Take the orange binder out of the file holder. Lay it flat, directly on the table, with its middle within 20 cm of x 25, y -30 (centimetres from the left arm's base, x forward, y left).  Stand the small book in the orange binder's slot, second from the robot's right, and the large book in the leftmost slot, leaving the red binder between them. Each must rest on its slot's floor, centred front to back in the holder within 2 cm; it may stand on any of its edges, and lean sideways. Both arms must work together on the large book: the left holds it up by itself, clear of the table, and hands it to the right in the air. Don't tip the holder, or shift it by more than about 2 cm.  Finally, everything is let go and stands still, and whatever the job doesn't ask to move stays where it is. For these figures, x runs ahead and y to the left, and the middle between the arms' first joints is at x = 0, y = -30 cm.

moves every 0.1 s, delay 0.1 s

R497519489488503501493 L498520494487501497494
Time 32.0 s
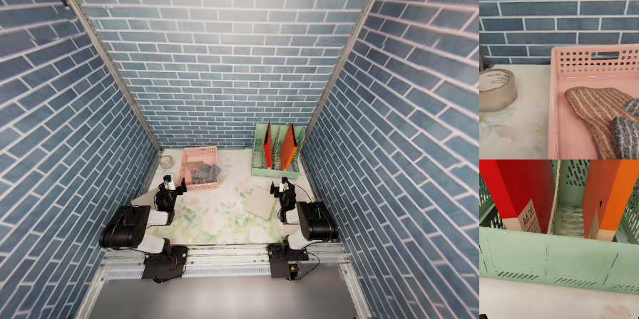C551 R568700366506524597599489496092 L407694365488516598599502511092

R493538478475506503493 L495539489475502494494
R475533469468504504479 L484536485468500490481
R460524464466503504482 L472524486466497488484
R448516461464500504471 L464514484464495487474
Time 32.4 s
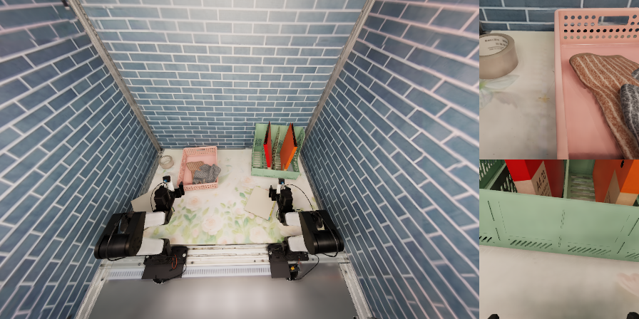C551 R564706362506538592599490497078 L405701363489533594599500511079

R445519456459500503480 L462515480461494486482
R442526452456499503475 L462522477458493485475
R440526451456497504485 L463524475457493485484
R440526453457497504483 L466528477458492486481
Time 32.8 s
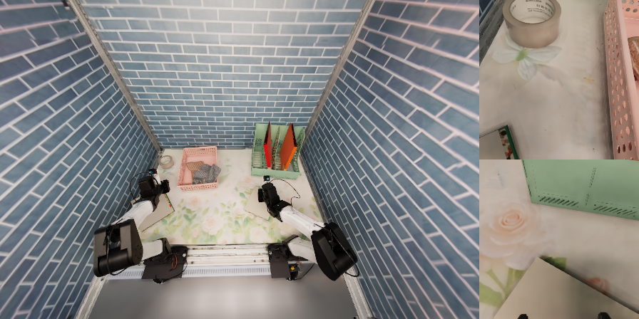C551 R537704353492566574599499511039 L387698362484562577596493526042

R440525457459497504490 L468529479459492487489
R438523458460496504486 L473531480460492487486
R436520459460495504491 L474531481460491487491
R436518459460495504487 L475530481460491487487
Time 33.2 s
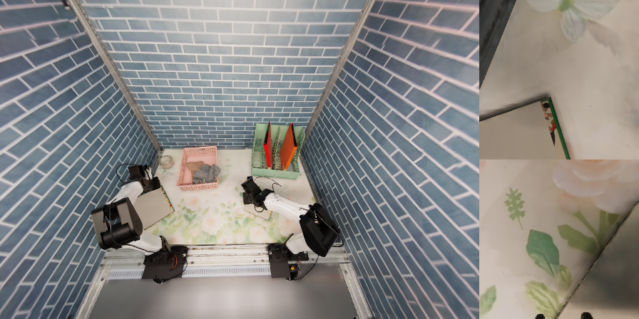C551 R517708345485587548598507517023 L376704361487585551593492537024

R436517459461495504491 L475528480460491487491
R439516461463495504491 L475525483462491488491
R441515464465494503500 L475523485465491489495
R454511477476495502493 L479517493475493492492
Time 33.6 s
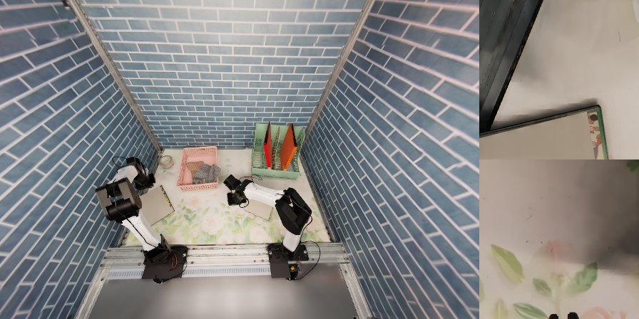C551 R491714336477597510596520520005 L364713363496599515588496547005

R465508487485495501500 L482513500484495495500
R484504490491497499500 L492506496490497496500
R494502491494499498500 L497502492493498497500
R501503491495499498500 L501501488494498498500
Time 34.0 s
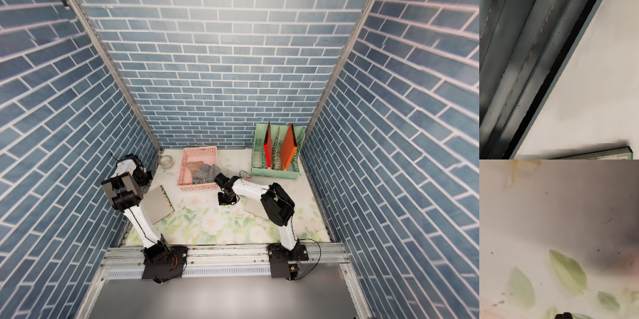C551 R480716335474597497594526521000 L357717367499600504586499551000

R502503491496499498500 L501501489495498498500
R502503492496499498500 L500501491496498499500
R502503492497499498500 L500501491496498499500
R501503493497499498500 L500501493496499499500
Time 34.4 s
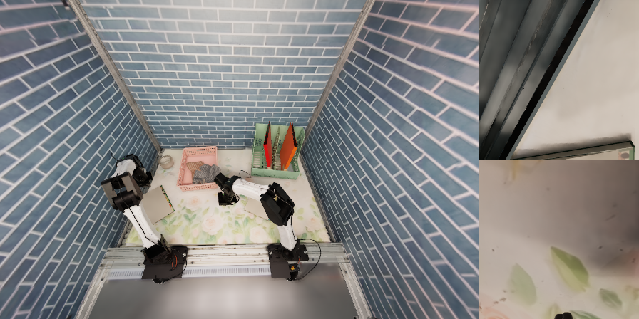C551 R480716334474597496594526521000 L358717366500600502586499551000

R500502495 L499500495
R500502498 L499501498
hold
hold
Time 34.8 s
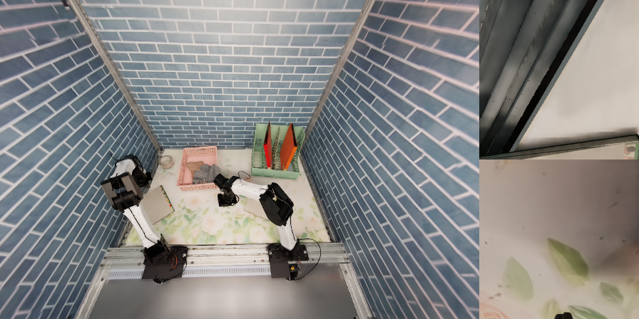C551 R480717332476597492595525521000 L358717364501600499586499552000

hold
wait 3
L499505504502500501500
L497510506504500502500
L498517505503500502500
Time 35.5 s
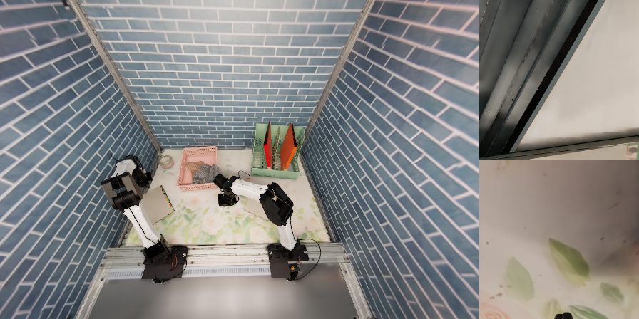C551 R480717332476597493595525521000 L357718364501600499585500552000

L500523501
L502521499500500500500
L503518497
L502514498
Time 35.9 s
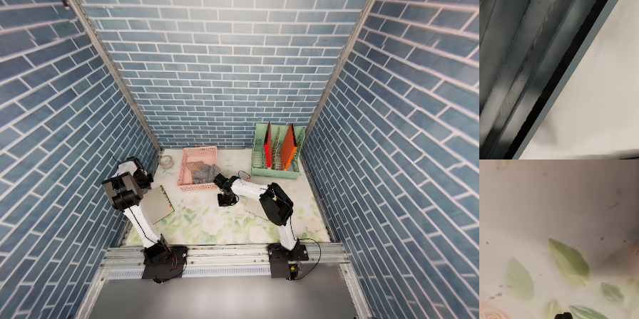C551 R480717332476597493595525521000 L357722364501600500585500552000

L503512498
L502510498499500499500
L503509497
L503508497
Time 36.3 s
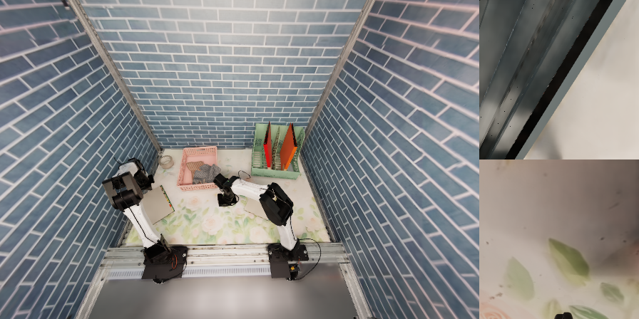C551 R480717332476597493595525521000 L358725364501600499585500552000

L502505498
L503505498
L503505498
L502505498
L503505497
L503505497
L503505497
L503505498
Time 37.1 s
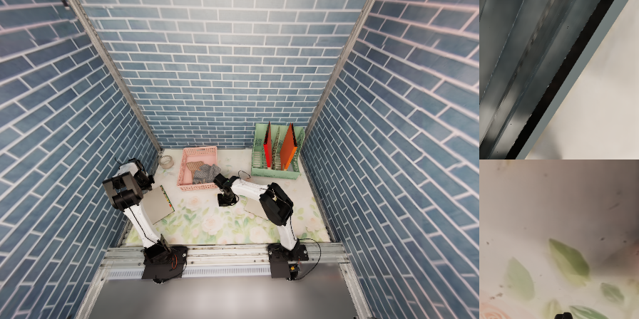C551 R480717332476597493595525521000 L358725364501600499585500552000

L503505497
L502505497
L503505497
L503505497
L503504497
L503502496
L503500497
L503498498500500500500
L506498496500499500500
L509498495501499500500
L515498492
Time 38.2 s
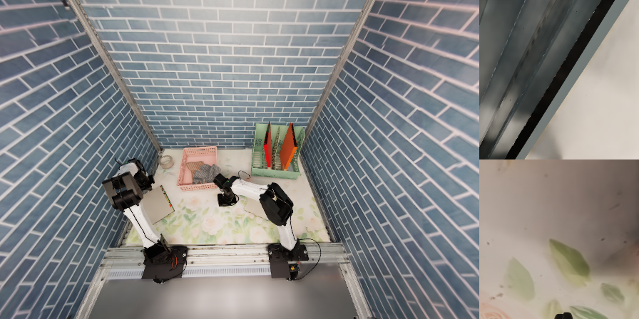C551 R480717332476597493594525521000 L358725364500600500585500553000

L520499489501499500500
L527499485
L534499482497499498500
L538498481496499497500
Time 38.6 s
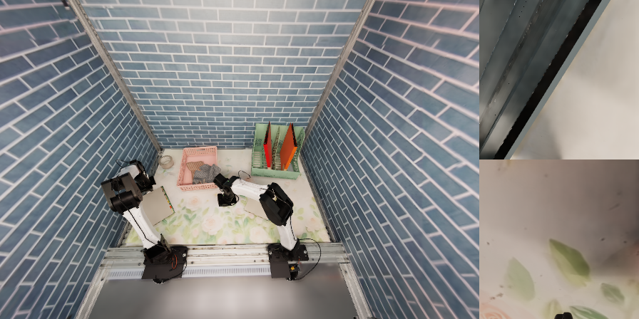C551 R480717332476597493594525521000 L360725362497600504584500555000

L540499480496499497500
L542498479497500496500
L543498478497500496500
L544498477497500496500
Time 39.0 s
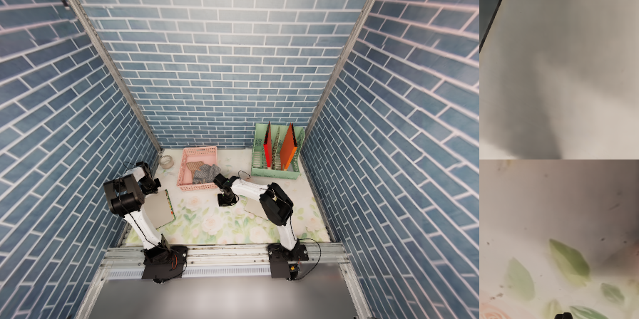C551 R480717332476597493594525521000 L370725358496600504583501555000

L544498477497500496500
L540498476495501495500
L536498475494502495500
L525492478493504495500
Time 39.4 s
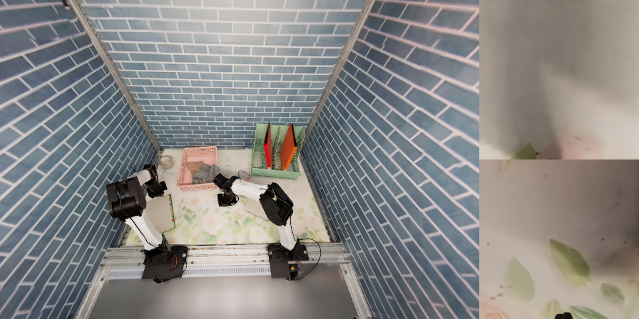C551 R480717332476597493594525521000 L380725353497600502584501554000

L518487478492506495500
L504480477494509497500
L492473476496513499500
L476472469499517501500
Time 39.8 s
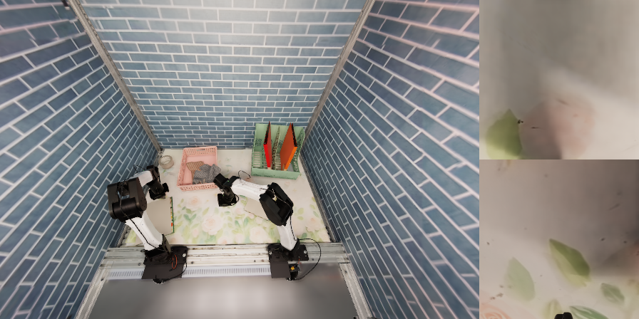C551 R480717332476597493594525521000 L384724348499600498586502550000

L462475460501519503500
L455481452501520504500
L454485450500522505500
L456486454501521505500
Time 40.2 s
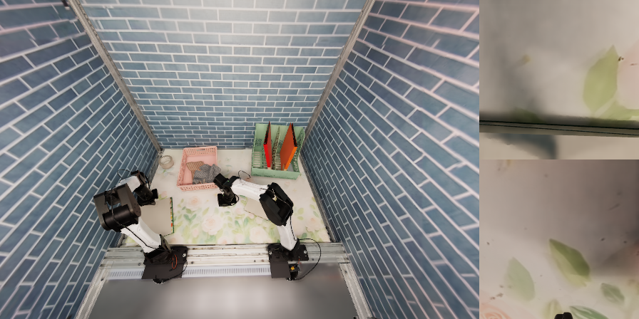C551 R480717332476597493594525521000 L373720334499600496591502541000

L457487457501519505500
L467487468502513504500
L476487478503507504500
L487488491503506504500
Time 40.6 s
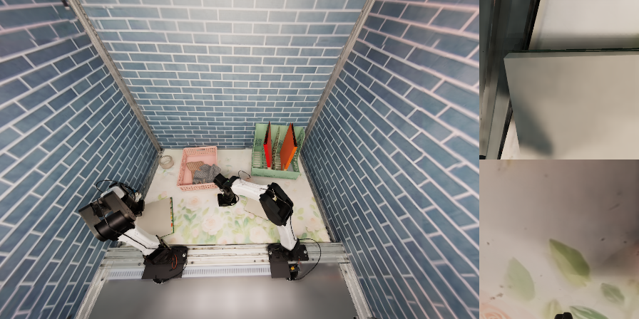C551 R480717332476597493594525521000 L361720319499600494594503533000

L494488499503505503500
L496488504503505503500
L497488504503504503500
L497488505503503503500
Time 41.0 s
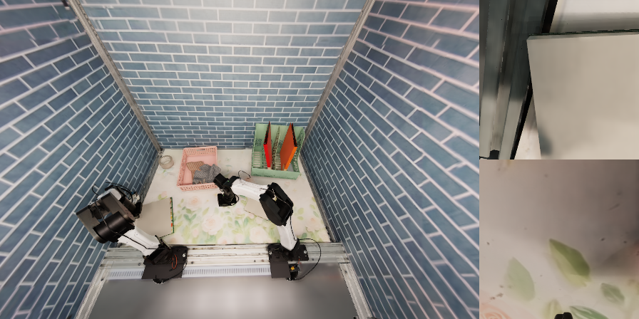C551 R480717332476597493594525521000 L359720317498600494595504531000

L497489505503503503500
L497490505503502503500
L497492504502502502500
L498495503
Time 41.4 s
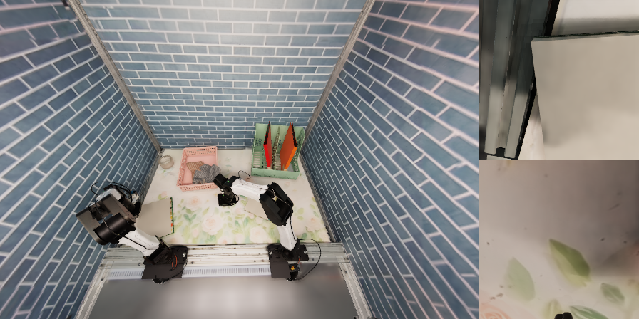C551 R480717332476597493594525521000 L359718317496600496596505529000

L498498502
L498498502
L498498501
L499499501
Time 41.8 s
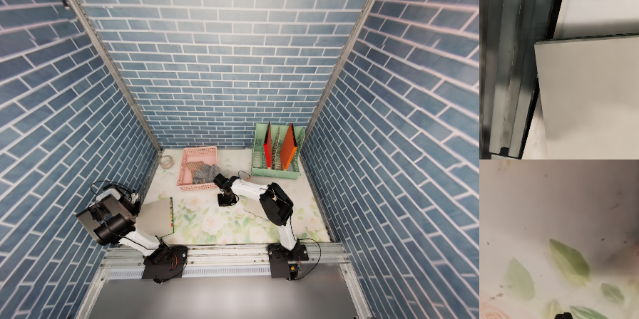C551 R480717332476597493594525521000 L358717318495600497596506528000

hold
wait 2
R493503498501499501500 L490504497500500505500
R486506497502498502500 L478506495500500511500
R485513495502498502500 L477514492499500512500
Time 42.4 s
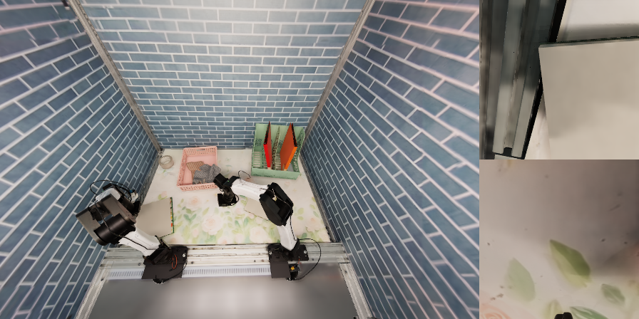C551 R480717332476597493594525521000 L357717318493600497596507528000

R485518493502497502500 L481522489499498510500
R492517494501498501500 L491522490499498505500
R499517494499499499500 L498521494499499501500
R503516494 L500518496
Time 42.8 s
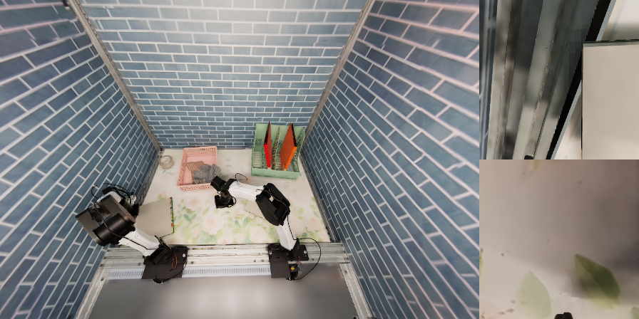C551 R475721332473596494593527524000 L353720316485599497595515529000

R504515493 L503519495
R505513492 L505519493498499497500
R507512491498500497500 L506518492497499497500
R506510492498500497500 L505515493497499497500
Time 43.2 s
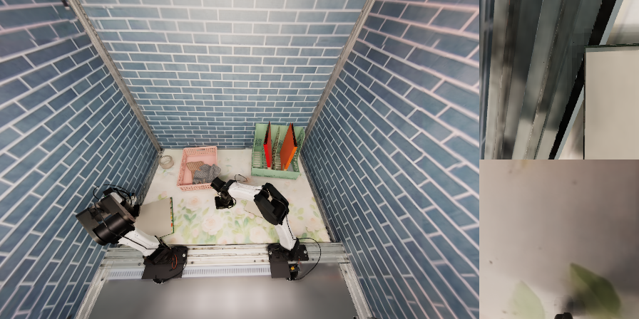C551 R476723331474596494593527524000 L353723316485599497595515528000

R504508493 L505513493498499497500
R504507493 L504512494498499498500
R504506493 L504512494498499498500
R504506494 L504512494498499498500
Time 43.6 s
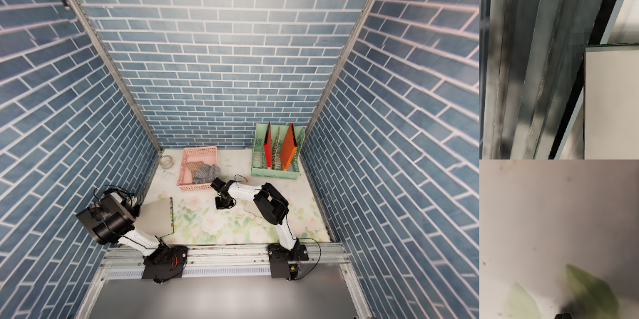C551 R476724331475596493594526523000 L353723315485599497595515528000

R504506493 L505512494498499498500
R504506494 L504510494
R504505495 L501505497
R502503497 L501505497
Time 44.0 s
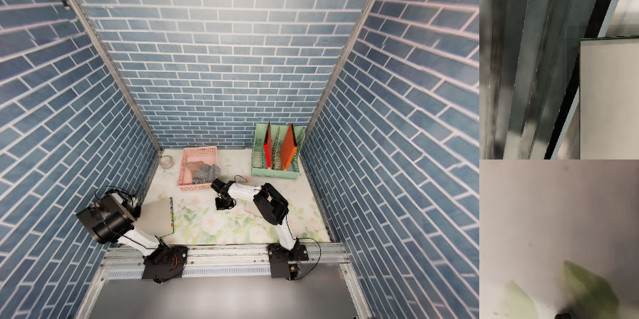C551 R476725330475597493594526524000 L354725315487599496595514528000

R502503497 L501505497
R502503497 L501505497
R503503497 L501505497
R502503497 L501505497
R503503497 L501504497
R502503497 L501504497
R502503498 L501504497
R502503498 L501505497
R502503498 L501504497
R502503498 L502503496499499499500
R502503498 L504502495498499498500
R502503498 L505500496
R502503498 L505498497499498499500
R502503498 L510498499499497499500
R502503498 L514498501500497499500
R502503498 L524499502500498498500
R502503498 L532499503500499496500
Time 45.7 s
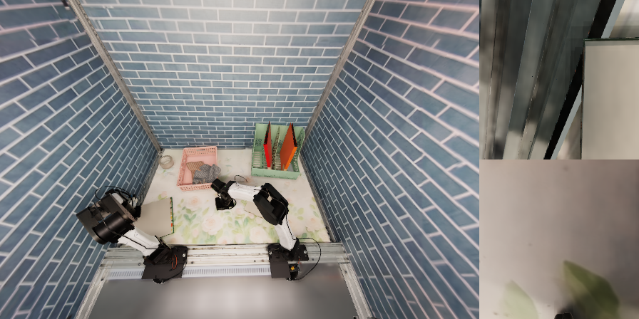C551 R476725330475597493594526523000 L354725315485599495594515530000

R502503498 L542499506500501494500
R502503498 L548499507500501492500
R502503498 L553498507500502491500
R502503498 L555498506501502490500
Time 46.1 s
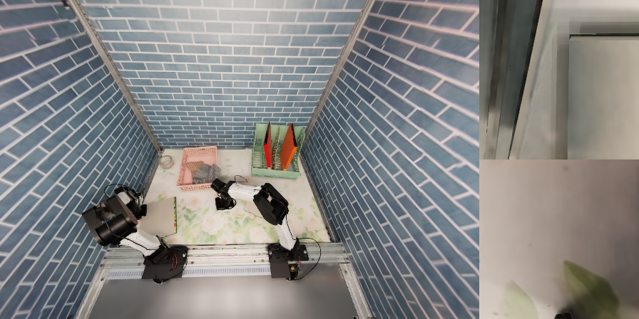C551 R476725330475597493594526523000 L362725317484599495595517528000

R502503498 L556498505501502490500
R502503498 L555497505501501490500
R502503498 L555497506500501490500
R502503498 L553496506500501490500
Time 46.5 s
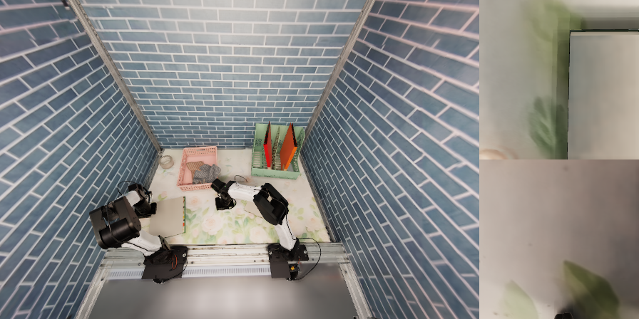C551 R476725330475597493594526523000 L375725320487599497596513523000

R502503498 L549496505501502491500
R502503497 L546496504501503492500
R502503497 L534496502501503493500
R502503498 L524495501500504494500
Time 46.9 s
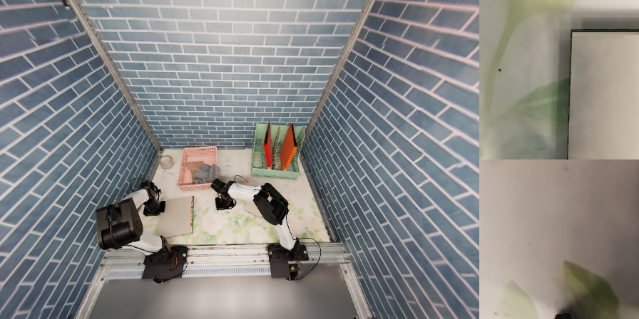C551 R476725330475597493594526523000 L386725323490599498598510518000

R502503498 L514495498500502495500
R502503498 L510495498500501495500
R502503498 L510495498500501495500
R502503498 L510495498500501495500
R502503498 L510495498500501495500
R503503497 L510495498500501495500
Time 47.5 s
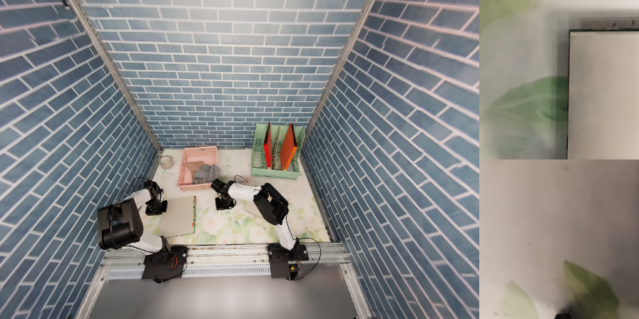C551 R476725330476597493594526523000 L388725324491600498598509517000

R502503498 L509495498500501496500
R502503497 L506495499
R502503498 L503496501
R502503498 L501498502
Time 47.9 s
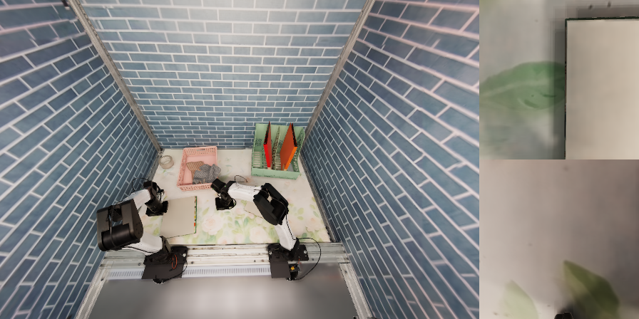C551 R476725330476597493594526523000 L390724322496600497598505517000

R502503498 L499499503
R502503498 L499499503
R502503498 L498499503
R502503498 L498499503
R502503498 L498499503
R502503498 L498499503
R502503498 L498499503
R502503498 L498499503
R502503498 L498499502
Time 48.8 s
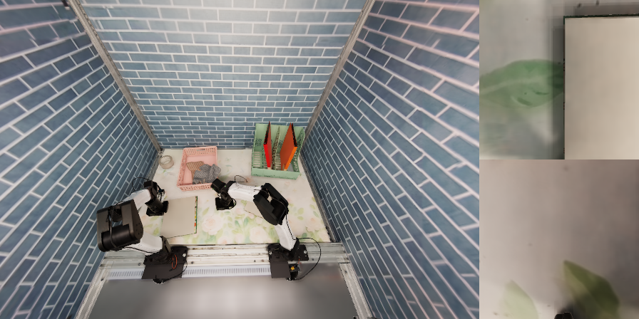C551 R476725330476597493594526523000 L391724323496600498599504516000

R503503498 L498500501
R502503498 L498500500
R502503498 L498500500
R502503497 L498500500
R502503498 L498500500
R502503498
R502502498 L498501497
R502502498 L499501494501499500500
R501501499 L502502490500497500500
R500500499 L506504484499496500500
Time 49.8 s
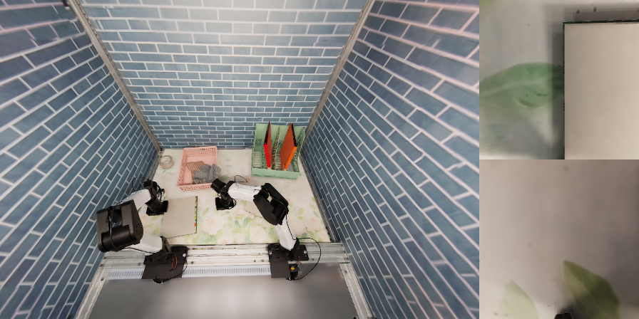C551 R476725330476597493594526523000 L391723323495600499599505516000

R500499499 L512506483498494499500
R499499500 L518505486498493499500
L525504490499493499500
R498499500 L531504491500493499500
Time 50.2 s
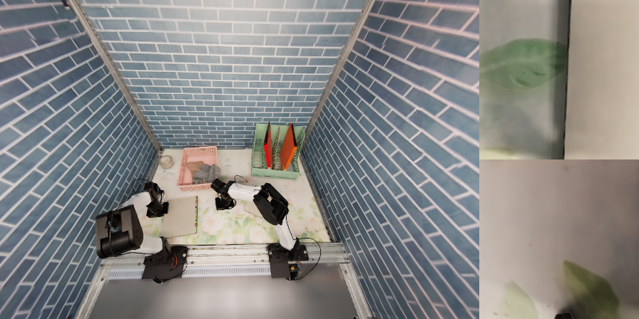C551 R476725330476597493594525524000 L393723321494600500598506519000

R498499500 L536505490500492498500
R498499500 L537505489500491498500
R498499501 L538504490500490499500
L538504490500490499500
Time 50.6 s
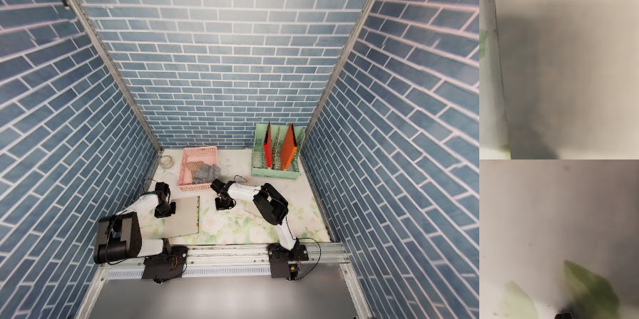C551 R476725330476597493594525524000 L404723321493600503598506521000

L537504490501489500500
L535505489501489500500
L535505490500490499500
L535505491500492499500
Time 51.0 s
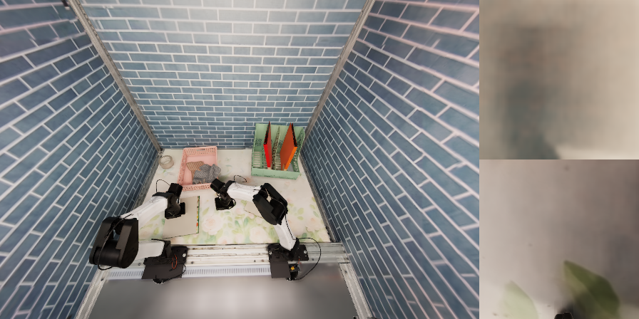C551 R476725330477597492594524524000 L418722321494600506597504524000

L532505493501495495500
L530505495501498492500
L523504498502500487500
L518504498503502484500
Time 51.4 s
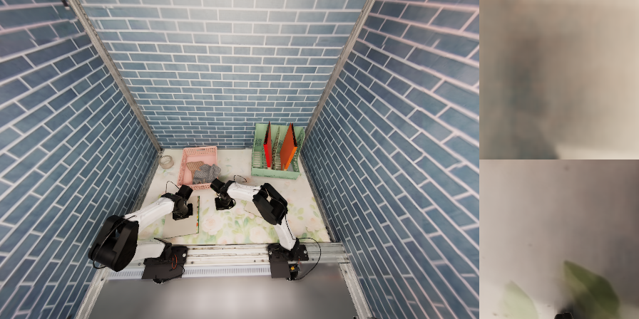C551 R476725330477597492594524524000 L428722320499600508597499524000

L514503497503502483500
L511503498503502483500
L507504498502501486500
L504505496501501488500
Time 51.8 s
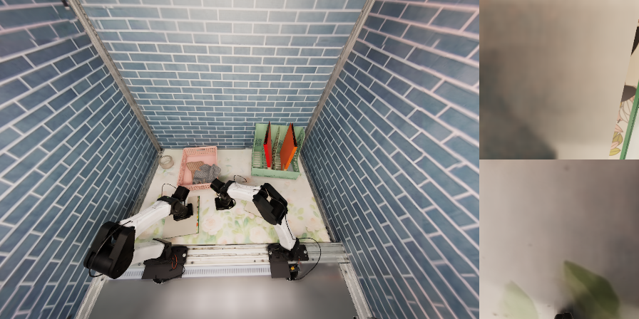C551 R476725330477597492594524524000 L432722320514598513596483524000

L500507494500500493500
L497508493499499497500
L497509494
L497510495
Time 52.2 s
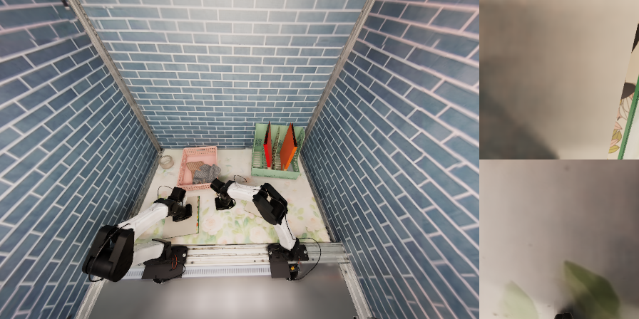C551 R476725330477597492594524524000 L432723320520597514594477525000

L497511496
L497513495
R498499500 L498514495
R497498500 L497515494
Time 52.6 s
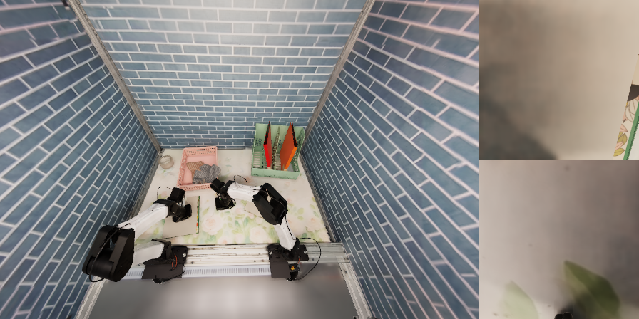C551 R476725330477597492594524524000 L431723320521597514594476525000

R493497499 L497516493
R491496499 L498517492
R491495498 L498517491
R493495497 L498517490
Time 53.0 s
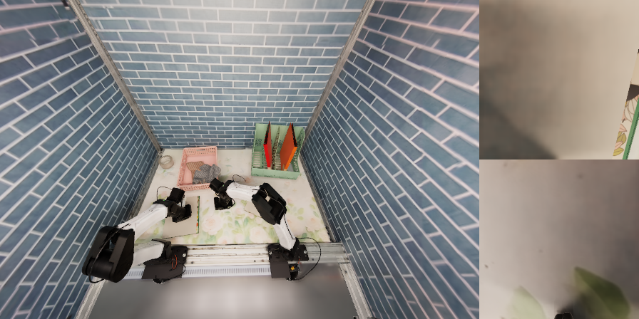C551 R474725330477597492594525523000 L431723320522596515593475525000

R497495498 L498517489497501501500
R498495499 L498517489497501501500
R499495499 L498517489496500501500
R499495499 L498517489496500501500
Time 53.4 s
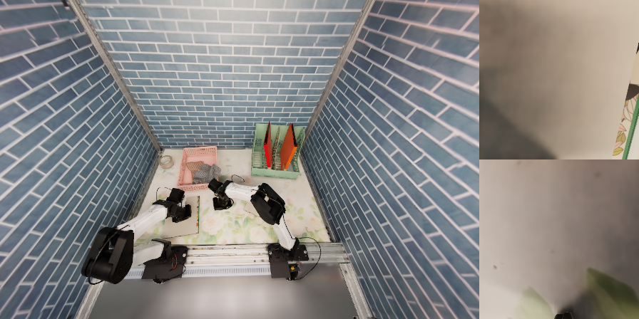C551 R473725330477597492594524523000 L431723320522596516593475525000

R499495499 L497517489496500501500
R499495499 L497517489496500501500
R499495500 L497517489496500501500
R499495502 L498517489496500501500
R499496502 L498517489496500501500
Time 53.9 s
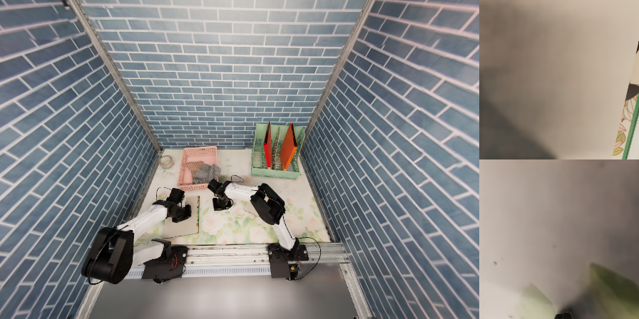C551 R473724329477597491594524523000 L431723320522596516593474525000

R499496503 L497517489496500501500
R499496502 L497517489496500501500
R499497501 L497517489496500501500
R499497502 L497517489496500501500
R499497502 L497517489496500501500
R499497501 L498517489496500501500
R499497501 L498517489496500501500
R499497501 L497517489496500501500
R499497501 L497517489496500501500
R499497501 L497517489496500501500
R499497501 L497517489496500501500
R499497501 L497517489496500501500
R500498501 L498517489496500501500
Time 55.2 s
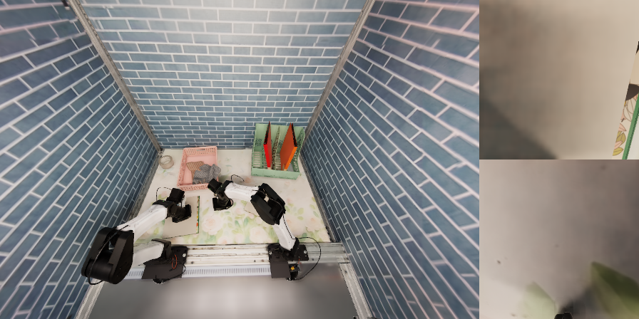C551 R473724329477597492594524523000 L431723320522596516593474525000

L498517489496500501500
L497517489496500501500
L497517489496500501500
L497517489496500501500
R502496500500499500500 L496512482493501502500
R503491499 L494507475490502503500
R507491502501498501500 L489498476490505506500
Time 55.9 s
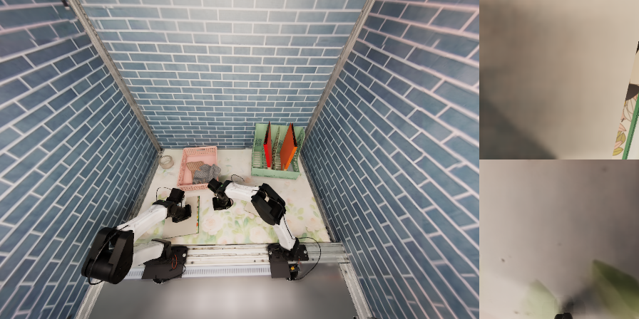C551 R473723330477597492594525524000 L431723320522596516593474525000

R511494505501498502500 L484488478492508507500
R511504504501499501500 L465487487492511512500
R511515502 L448490497494513515500
R510521499 L433498501492513518500
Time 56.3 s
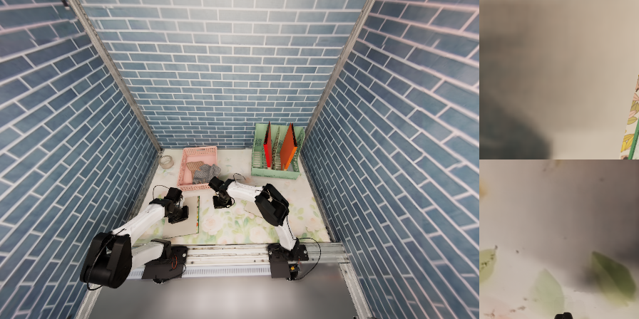C551 R473719331473596495593527525000 L426720317517598510596481521000

R508521497497500498500 L428504499489514520500
R509519497497500497500 L430505500490513518500
R510519496496500496500 L433504504492512517500
R510519496496500496500 L448506505495508511500
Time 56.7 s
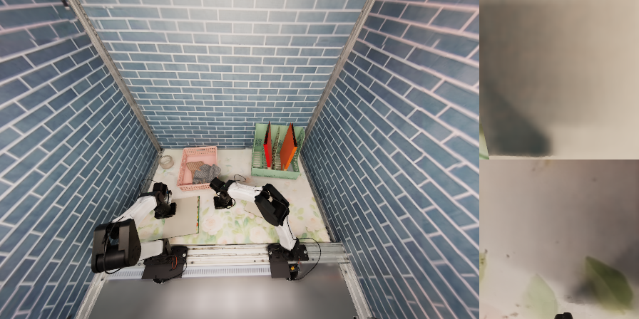C551 R474721331473596495593527525000 L404720319501600504599498517000

R511519495496500496500 L462509506497505506500
R511519496496500496500 L480513503499502502500
R511518496496500496500 L490515502500500501500
R510517497497500496500 L496514500
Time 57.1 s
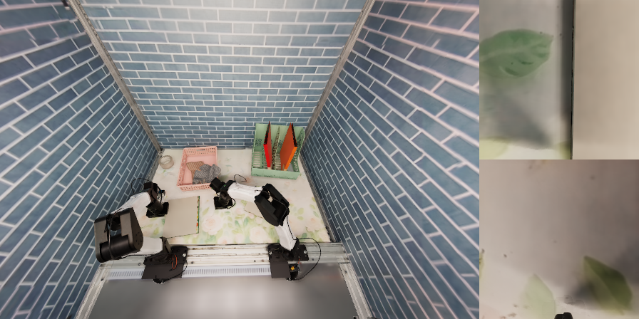C551 R474721331473596495593527525000 L393721321495600501599504515000

R509517496497500496500 L499516496498499500500
R508516496497500497500 L501516490495499499500
R506513497497499497500 L502515488494500499500
R503509498 L501512489495500499500
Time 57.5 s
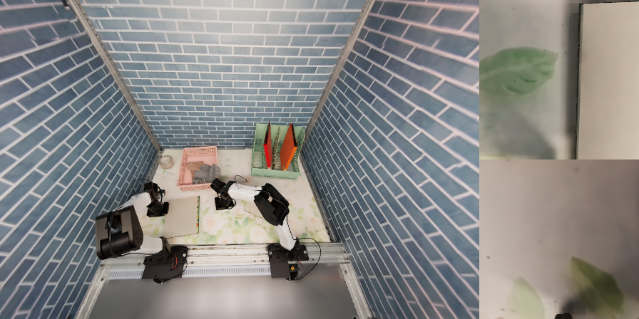C551 R476724330475597493594526524000 L393724322495600502599505514000

R501504499 L501510489496500499500
R501504499 L501509490496500499500
R501504499 L501509490496500499500
R501504499 L501508491496500499500
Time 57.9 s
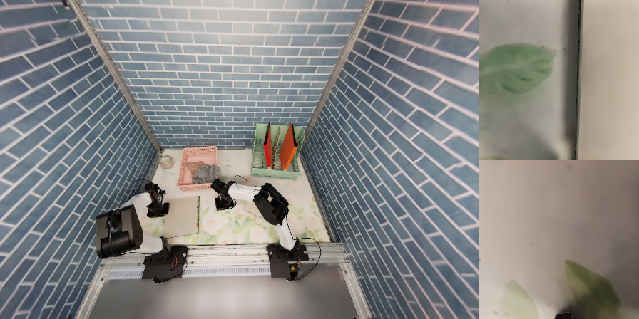C551 R476725330475597493593526525000 L393724321495600501599505514000

R501504499 L501508491496499499500
R501504499 L501507492496499499500
R501504499 L500504495
R501504499 L500504495
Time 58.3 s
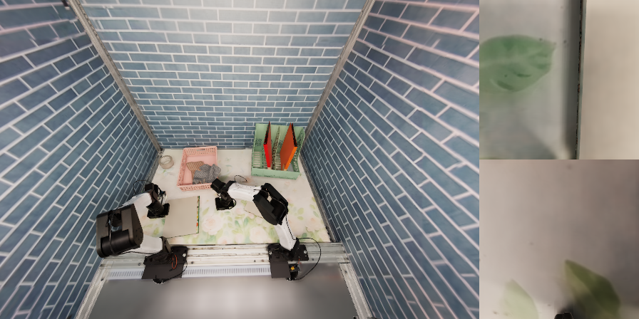C551 R476725330476597492594525525000 L393725320496600500599504515000

R501504499 L500504495
R501504499 L500504495
R501504499 L500504495
R501504499 L500504495
R501504499 L500504495
R501504499 L500504495
R501504499 L500504495
R501504499 L500504495
R501503499 L501503493497499500500
R500503499 L502501491496499499500
R500501499 L503499492496498499500
R500500500 L504497494497497500500
R499500500 L508498495498496500500
R499499500 L513498496499495500500
L519498495499494500500
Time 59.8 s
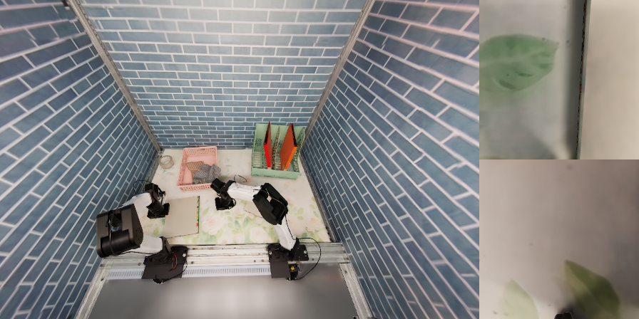C551 R476725330476597492594525524000 L393725320495600499599505516000

L524498494500494500500
L530498493501492500500
L534497493501491499500
L538497494502490499500
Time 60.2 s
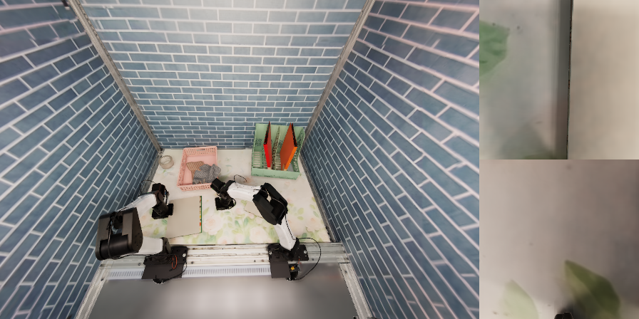C551 R476725330477597492594525524000 L400725320493600500598507518000

L539496495503489499500
L540497495503489499500
L540497495503488499500
L541497495504489498500
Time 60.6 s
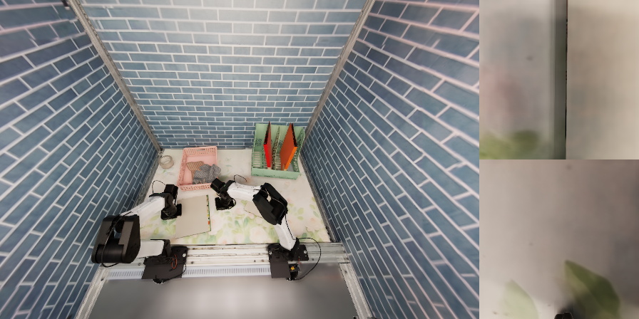C551 R476725330477597492594525524000 L412725319492600503597508522000

L542497496504490497500
L541497497504493493500
L540498499504495489500
L533497501504499485500
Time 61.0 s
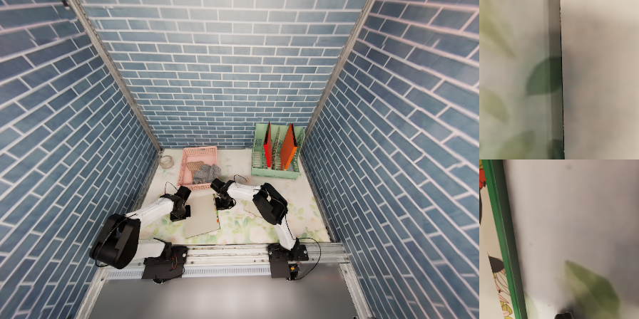C551 R476725330477597492594525524000 L424724318492600505597506524000

L529496503505503481500
L524495504506503479500
L522495505507503478500
L519495505506502480500
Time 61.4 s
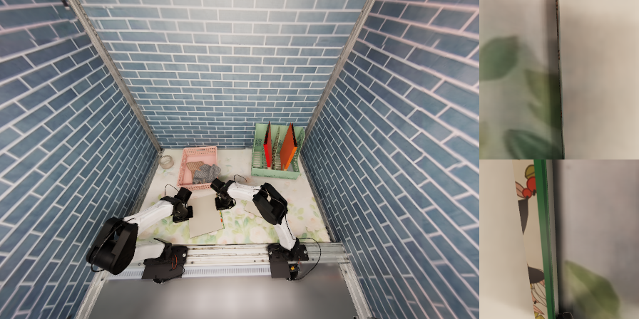C551 R476725330477597492594525524000 L429725317504600508597494525000

L518495505506502481500
L516496505505502485500
L513497505504501489500
L511498504503501492500
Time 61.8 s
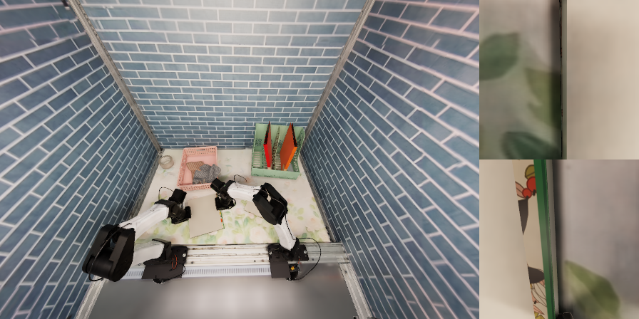C551 R476725330477597492594525524000 L429725317514598511595483527000

L509501502502501493500
L510503502502501493500
L509505502502502494500
R498499500 L509507502502502494500
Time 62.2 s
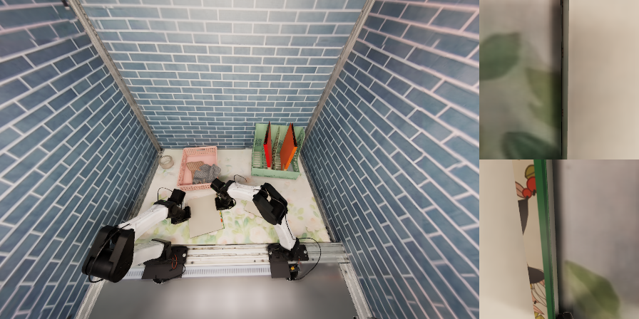C551 R476725330477597492594525524000 L429725317516598512594482527000

R496498500 L509510501502502494500
R493497500 L509510500502502495500
R490496500 L509511499501502495500
R489496500 L508510499501502496500
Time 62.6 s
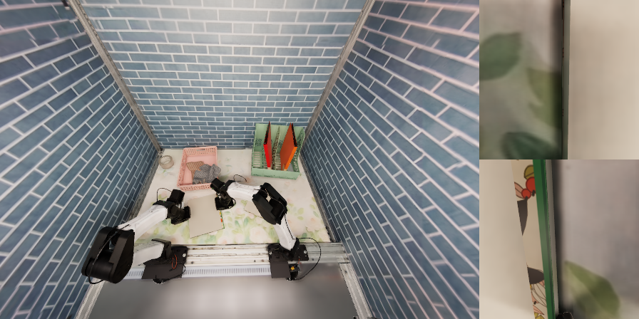C551 R476725330478597491594524524000 L429725317517598513594480527000

R488495500 L509509499502502496500
R488495500502500503500 L509509498502502496500
R488495500502500503500 L509509497501502496500
R488495500502500504500 L509510497500502496500
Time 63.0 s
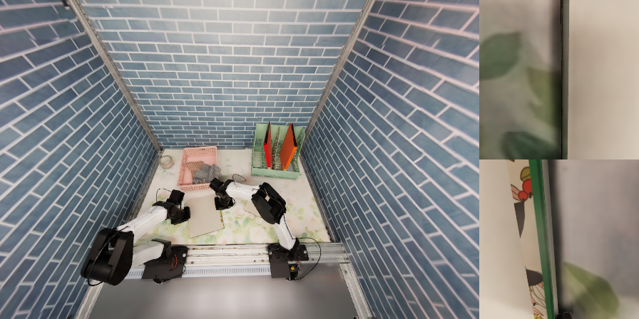C551 R476725330480597490595522523000 L429725317517597514594479527000

R488495500502499504500 L509509498500502496500
R488495500502499504500 L509509498500502496500
R488495500502499504500 L509509498500502496500
R489496500502499504500 L509509498500502496500
R489496500502499504500 L509509498500502496500
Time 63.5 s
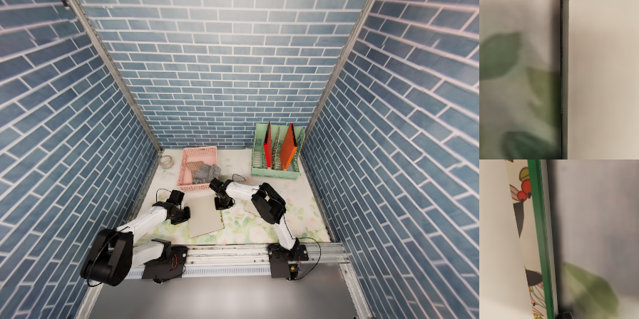C551 R476725330480598491595521523000 L429725317517597514594479527000

R489496500501499505500 L509509498500502496500
R489496500501499505500 L509509498500502496500
R489496500501499505500 L509509498500502496500
R489496500501499505500 L509509498500502496500
R489496500501499505500 L509509498500502496500
R489496500501499505500 L509509498500502496500
R489496500501499505500 L509509498500502496500
R470486496501494516500 L509509498500502496500
R451476492501489527500 L509509498500502496500
R453474492501489526500 L509509498500502496500
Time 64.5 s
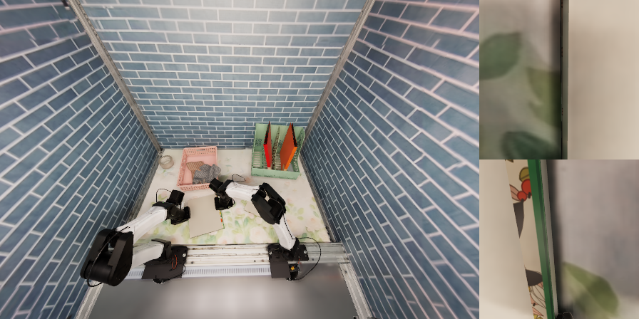C551 R476725330481598492595521523000 L429725317517597514594479527000

R454471491500490526500 L509509498500502496500
R455468491499491526500 L509509498500502496500
R457466490498492526500 L509509498500502496500
R455460490497492528500 L509509498500502496500
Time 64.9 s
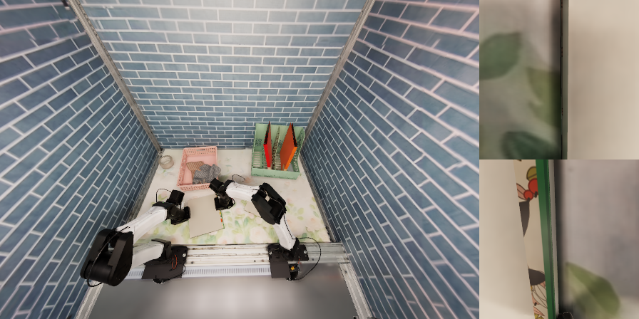C551 R476725330480598492594521526000 L429725317517597514594479527000

R453454490497491531500 L509509498500502496500
R454447490496490535514 L509509498500502496500
R455439490495490540506 L509509498500502496500
R460432491494490542509 L509509498500502496500
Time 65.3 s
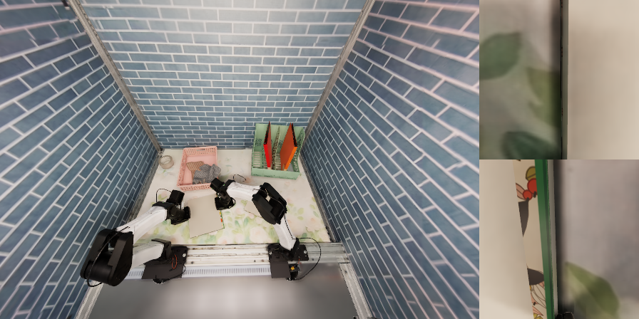C551 R476724330477597491593525526004 L429725317517597514594479527000

R463430490493491543505 L509509498500502496500
R468431491492492542516 L509509498500502496500
R471434490492493540512 L509509498500502496500
R471440487492493538516 L509509498500502496500
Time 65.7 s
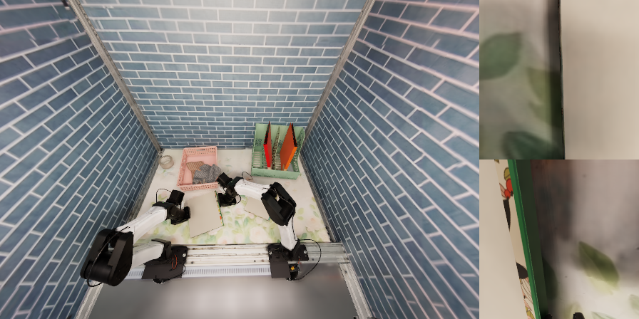C551 R477715332458590486587544522016 L429725317517597514594479527000

R471444487493493536511 L509509498500502496500
R471449486493494534510 L509509498500502496500
R470452485494494532506 L509509498500502496500
R470456484494494530500 L509509498500502496500
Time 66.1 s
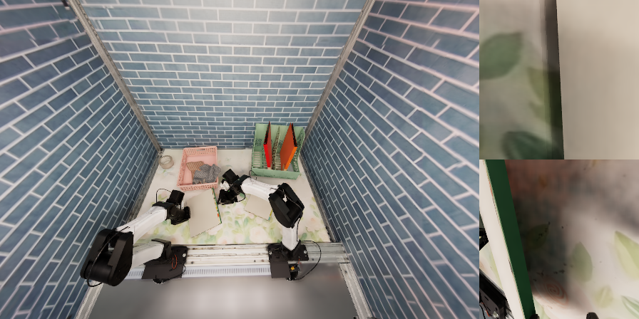C551 R474706332441579483577562517030 L429725317517597514594479528000

R471459484495494528500 L509509498500502496500
R473465484495494525500 L509509498500503496500
R478474484494495521500 L509509497500503496500
R483479484494497517500 L509509498500503496500
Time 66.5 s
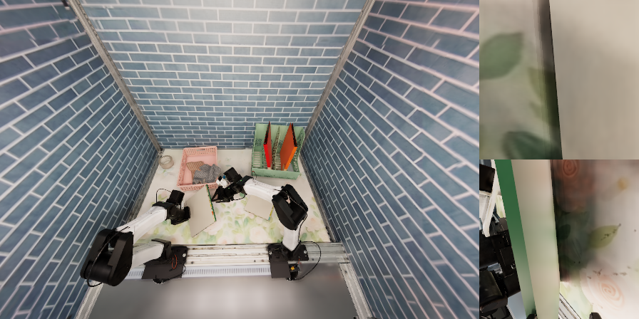C551 R466696331423560478558580515033 L429725317517597514594479528000

R486483484494498515500 L509509498500503496500
R487483486494499514500 L509509497500503496500
R486481487494500514500 L509509497500503496500
R486482487493500514494 L509509497500503496500
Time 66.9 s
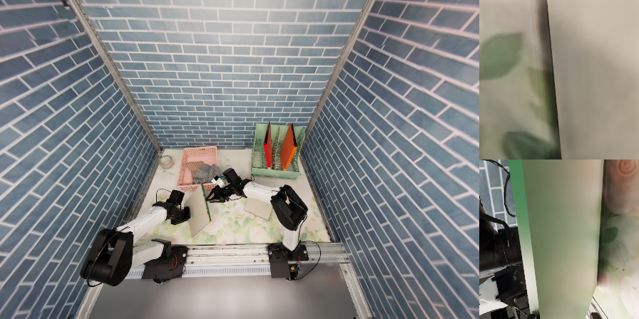C551 R460690328414545475543590513033 L429725317517597514594479528000

R487484487493500514494 L509509497500503496500
R489488491495502510505 L509509497500503497500
R489489494498504507508 L508509497500503497500
R489492496499505503515 L508509497500502497500
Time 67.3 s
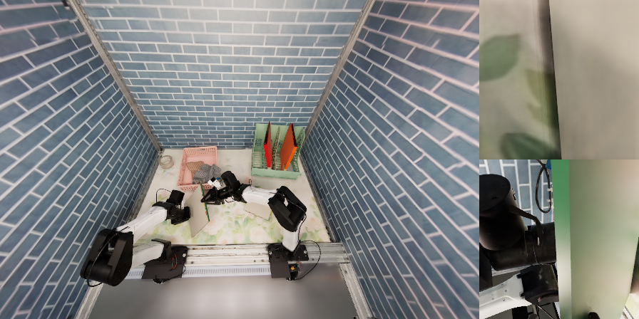C551 R454686324409532473531595508033 L429725317518597515594479528000

R490496498500506501510 L508509496500502497500
R496501502500506499506 L508509496499502497500
R501504505500506498500 L508510496499502497500
R505506507500505498500 L508510496499502497500
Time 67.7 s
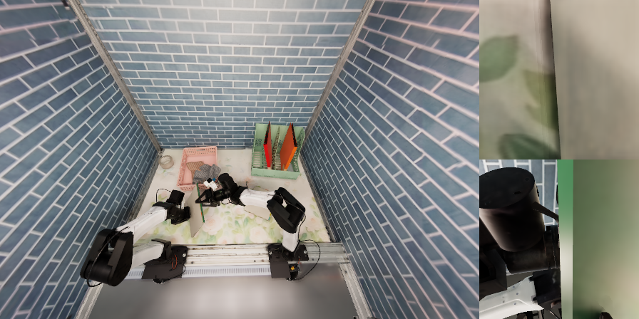C551 R450683322408528474527596508045 L429725317518597515594478527000

R506506508500505498500 L508509496499502497500
R506507507500504498500 L507509496499502497500
R506507507500504497500 L507509495499502497500
R506506506500504497500 L507509495499502497500
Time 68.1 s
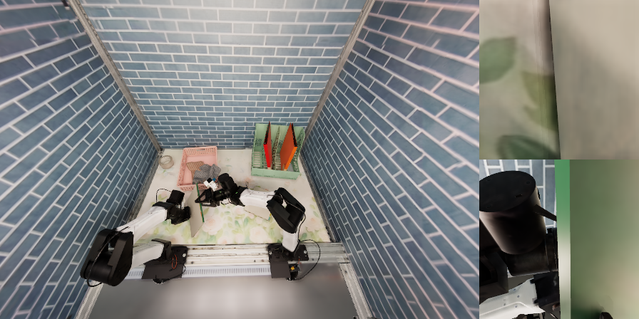C551 R449683322407528475528596507045 L429725317518597515594478527000

R506504505500503498500 L507509495499502497500
R505503503 L507509495499502497500
R503499502 L507510495499502497500
R502497501 L507510495499502497500
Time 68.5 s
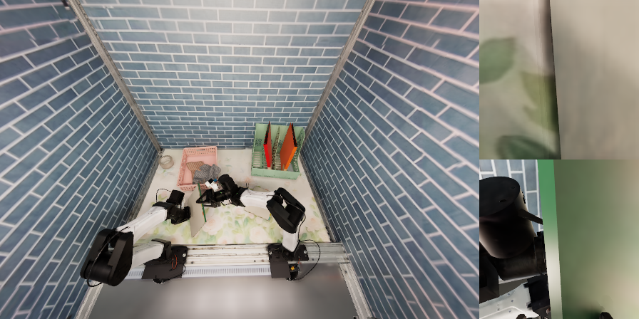C551 R450686323407531478530595506045 L429725318518597515594478527000

R501495500 L507510495499502497500
R500495500 L507509495499502497500
R500494500 L507509495499502497500
R500494500 L507509495499502498500
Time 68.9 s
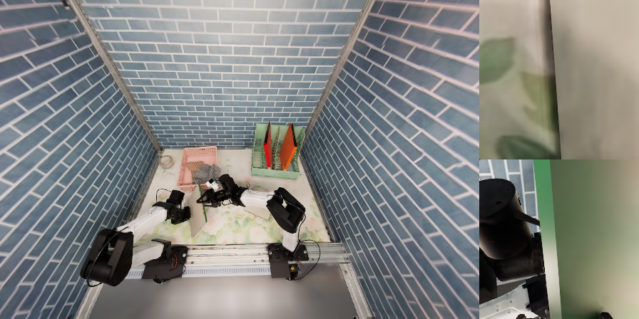C551 R451686323408531478531595505045 L429725318518597515594478527000

R500494499 L507509495499502498500
R499494499 L507510495499502497500
R499495500 L506510495498502497500
R499495500 L506509495498502498500
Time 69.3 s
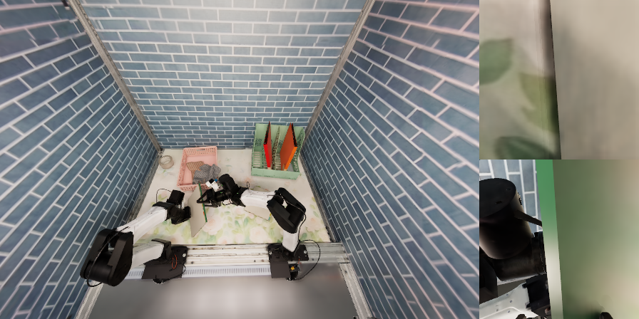C551 R451686323408531478531595505045 L430725318519597516594478527000

R499496500 L506509494498502498500
R499496500 L506509494498502498500
R499496500 L506509494498502498500
R499497500 L506509494498502498500
R496495506503507501500 L505509491497503498500
R493493513505515501500 L504508487495503498500
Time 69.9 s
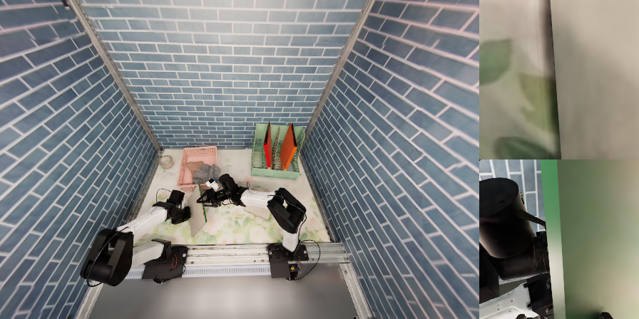C551 R451685323408531478531595506045 L430725318519597516594478527000

R490490513508525500500 L501505482494504499500
R488492507509531499500 L499501477491505499500
R488495499509534499500 L490490472489503502514
R490496497509535499500 L482476469488502504506
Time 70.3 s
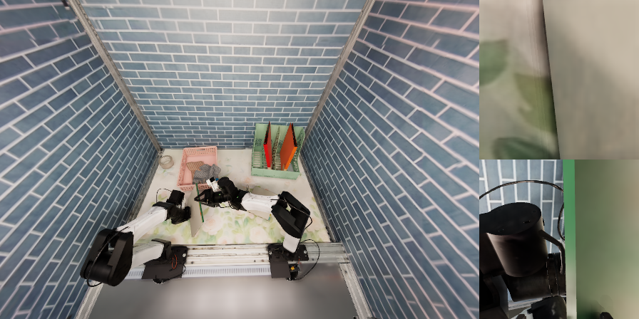C551 R448681324405532499531594509045 L429725317519597514594478524001

R495500494509536498506 L476453480492497510508
R499503492509537497506 L474435496498495515500
R502507487509535497506 L477422512504495521520
R504509485509534496500 L478418516506495526516
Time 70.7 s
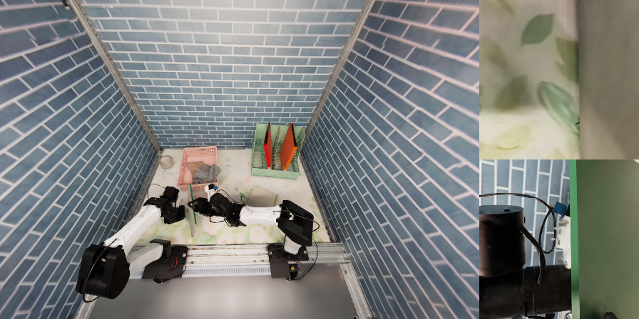C551 R443677316409530528534593512051 L424711315511599511595487528014

R504512486507527496500 L481417518506495527524
R503513487506521496500 L481418519507494528517
R501515494503513496500 L489428521508492525520
R498516497501507496500 L498437521509492522512
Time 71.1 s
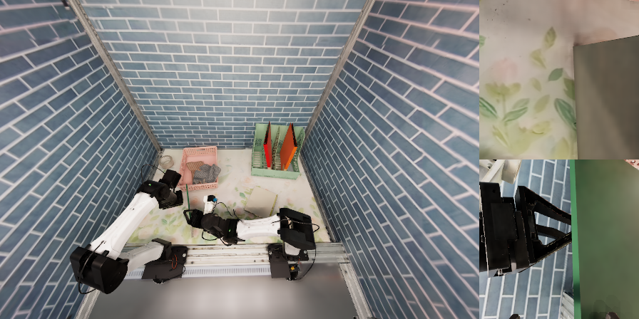C551 R442676307416527546537592513053 L421687324491597522596503528041

R497517500499504496500 L518460521509493517510
R496518500499503497500 L532476522509494513500
R497519500499502496500 L536494519508496508500
R497519500499502496500 L534501518508497503500
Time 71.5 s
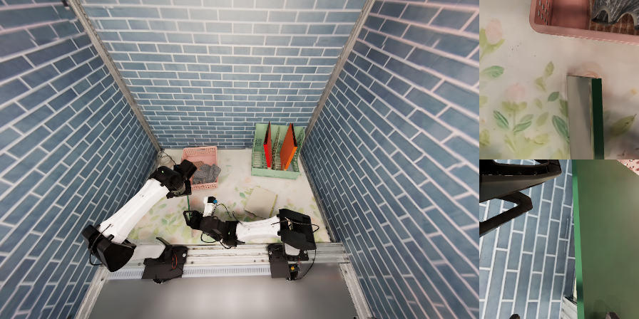C551 R442675306417526550537592513053 L431673333474592530594518528056

R497519499499502496500 L519510514507498500500
R497519500498502496500 L510516512507500498500
R498517500498502497500 L500524506506500499487
R499510500 L495529501504499500487
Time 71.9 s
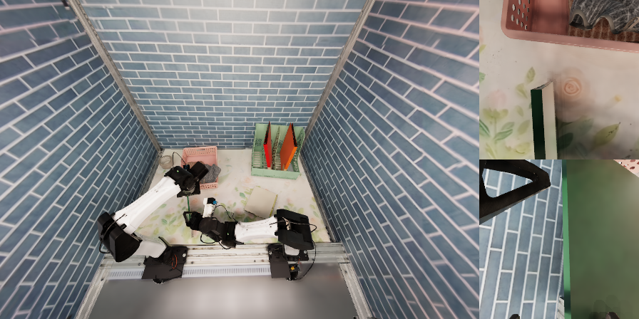C551 R442679306418528550539591513053 L437679336472591531594519528054

R500503500 L494518499504499500476
L495508500504499500483
R500501500 L495499501504499501474
R500502500500500499500 L495495500503499501482
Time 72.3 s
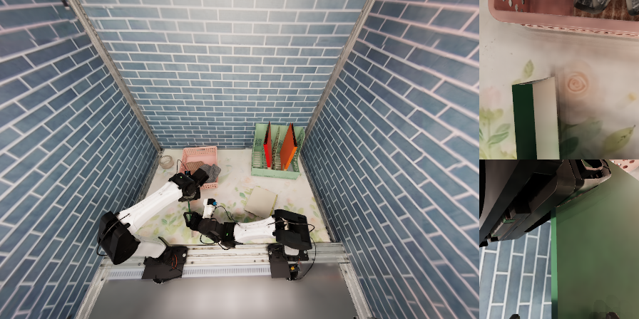C551 R442680306419529551540591511053 L436688334471591529594521527024

R505502499501501497500 L495494500503499501486
R509502498501501496500 L496494500503499501495
R520496492504500493507 L496494499502499501494
R530489488507500492507 L496495497502498500494
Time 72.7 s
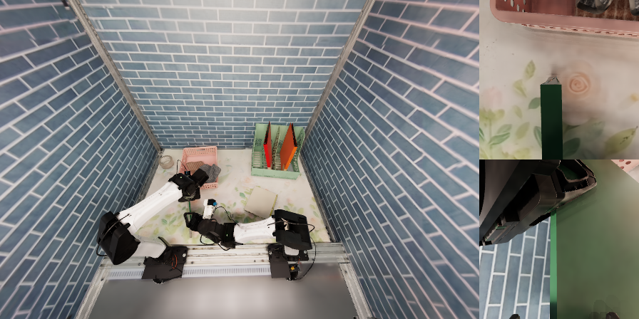C551 R442681306420531552542590511054 L435688334471591529594522527006

R538481484515497488506 L496492494501494498494
R542480484521495484500 L496488492500491496494
R540484485527493479500 L499479493502484491494
R539489486531491475500 L502469494503479487494
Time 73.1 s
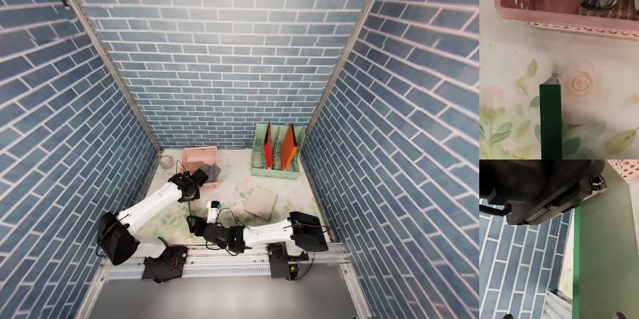C551 R450673300420529552547585524061 L434688334470591528593521531006

R538494489533489474500 L511465501506474482494
R538497492533487474500 L519467505508472480494
R540501502533486474500 L527477508507470479494
R541503508534486475500 L533486510506469478494
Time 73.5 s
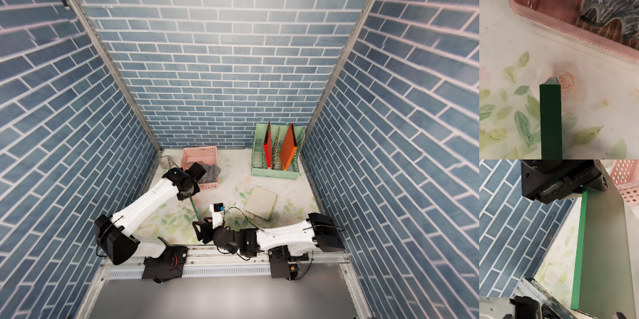C551 R459667296420529552555568548061 L437680335478593529587506549006

R543506513534486475495 L536491510505469478494
R543509517533486475495 L538490510506470477494
R542509517533485475495 L538487510506472478494
R542509516533485475500 L537486512507474479494
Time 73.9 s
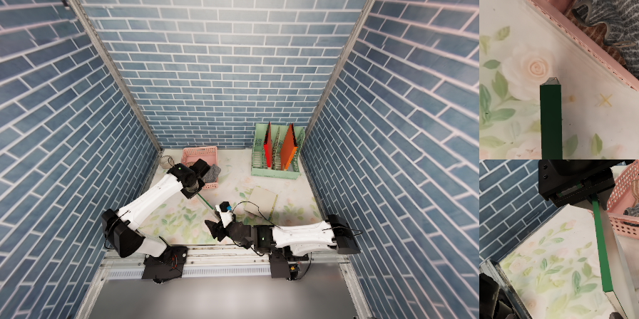C551 R473665300419528552559533574057 L446678338486595527566489574006

R541510514532484475500 L530487510506482484494
R540511512532484475500 L522489507505489489494
R538510512529485477495 L515489505504494492494
R537511511527486479495 L512489505504497494494
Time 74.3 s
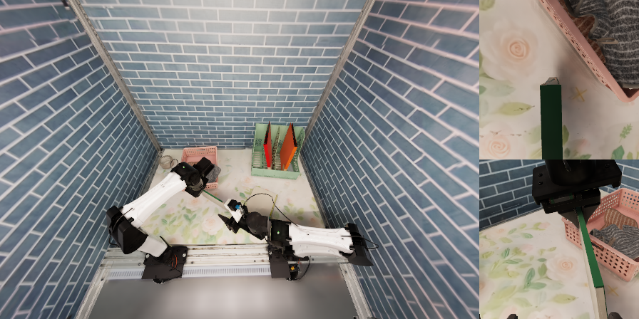C551 R486663307420527553555498584054 L451677339491596528551480584006

R530508511519492485500 L512489505504498495494
R523506510513497491500 L512489505503499495494
R512508504507497495500 L511489505503499495494
R506512501503497496500 L509491504503499496494
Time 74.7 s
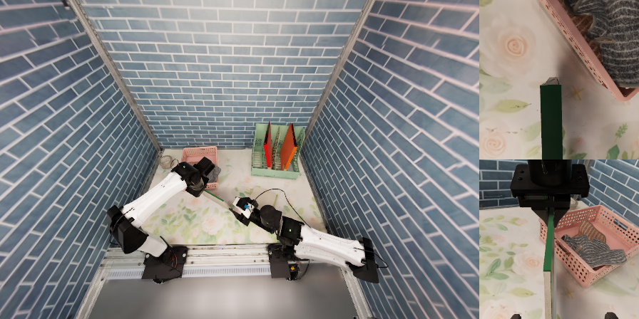C551 R495659313420523556551476583051 L453676340492595529549478584006

R504513498501497496500 L505495501502500497494
R503510497500497498500 L503498500
R503509498 L502498501
R503509498 L501498501
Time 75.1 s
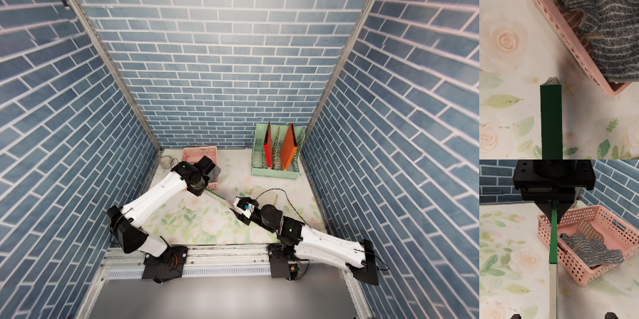C551 R496661313420524555549474583051 L454675340494595530549476584006

R502508499
R501504499
hold
hold
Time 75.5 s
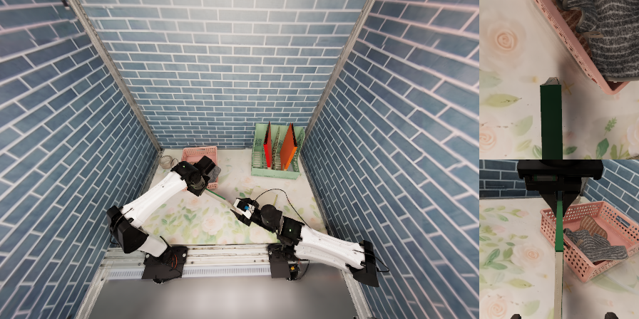C551 R496663313420526554548473584051 L454675341495595531548476584006

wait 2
R494495503502500502500
R488490505503499505500
R479490511503499506494
R471493517503499506494
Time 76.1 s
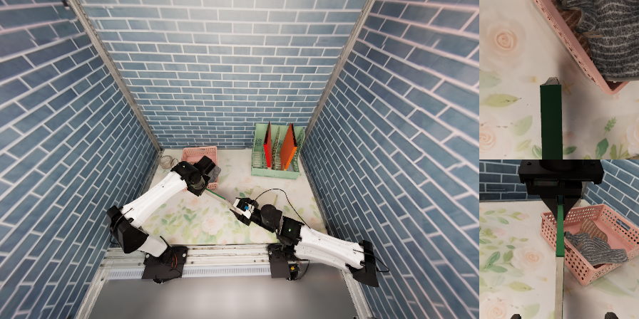C551 R495662314419524553547473584050 L454675341495595531548475584006

R468498521502500504493
R467497522502500504495
R473491518503500505492
R477484516503500506494
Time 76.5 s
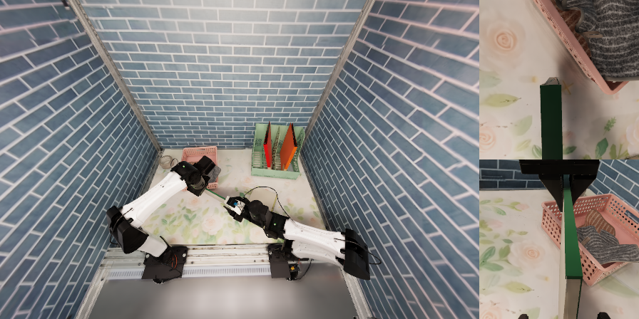C551 R486672319421530553546473585041 L454675341495595531548475584006

R484479511504500506486
R489482508503501505489
R493484504502500504479
R494485503502500504484
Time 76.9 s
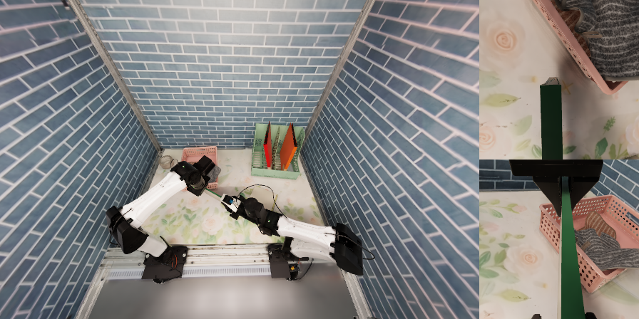C551 R483672322421530553547473584023 L454675341495595531548475584006

R494485503502500504485
R494485503502500504493
R494485503502500504500
R494485502502500503500
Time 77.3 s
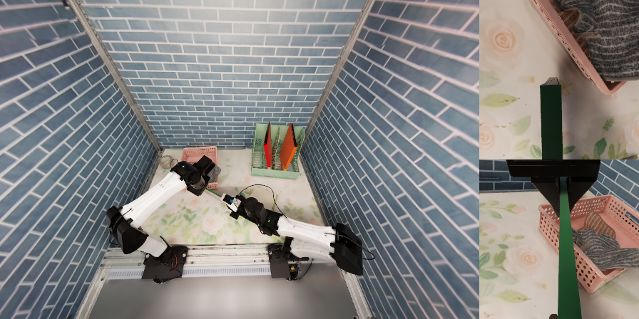C551 R483672322421529554547474584007 L454674341495595532548474584006

R494486501502500503500
R495487501502500503493 L501502499499500501507
R496488502502500503494 L501503498
R497489501502500503494 L502504498
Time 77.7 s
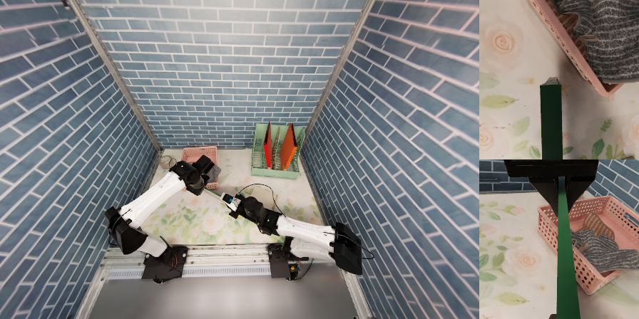C551 R482671323421529554548474584006 L454674341495594532547474584006

R497490501502500503494 L502505498
R498490501502500503494 L503505498
R498490501502500503494 L503505498498501500514
R498490500502500503494 L503505498498501500509
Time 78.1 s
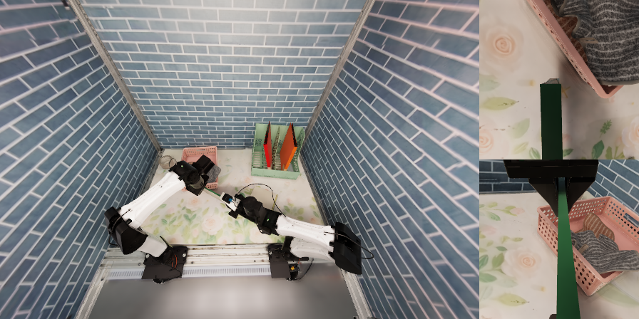C551 R482671323421529554548473584006 L454674341495594533548473584009

R499491500502500503494 L500504499
R500492499501500503494 L494504501499498502500
R500493499501500503494 L493504502499498503500
R500493499501500503494 L494504501499498503500
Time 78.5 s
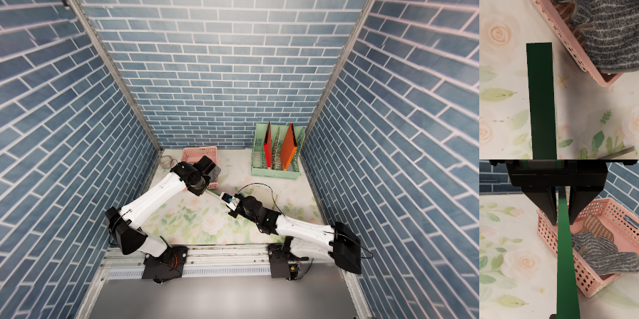C551 R482670323421529554547473584006 L456674340498595532549473583016

R500493500501500503494 L494503501499499502500
R500494500 L494502500499499502519
R501496500 L494501500500499502519
R501497500 L493498497500500502528
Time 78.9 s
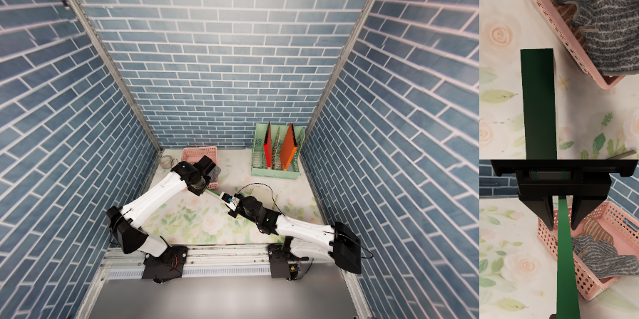C551 R481669323420527554548473584006 L456674341497595531549474583029

L492495496500500502518
L488482493503501500518
R501503500 L484469492506502498510
R501503500 L482455491509502496509
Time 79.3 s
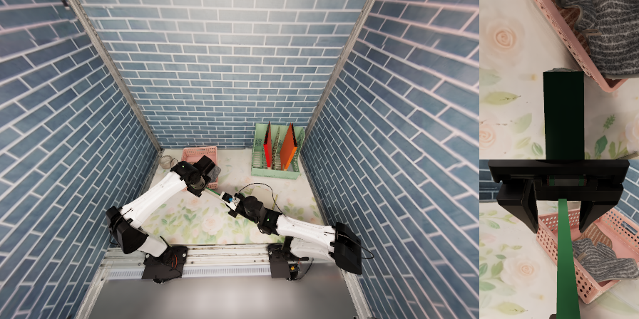C551 R481668323420526554548473583006 L454674340496595531548475584058

R502504501 L481446492511502494505
R507506502499503498494 L483452494510502495500
R512508503498505498494 L485463496507502497500
R526507504497510498494 L489477498504501498500
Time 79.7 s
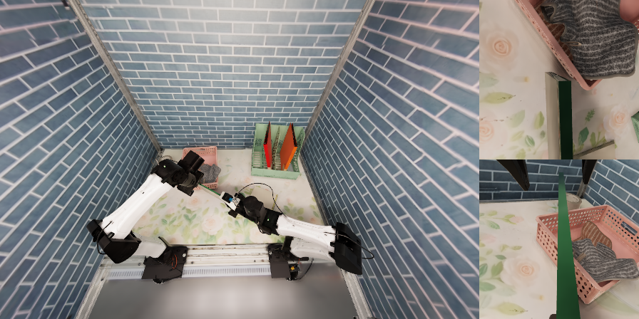C551 R482667323420525555548473583006 L449660338501592540546464581065

R539510505496515498494 L494483502504501498500
R551511508496521499494 L497488501503501498500
R556512512496525500494 L500490500503502498500
R554509518497529502494 L501491499502502498500
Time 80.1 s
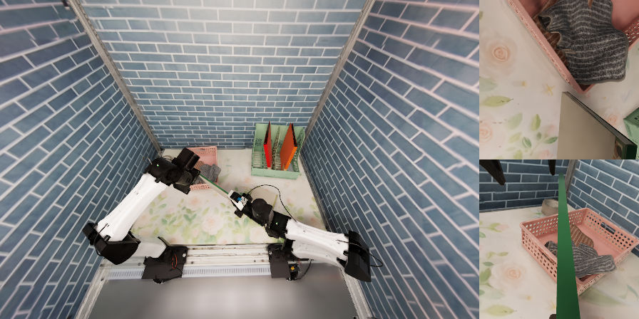C551 R491662323425519564559476577006 L446657339501591542545462581065

R550506522497532504494 L501492499502502498500
R546506524497533504494 L501492499502502498500
R544506523497534505494 L501492499502502498500
R542506521497533506494 L501493499502502498500
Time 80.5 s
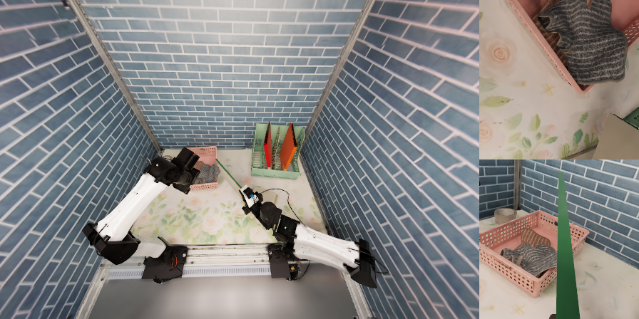C551 R505657329444512582580482557006 L446656339501591542545462581065

R541504520497533507494 L501494498
R539505519498534508494 L501496498
R537506517498534509494 L501498499
R533509516498533508494
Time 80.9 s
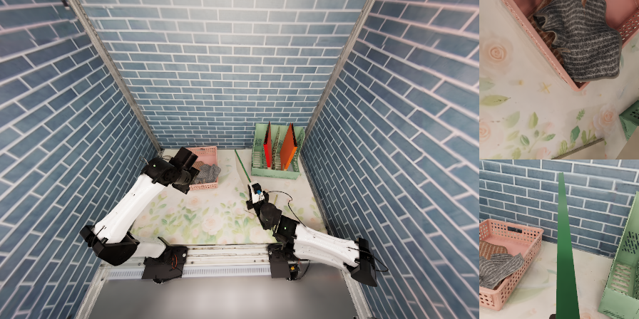C551 R515655334470509595595491531006 L446654339503590543546460579065

R532510515498532507494
R531509513499530505494
R530508512499527503494
R523507510498520500494
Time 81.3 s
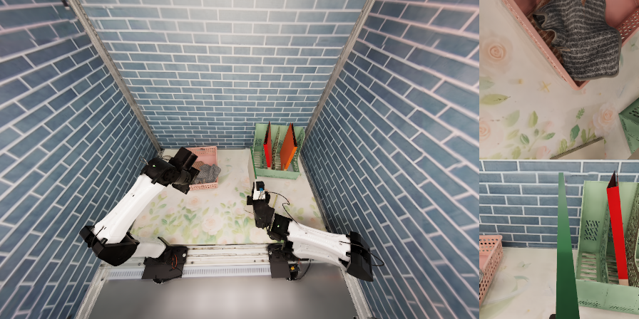C551 R522657338495508600600500505006 L447654338503590543546460579065

R517507509497514497494
R511507506497509496494
R508510504497506494494
R506513502496505492494
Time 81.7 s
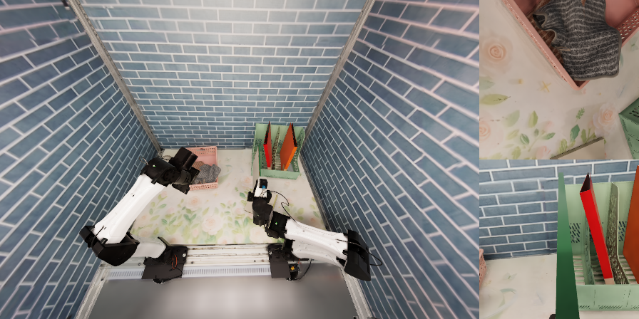C551 R525655340505507600600505494006 L447654338503590543546460579065

R506514502496505492494
R506514502496504492494
R505514502496504492494
R505512502496503492494
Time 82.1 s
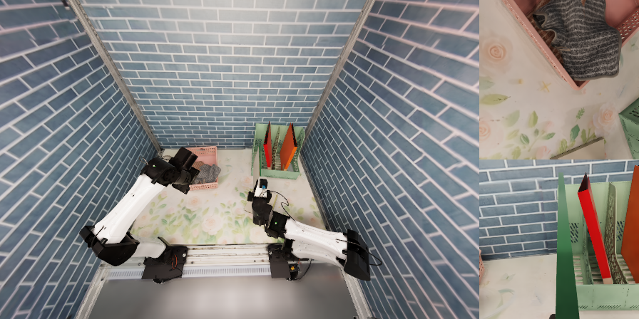C551 R526656341507507600600505493006 L447654338503590543546460579065

R504511501496503493494
R503507500497502495494
R502503500
hold
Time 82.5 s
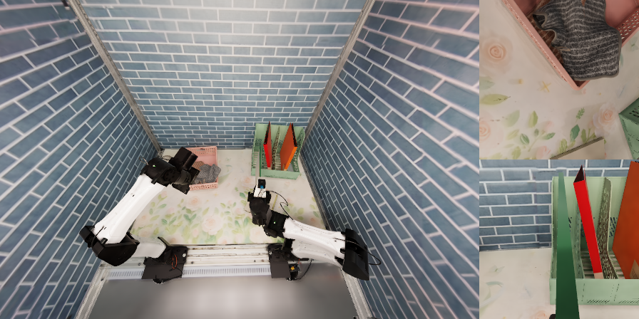C551 R527659341510510599600498491006 L447654338503590543546460579065

R500498500
R500498500
hold
hold
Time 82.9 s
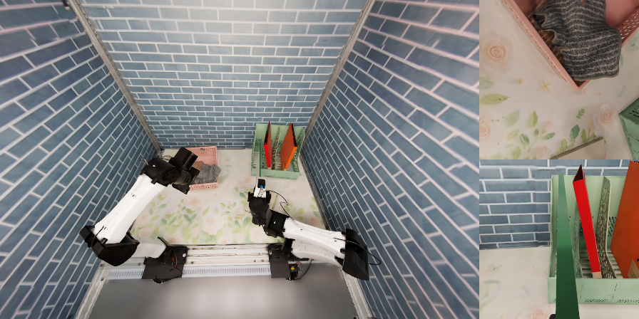C551 R527659341510510599599497490006 L447654338503590543546460579065

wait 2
R495497506501496502494
R491494513502493502494
R491493526503492502494
R490492536503491502494
R491492543503492502494
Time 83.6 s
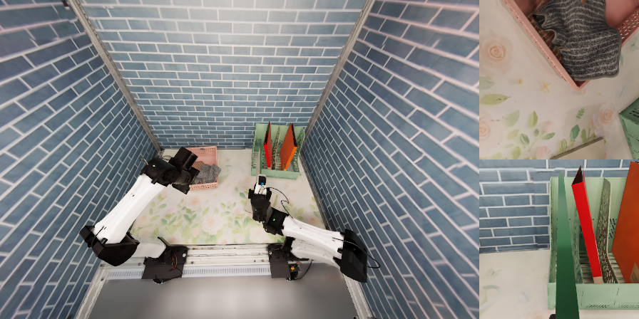C551 R528659346510510599599498490006 L447654338503590543546460579065

R491490546503491502494
R491488548504491503494
R492487550505491503494
R492488554505492503494
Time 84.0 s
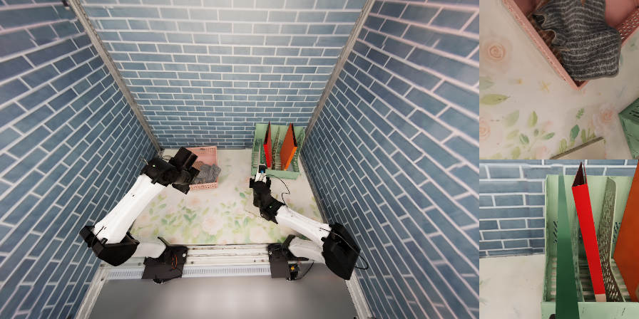C551 R530660362511512599599497489006 L447654339503590543546460579065

R493487556505492503494
R493487558505492503494
R494486558505492502494
R495486557505493502494
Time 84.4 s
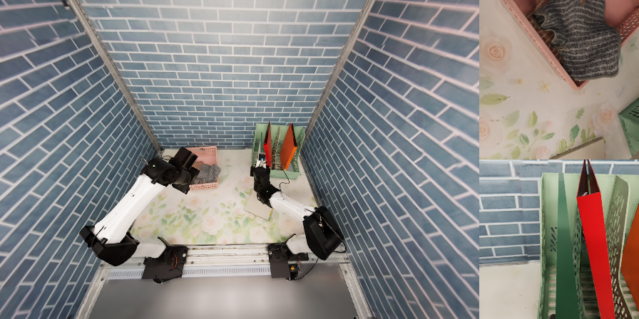C551 R532662381512515598599496488006 L447654339503590543546460579065

R495487556505493501494
R495486550506494501494
R495486544507495501494
R495485531508496500494
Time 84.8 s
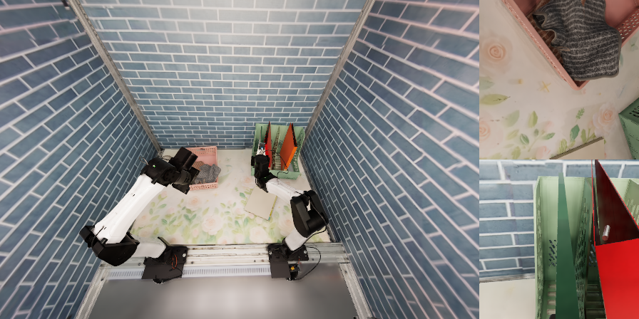C551 R534664399513517598599496488006 L447654339503590543546460579065

R495484522510496500494
R494489512511497500494
R493493507512497499494
R492505504511497498494
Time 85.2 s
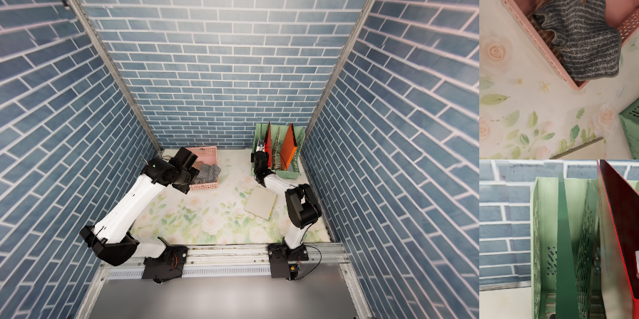C551 R534665405513515598599495487006 L447654339503590543546460579065

R492517501510497496494
R492532499507497495494
R493542498505498494494
R491540497504497495494
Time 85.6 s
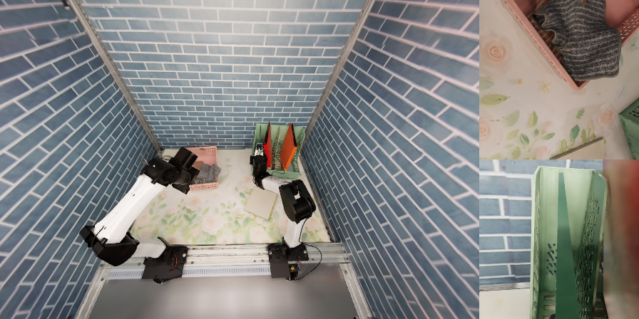C551 R534674407514511598599491487006 L447654339503590543546460579065

R490533496504497496494
R489520496505496498494
R489511496506496499494
R490504495505496500507
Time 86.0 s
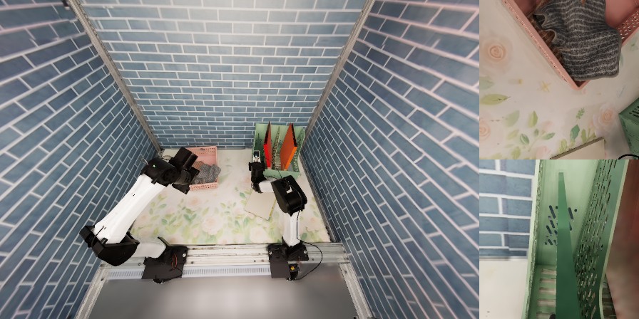C551 R534689407515514598598485487006 L447654339503590543546460579065

R491505494503496500500
R492505494502496499514
R492505494502496499508
R492509493500496499516
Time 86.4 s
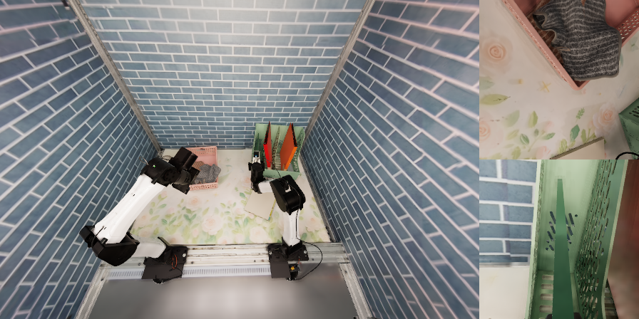C551 R533687408515509598598487486014 L447654339503590543546460579065

R492517493496496497510
R492521493494495496507
R492522493494495496500
R493522493494496496500
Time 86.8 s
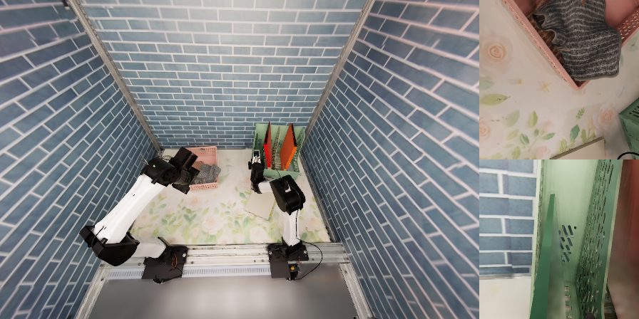C551 R533685407515506599598489486026 L447654339503590543546460579065

R495519495495497497500
R496513497496497498506
R499510499497498499506
R500507500
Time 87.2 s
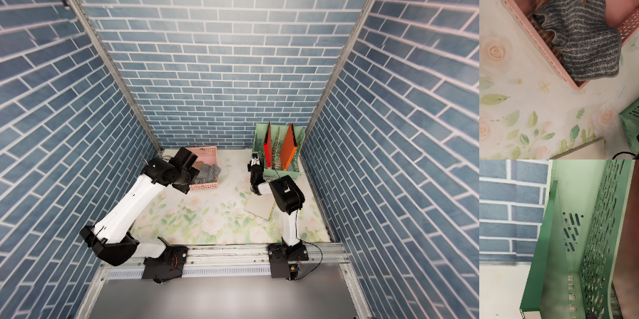C551 R531689406512509599598486489030 L447654339503590543546460579065

R501504500
R501503500
R502502500
R502501500
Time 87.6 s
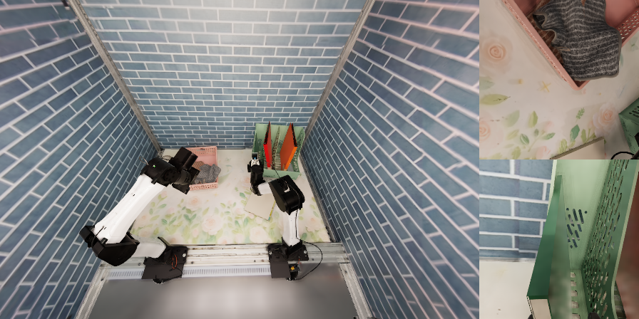C551 R531690406511510599598485491031 L447654339503590543546460579065

hold
hold
hold
R502496494502502501500 L500500501
R503493487503504501500 L501499501
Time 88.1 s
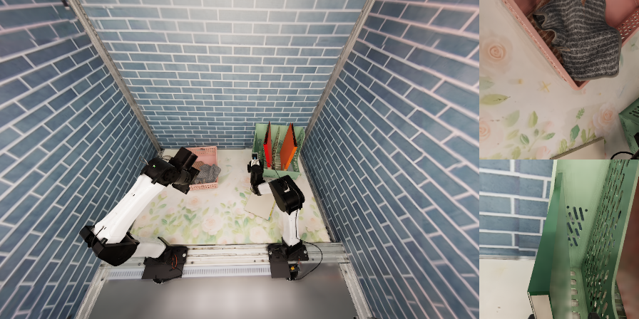C551 R531691405511511599598485491031 L447654339503590543546460579065

R502493472502504501500 L504500502501502499500
R498488461503503501500 L507500504502504499500
R491487453499498500500 L515508502502510498492
R488487453497494498500 L522516500501516498492
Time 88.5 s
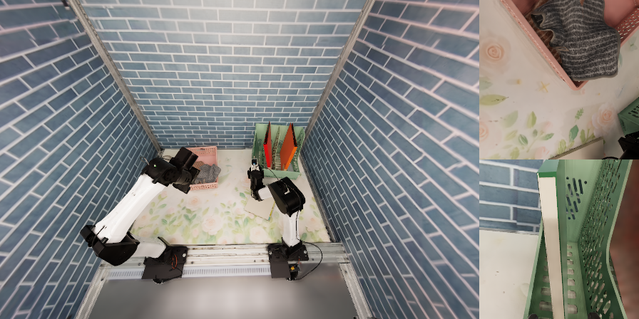C551 R531697396512518598598480492031 L447655339504590544547460579063

R491495458488489494494 L529528495500522499483
R496508462480485490494 L536531492500527498487
R500514466474482487490 L538533489500529498480
R503518466470479486493 L539534490500529497486
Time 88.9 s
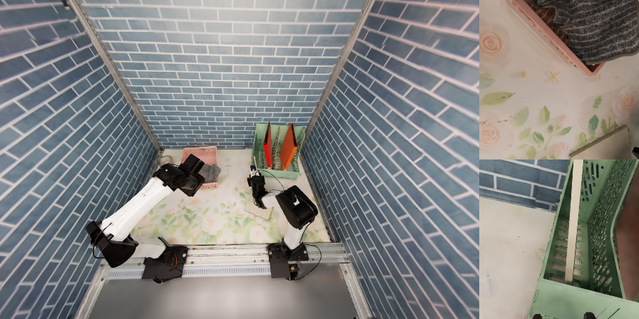C551 R529697382502529596596474506025 L453668338508592538561465571042

R506520467469479485490 L540535491500529497481
R508520467469479485493 L540535491500529497488
R506519472470479486492 L541540493500529497485
R506513478473479487500 L541546494500528497491
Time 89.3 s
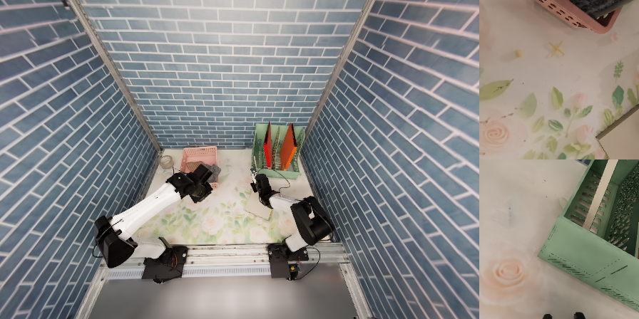C551 R532703373492556582589466532013 L463682334516594531578468554018

R507511484474479488500 L540554493499528498492
R508512486474479488500 L539555493499527497500
R509514488474479488500 L537554492498526498500
R510520487472479487500 L534553492498524498500
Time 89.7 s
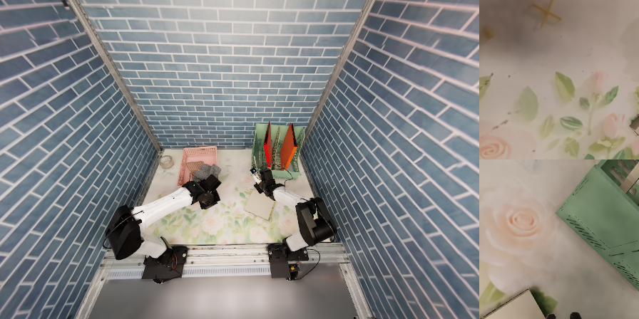C551 R536706370487576564577467555010 L471701330520596521590474535007

R512523485471479486500 L524542491497517500493
R513521484471480486500 L513533490496511501493
R513517488474482487495 L508515493498507500500
R513514491476483488495 L507505496499505499500
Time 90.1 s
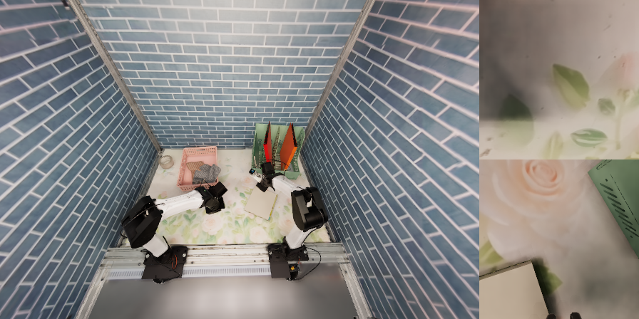C551 R540714369490592539561475575008 L475716327519597513595478523000

R509509498483488492494 L506500496499504498500
R505504504490493495500 L506500496499503498500
R503499502495497498500 L505500496499503499500
R502496501498498499500 L505500496499503499500
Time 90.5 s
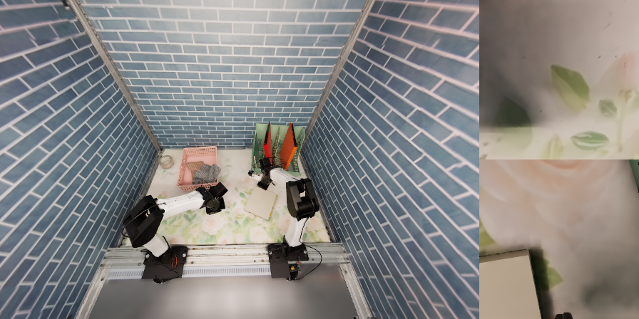C551 R542718370495597523551482584000 L476717327520597513595478522000

R502495500 L504501496499503499500
R502494501 L503500498
R502494501
R502494501
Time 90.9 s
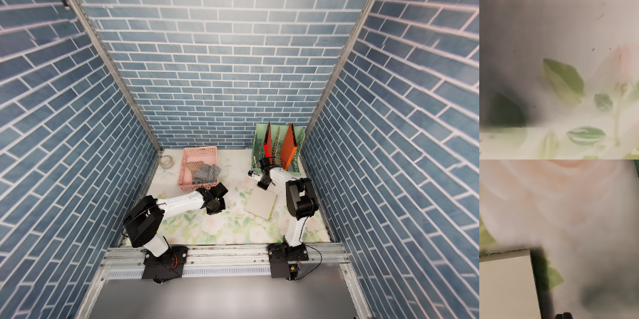C551 R542718370495597522550483585000 L477717326521597512595477520000

R501495501
R500497501
hold
hold
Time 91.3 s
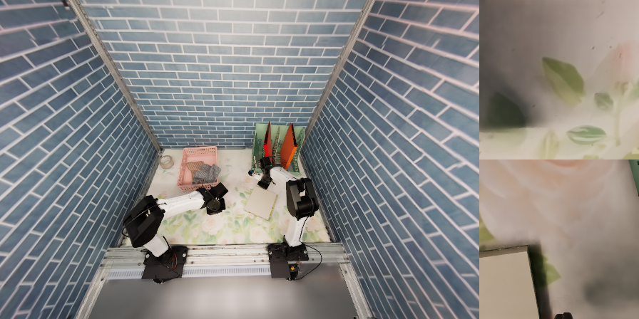C551 R542717370495597522550483585000 L477717326521597511595477520000

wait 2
R499502504501500501500
R499505508503500501500
R499511508503500501500
R499517507
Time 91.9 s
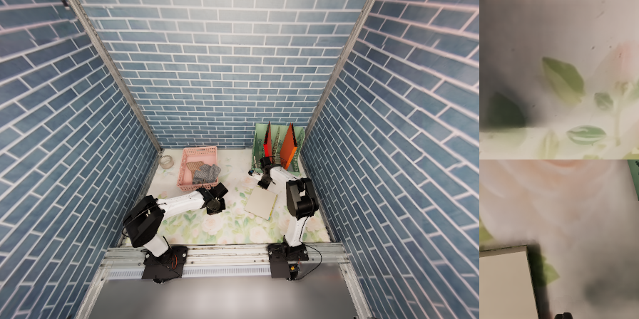C551 R542717371495597523550483585000 L477717326521597511595477520000

R499520502501501501500
R499521496499502500500
R498518490
R496514487498502500500
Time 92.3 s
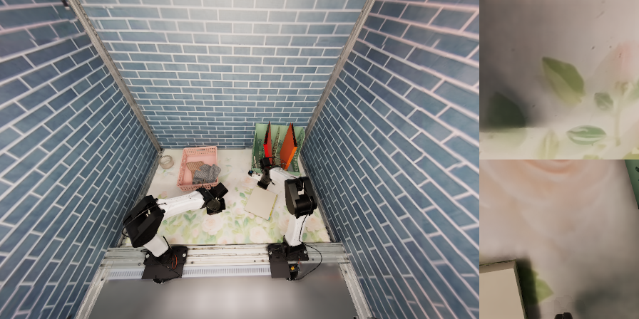C551 R542720372495597524550482585000 L477717326521597511595477520000

R492511483499503500500
R489508482499503500500
R483504480
R480499480502503500500
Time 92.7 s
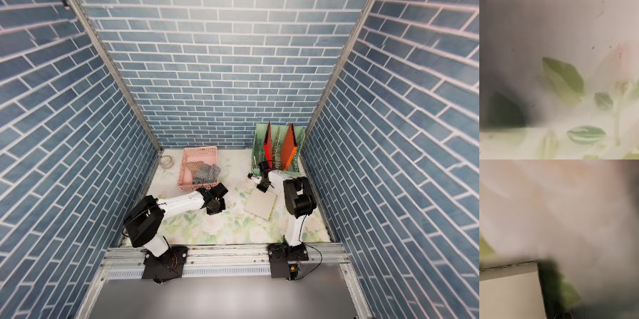C551 R541724368496598522551484584000 L477717326521597511595477520000

R477498474501503500500
R475499471500503500500
R474500469499503501500
R475501468499503501500
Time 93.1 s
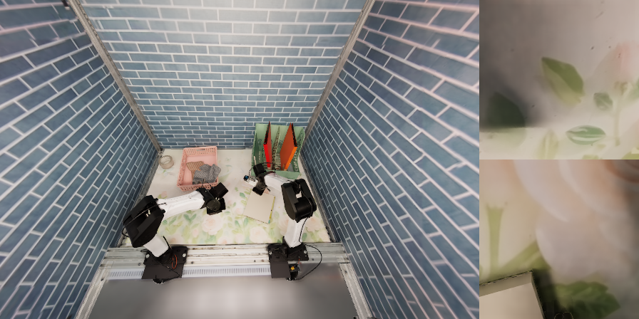C551 R534724363496597524551482584000 L477717326521597512595477520000

R475501466498503500500
R476501466498502500500
R482502467496501499500
R490502468495500499500
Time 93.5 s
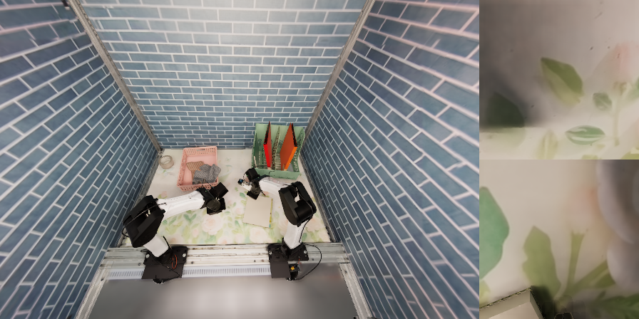C551 R525723356496597524551481584000 L477717326521597512595477520000

R499495474494502499500
R505489476493504499500
R512485476493512501500
R516481476493519503500
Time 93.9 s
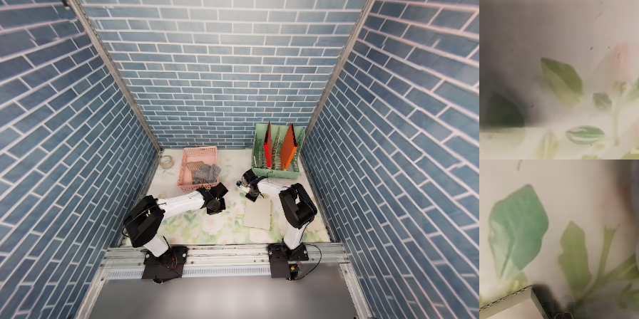C551 R524722352497598521552484584000 L477717326521597512595477520000

R523483474492528505500
R529489472492534506500
R535497466490538505500
R536501462488539505500
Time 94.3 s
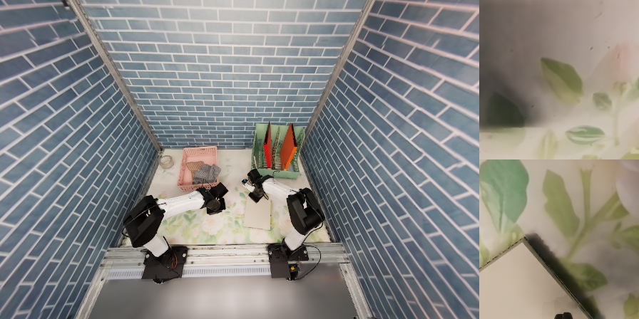C551 R531717346497599516572491569000 L477717326521597512595477520000

R535501462488539505500
R534500463489538505500
R534500463490538505500
R533501463490537505500
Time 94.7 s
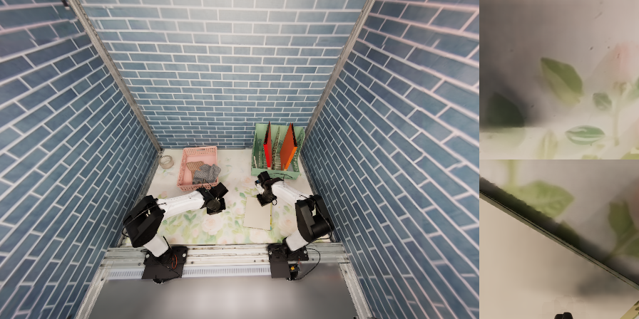C551 R541717338497600508591499542000 L477717326521597512595477520000

R532501465490535505500
R531501468491533504500
R524501476494524503500
R518502482497516501500
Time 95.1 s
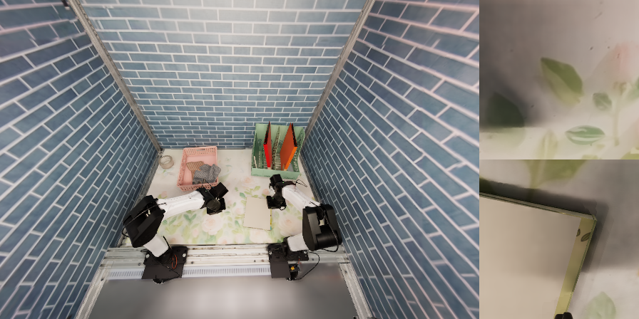C551 R554716330494600501600506503000 L477717326521597512595477520000

R509502488498509501500
R504503490499505500500
R501502491
R500502491
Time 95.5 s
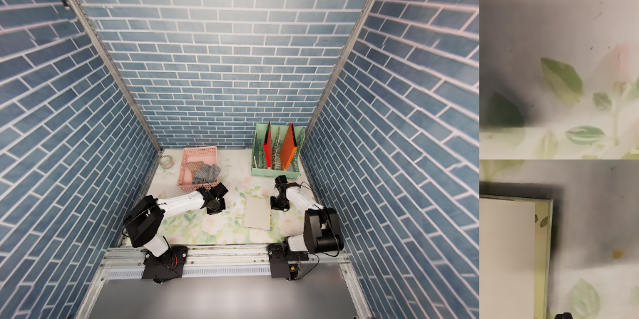C551 R557716328493600500600507493000 L477717326521597512595477520000

R500502493
R500502492
R500502494
R500501497
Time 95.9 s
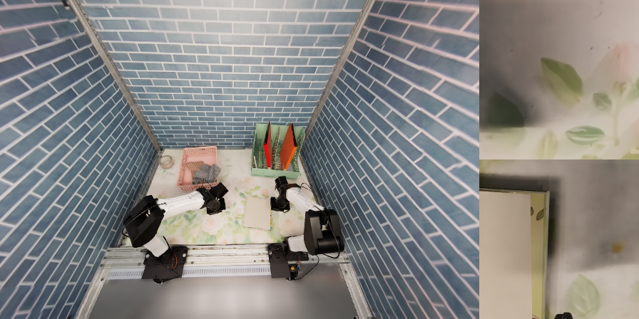C551 R557717327493600500599507492000 L477717326521597512595477520000

hold
hold
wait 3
R500506506502503500500 L501504506501502499500
R500511512504507501500 L502507512503504497500
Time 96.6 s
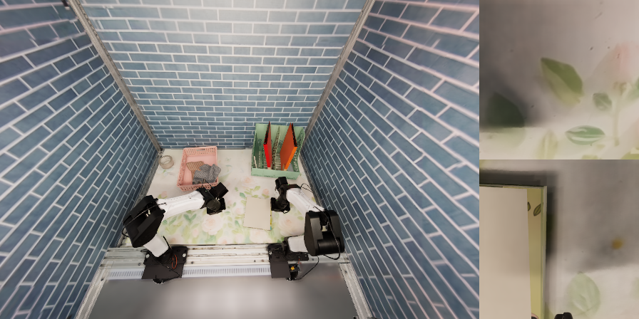C551 R557717326493600500599507491000 L477717326521597512595477520000

R500518511504507501500 L500514513503503497500
R500522508502505500500 L498519512502502498500
R500519504500502500500 L495520506
R500514503 L494520500498500500500
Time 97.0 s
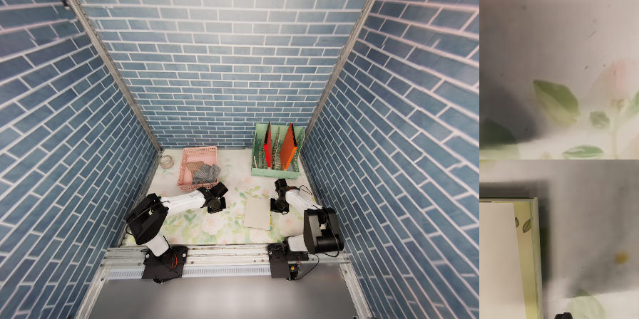C551 R557721327493600501599507486000 L477720329522597514595476517000

R500510503 L495515498
R500510503500500500500 L496513498
R500509500498500500500 L495512497498500500500
R500508499 L494511496
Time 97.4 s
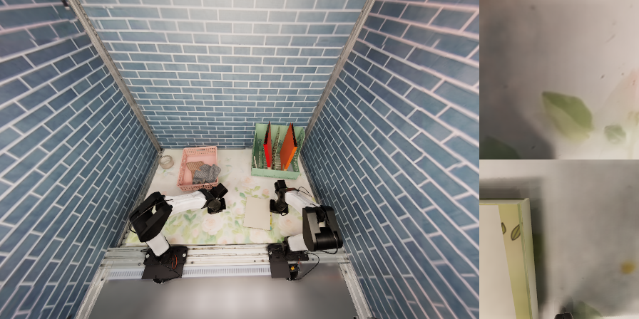C551 R557724327493600501599507486000 L477723329522597513596476517000

R500506499 L494509496
R500505499 L494507496
R500505499 L495507497
R500505499 L495506497
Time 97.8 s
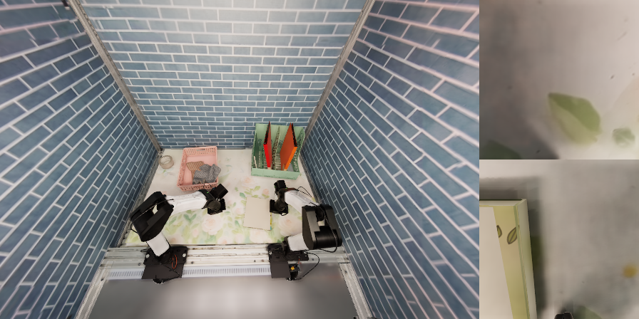C551 R557725326493600501599507486000 L476725329521597512596477517000

R500505499 L496506497
R500505499 L495506497
R500505499 L496504497
R500505499 L497503498
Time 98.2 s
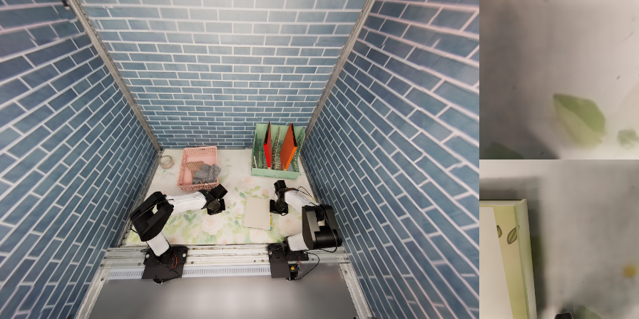C551 R557725326493600501599507486000 L476725329521597512596477518000

R500505499 L497503498
R500505499 L497503498
R500505499 L497503498
R500505499 L497503498
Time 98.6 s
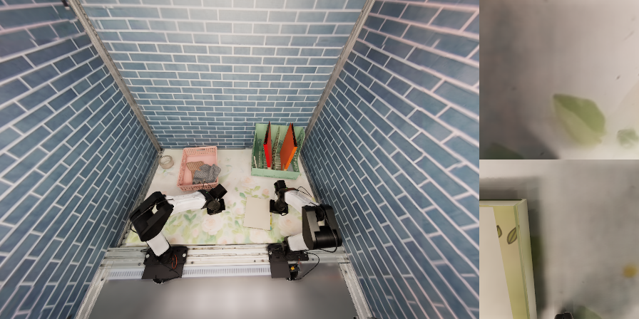C551 R557725326493600501599507486000 L476725329522597512595476518000

R500505499 L497503498
R500505499 L497503498
R500505499 L497503498
R500505499 L497503498
R500505499 L497503498
R500503497497500500500 L497504498
R501501494496501500500 L497504498
R499498495496502500500 L498505499
R497495497497502500500 L498506499
R492494501498502500500 L498507499
R488494504499502500500 L498508499
R482494508501500500500 L498509499
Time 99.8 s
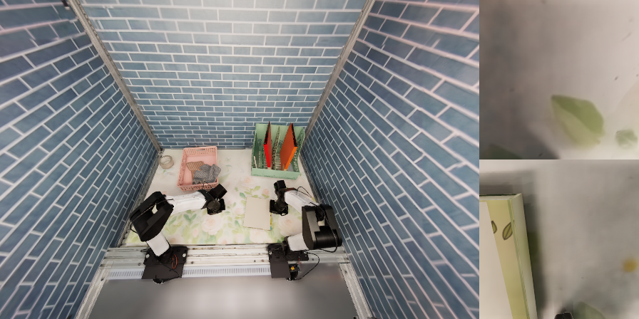C551 R557725326493600499598506483000 L476725329523597512595475518000

R480494511501499500500 L498509499
R476494513501497500500 L498511498
R472494515501495500500 L497511498498500503500
R466494516502493501500 L497512498498500503500
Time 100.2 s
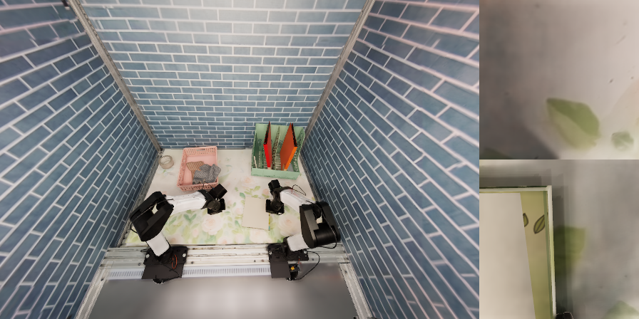C551 R551725326494600498599505486000 L477725329524596513595474517000

R463494516502491501500 L497512498498500503500
R462494516502491501500 L497512498498500503500
R461494517501490501500 L497512498498500503500
R460494517501490501500 L496512497498500503500
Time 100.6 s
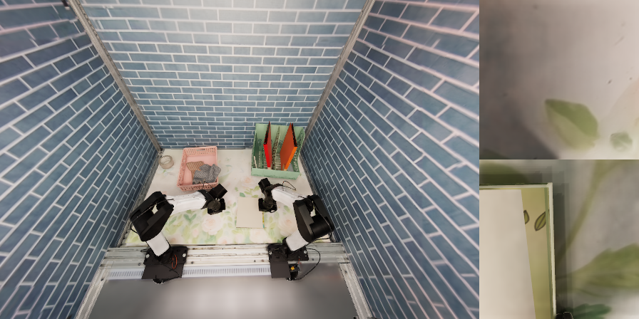C551 R541724329495600497600505496000 L477725330524596513595474517000

R460495516501490501500 L496512497498500503500
R459495514501490501500 L496512497498500503500
R459495514500489501500 L496512497498500503500
R460495514501490502500 L495512497497500504500
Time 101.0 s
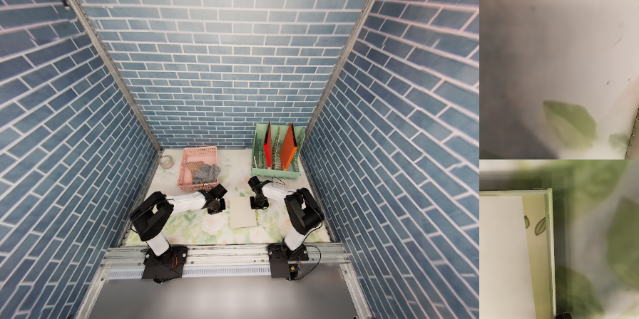C551 R529724332496600497600504508000 L477725330524596513595474517000

R461495514502491503500 L495512497497500504500
R467495509502494503500 L495512496497500504500
R470496506501496503500 L495512497497500504500
R477497504500498506500 L496512497497500504500
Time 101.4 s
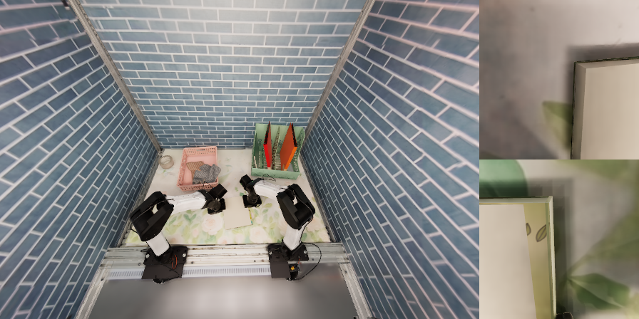C551 R519724335495600497599505516000 L477725330524596513595474517000

R481498504499499508500 L496512497497500504500
R482499503499499513500 L497512497497500504500
R482500503498499518500 L499512497497500504500
R482500503498499520500 L501512497498500503500
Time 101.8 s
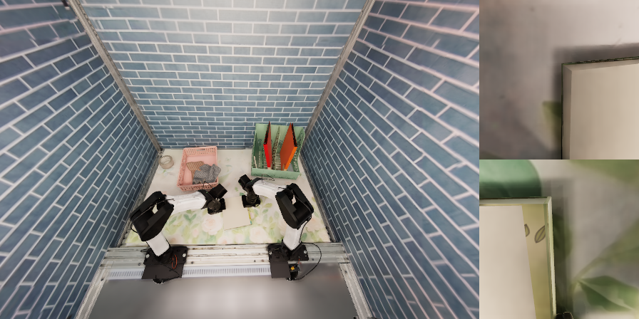C551 R519724335494600496599506515000 L477725330524596513595474517000

R482499503499498519500 L503512498498500503500
R482498504500496515500 L503512499498500503500
R482497504500496512500 L503512499498499503500
R482497504501496510500 L503512499498499503500
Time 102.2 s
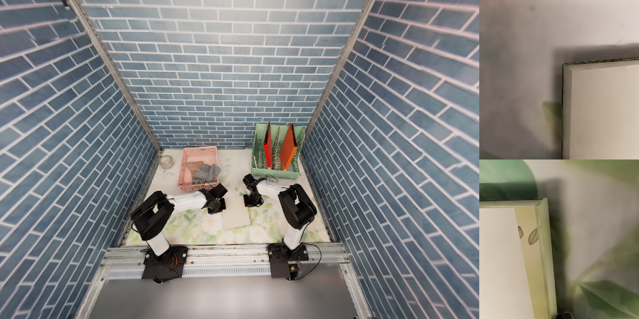C551 R519725335484598494598517513000 L477725330523596512595475517000

R483496504501496509500 L503512500
R483496504501497509500 L503512500
R483496504501497509500 L503512500
R483496504501497509500 L503512500
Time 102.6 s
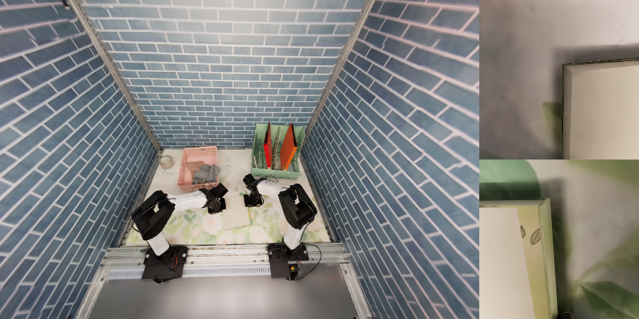C551 R519725335483598494597518514000 L477725330523597511595476518000

R483496504501497509500 L503512499
R483497504501497508500 L503512500
R483496504501498508500 L503512500
R484496504501499508500 L503512500
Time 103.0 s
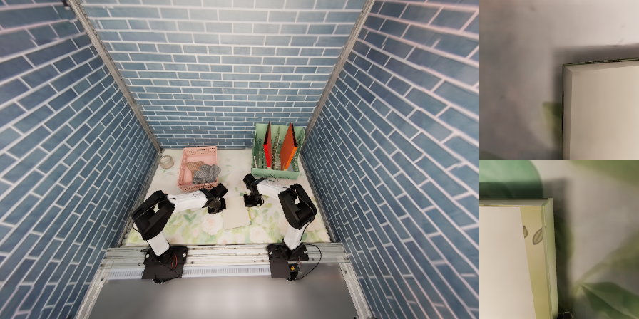C551 R518725335482598493597518515000 L477725330523597511595476518000

R484497504501499508500 L503512500
R484497504501499508500 L503512500
R484497504501499507500 L503512500
R484496504501499507500 L503512500
R484497504501499507500 L503512500
R484497504501499507500 L503512499
R484496504501499507500 L503512499
R476492502501496515500 L503512499
R469488499501493522500 L503512500
R468486498500493523500 L503512500
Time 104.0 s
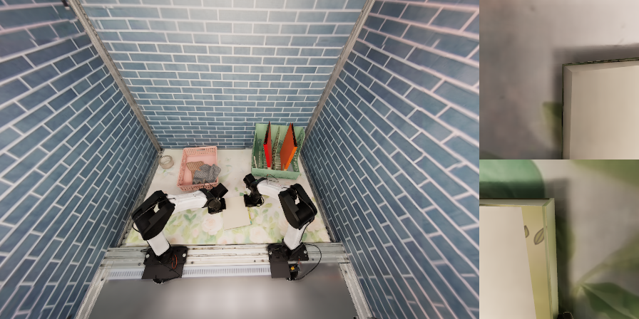C551 R518725335482598493597519516000 L477725330523597511595476518000

R468484497500493521500 L503512500
R468480496499493519500 L503512499
R469477494499494519500 L504512499
R468473492498493521500 L505512499
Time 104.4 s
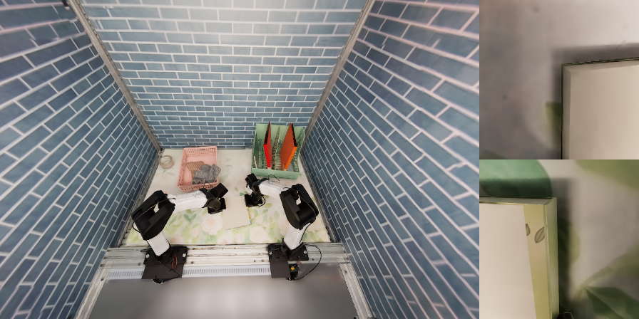C551 R518724335476597493595525517000 L477725330522597511596476518000

R466468490497492523500 L504512500
R466461488496491527514 L505512499
R467456486495490531506 L505512499
R471452485494491534509 L506512500
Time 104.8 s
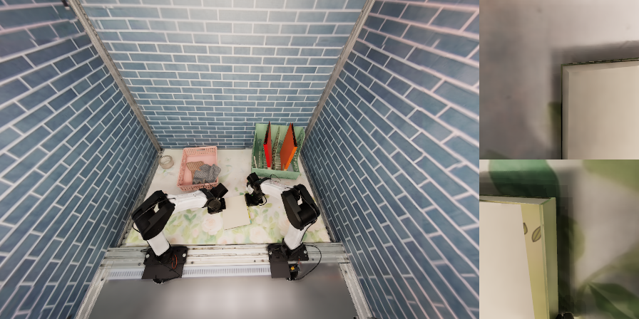C551 R518722336470595492593531517004 L476725330521597511596477518000

R473451483493491536505 L507512499
R477453483492493535516 L507512499
R478455482492494534512 L507512499
R478459483492495532516 L507512499
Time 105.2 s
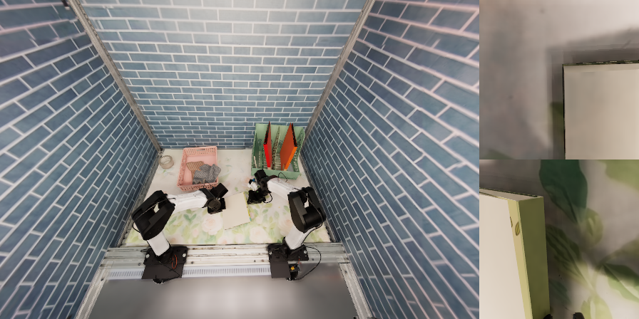C551 R518714337451586489585550518016 L476725330521597512596478518000

R477462484493495531511 L507512499
R477466485493496528510 L507512499
R478469485492497525506 L507512499
R480473485492497521500 L507512499
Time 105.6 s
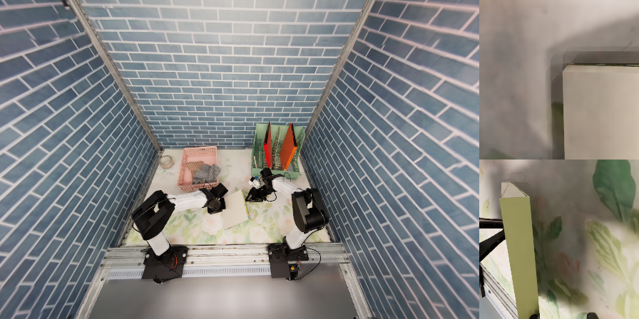C551 R515707337432572487570570515031 L476725330520597512596478519000

R482478486493498518500 L507512499
R486483488493499514500 L507512499
R491489489492500511500 L507512499
R494493490492501508500 L505512497
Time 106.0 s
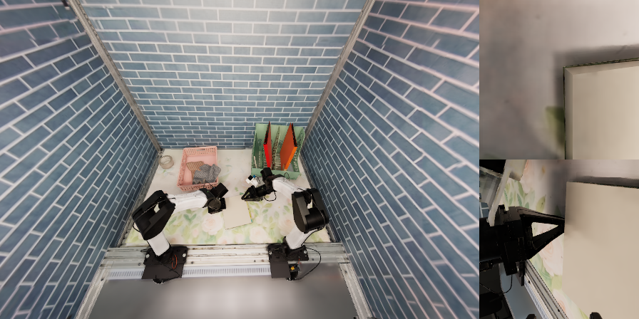C551 R508699335417554483552584515033 L477725331522597513595476519000

R495497492491502506500 L502512495
R494498494491503506500 L502512495
R492497496491504507500 L502512495
R490496494491503508494 L502512495
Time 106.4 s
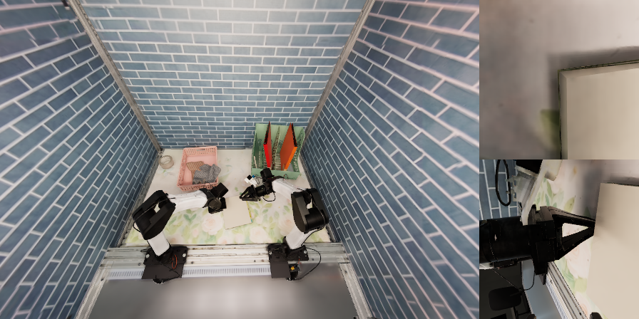C551 R505695335411541482540591512033 L477725331522597513595476519000

R487494493491502509494 L502512495
R486492493494503506505 L502512495
R487492495497505502508 L502512495
R487490497499507500515 L502512495
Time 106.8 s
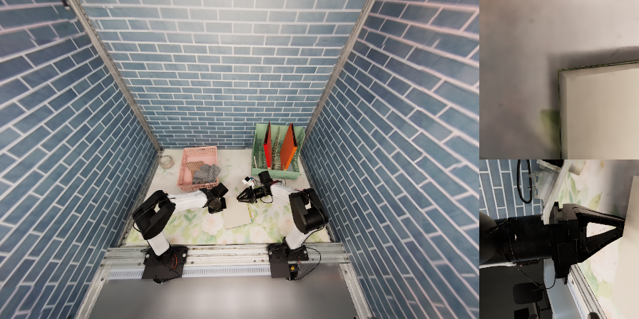C551 R501694333407530479529595506031 L477725331522597513595476519000

R487488500501508499510 L502512495
R492493504500508497506 L502512495
R497498508500508496500 L502512495
R501503510499508494500 L502512495
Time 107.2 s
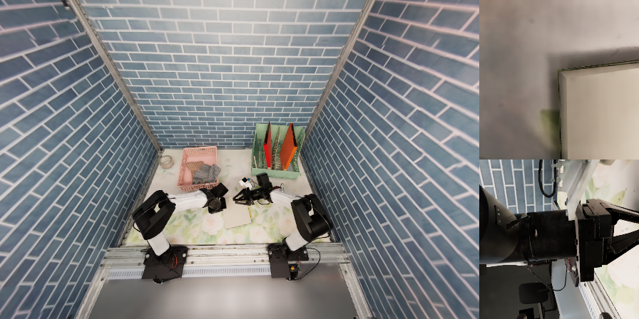C551 R496690329405525480524597506045 L477725331522597513595476519000

R503506508499507494500 L502512495
R504507506499507493500 L502512495
R504508505499507493500 L502512495
R504507505499506493500 L502512495
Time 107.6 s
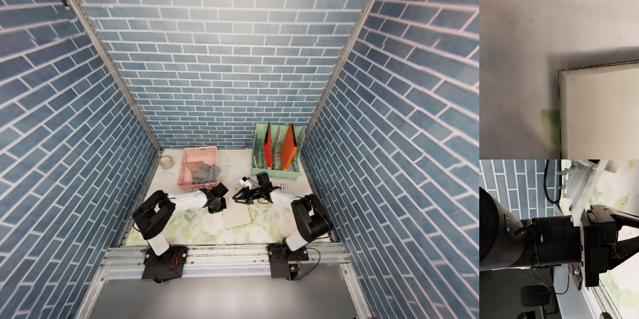C551 R496689330405525482524597505045 L477725331522597513595476519000

R503507505499505494500 L502512495
R502506504499503496500 L502512495
R501504503500502497500 L502512495
R501501502 L502512495
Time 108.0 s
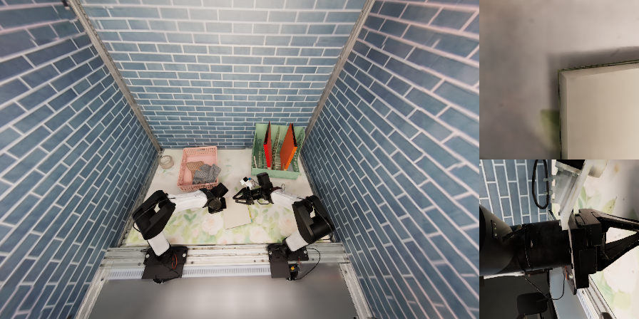C551 R496691331406529485529596504045 L477725331522597513595476519000

L502512495
R500498501 L502512495
R499497501 L502512495
R499497502 L502512495
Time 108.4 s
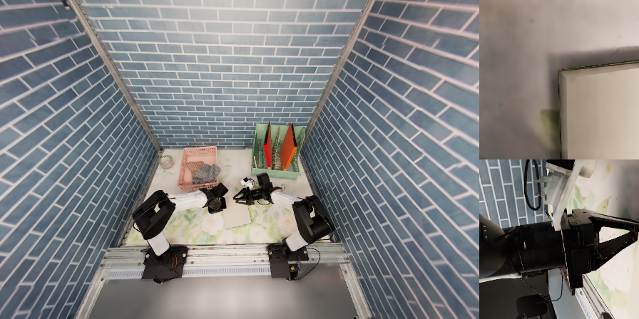C551 R497692331406531486531595502045 L477725331522597513595476519000

R499497502 L502512495
R499497502 L502512495
R499497501 L502512495
R499498501 L502512495
L502512495
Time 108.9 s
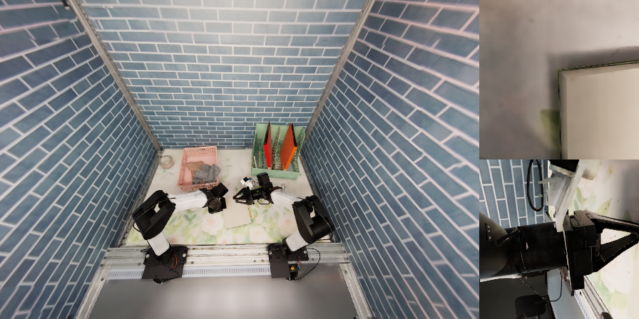C551 R496692331406531486531595503045 L477725331522597513595476519000

L502512495
R504504497499500496474 L499509492497501503500
R508510493498500492474 L495506488495501504500
R515516490499499484466 L495496488495500505500
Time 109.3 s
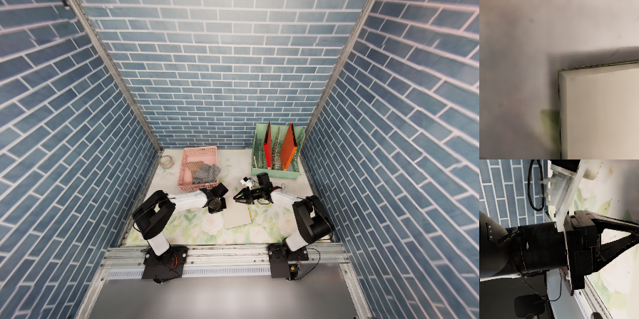C551 R497691331406532486531595504027 L477725331522597513595476519000

R520520487500499477479 L495487487495499505500
R525524488502499472493 L496480481496499503500
R529527488502499469500 L498473477499499501500
R531531488502499467500 L500473468502500498500
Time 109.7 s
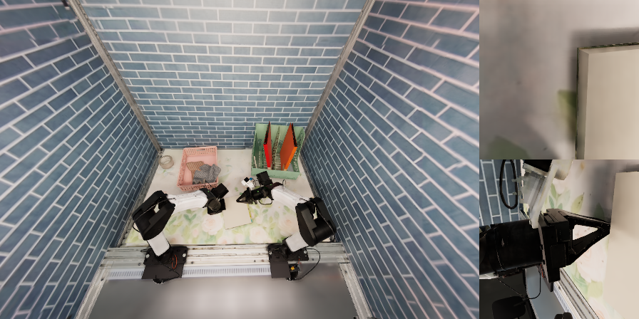C551 R500694330413548486547588508000 L476724327518598509596480519000

R532531488501500467500 L499477459502501498500
R533530488501500467500 L496487461501502499500
R532528488502500467500 L497491470501502500500
R531527489502501467500 L498493485
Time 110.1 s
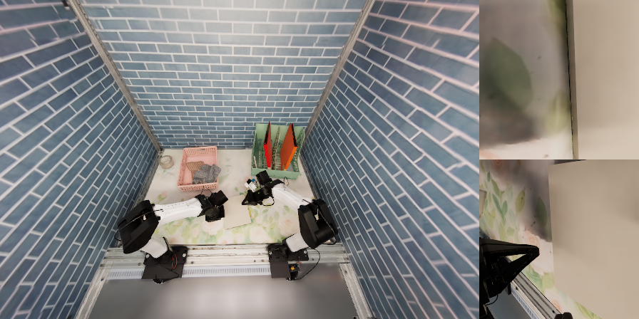C551 R507700329428568489567573511000 L476719317521597509596477514000

R531526490502502467500 L499493494
R532525490502502467500 L499493499
R532524492502503467500 L499493500
R532523492503503467500 L499494499
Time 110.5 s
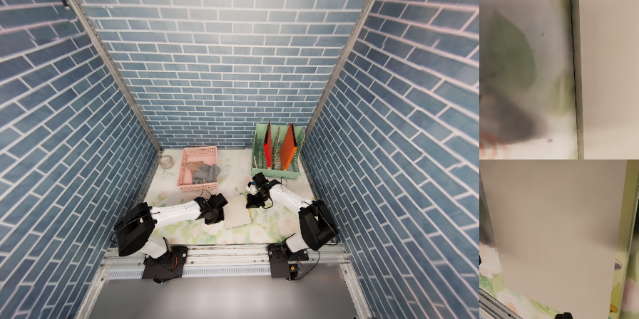C551 R515707327453588492587547516000 L476718313521597509596477513000

R533522493503503467500 L499496499
R531522492503503469500 L500498500
R529522492502503471500
R521521491500502478500
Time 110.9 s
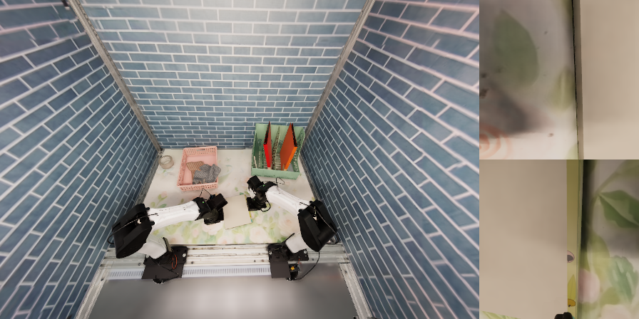C551 R520712325477597498595523519000 L475717313521597510596478514000

R515519489497501484500 L501499501
R512514490497501489500 L502499501
R511511491496501491500 L502499501
R511510492497502492500 L502499501
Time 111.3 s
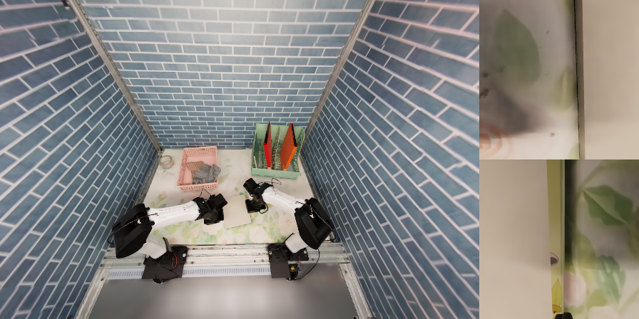C551 R521715325487599500597513521000 L475717313521597510596478514000

R511510491496502493500 L502499501
R510509492496502493500 L502499501
R510509491496502493500 L502499501
R509508492497502494500 L502499501
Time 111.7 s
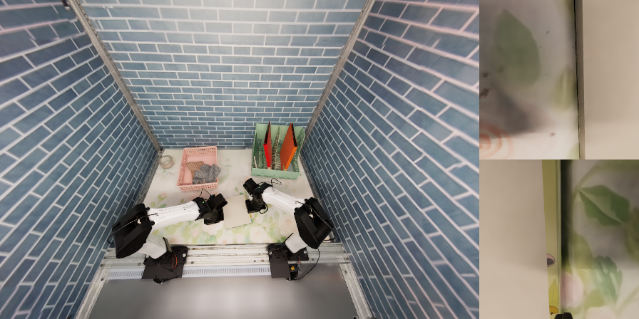C551 R522715324489599500597511521000 L475717313521597510596478514000

R507506493498501496500 L502499501
R506504495498501497500
R504503496
R502502498
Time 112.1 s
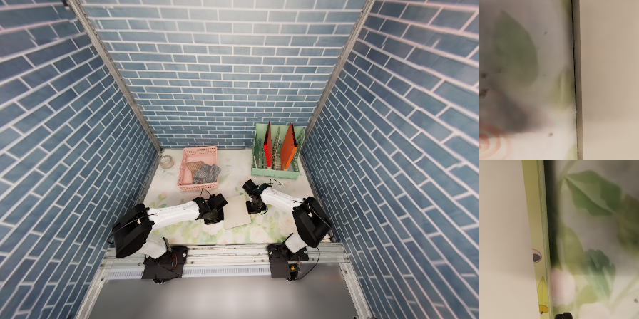C551 R524717323493600498598507519000 L476717313521597511596478514000

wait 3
R497504508502498502500 L504503507501501498500
R494508517503497503500 L508507514502501496500
R495515519503498503500 L507514515502500497500
R495518519503499503500 L504520513
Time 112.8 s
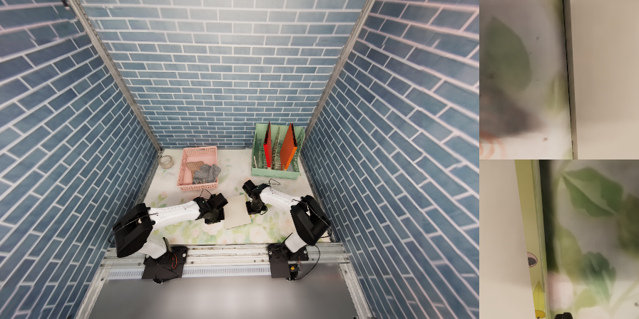C551 R524719323495600497598506520000 L477718314522597512596476514000

R497515514503500503500 L501519507500499499500
R498511509502500502500 L497518502499499500500
R498508506 L494517499
R499507506 L492518497498500502500
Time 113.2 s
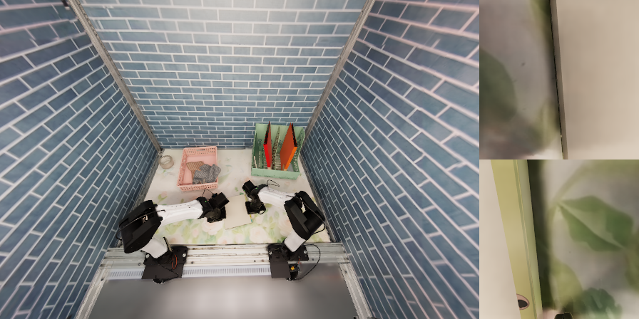C551 R524724325494600497598506520000 L479721317524596513596474514000

R500506504501500501500 L491517496497500503500
R501505502 L489516495497499503500
R501505502 L490513496497499503500
R501505502 L490511496497500502500
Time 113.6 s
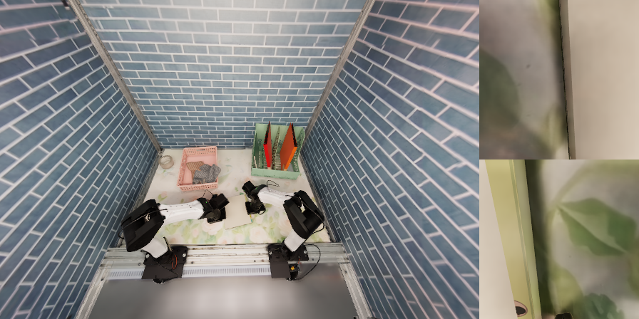C551 R524725326494600497598506520000 L478723317523596513596475514000

R501505502 L492510497497500502500
R501505502 L492510497497500502500
R501505502 L492510496497500502500
R501505502 L492509496
R501505502 L493508496
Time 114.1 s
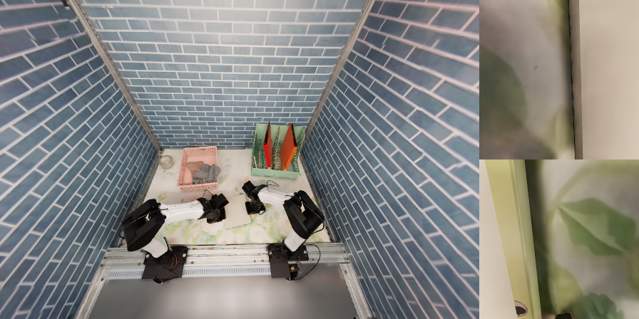C551 R524725326494600497598506520000 L477724317522597512596476515000

R501505502 L496505497
R501505502 L498503498
R501505502 L498503498
R501505502 L498503498
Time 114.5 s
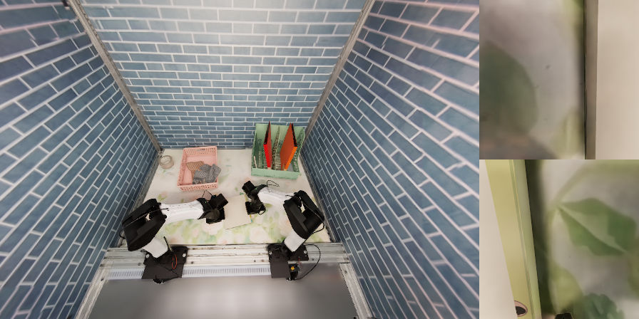C551 R524725326494600497598506520000 L476725316522597511596476515000

R501505502 L498503498
R501505502 L498503498
R501505502 L498503498
R501505502 L498503498
R501505502 L498503498
R501505502 L498503498
R501505502 L498503498
R503503500499500500500 L498503499
R504501498498500499500 L498504498
R502498498498501499500 L498505499
R499494499499502500500 L498505499
R494494498500503500500 L499506499
R489494499501505501500 L499507499
R482493499502503502500 L499508499
R479493499502502502500 L498509499
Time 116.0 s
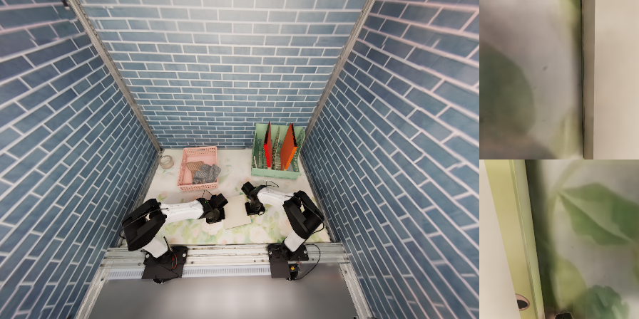C551 R523725324495600496598505518000 L477725317523597511596476515000

R478493501502503503500 L498510499
R476494503502504503500 L497511499
R478495504501503507500 L497511498
R479496506501502510500 L496512498
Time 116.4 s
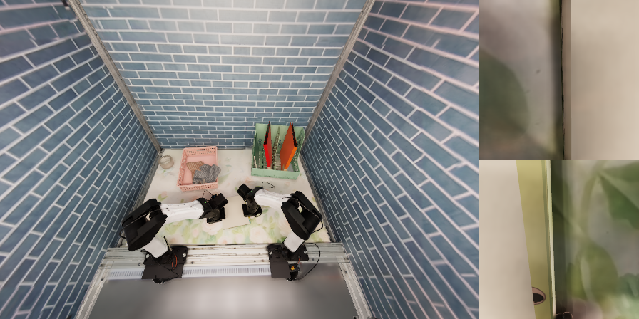C551 R520724322498600496599503516000 L477725317524596511596474514000

R482497506500502515500 L496512498499500503500
R482498506500501519500 L497512498499500503500
R481498505499501522500 L498512498499500503500
R481498505500499521500 L500512498499500503500
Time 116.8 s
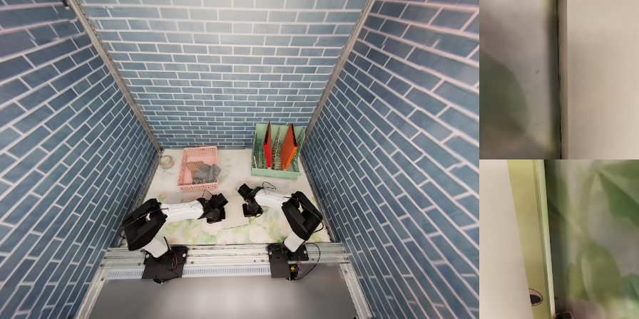C551 R519725321493600495599508513000 L478725317524596511596474514000

R481497506500498518500 L502512499499499503500
R482496507501497514500 L504512499499499503500
R483496507502497512500 L504512500499499503500
R483495507502497511500 L504512501
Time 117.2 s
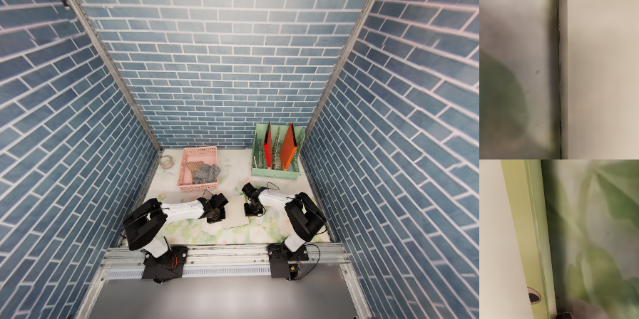C551 R519725321485599493598516511000 L478725317523597511596475515000

R483495507502498510500 L504512501
R483495507502498510500 L504512501
R483496507502498510500 L504512500
R483495507502498510500 L504512500
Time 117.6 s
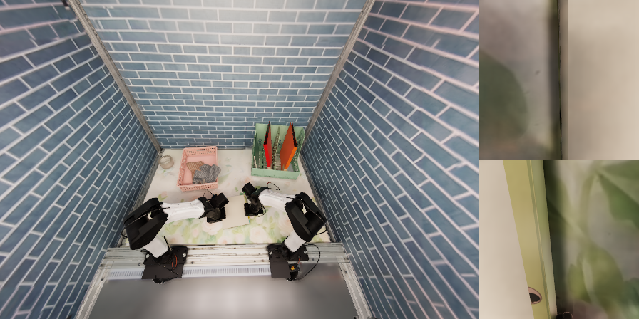C551 R519725321484598493598517512000 L478725317522597510596476515000

R483496507502498510500 L504512501
R483496507503499509500 L504512501
R484496507503499508500 L504512500
R484496507503499508500 L504512501
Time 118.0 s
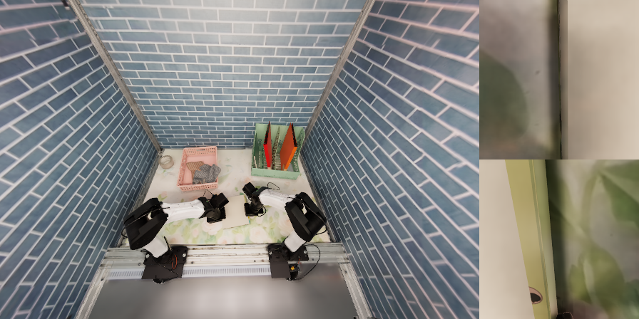C551 R519725322483598492598518513000 L478725317522597510596476515000

R484496507503499508500 L504512501
R484496507503499508500 L504512501
R484496507503499508500 L504512501
R484496507503499508500 L504512500
R484496507503499508500 L504512501
R476491505503496516500 L504512501
R468486503504493524500 L504512501
R468484502503493524500 L504512501
R468482501502493522500 L504512500
R468479500500494520500 L504512500
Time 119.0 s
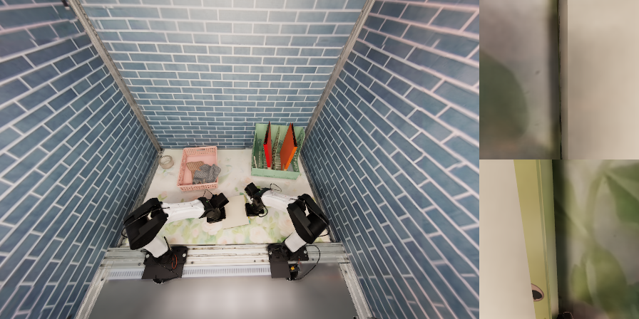C551 R519725322477597494596524515000 L478725317522597510596476515000

R468476499500495520500 L504512501
R467470497499494522500 L504512501
R465466496499493524500 L504512501
R465460494497492529514 L504512501
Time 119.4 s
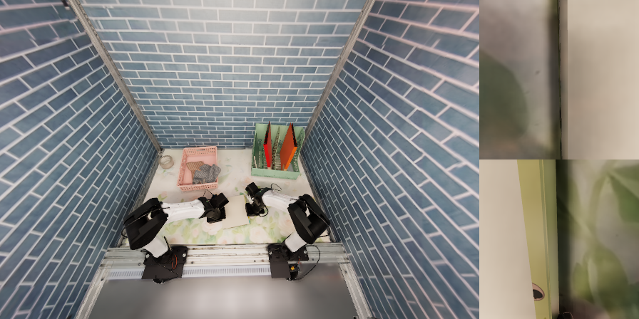C551 R519724321475596493595526516000 L478725317522597510596476515000

R465456492496491533506 L504512500
R469454491495491536509 L504512501
R471452489495491538505 L504512501
R475454489495492537516 L504512501
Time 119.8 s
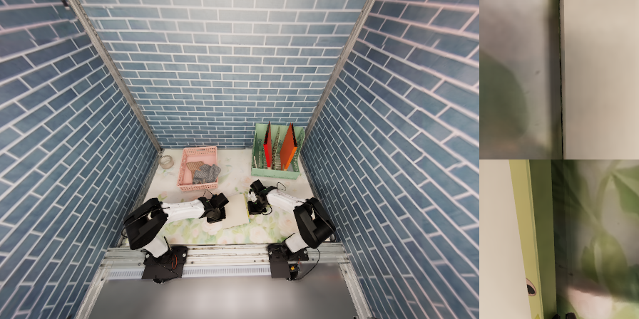C551 R519719322465593491592536515004 L478725317522597510596476515000

R476455489495493536512 L504512500
R475458490496493535516 L504512500
R475460492497494533511 L504512501
R474463492496495531510 L504512501
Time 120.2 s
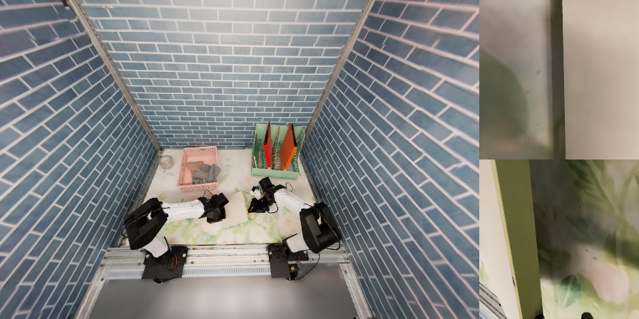C551 R519711322443581489580558513026 L478725317522597510596476515000

R474466492496496529505 L504512500
R475468492495497527500 L504512500
R476471492496498524500 L504512501
R479476493496498521500 L504512501
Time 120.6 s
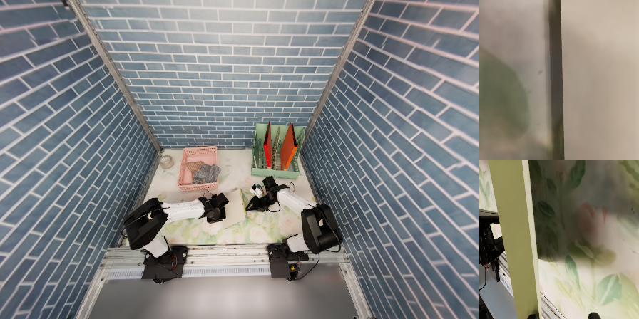C551 R515704322426566486565575511032 L478725317522597510596476516000

R483481493495499518500 L504512500
R485485495495500514500 L504512500
R487488495494501512500 L504512500
R485486497494502513500 L503512500
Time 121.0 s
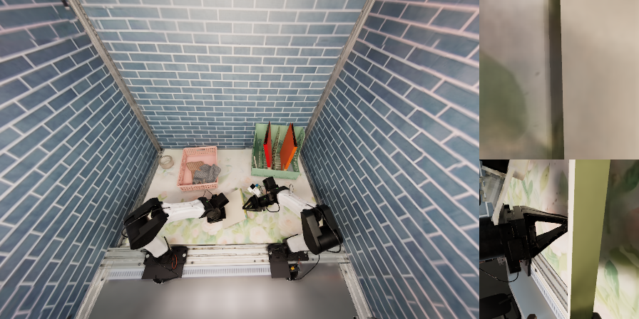C551 R510699322416552485551585510032 L478725317523597510596476516000

R483483499495502515500 L503512500
R481481497495502516495 L503512500
R479478495496501517495 L503512500
R479478495498501514505 L503512500
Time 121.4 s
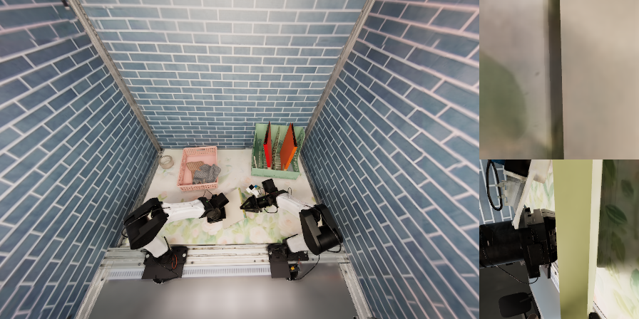C551 R506698321410541485541591503030 L478725317523597510596476516000

R479477496501502510508 L503512500
R480479498502503507514 L503512500
R481481499503504505510 L503512500
R487487502502505503506 L503512500
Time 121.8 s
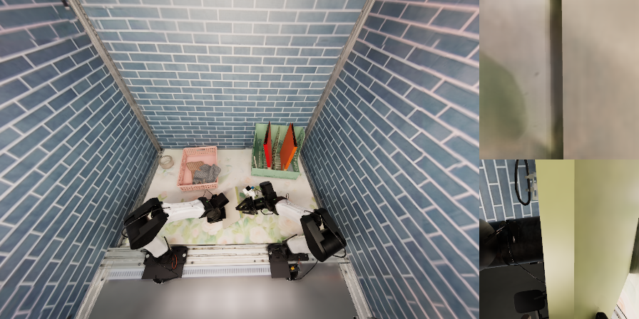C551 R500694318406531484531595503042 L478725317523597510596476516000

R493492505502505501500 L503512500
R497495507501505499500 L503512499
R499496507502505499500 L503512499
R499496506502504498500 L502512499
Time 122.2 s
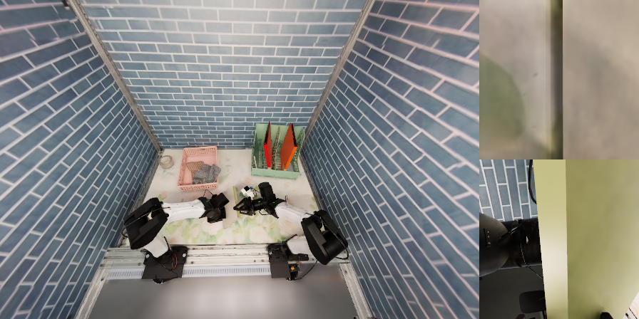C551 R497692317405528485528596502045 L478725317523597510596476516000

R499497506503504498500 L503512499
R499497505503503499500 L502512499
R500498504502502499500 L502512499
R500499503 L501512499
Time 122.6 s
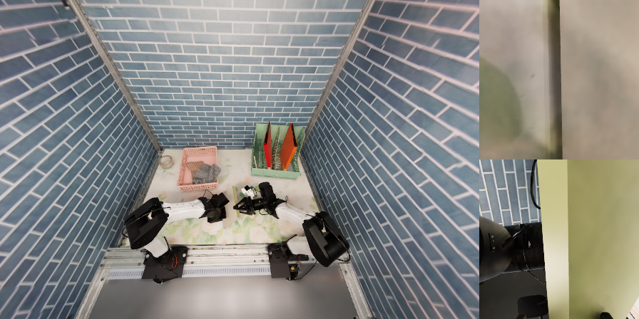C551 R497691318405529488529596502045 L478725318523597511596475516000

R500499502 L501512498
L501512498
L501512498
L501512498
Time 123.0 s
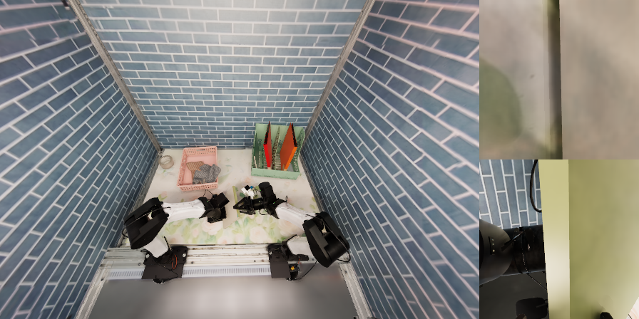C551 R497691318405530489530595503045 L478725318523597511596475516000

L501512498
L501512498
L501512498
L501512498
L501512498
R498497509502508499500 L499511497500501503500
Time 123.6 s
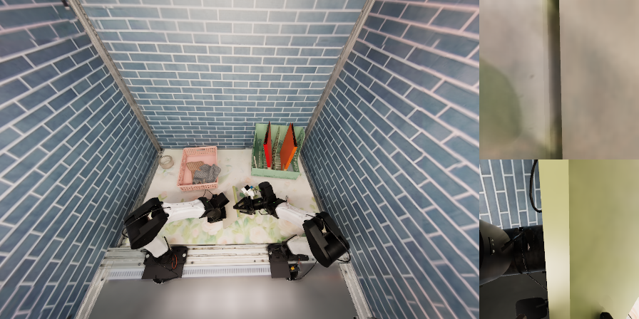C551 R497691318405530489530595503045 L478725318523597511596475516000

R496495518504517499500 L497511495499501504500
R494493518506527498500 L492508493498501506500
R494495515506533498500 L487504491497502507500
R495498510507537498500 L476492490498502510514
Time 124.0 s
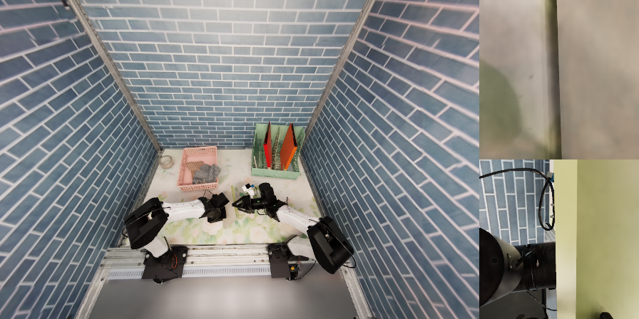C551 R495689321405532503532595505045 L478725318523597511596475516000

R497499510507539499500 L466480489498502513506
R499500508508539499506 L459460497502501518507
R503500508508540499506 L460442508507500520500
R504500506509539499506 L471426528514500521518
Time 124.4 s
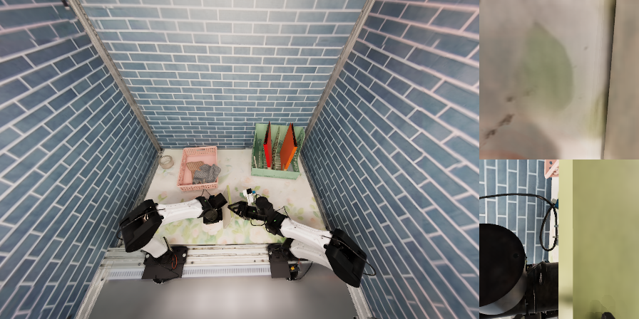C551 R490686317410531532535593507049 L471721315512599507598487514007

R507502505509539499500 L477420537518500522515
R506506503508532498500 L477421539519500525522
R505511501506525497500 L475424537518499527515
R505512503503516497500 L479432534516498527520
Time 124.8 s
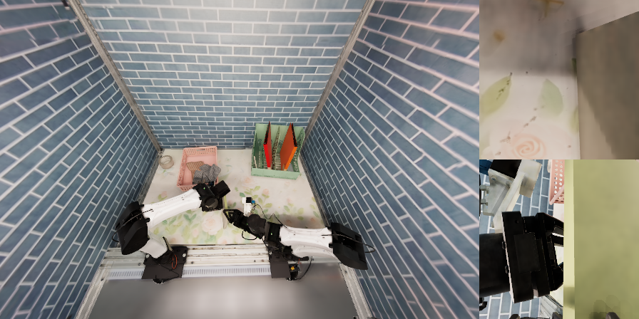C551 R486685311421529554539592508053 L470698327498597525599498513034

R503509502501509498500 L484436532516496525513
R503505504500505500500 L502451526515496520513
R502504502499503501500 L517463521514497516506
R501504502 L532480514512498511505
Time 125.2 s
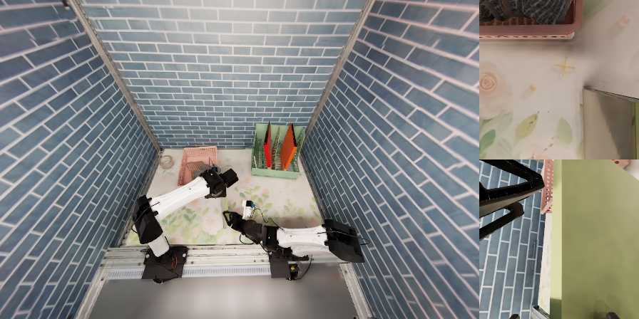C551 R486687310425529560542590508053 L470683338482591536598513516053

R501504502 L540490512511499506500
R501504502 L531500510509499501500
R501505502 L521505509508499497500
R502504501 L506513506507499497492
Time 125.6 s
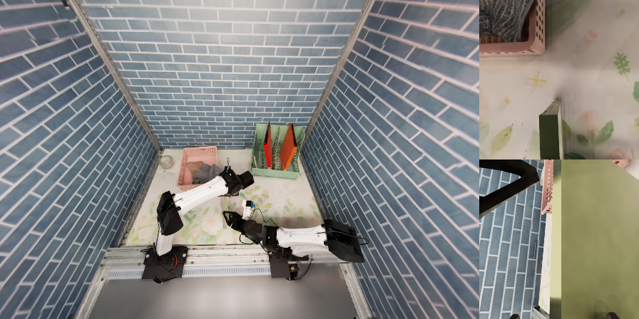C551 R486687311425529560541591507053 L485685342476587543597519515057

R502504501 L499522505507499497492
R502504500 L493520502505499499482
R502504500 L494508502506499498486
R503506500500501498500 L497491503507499497475
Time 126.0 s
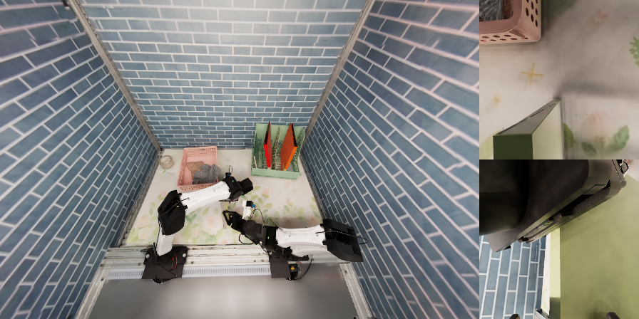C551 R486687311426528561540591506053 L483698341473587541596523514040

R504508500500501497500 L495486502506499498482
R508511499499501494500 L496486501505499500479
R512513498499502492500 L496489501504499501487
R524511494500503488506 L495491500503499502486
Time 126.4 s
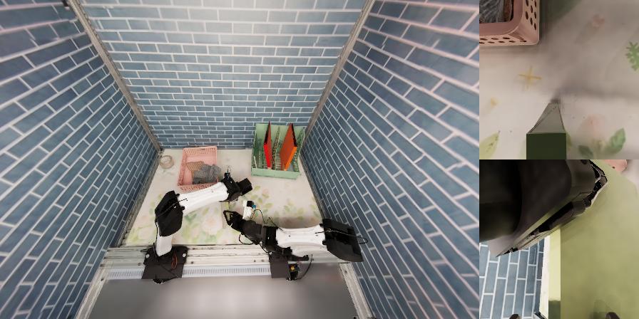C551 R487687311428529562541591506053 L483697341476587543597520515013

R535508490502504486506 L495492500503499502489
R550505493506507480506 L493491499502499502489
R562508499510509474500 L491491497501499503489
R573513510514513466500 L488484496500498503490
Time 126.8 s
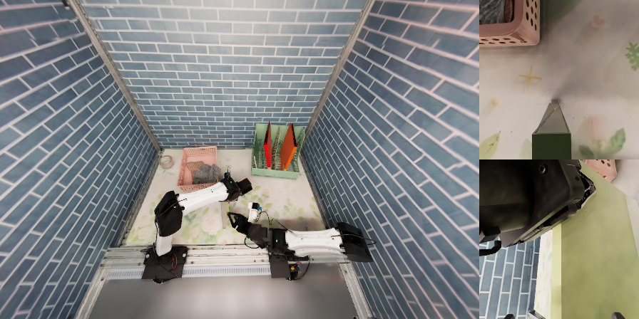C551 R495684308431531565546588507060 L483697341476587543597520515011

R579515518517515461500 L485476494499497502490
R577513520518515460500 L482465496500497500490
R574510519518513460500 L482455501501497495490
R560501520517507466500 L473450507504497490490
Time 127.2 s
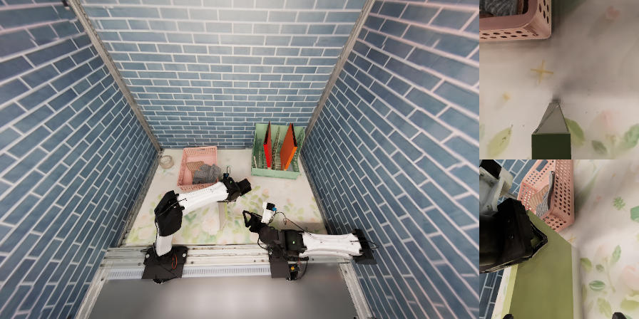C551 R515684311448534578567574512060 L479697340471587540596524515011

R547495523517502472500 L464447510506498486490
R539487535519501477500 L447454509505498487490
R531484542521498479500 L438465507504499489490
R532483551523501479500 L436474506502500491490
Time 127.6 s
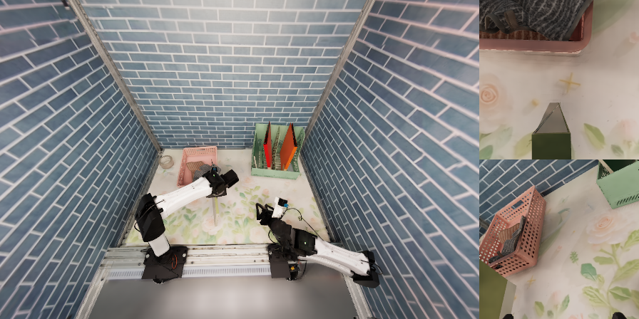C551 R533680322466528590582557513060 L466687342478589540597515522011

R529476554525501480500 L437478505502501492490
R529475555523501479500 L440476506503501491490
R530477556522503477500 L441476507504502490490
R532476556521504478500 L442476507505501491490
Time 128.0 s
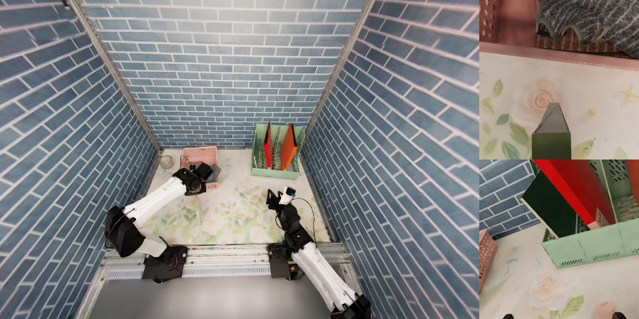C551 R551680342490520597593537502060 L441684343480591535595510528011

R534472555523505478500 L443477507506500492490
R537467555525507479500 L455479506506498494490
R540463554526508478500 L466480505507496496490
R539462554524508480500 L485482505507499497490
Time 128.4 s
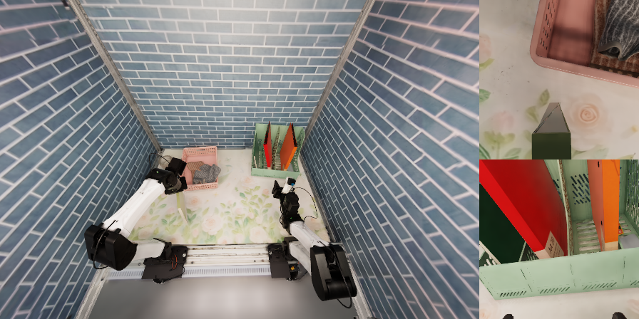C551 R565687360505519598598516492060 L420682343482593533593505537011

R539462555523508481500 L497484505507501497490
R530472544517506486500 L503484505507502497490
R522489532509504491500 L503483505508501497490
R512490516505501495500 L502483505508501498490
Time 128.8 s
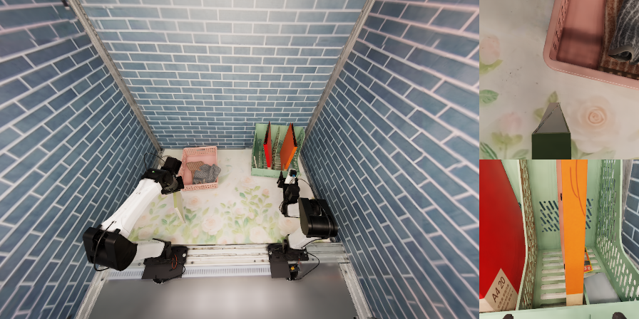C551 R577687376517507598599502483060 L418681343482593532593505537011

R507489509504500497500 L502483505508501498490
R503489504504499498500 L501485505507501498490
R502492503503499498500 L501489505505500499490
R502493503502499498500 L501493505503500499490
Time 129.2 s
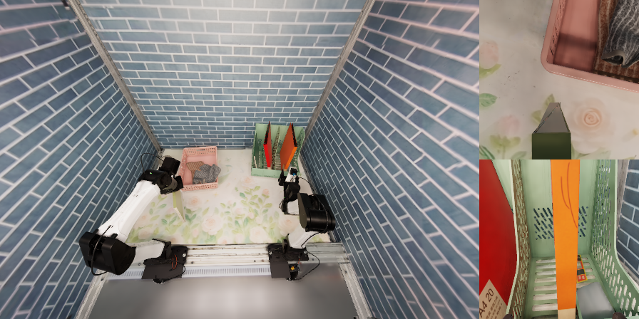C551 R579686378518504598598501482060 L418679343484592537593502536011

R502495503 L501495504
R501496503 L501495504
R500497503 L501495504
L500497503
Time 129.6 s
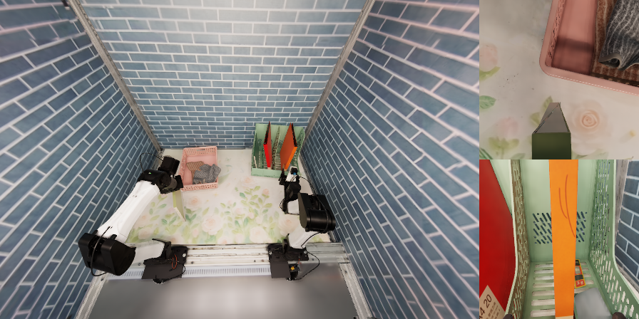C551 R579685379518503598598500482060 L418678343484591538593501536011

hold
hold
hold
hold
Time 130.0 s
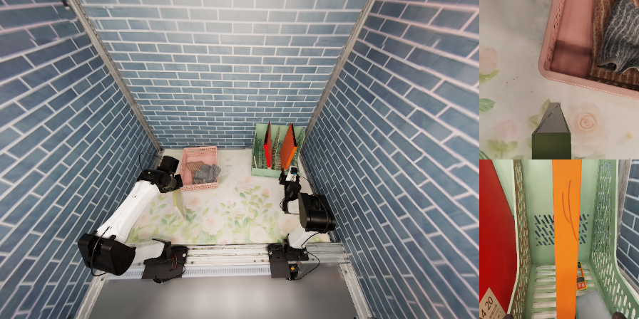C551 R579684379517502599599499483060 L418677344484591539593500536011

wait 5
R501503505
R501505510498499501500
R504506522
R506506530497499501500
R506506535
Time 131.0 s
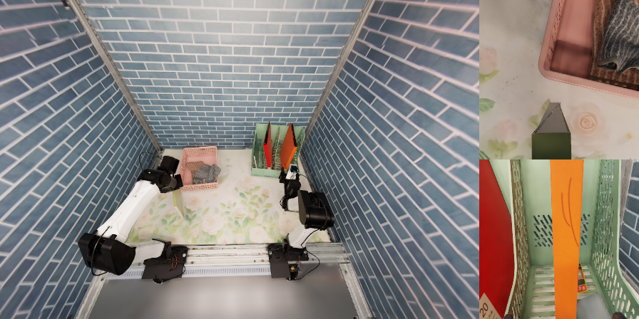C551 R580685384517502598599499483060 L418677344484591539593500536011

R506506535
R505505529498499500500
R505504525499500500500
R503503516500500500495
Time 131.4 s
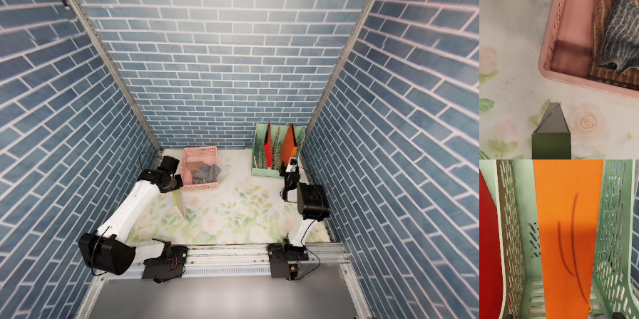C551 R582685396517503598599499483060 L418677344484591539593500536011

R501501510500500500495
R500502504500500500479
R500501501500500500481
R500502501500500500468
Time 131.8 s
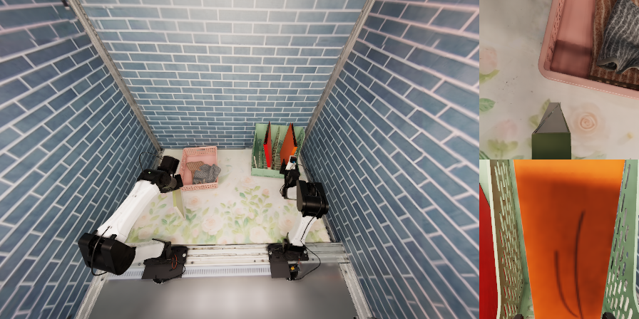C551 R583685399517502598599500483044 L418677344484591539593500536011

R500501500500500500477
R500501500500500500487
hold
hold
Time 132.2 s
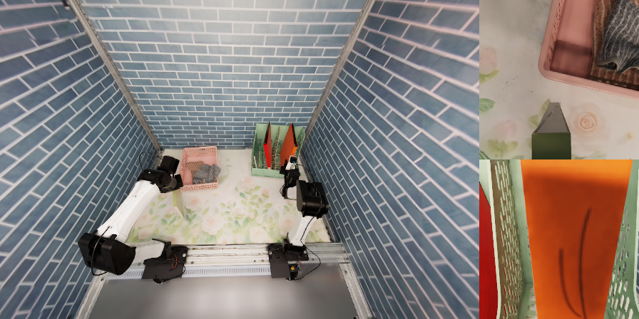C551 R583685399517502599599499483019 L418677344484591539593500536011

hold
R500502500499500501487
R500503500
R500504500498500501490
R500506500496500501490
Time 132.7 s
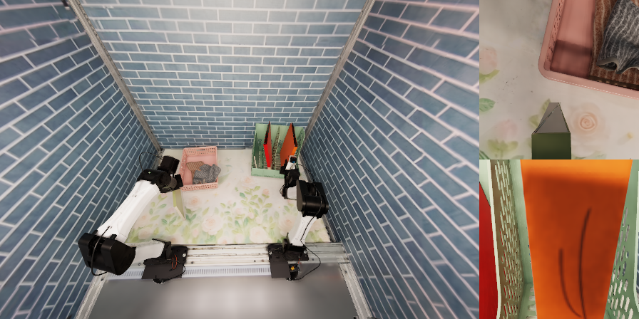C551 R583685399517502599599499483019 L418677344484591539593500536011

R500502500495500501490
R500499499493501501490
R499488498492501501490
R498478497492502501490
R495464497494502501490
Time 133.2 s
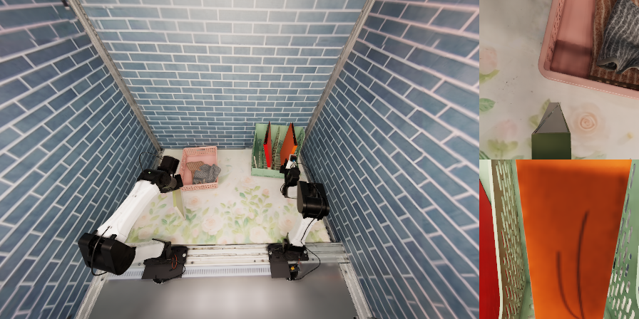C551 R583683400516506599599499484019 L418677344484591539593500536011

R493452498496503501490
R492439498501502500490
R490428498505502500490
R490428498509500499490
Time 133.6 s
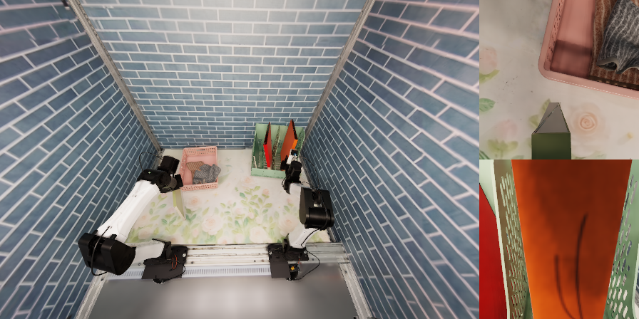C551 R581674400517514598599498483019 L418677344484591539593500536011

R489430498513500499490
R491445497512499499490
R493457496511500499490
R495462496510500499490
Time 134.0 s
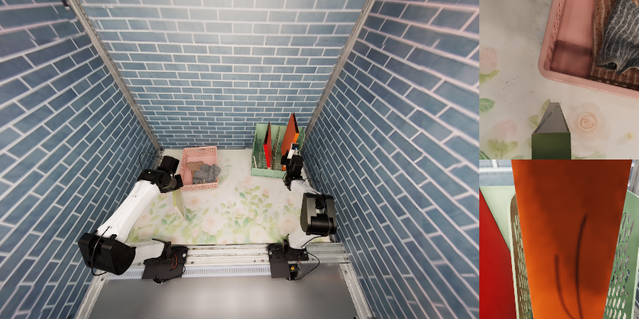C551 R580665401517512598599498483019 L418677344484591539593500536011

R496460496511500499490
R495458496512500499490
R495458496512500499490
R496459497512500499490
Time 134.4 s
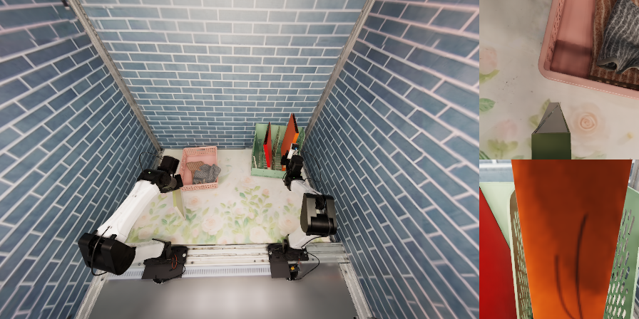C551 R580665400517513598599498483019 L418677344484591539593500536011

R498467498510500500490
R500479499507500500490
R500494500
R500504501
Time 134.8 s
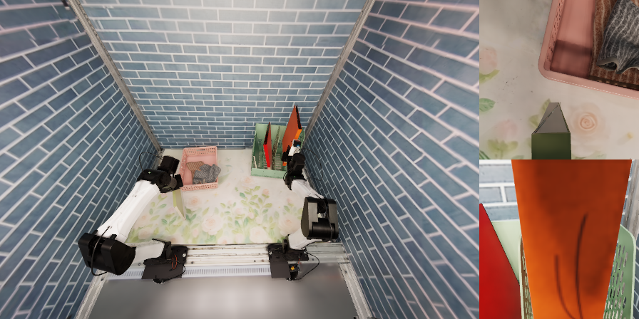C551 R579654400517502599599499483019 L418677344484591539593500536011

R500507501
R500507501
R500507501
R500506501
R500506501
R500506501
R500506501
R500506501
R499510493496500500490
R499513486494500500490
R497514468492501501490
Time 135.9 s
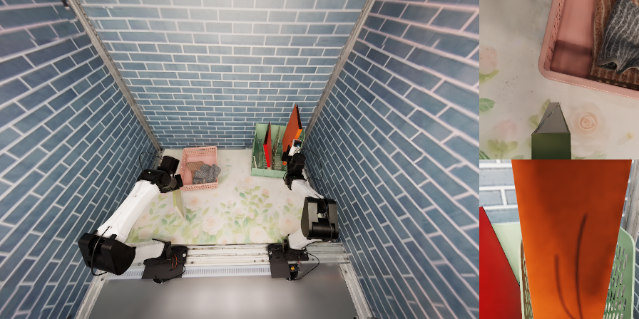C551 R579654399517502599599500483019 L418677344484591539593500536011

R495510451491501501490
R494502438493501501490
R494498434494501501490
R494503433492501501490
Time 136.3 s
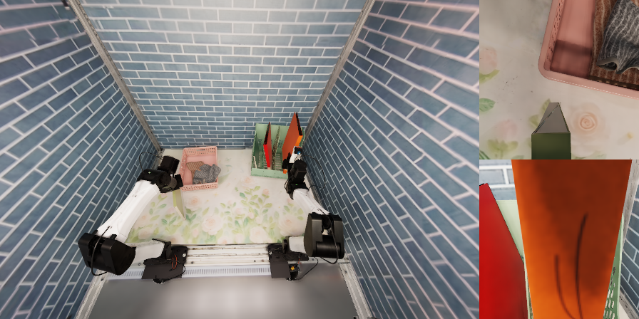C551 R577656385517508598599500483019 L418677344484591539593500536011

R494512434489501501490
R495519435487502501490
R496523435486502501490
R497524435485503500490
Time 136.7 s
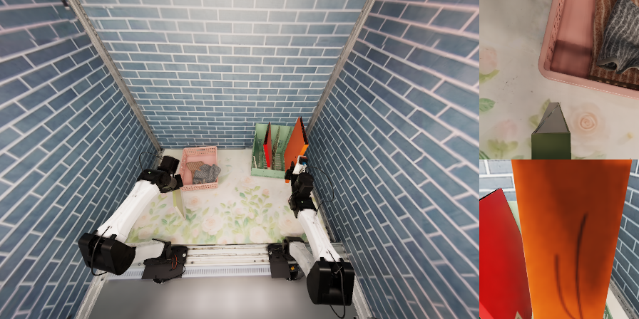C551 R575651364517508598598500483019 L418677344484591539593500536011

R498524435486504500490
R498519439488504499490
R500518444489505498490
R495514459492504497490
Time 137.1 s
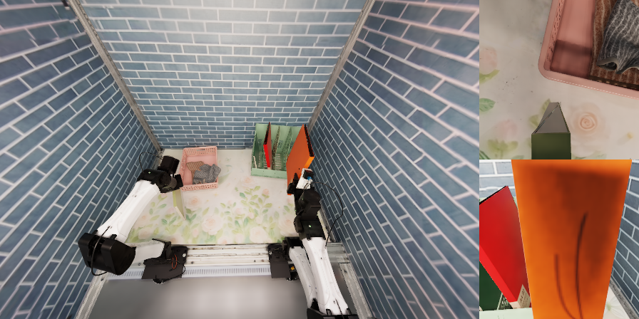C551 R573647343518509598598500481019 L418677344484591539593500536011

R490510472493502496490
R483503483495500493490
R483497487498500491490
R481495489498499484490
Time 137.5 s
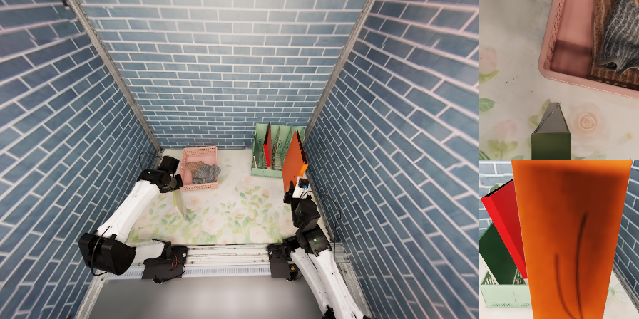C551 R564649335512512599599496488019 L418677344484591539593500536011

R481497490496498478490
R479497491495497471490
R477498492493495466490
R474500493495494464490
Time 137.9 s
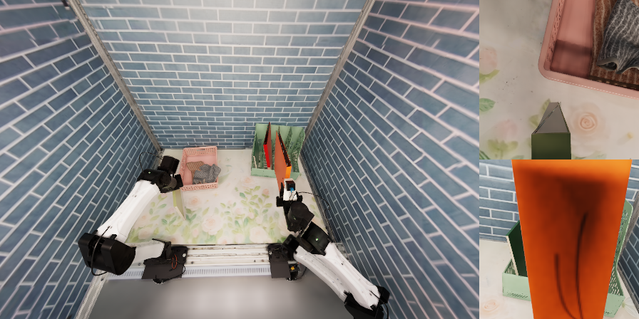C551 R552648332501512599598479501019 L418677344484591539593500536011

R471501493497492464490
R469507492499490465490
R468510491501489466490
R467513490502487466490
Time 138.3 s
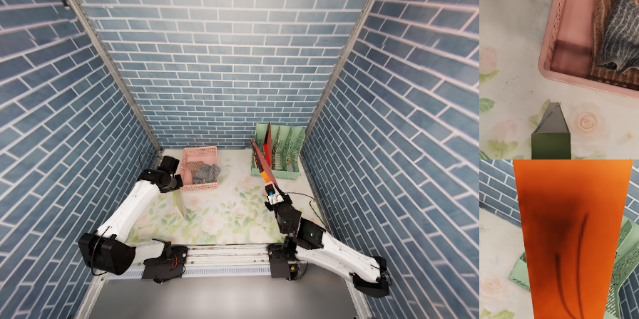C551 R538649329489515598585450517019 L418677344484591539593500536011

R466516490503486466490
R464522491503486465490
R463526491504486465490
R462530491505487465490
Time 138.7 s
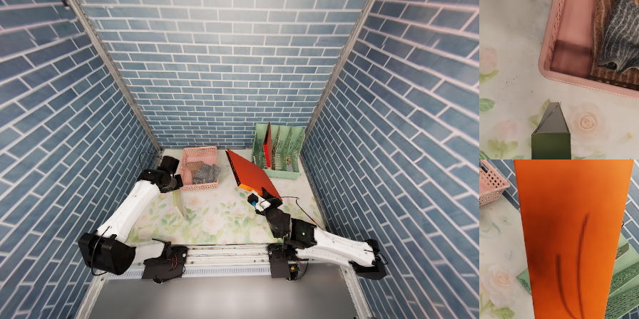C551 R525652325475517595562427529019 L418677344484591539593500536011

R461532490506487466490
R461536489507488466490
R461539489508488467490
R465543490507492468490
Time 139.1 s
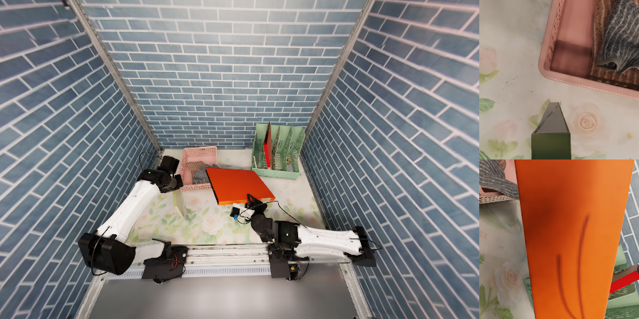C551 R510662321466522591530411533019 L418677344484591539593500536011

R468544491505495470490
R473545494503499477490
R478542496502502484490
R487540500503504493490
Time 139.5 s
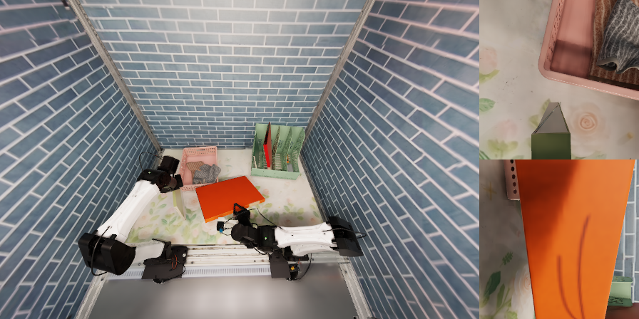C551 R497679317464531588499406533019 L418677344484591539593500536011

R493539501503504499490
R503540502503504501490
R509543503503504498490
R512536503503504497490
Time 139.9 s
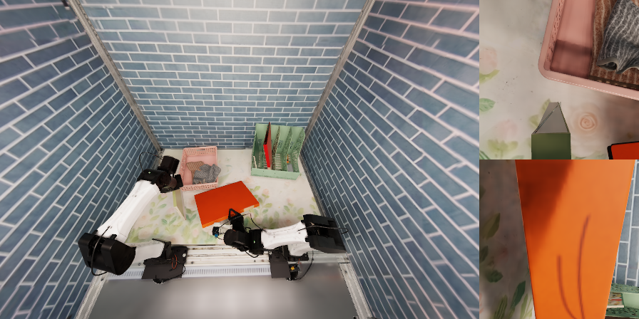C551 R492694317465533588494406533019 L418677344484591539593500536011

R512528502503504496490
R513521501502503495514
R515521501500503493512
R517527499496502491524
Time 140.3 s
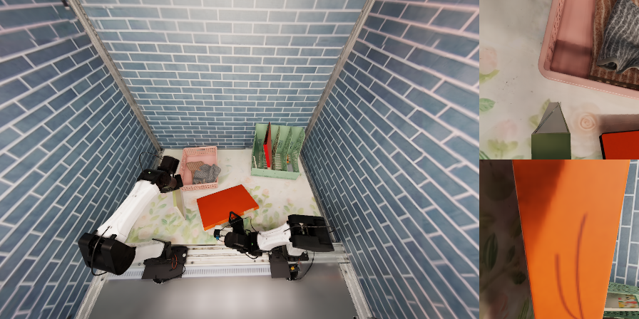C551 R492702316466534588493406534025 L418677344484591539593500536011

R519535496491502488515
R521544495486501485514
R522549494482501482506
R523546491481502482506
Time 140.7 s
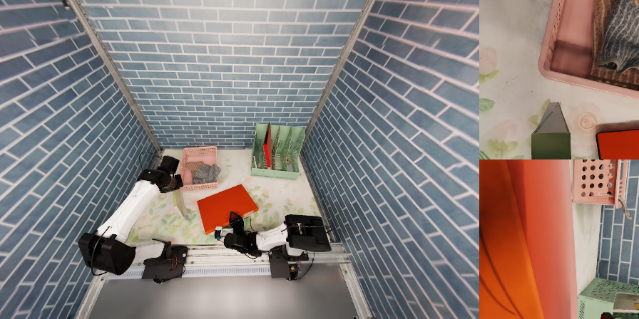C551 R493708315467541585492409541048 L418677344484591539593500536011

R525541490481503482500 L500500499500498500490
R530531483483504483500 L501501498500495499490
R535525478484504482500 L503501497500491498490
R535510476485505486500 L515501496501484494490
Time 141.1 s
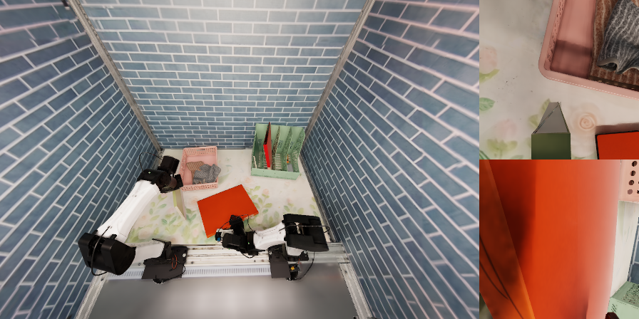C551 R495716312471557577486418555052 L418677344484591539592500538011

R532496475486505491500 L526501495501479492490
R525473484486508502500 L542500497503475488490
R522460492486511508500 L550496499504472486490
R519452499485513513500 L555492502506471485490
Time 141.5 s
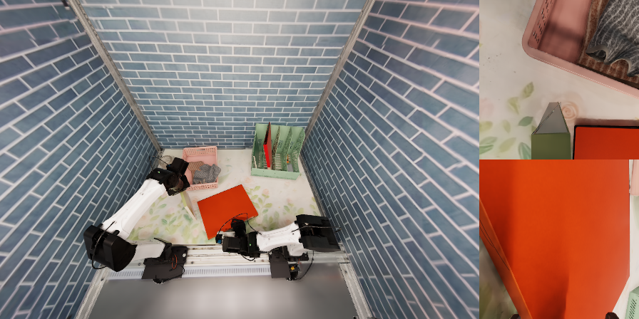C551 R496709306469564570494425566052 L428680342486593535586494551011

R515449502485514516500 L557490503506470485490
R518473503488511507500 L536491503505476489490
R521498500492506497500 L516492502504483493490
R524518498494503488500 L500492501503488497490
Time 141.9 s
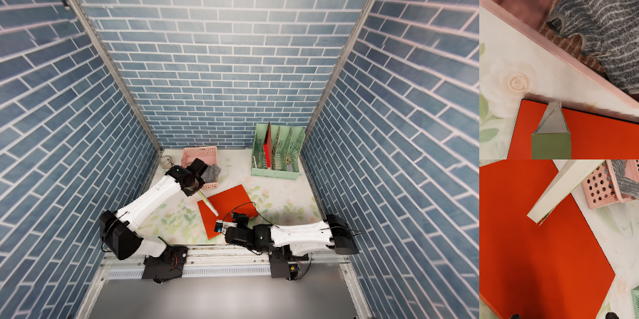C551 R493689306457562566522436574052 L445680343490593535573483567011

R524522499496502486500 L497491501503492499490
R522520500497501487500 L497491502503495499490
R521518500498501487500 L498491502503497500490
R519516500499501488500 L499492502503498500490
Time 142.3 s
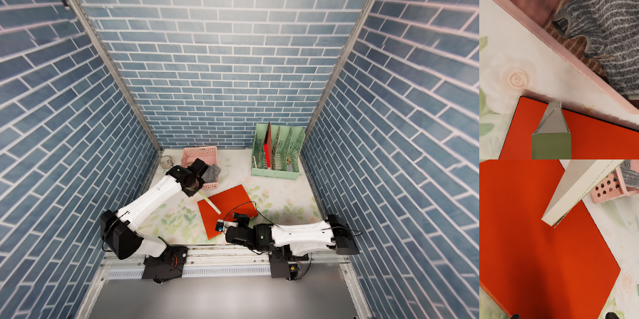C551 R495690306459565565522438575052 L445680343489593534568482571011

R516514500499500490500 L499493502
R513511500499500492500 L500496501
R509508500500500494500 L500498500
R505505499500500496500
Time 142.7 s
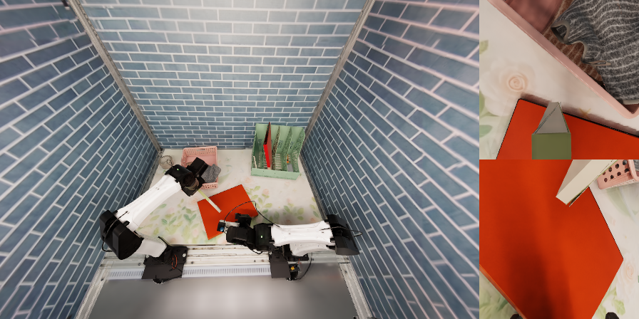C551 R498693306465568564518438576052 L444678343488593536566480572011

R502503500
hold
hold
hold
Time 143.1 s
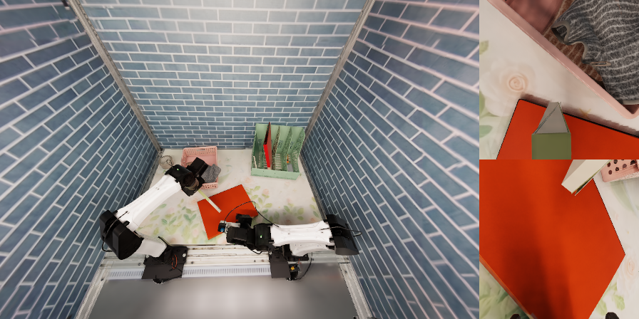C551 R500694306467569564516437576052 L444678343488592536566480572011

hold
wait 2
R491479503497505512500 L518500500500497496490
R483459507493509524500 L537500500501493493490
R475442510489513533500 L542501501501495493490
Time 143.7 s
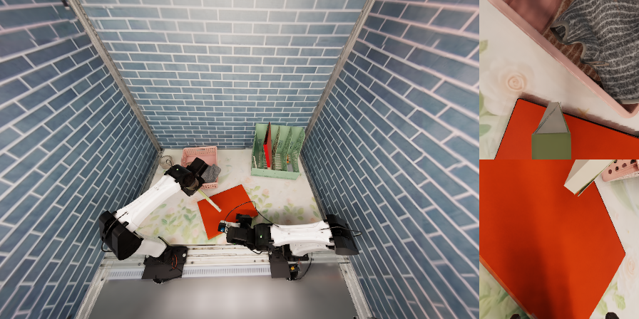C551 R499693306467569564519438577052 L446677343489592537565478573011

R469429511488515540500 L538506502499498495490
R470431510488515539500 L519510502498498498490
R474439509488514535500 L509509503498498499490
R481451509492510527500 L506507503
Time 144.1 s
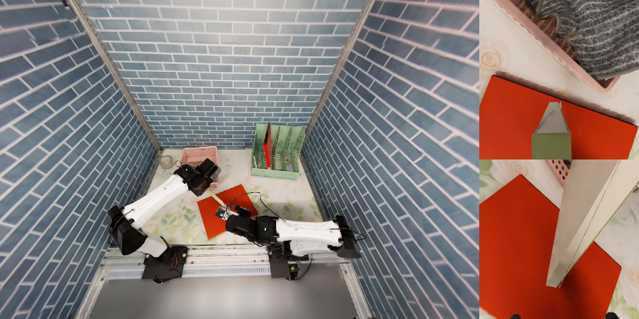C551 R492676310455563564548457577052 L456677343493592538564474573011

R486460508496507519500 L505506503
R490474504498503512500 L505506503
R492481502499501508500 L505506503
R494485501499501506500 L504506502
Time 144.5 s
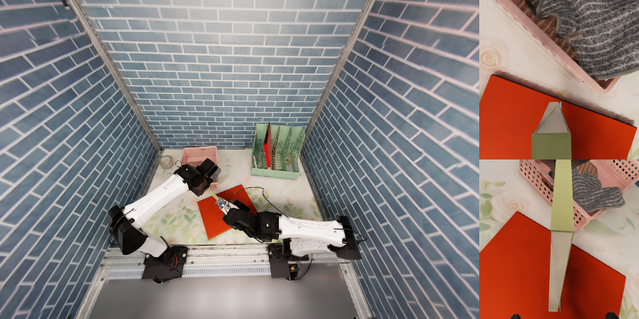C551 R489668312450558564559468574052 L456677343493592538563474573011

R494486502499500506500 L503504502
R494486501499500506500 L503502501
R495486501500500505500 L502500500
R495487500500500505500
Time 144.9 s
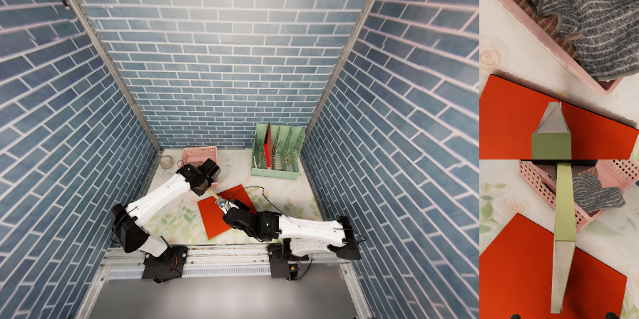C551 R489667312450558564560470574052 L457678344492592537562475574011

R496491500500500504500
R498496500
hold
hold
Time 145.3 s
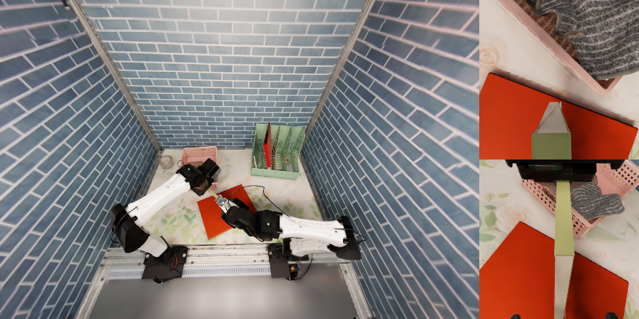C551 R487664312448556564561472574052 L457678344493593537562475574011

hold
hold
R493499503501498502496
R486498505501496503500
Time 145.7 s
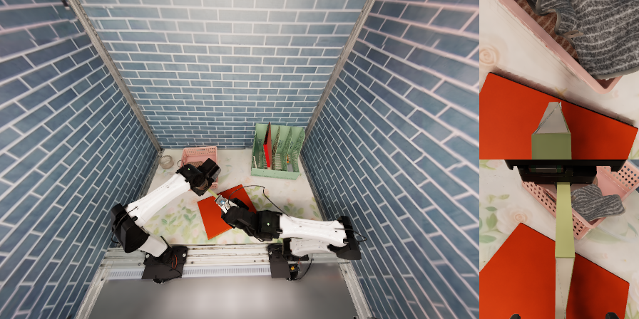C551 R487664312447556564561473574052 L457678344493593537562475574011

R479504513501496503494
R475513519502496501500
R475520523502497499494
R476524523501498499495
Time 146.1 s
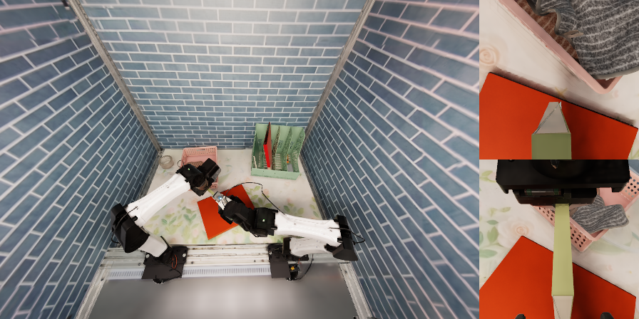C551 R482665317445553564562475575045 L457678344493593537562475574011

R483525519501499497491
R489526515500499496493
R497522508500499495486
R501519504499500495489
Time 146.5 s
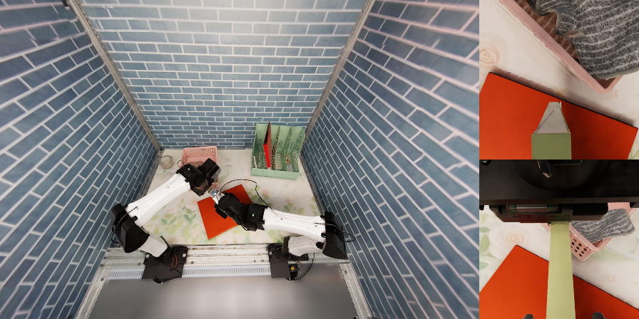C551 R477670324445554564563475574034 L457678344493593537562475574011

R503516501499499495478
R503516500500499495484
R503515500500499495487
R504515501500500495493
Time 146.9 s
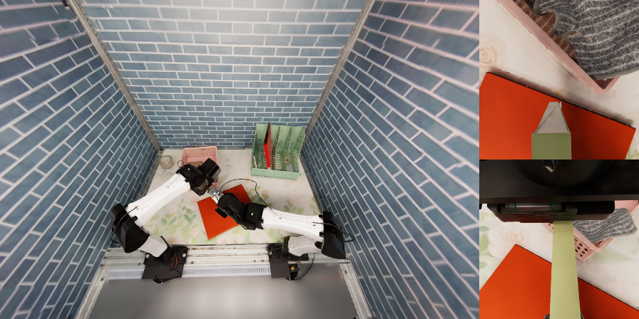C551 R476670324445554564562475574012 L457678344493592538562474574011

R504515500499501496494
R503514500499501496494
R503514500499501496490
R504514500499501496490
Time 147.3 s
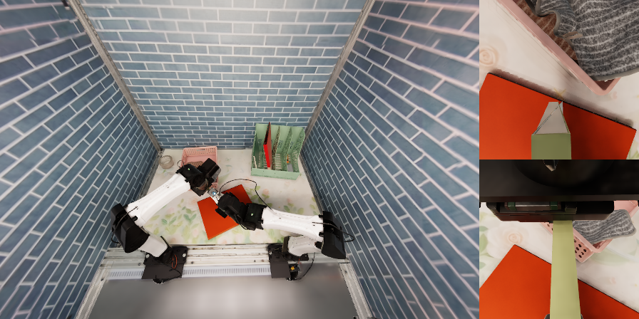C551 R476670325445553564562474574011 L457678344493592538562474575011

R504513500499501496490
R505513499498501495490
R505512499498501495490 L502501499
R505512499498500495490 L501501499
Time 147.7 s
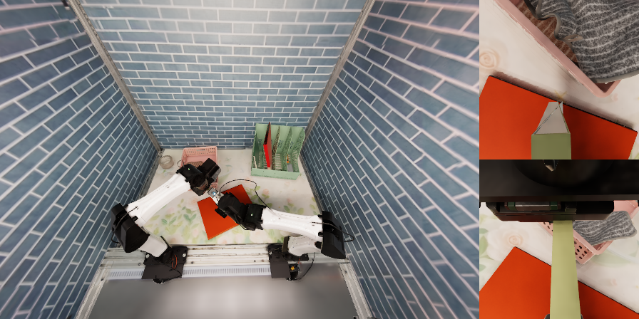C551 R476671325445552565562474574011 L456678344492592538562475574011

R505512499498500495490 L501500499499500499514
R505511499499500495490 L501500499499500499505
R505510499499500495490 L501499499
R497486500502499504490 L498500501501499501495
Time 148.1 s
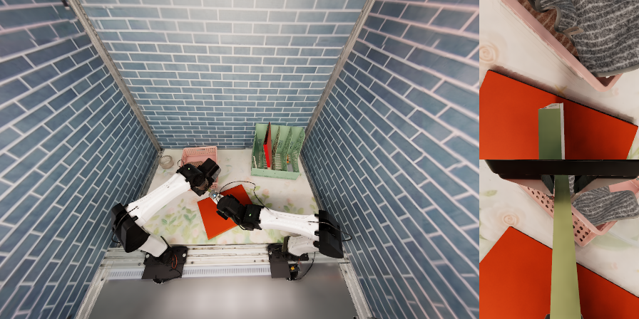C551 R479679325452561563561471574011 L457678343494593536562475574018

R488469501504498510490 L497500502
R488470501504498510490 L497501501
R489470501504498510490 L496501500
R490471502504499510490 L496501500501499503519
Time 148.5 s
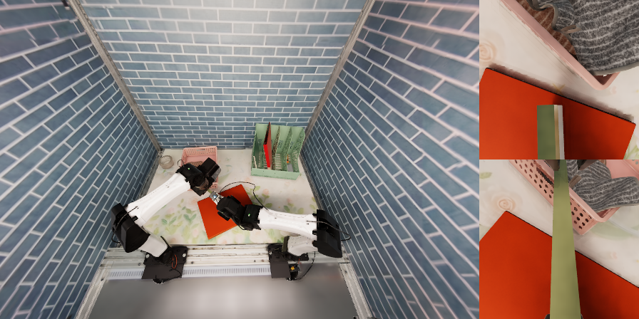C551 R480681324454563563560470574011 L458678344495593536562474574016

R491473503504500510490 L496501500501499503519
R492477503504500508490 L495499499501500502528
R493486503503500506490 L493496497500500502518
R495493502502500503490 L489483495503501500519
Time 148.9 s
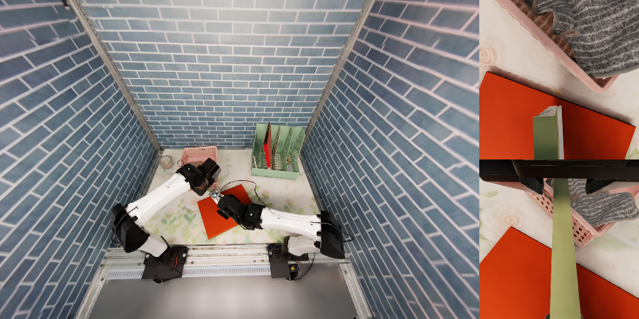C551 R478675325449558563561472575011 L457677344494592538562474574047

R498498501 L484472494505501499510
R500500501500501501490 L481462494506502497509
R501501501 L480457495507502496500
R508502502500504500490 L480464498505501497500
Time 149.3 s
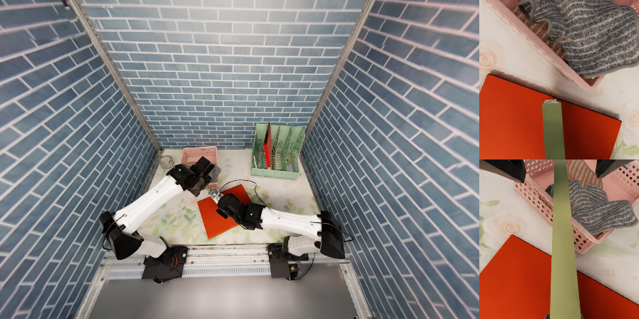C551 R478674325447556564561473574011 L454668342498590544562466571063

R516502503500507500490 L483474498502501499500
R533502504500511501490 L489486500500500500500
R548504505500515501490 L493492502499500500500
R562510505499517500490 L496497501
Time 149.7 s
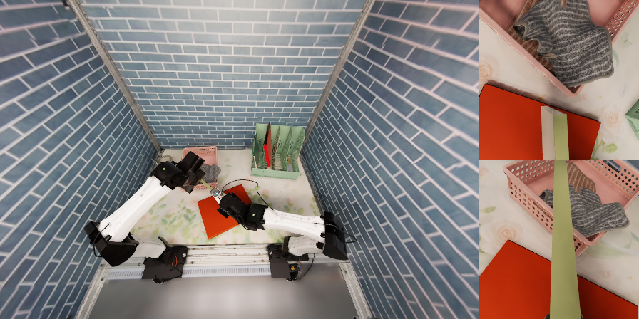C551 R479671325448554566564474572011 L450659343500586550560460569064

R567514506499519499490 L497499501
R572516509498521498490
R574515510497521498490
R574512512497521499490
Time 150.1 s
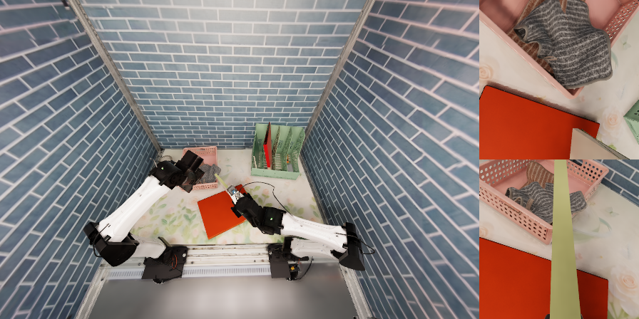C551 R498668327455548575577478560011 L449658343500586550559459570064

R574511512496520500490
R571511512496519500490
R568512511496518500490 L502501500
R561513512496515501490 L502502500
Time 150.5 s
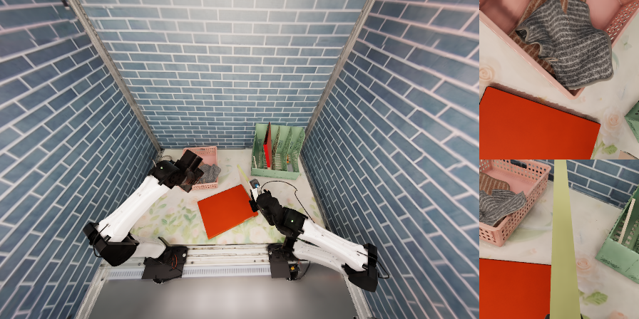C551 R521662332468543585590485541011 L448657343500587550559460570064

R556513512496513502490 L502503501
R550515513496511502490 L501503501
R544515514496509503490 L501503501
R540517514496507503490
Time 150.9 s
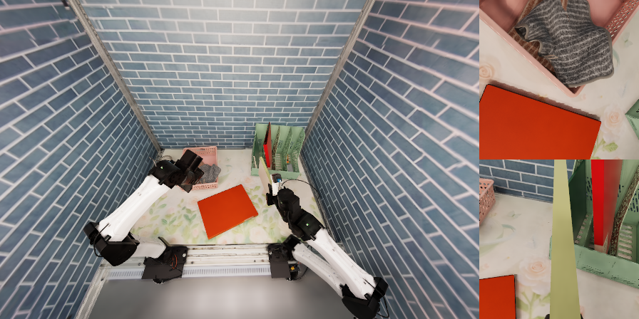C551 R543658338485537591598491520011 L449658343500587549560460570064

R538517515497507504490
R536515514497506505490
R535512514499506506490
R530510513499506506490
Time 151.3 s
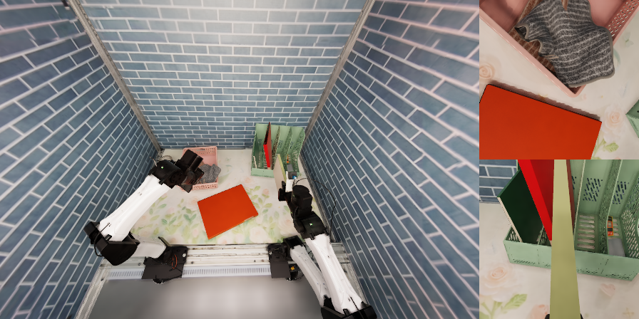C551 R560659342500538592600495502011 L449658343500587549560461570064

R526512513499505505490
R518515510497503504490
R514517507496503503490
R506516505496501502490
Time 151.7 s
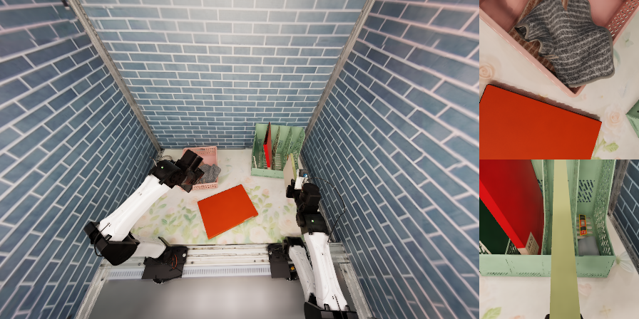C551 R572659344510538592599498489011 L449658343500587549560461570064

R500514505497499502490
R498514505497498502490
R498513505498498502490
R498513504498498502490
R498513504498498502490
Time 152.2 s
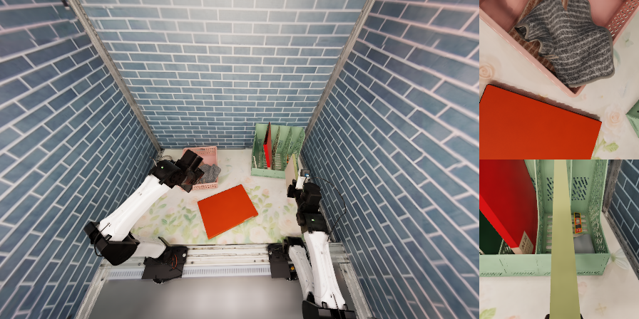C551 R573660344512538592599499488011 L449658343500587549560461570064

R498512503497498502490
R498507503
R499502502
hold
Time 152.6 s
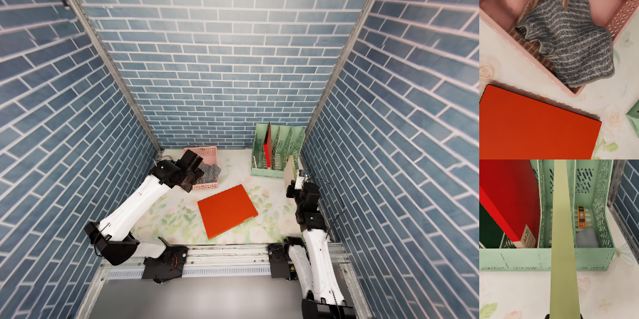C551 R572663345510541591599500490011 L449658343500587549560461570064

hold
hold
hold
hold
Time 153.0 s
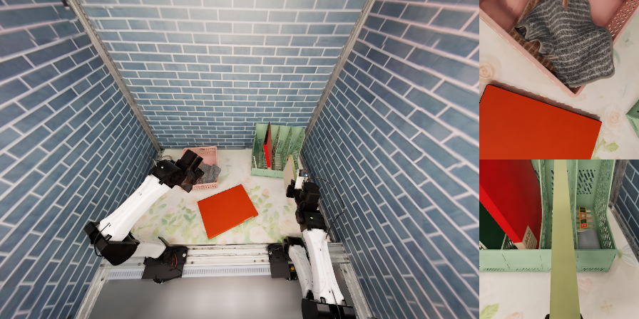C551 R572663345509541591600500490011 L449658343500587549560461570064

R501495507503500499490
R502490514505500499490
R504488528506500499490
R505488539505500499490
R505489546504500499490
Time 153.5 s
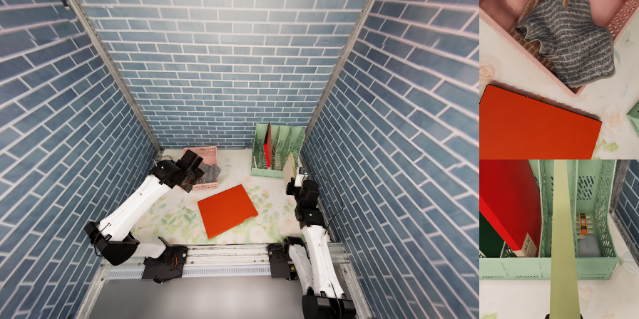C551 R573663350509539592599500490011 L449658343500587549560461570064

R505483549505500499490
R505476552507500499490
R505468554509500499490
R505469558509500499490
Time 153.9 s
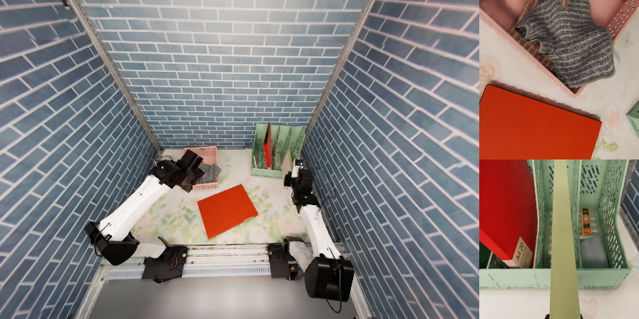C551 R575668365509545589599500490011 L449658343500587549560461570064

R506475560507500499490
R506481561505500499490
R505485561504500499490
R505485558504500500490
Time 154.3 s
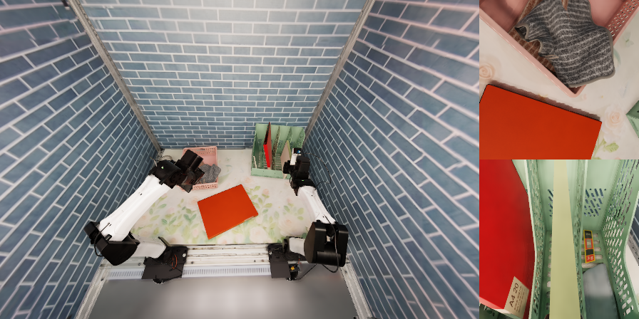C551 R576667384509544589599500490011 L449658343500587549560461570064

R505485556504500500490
R505484549504500501490
R504484544505500501490
R502486532506499501490
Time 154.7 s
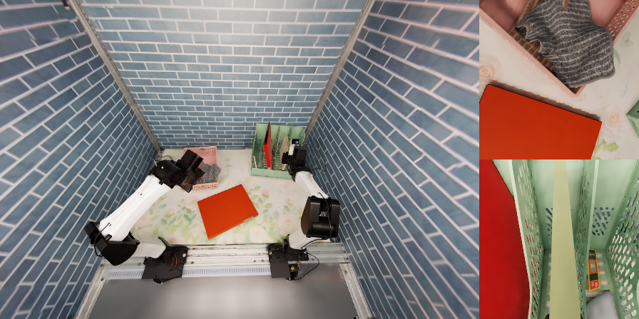C551 R578668401509544589599501490011 L449658343500587549560461570064

R502487524507499502490
R502495515507499503490
R503501512508499504490
R505512509508499505490
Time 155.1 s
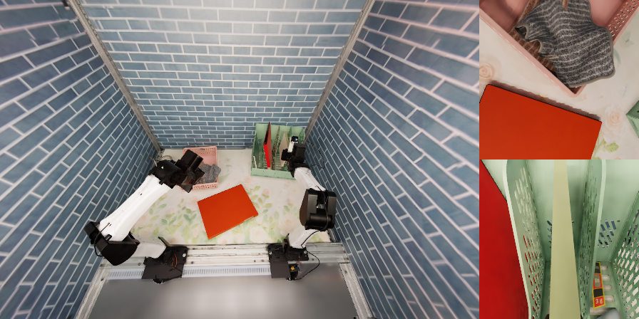C551 R579668406508542591600502491011 L449658343500587549560461570064

R506527506506499506490
R507542503503499507490
R507548503501499507490
R506543502501500506490
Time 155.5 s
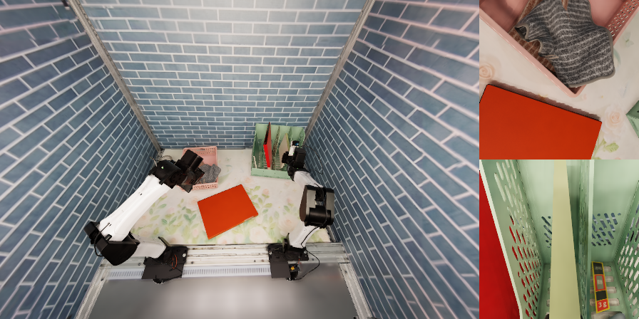C551 R581675408506537593599507491011 L449658343500587549560461570064

R505535502501500505490
R503523502502500503490
R502516502502500502490
R501510502501500502490
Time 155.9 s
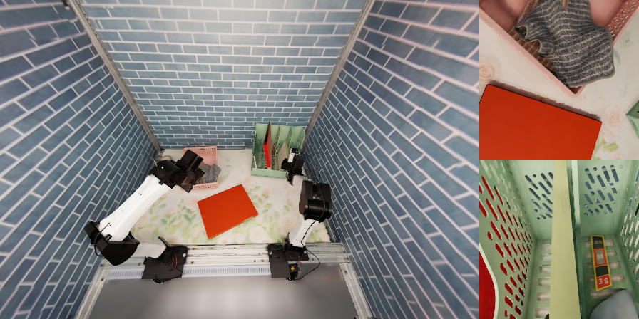C551 R584692406505541591599511490011 L449658343500587549560461570064

R500510501
R499511500498500502514
R499511499497500502505
R499512498497500502517
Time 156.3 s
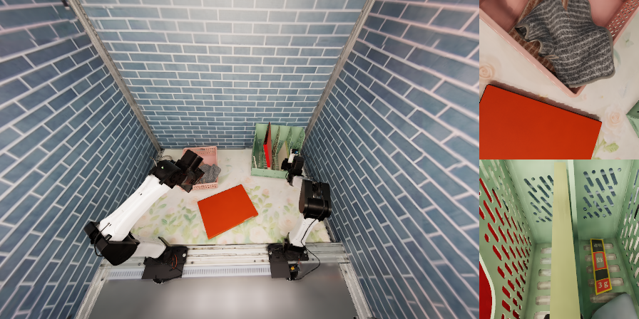C551 R584691407505537593599511490016 L449658343500587549560461570064

R499520496493500502510
R498524494491500503508
R498527493489500503500
R498527493489500503500
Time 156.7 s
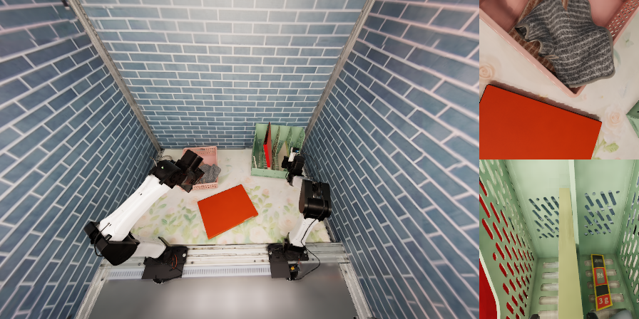C551 R584688408505532595599511491029 L449658343500587549560461570064

R499526493490500503500
R499523494491501502506
R499519495493500501506
R499513496495500501500
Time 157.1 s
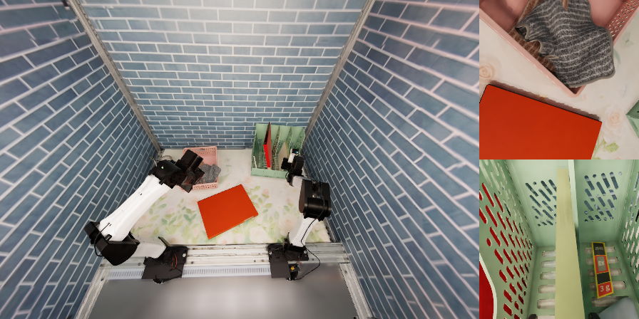C551 R584692407504538592599512490033 L449658343500587549560461570064

R500506498
R500502499
hold
hold
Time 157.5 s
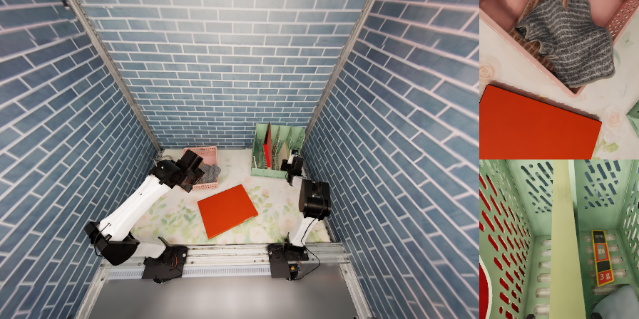C551 R584695406504541591599513490034 L449658343500587549560461570064

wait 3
R499497495
R498495490502500499500
R496495476
R495487465503500499500
R495479456504499499500
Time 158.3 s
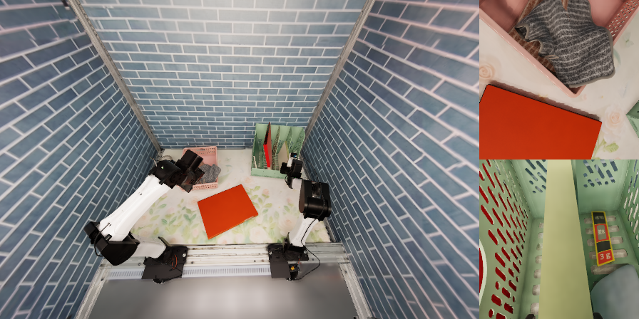C551 R583700401504546589599513489034 L449658343500587549560461570064

R495476453503499499500
R495474454
R493474455501499500500
R495470467503499499500
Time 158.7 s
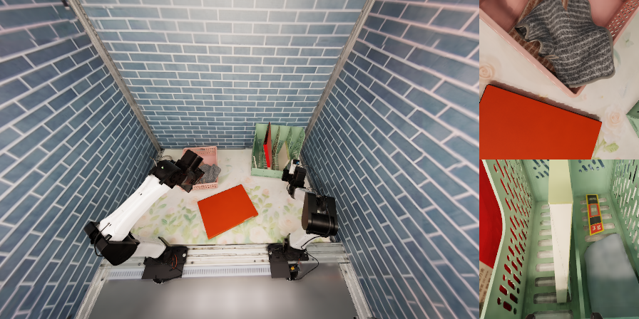C551 R582696385504545589598513489034 L449658343500587549560461570064

R497469477505500498500
R499480489504500498500
R499491493
R499497496
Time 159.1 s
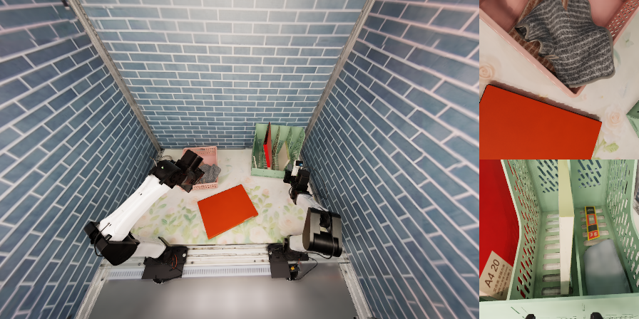C551 R581687379504541591599513489034 L449658343500587549560461570064

R499497496
R500496497
R500495497
R500494498
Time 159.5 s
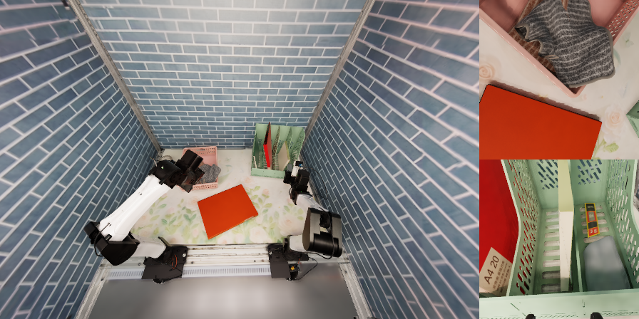C551 R581688378504542591599513489034 L449658343500587549560461570064

R500494499
R500497500
hold
hold
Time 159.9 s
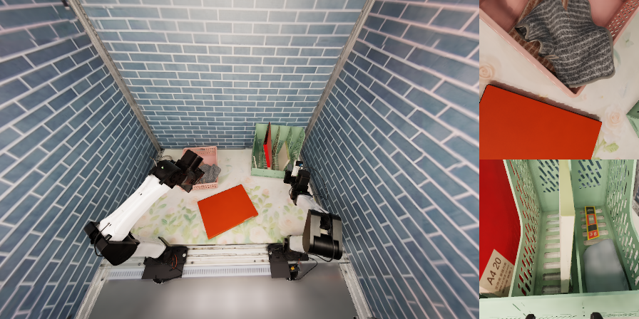C551 R581687378504541591599513490034 L449658343500587549560461570064

hold
hold
hold
hold
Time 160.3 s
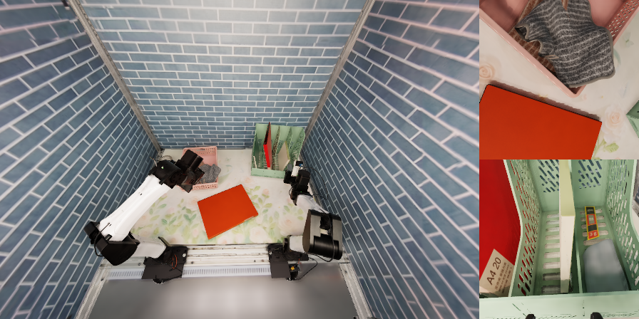C551 R581687378504541591599512490034 L449658343500587549560461570064

hold
hold
hold
hold
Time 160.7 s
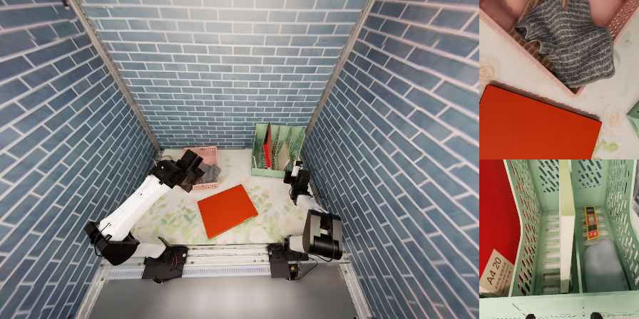C551 R581687378504541591599512490034 L449658343500587549560461570064

hold
hold
hold
hold
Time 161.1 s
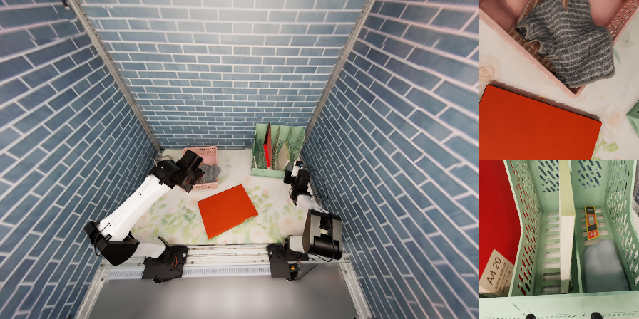C551 R581687378504541591599512490034 L449658343500587549560461570064

done
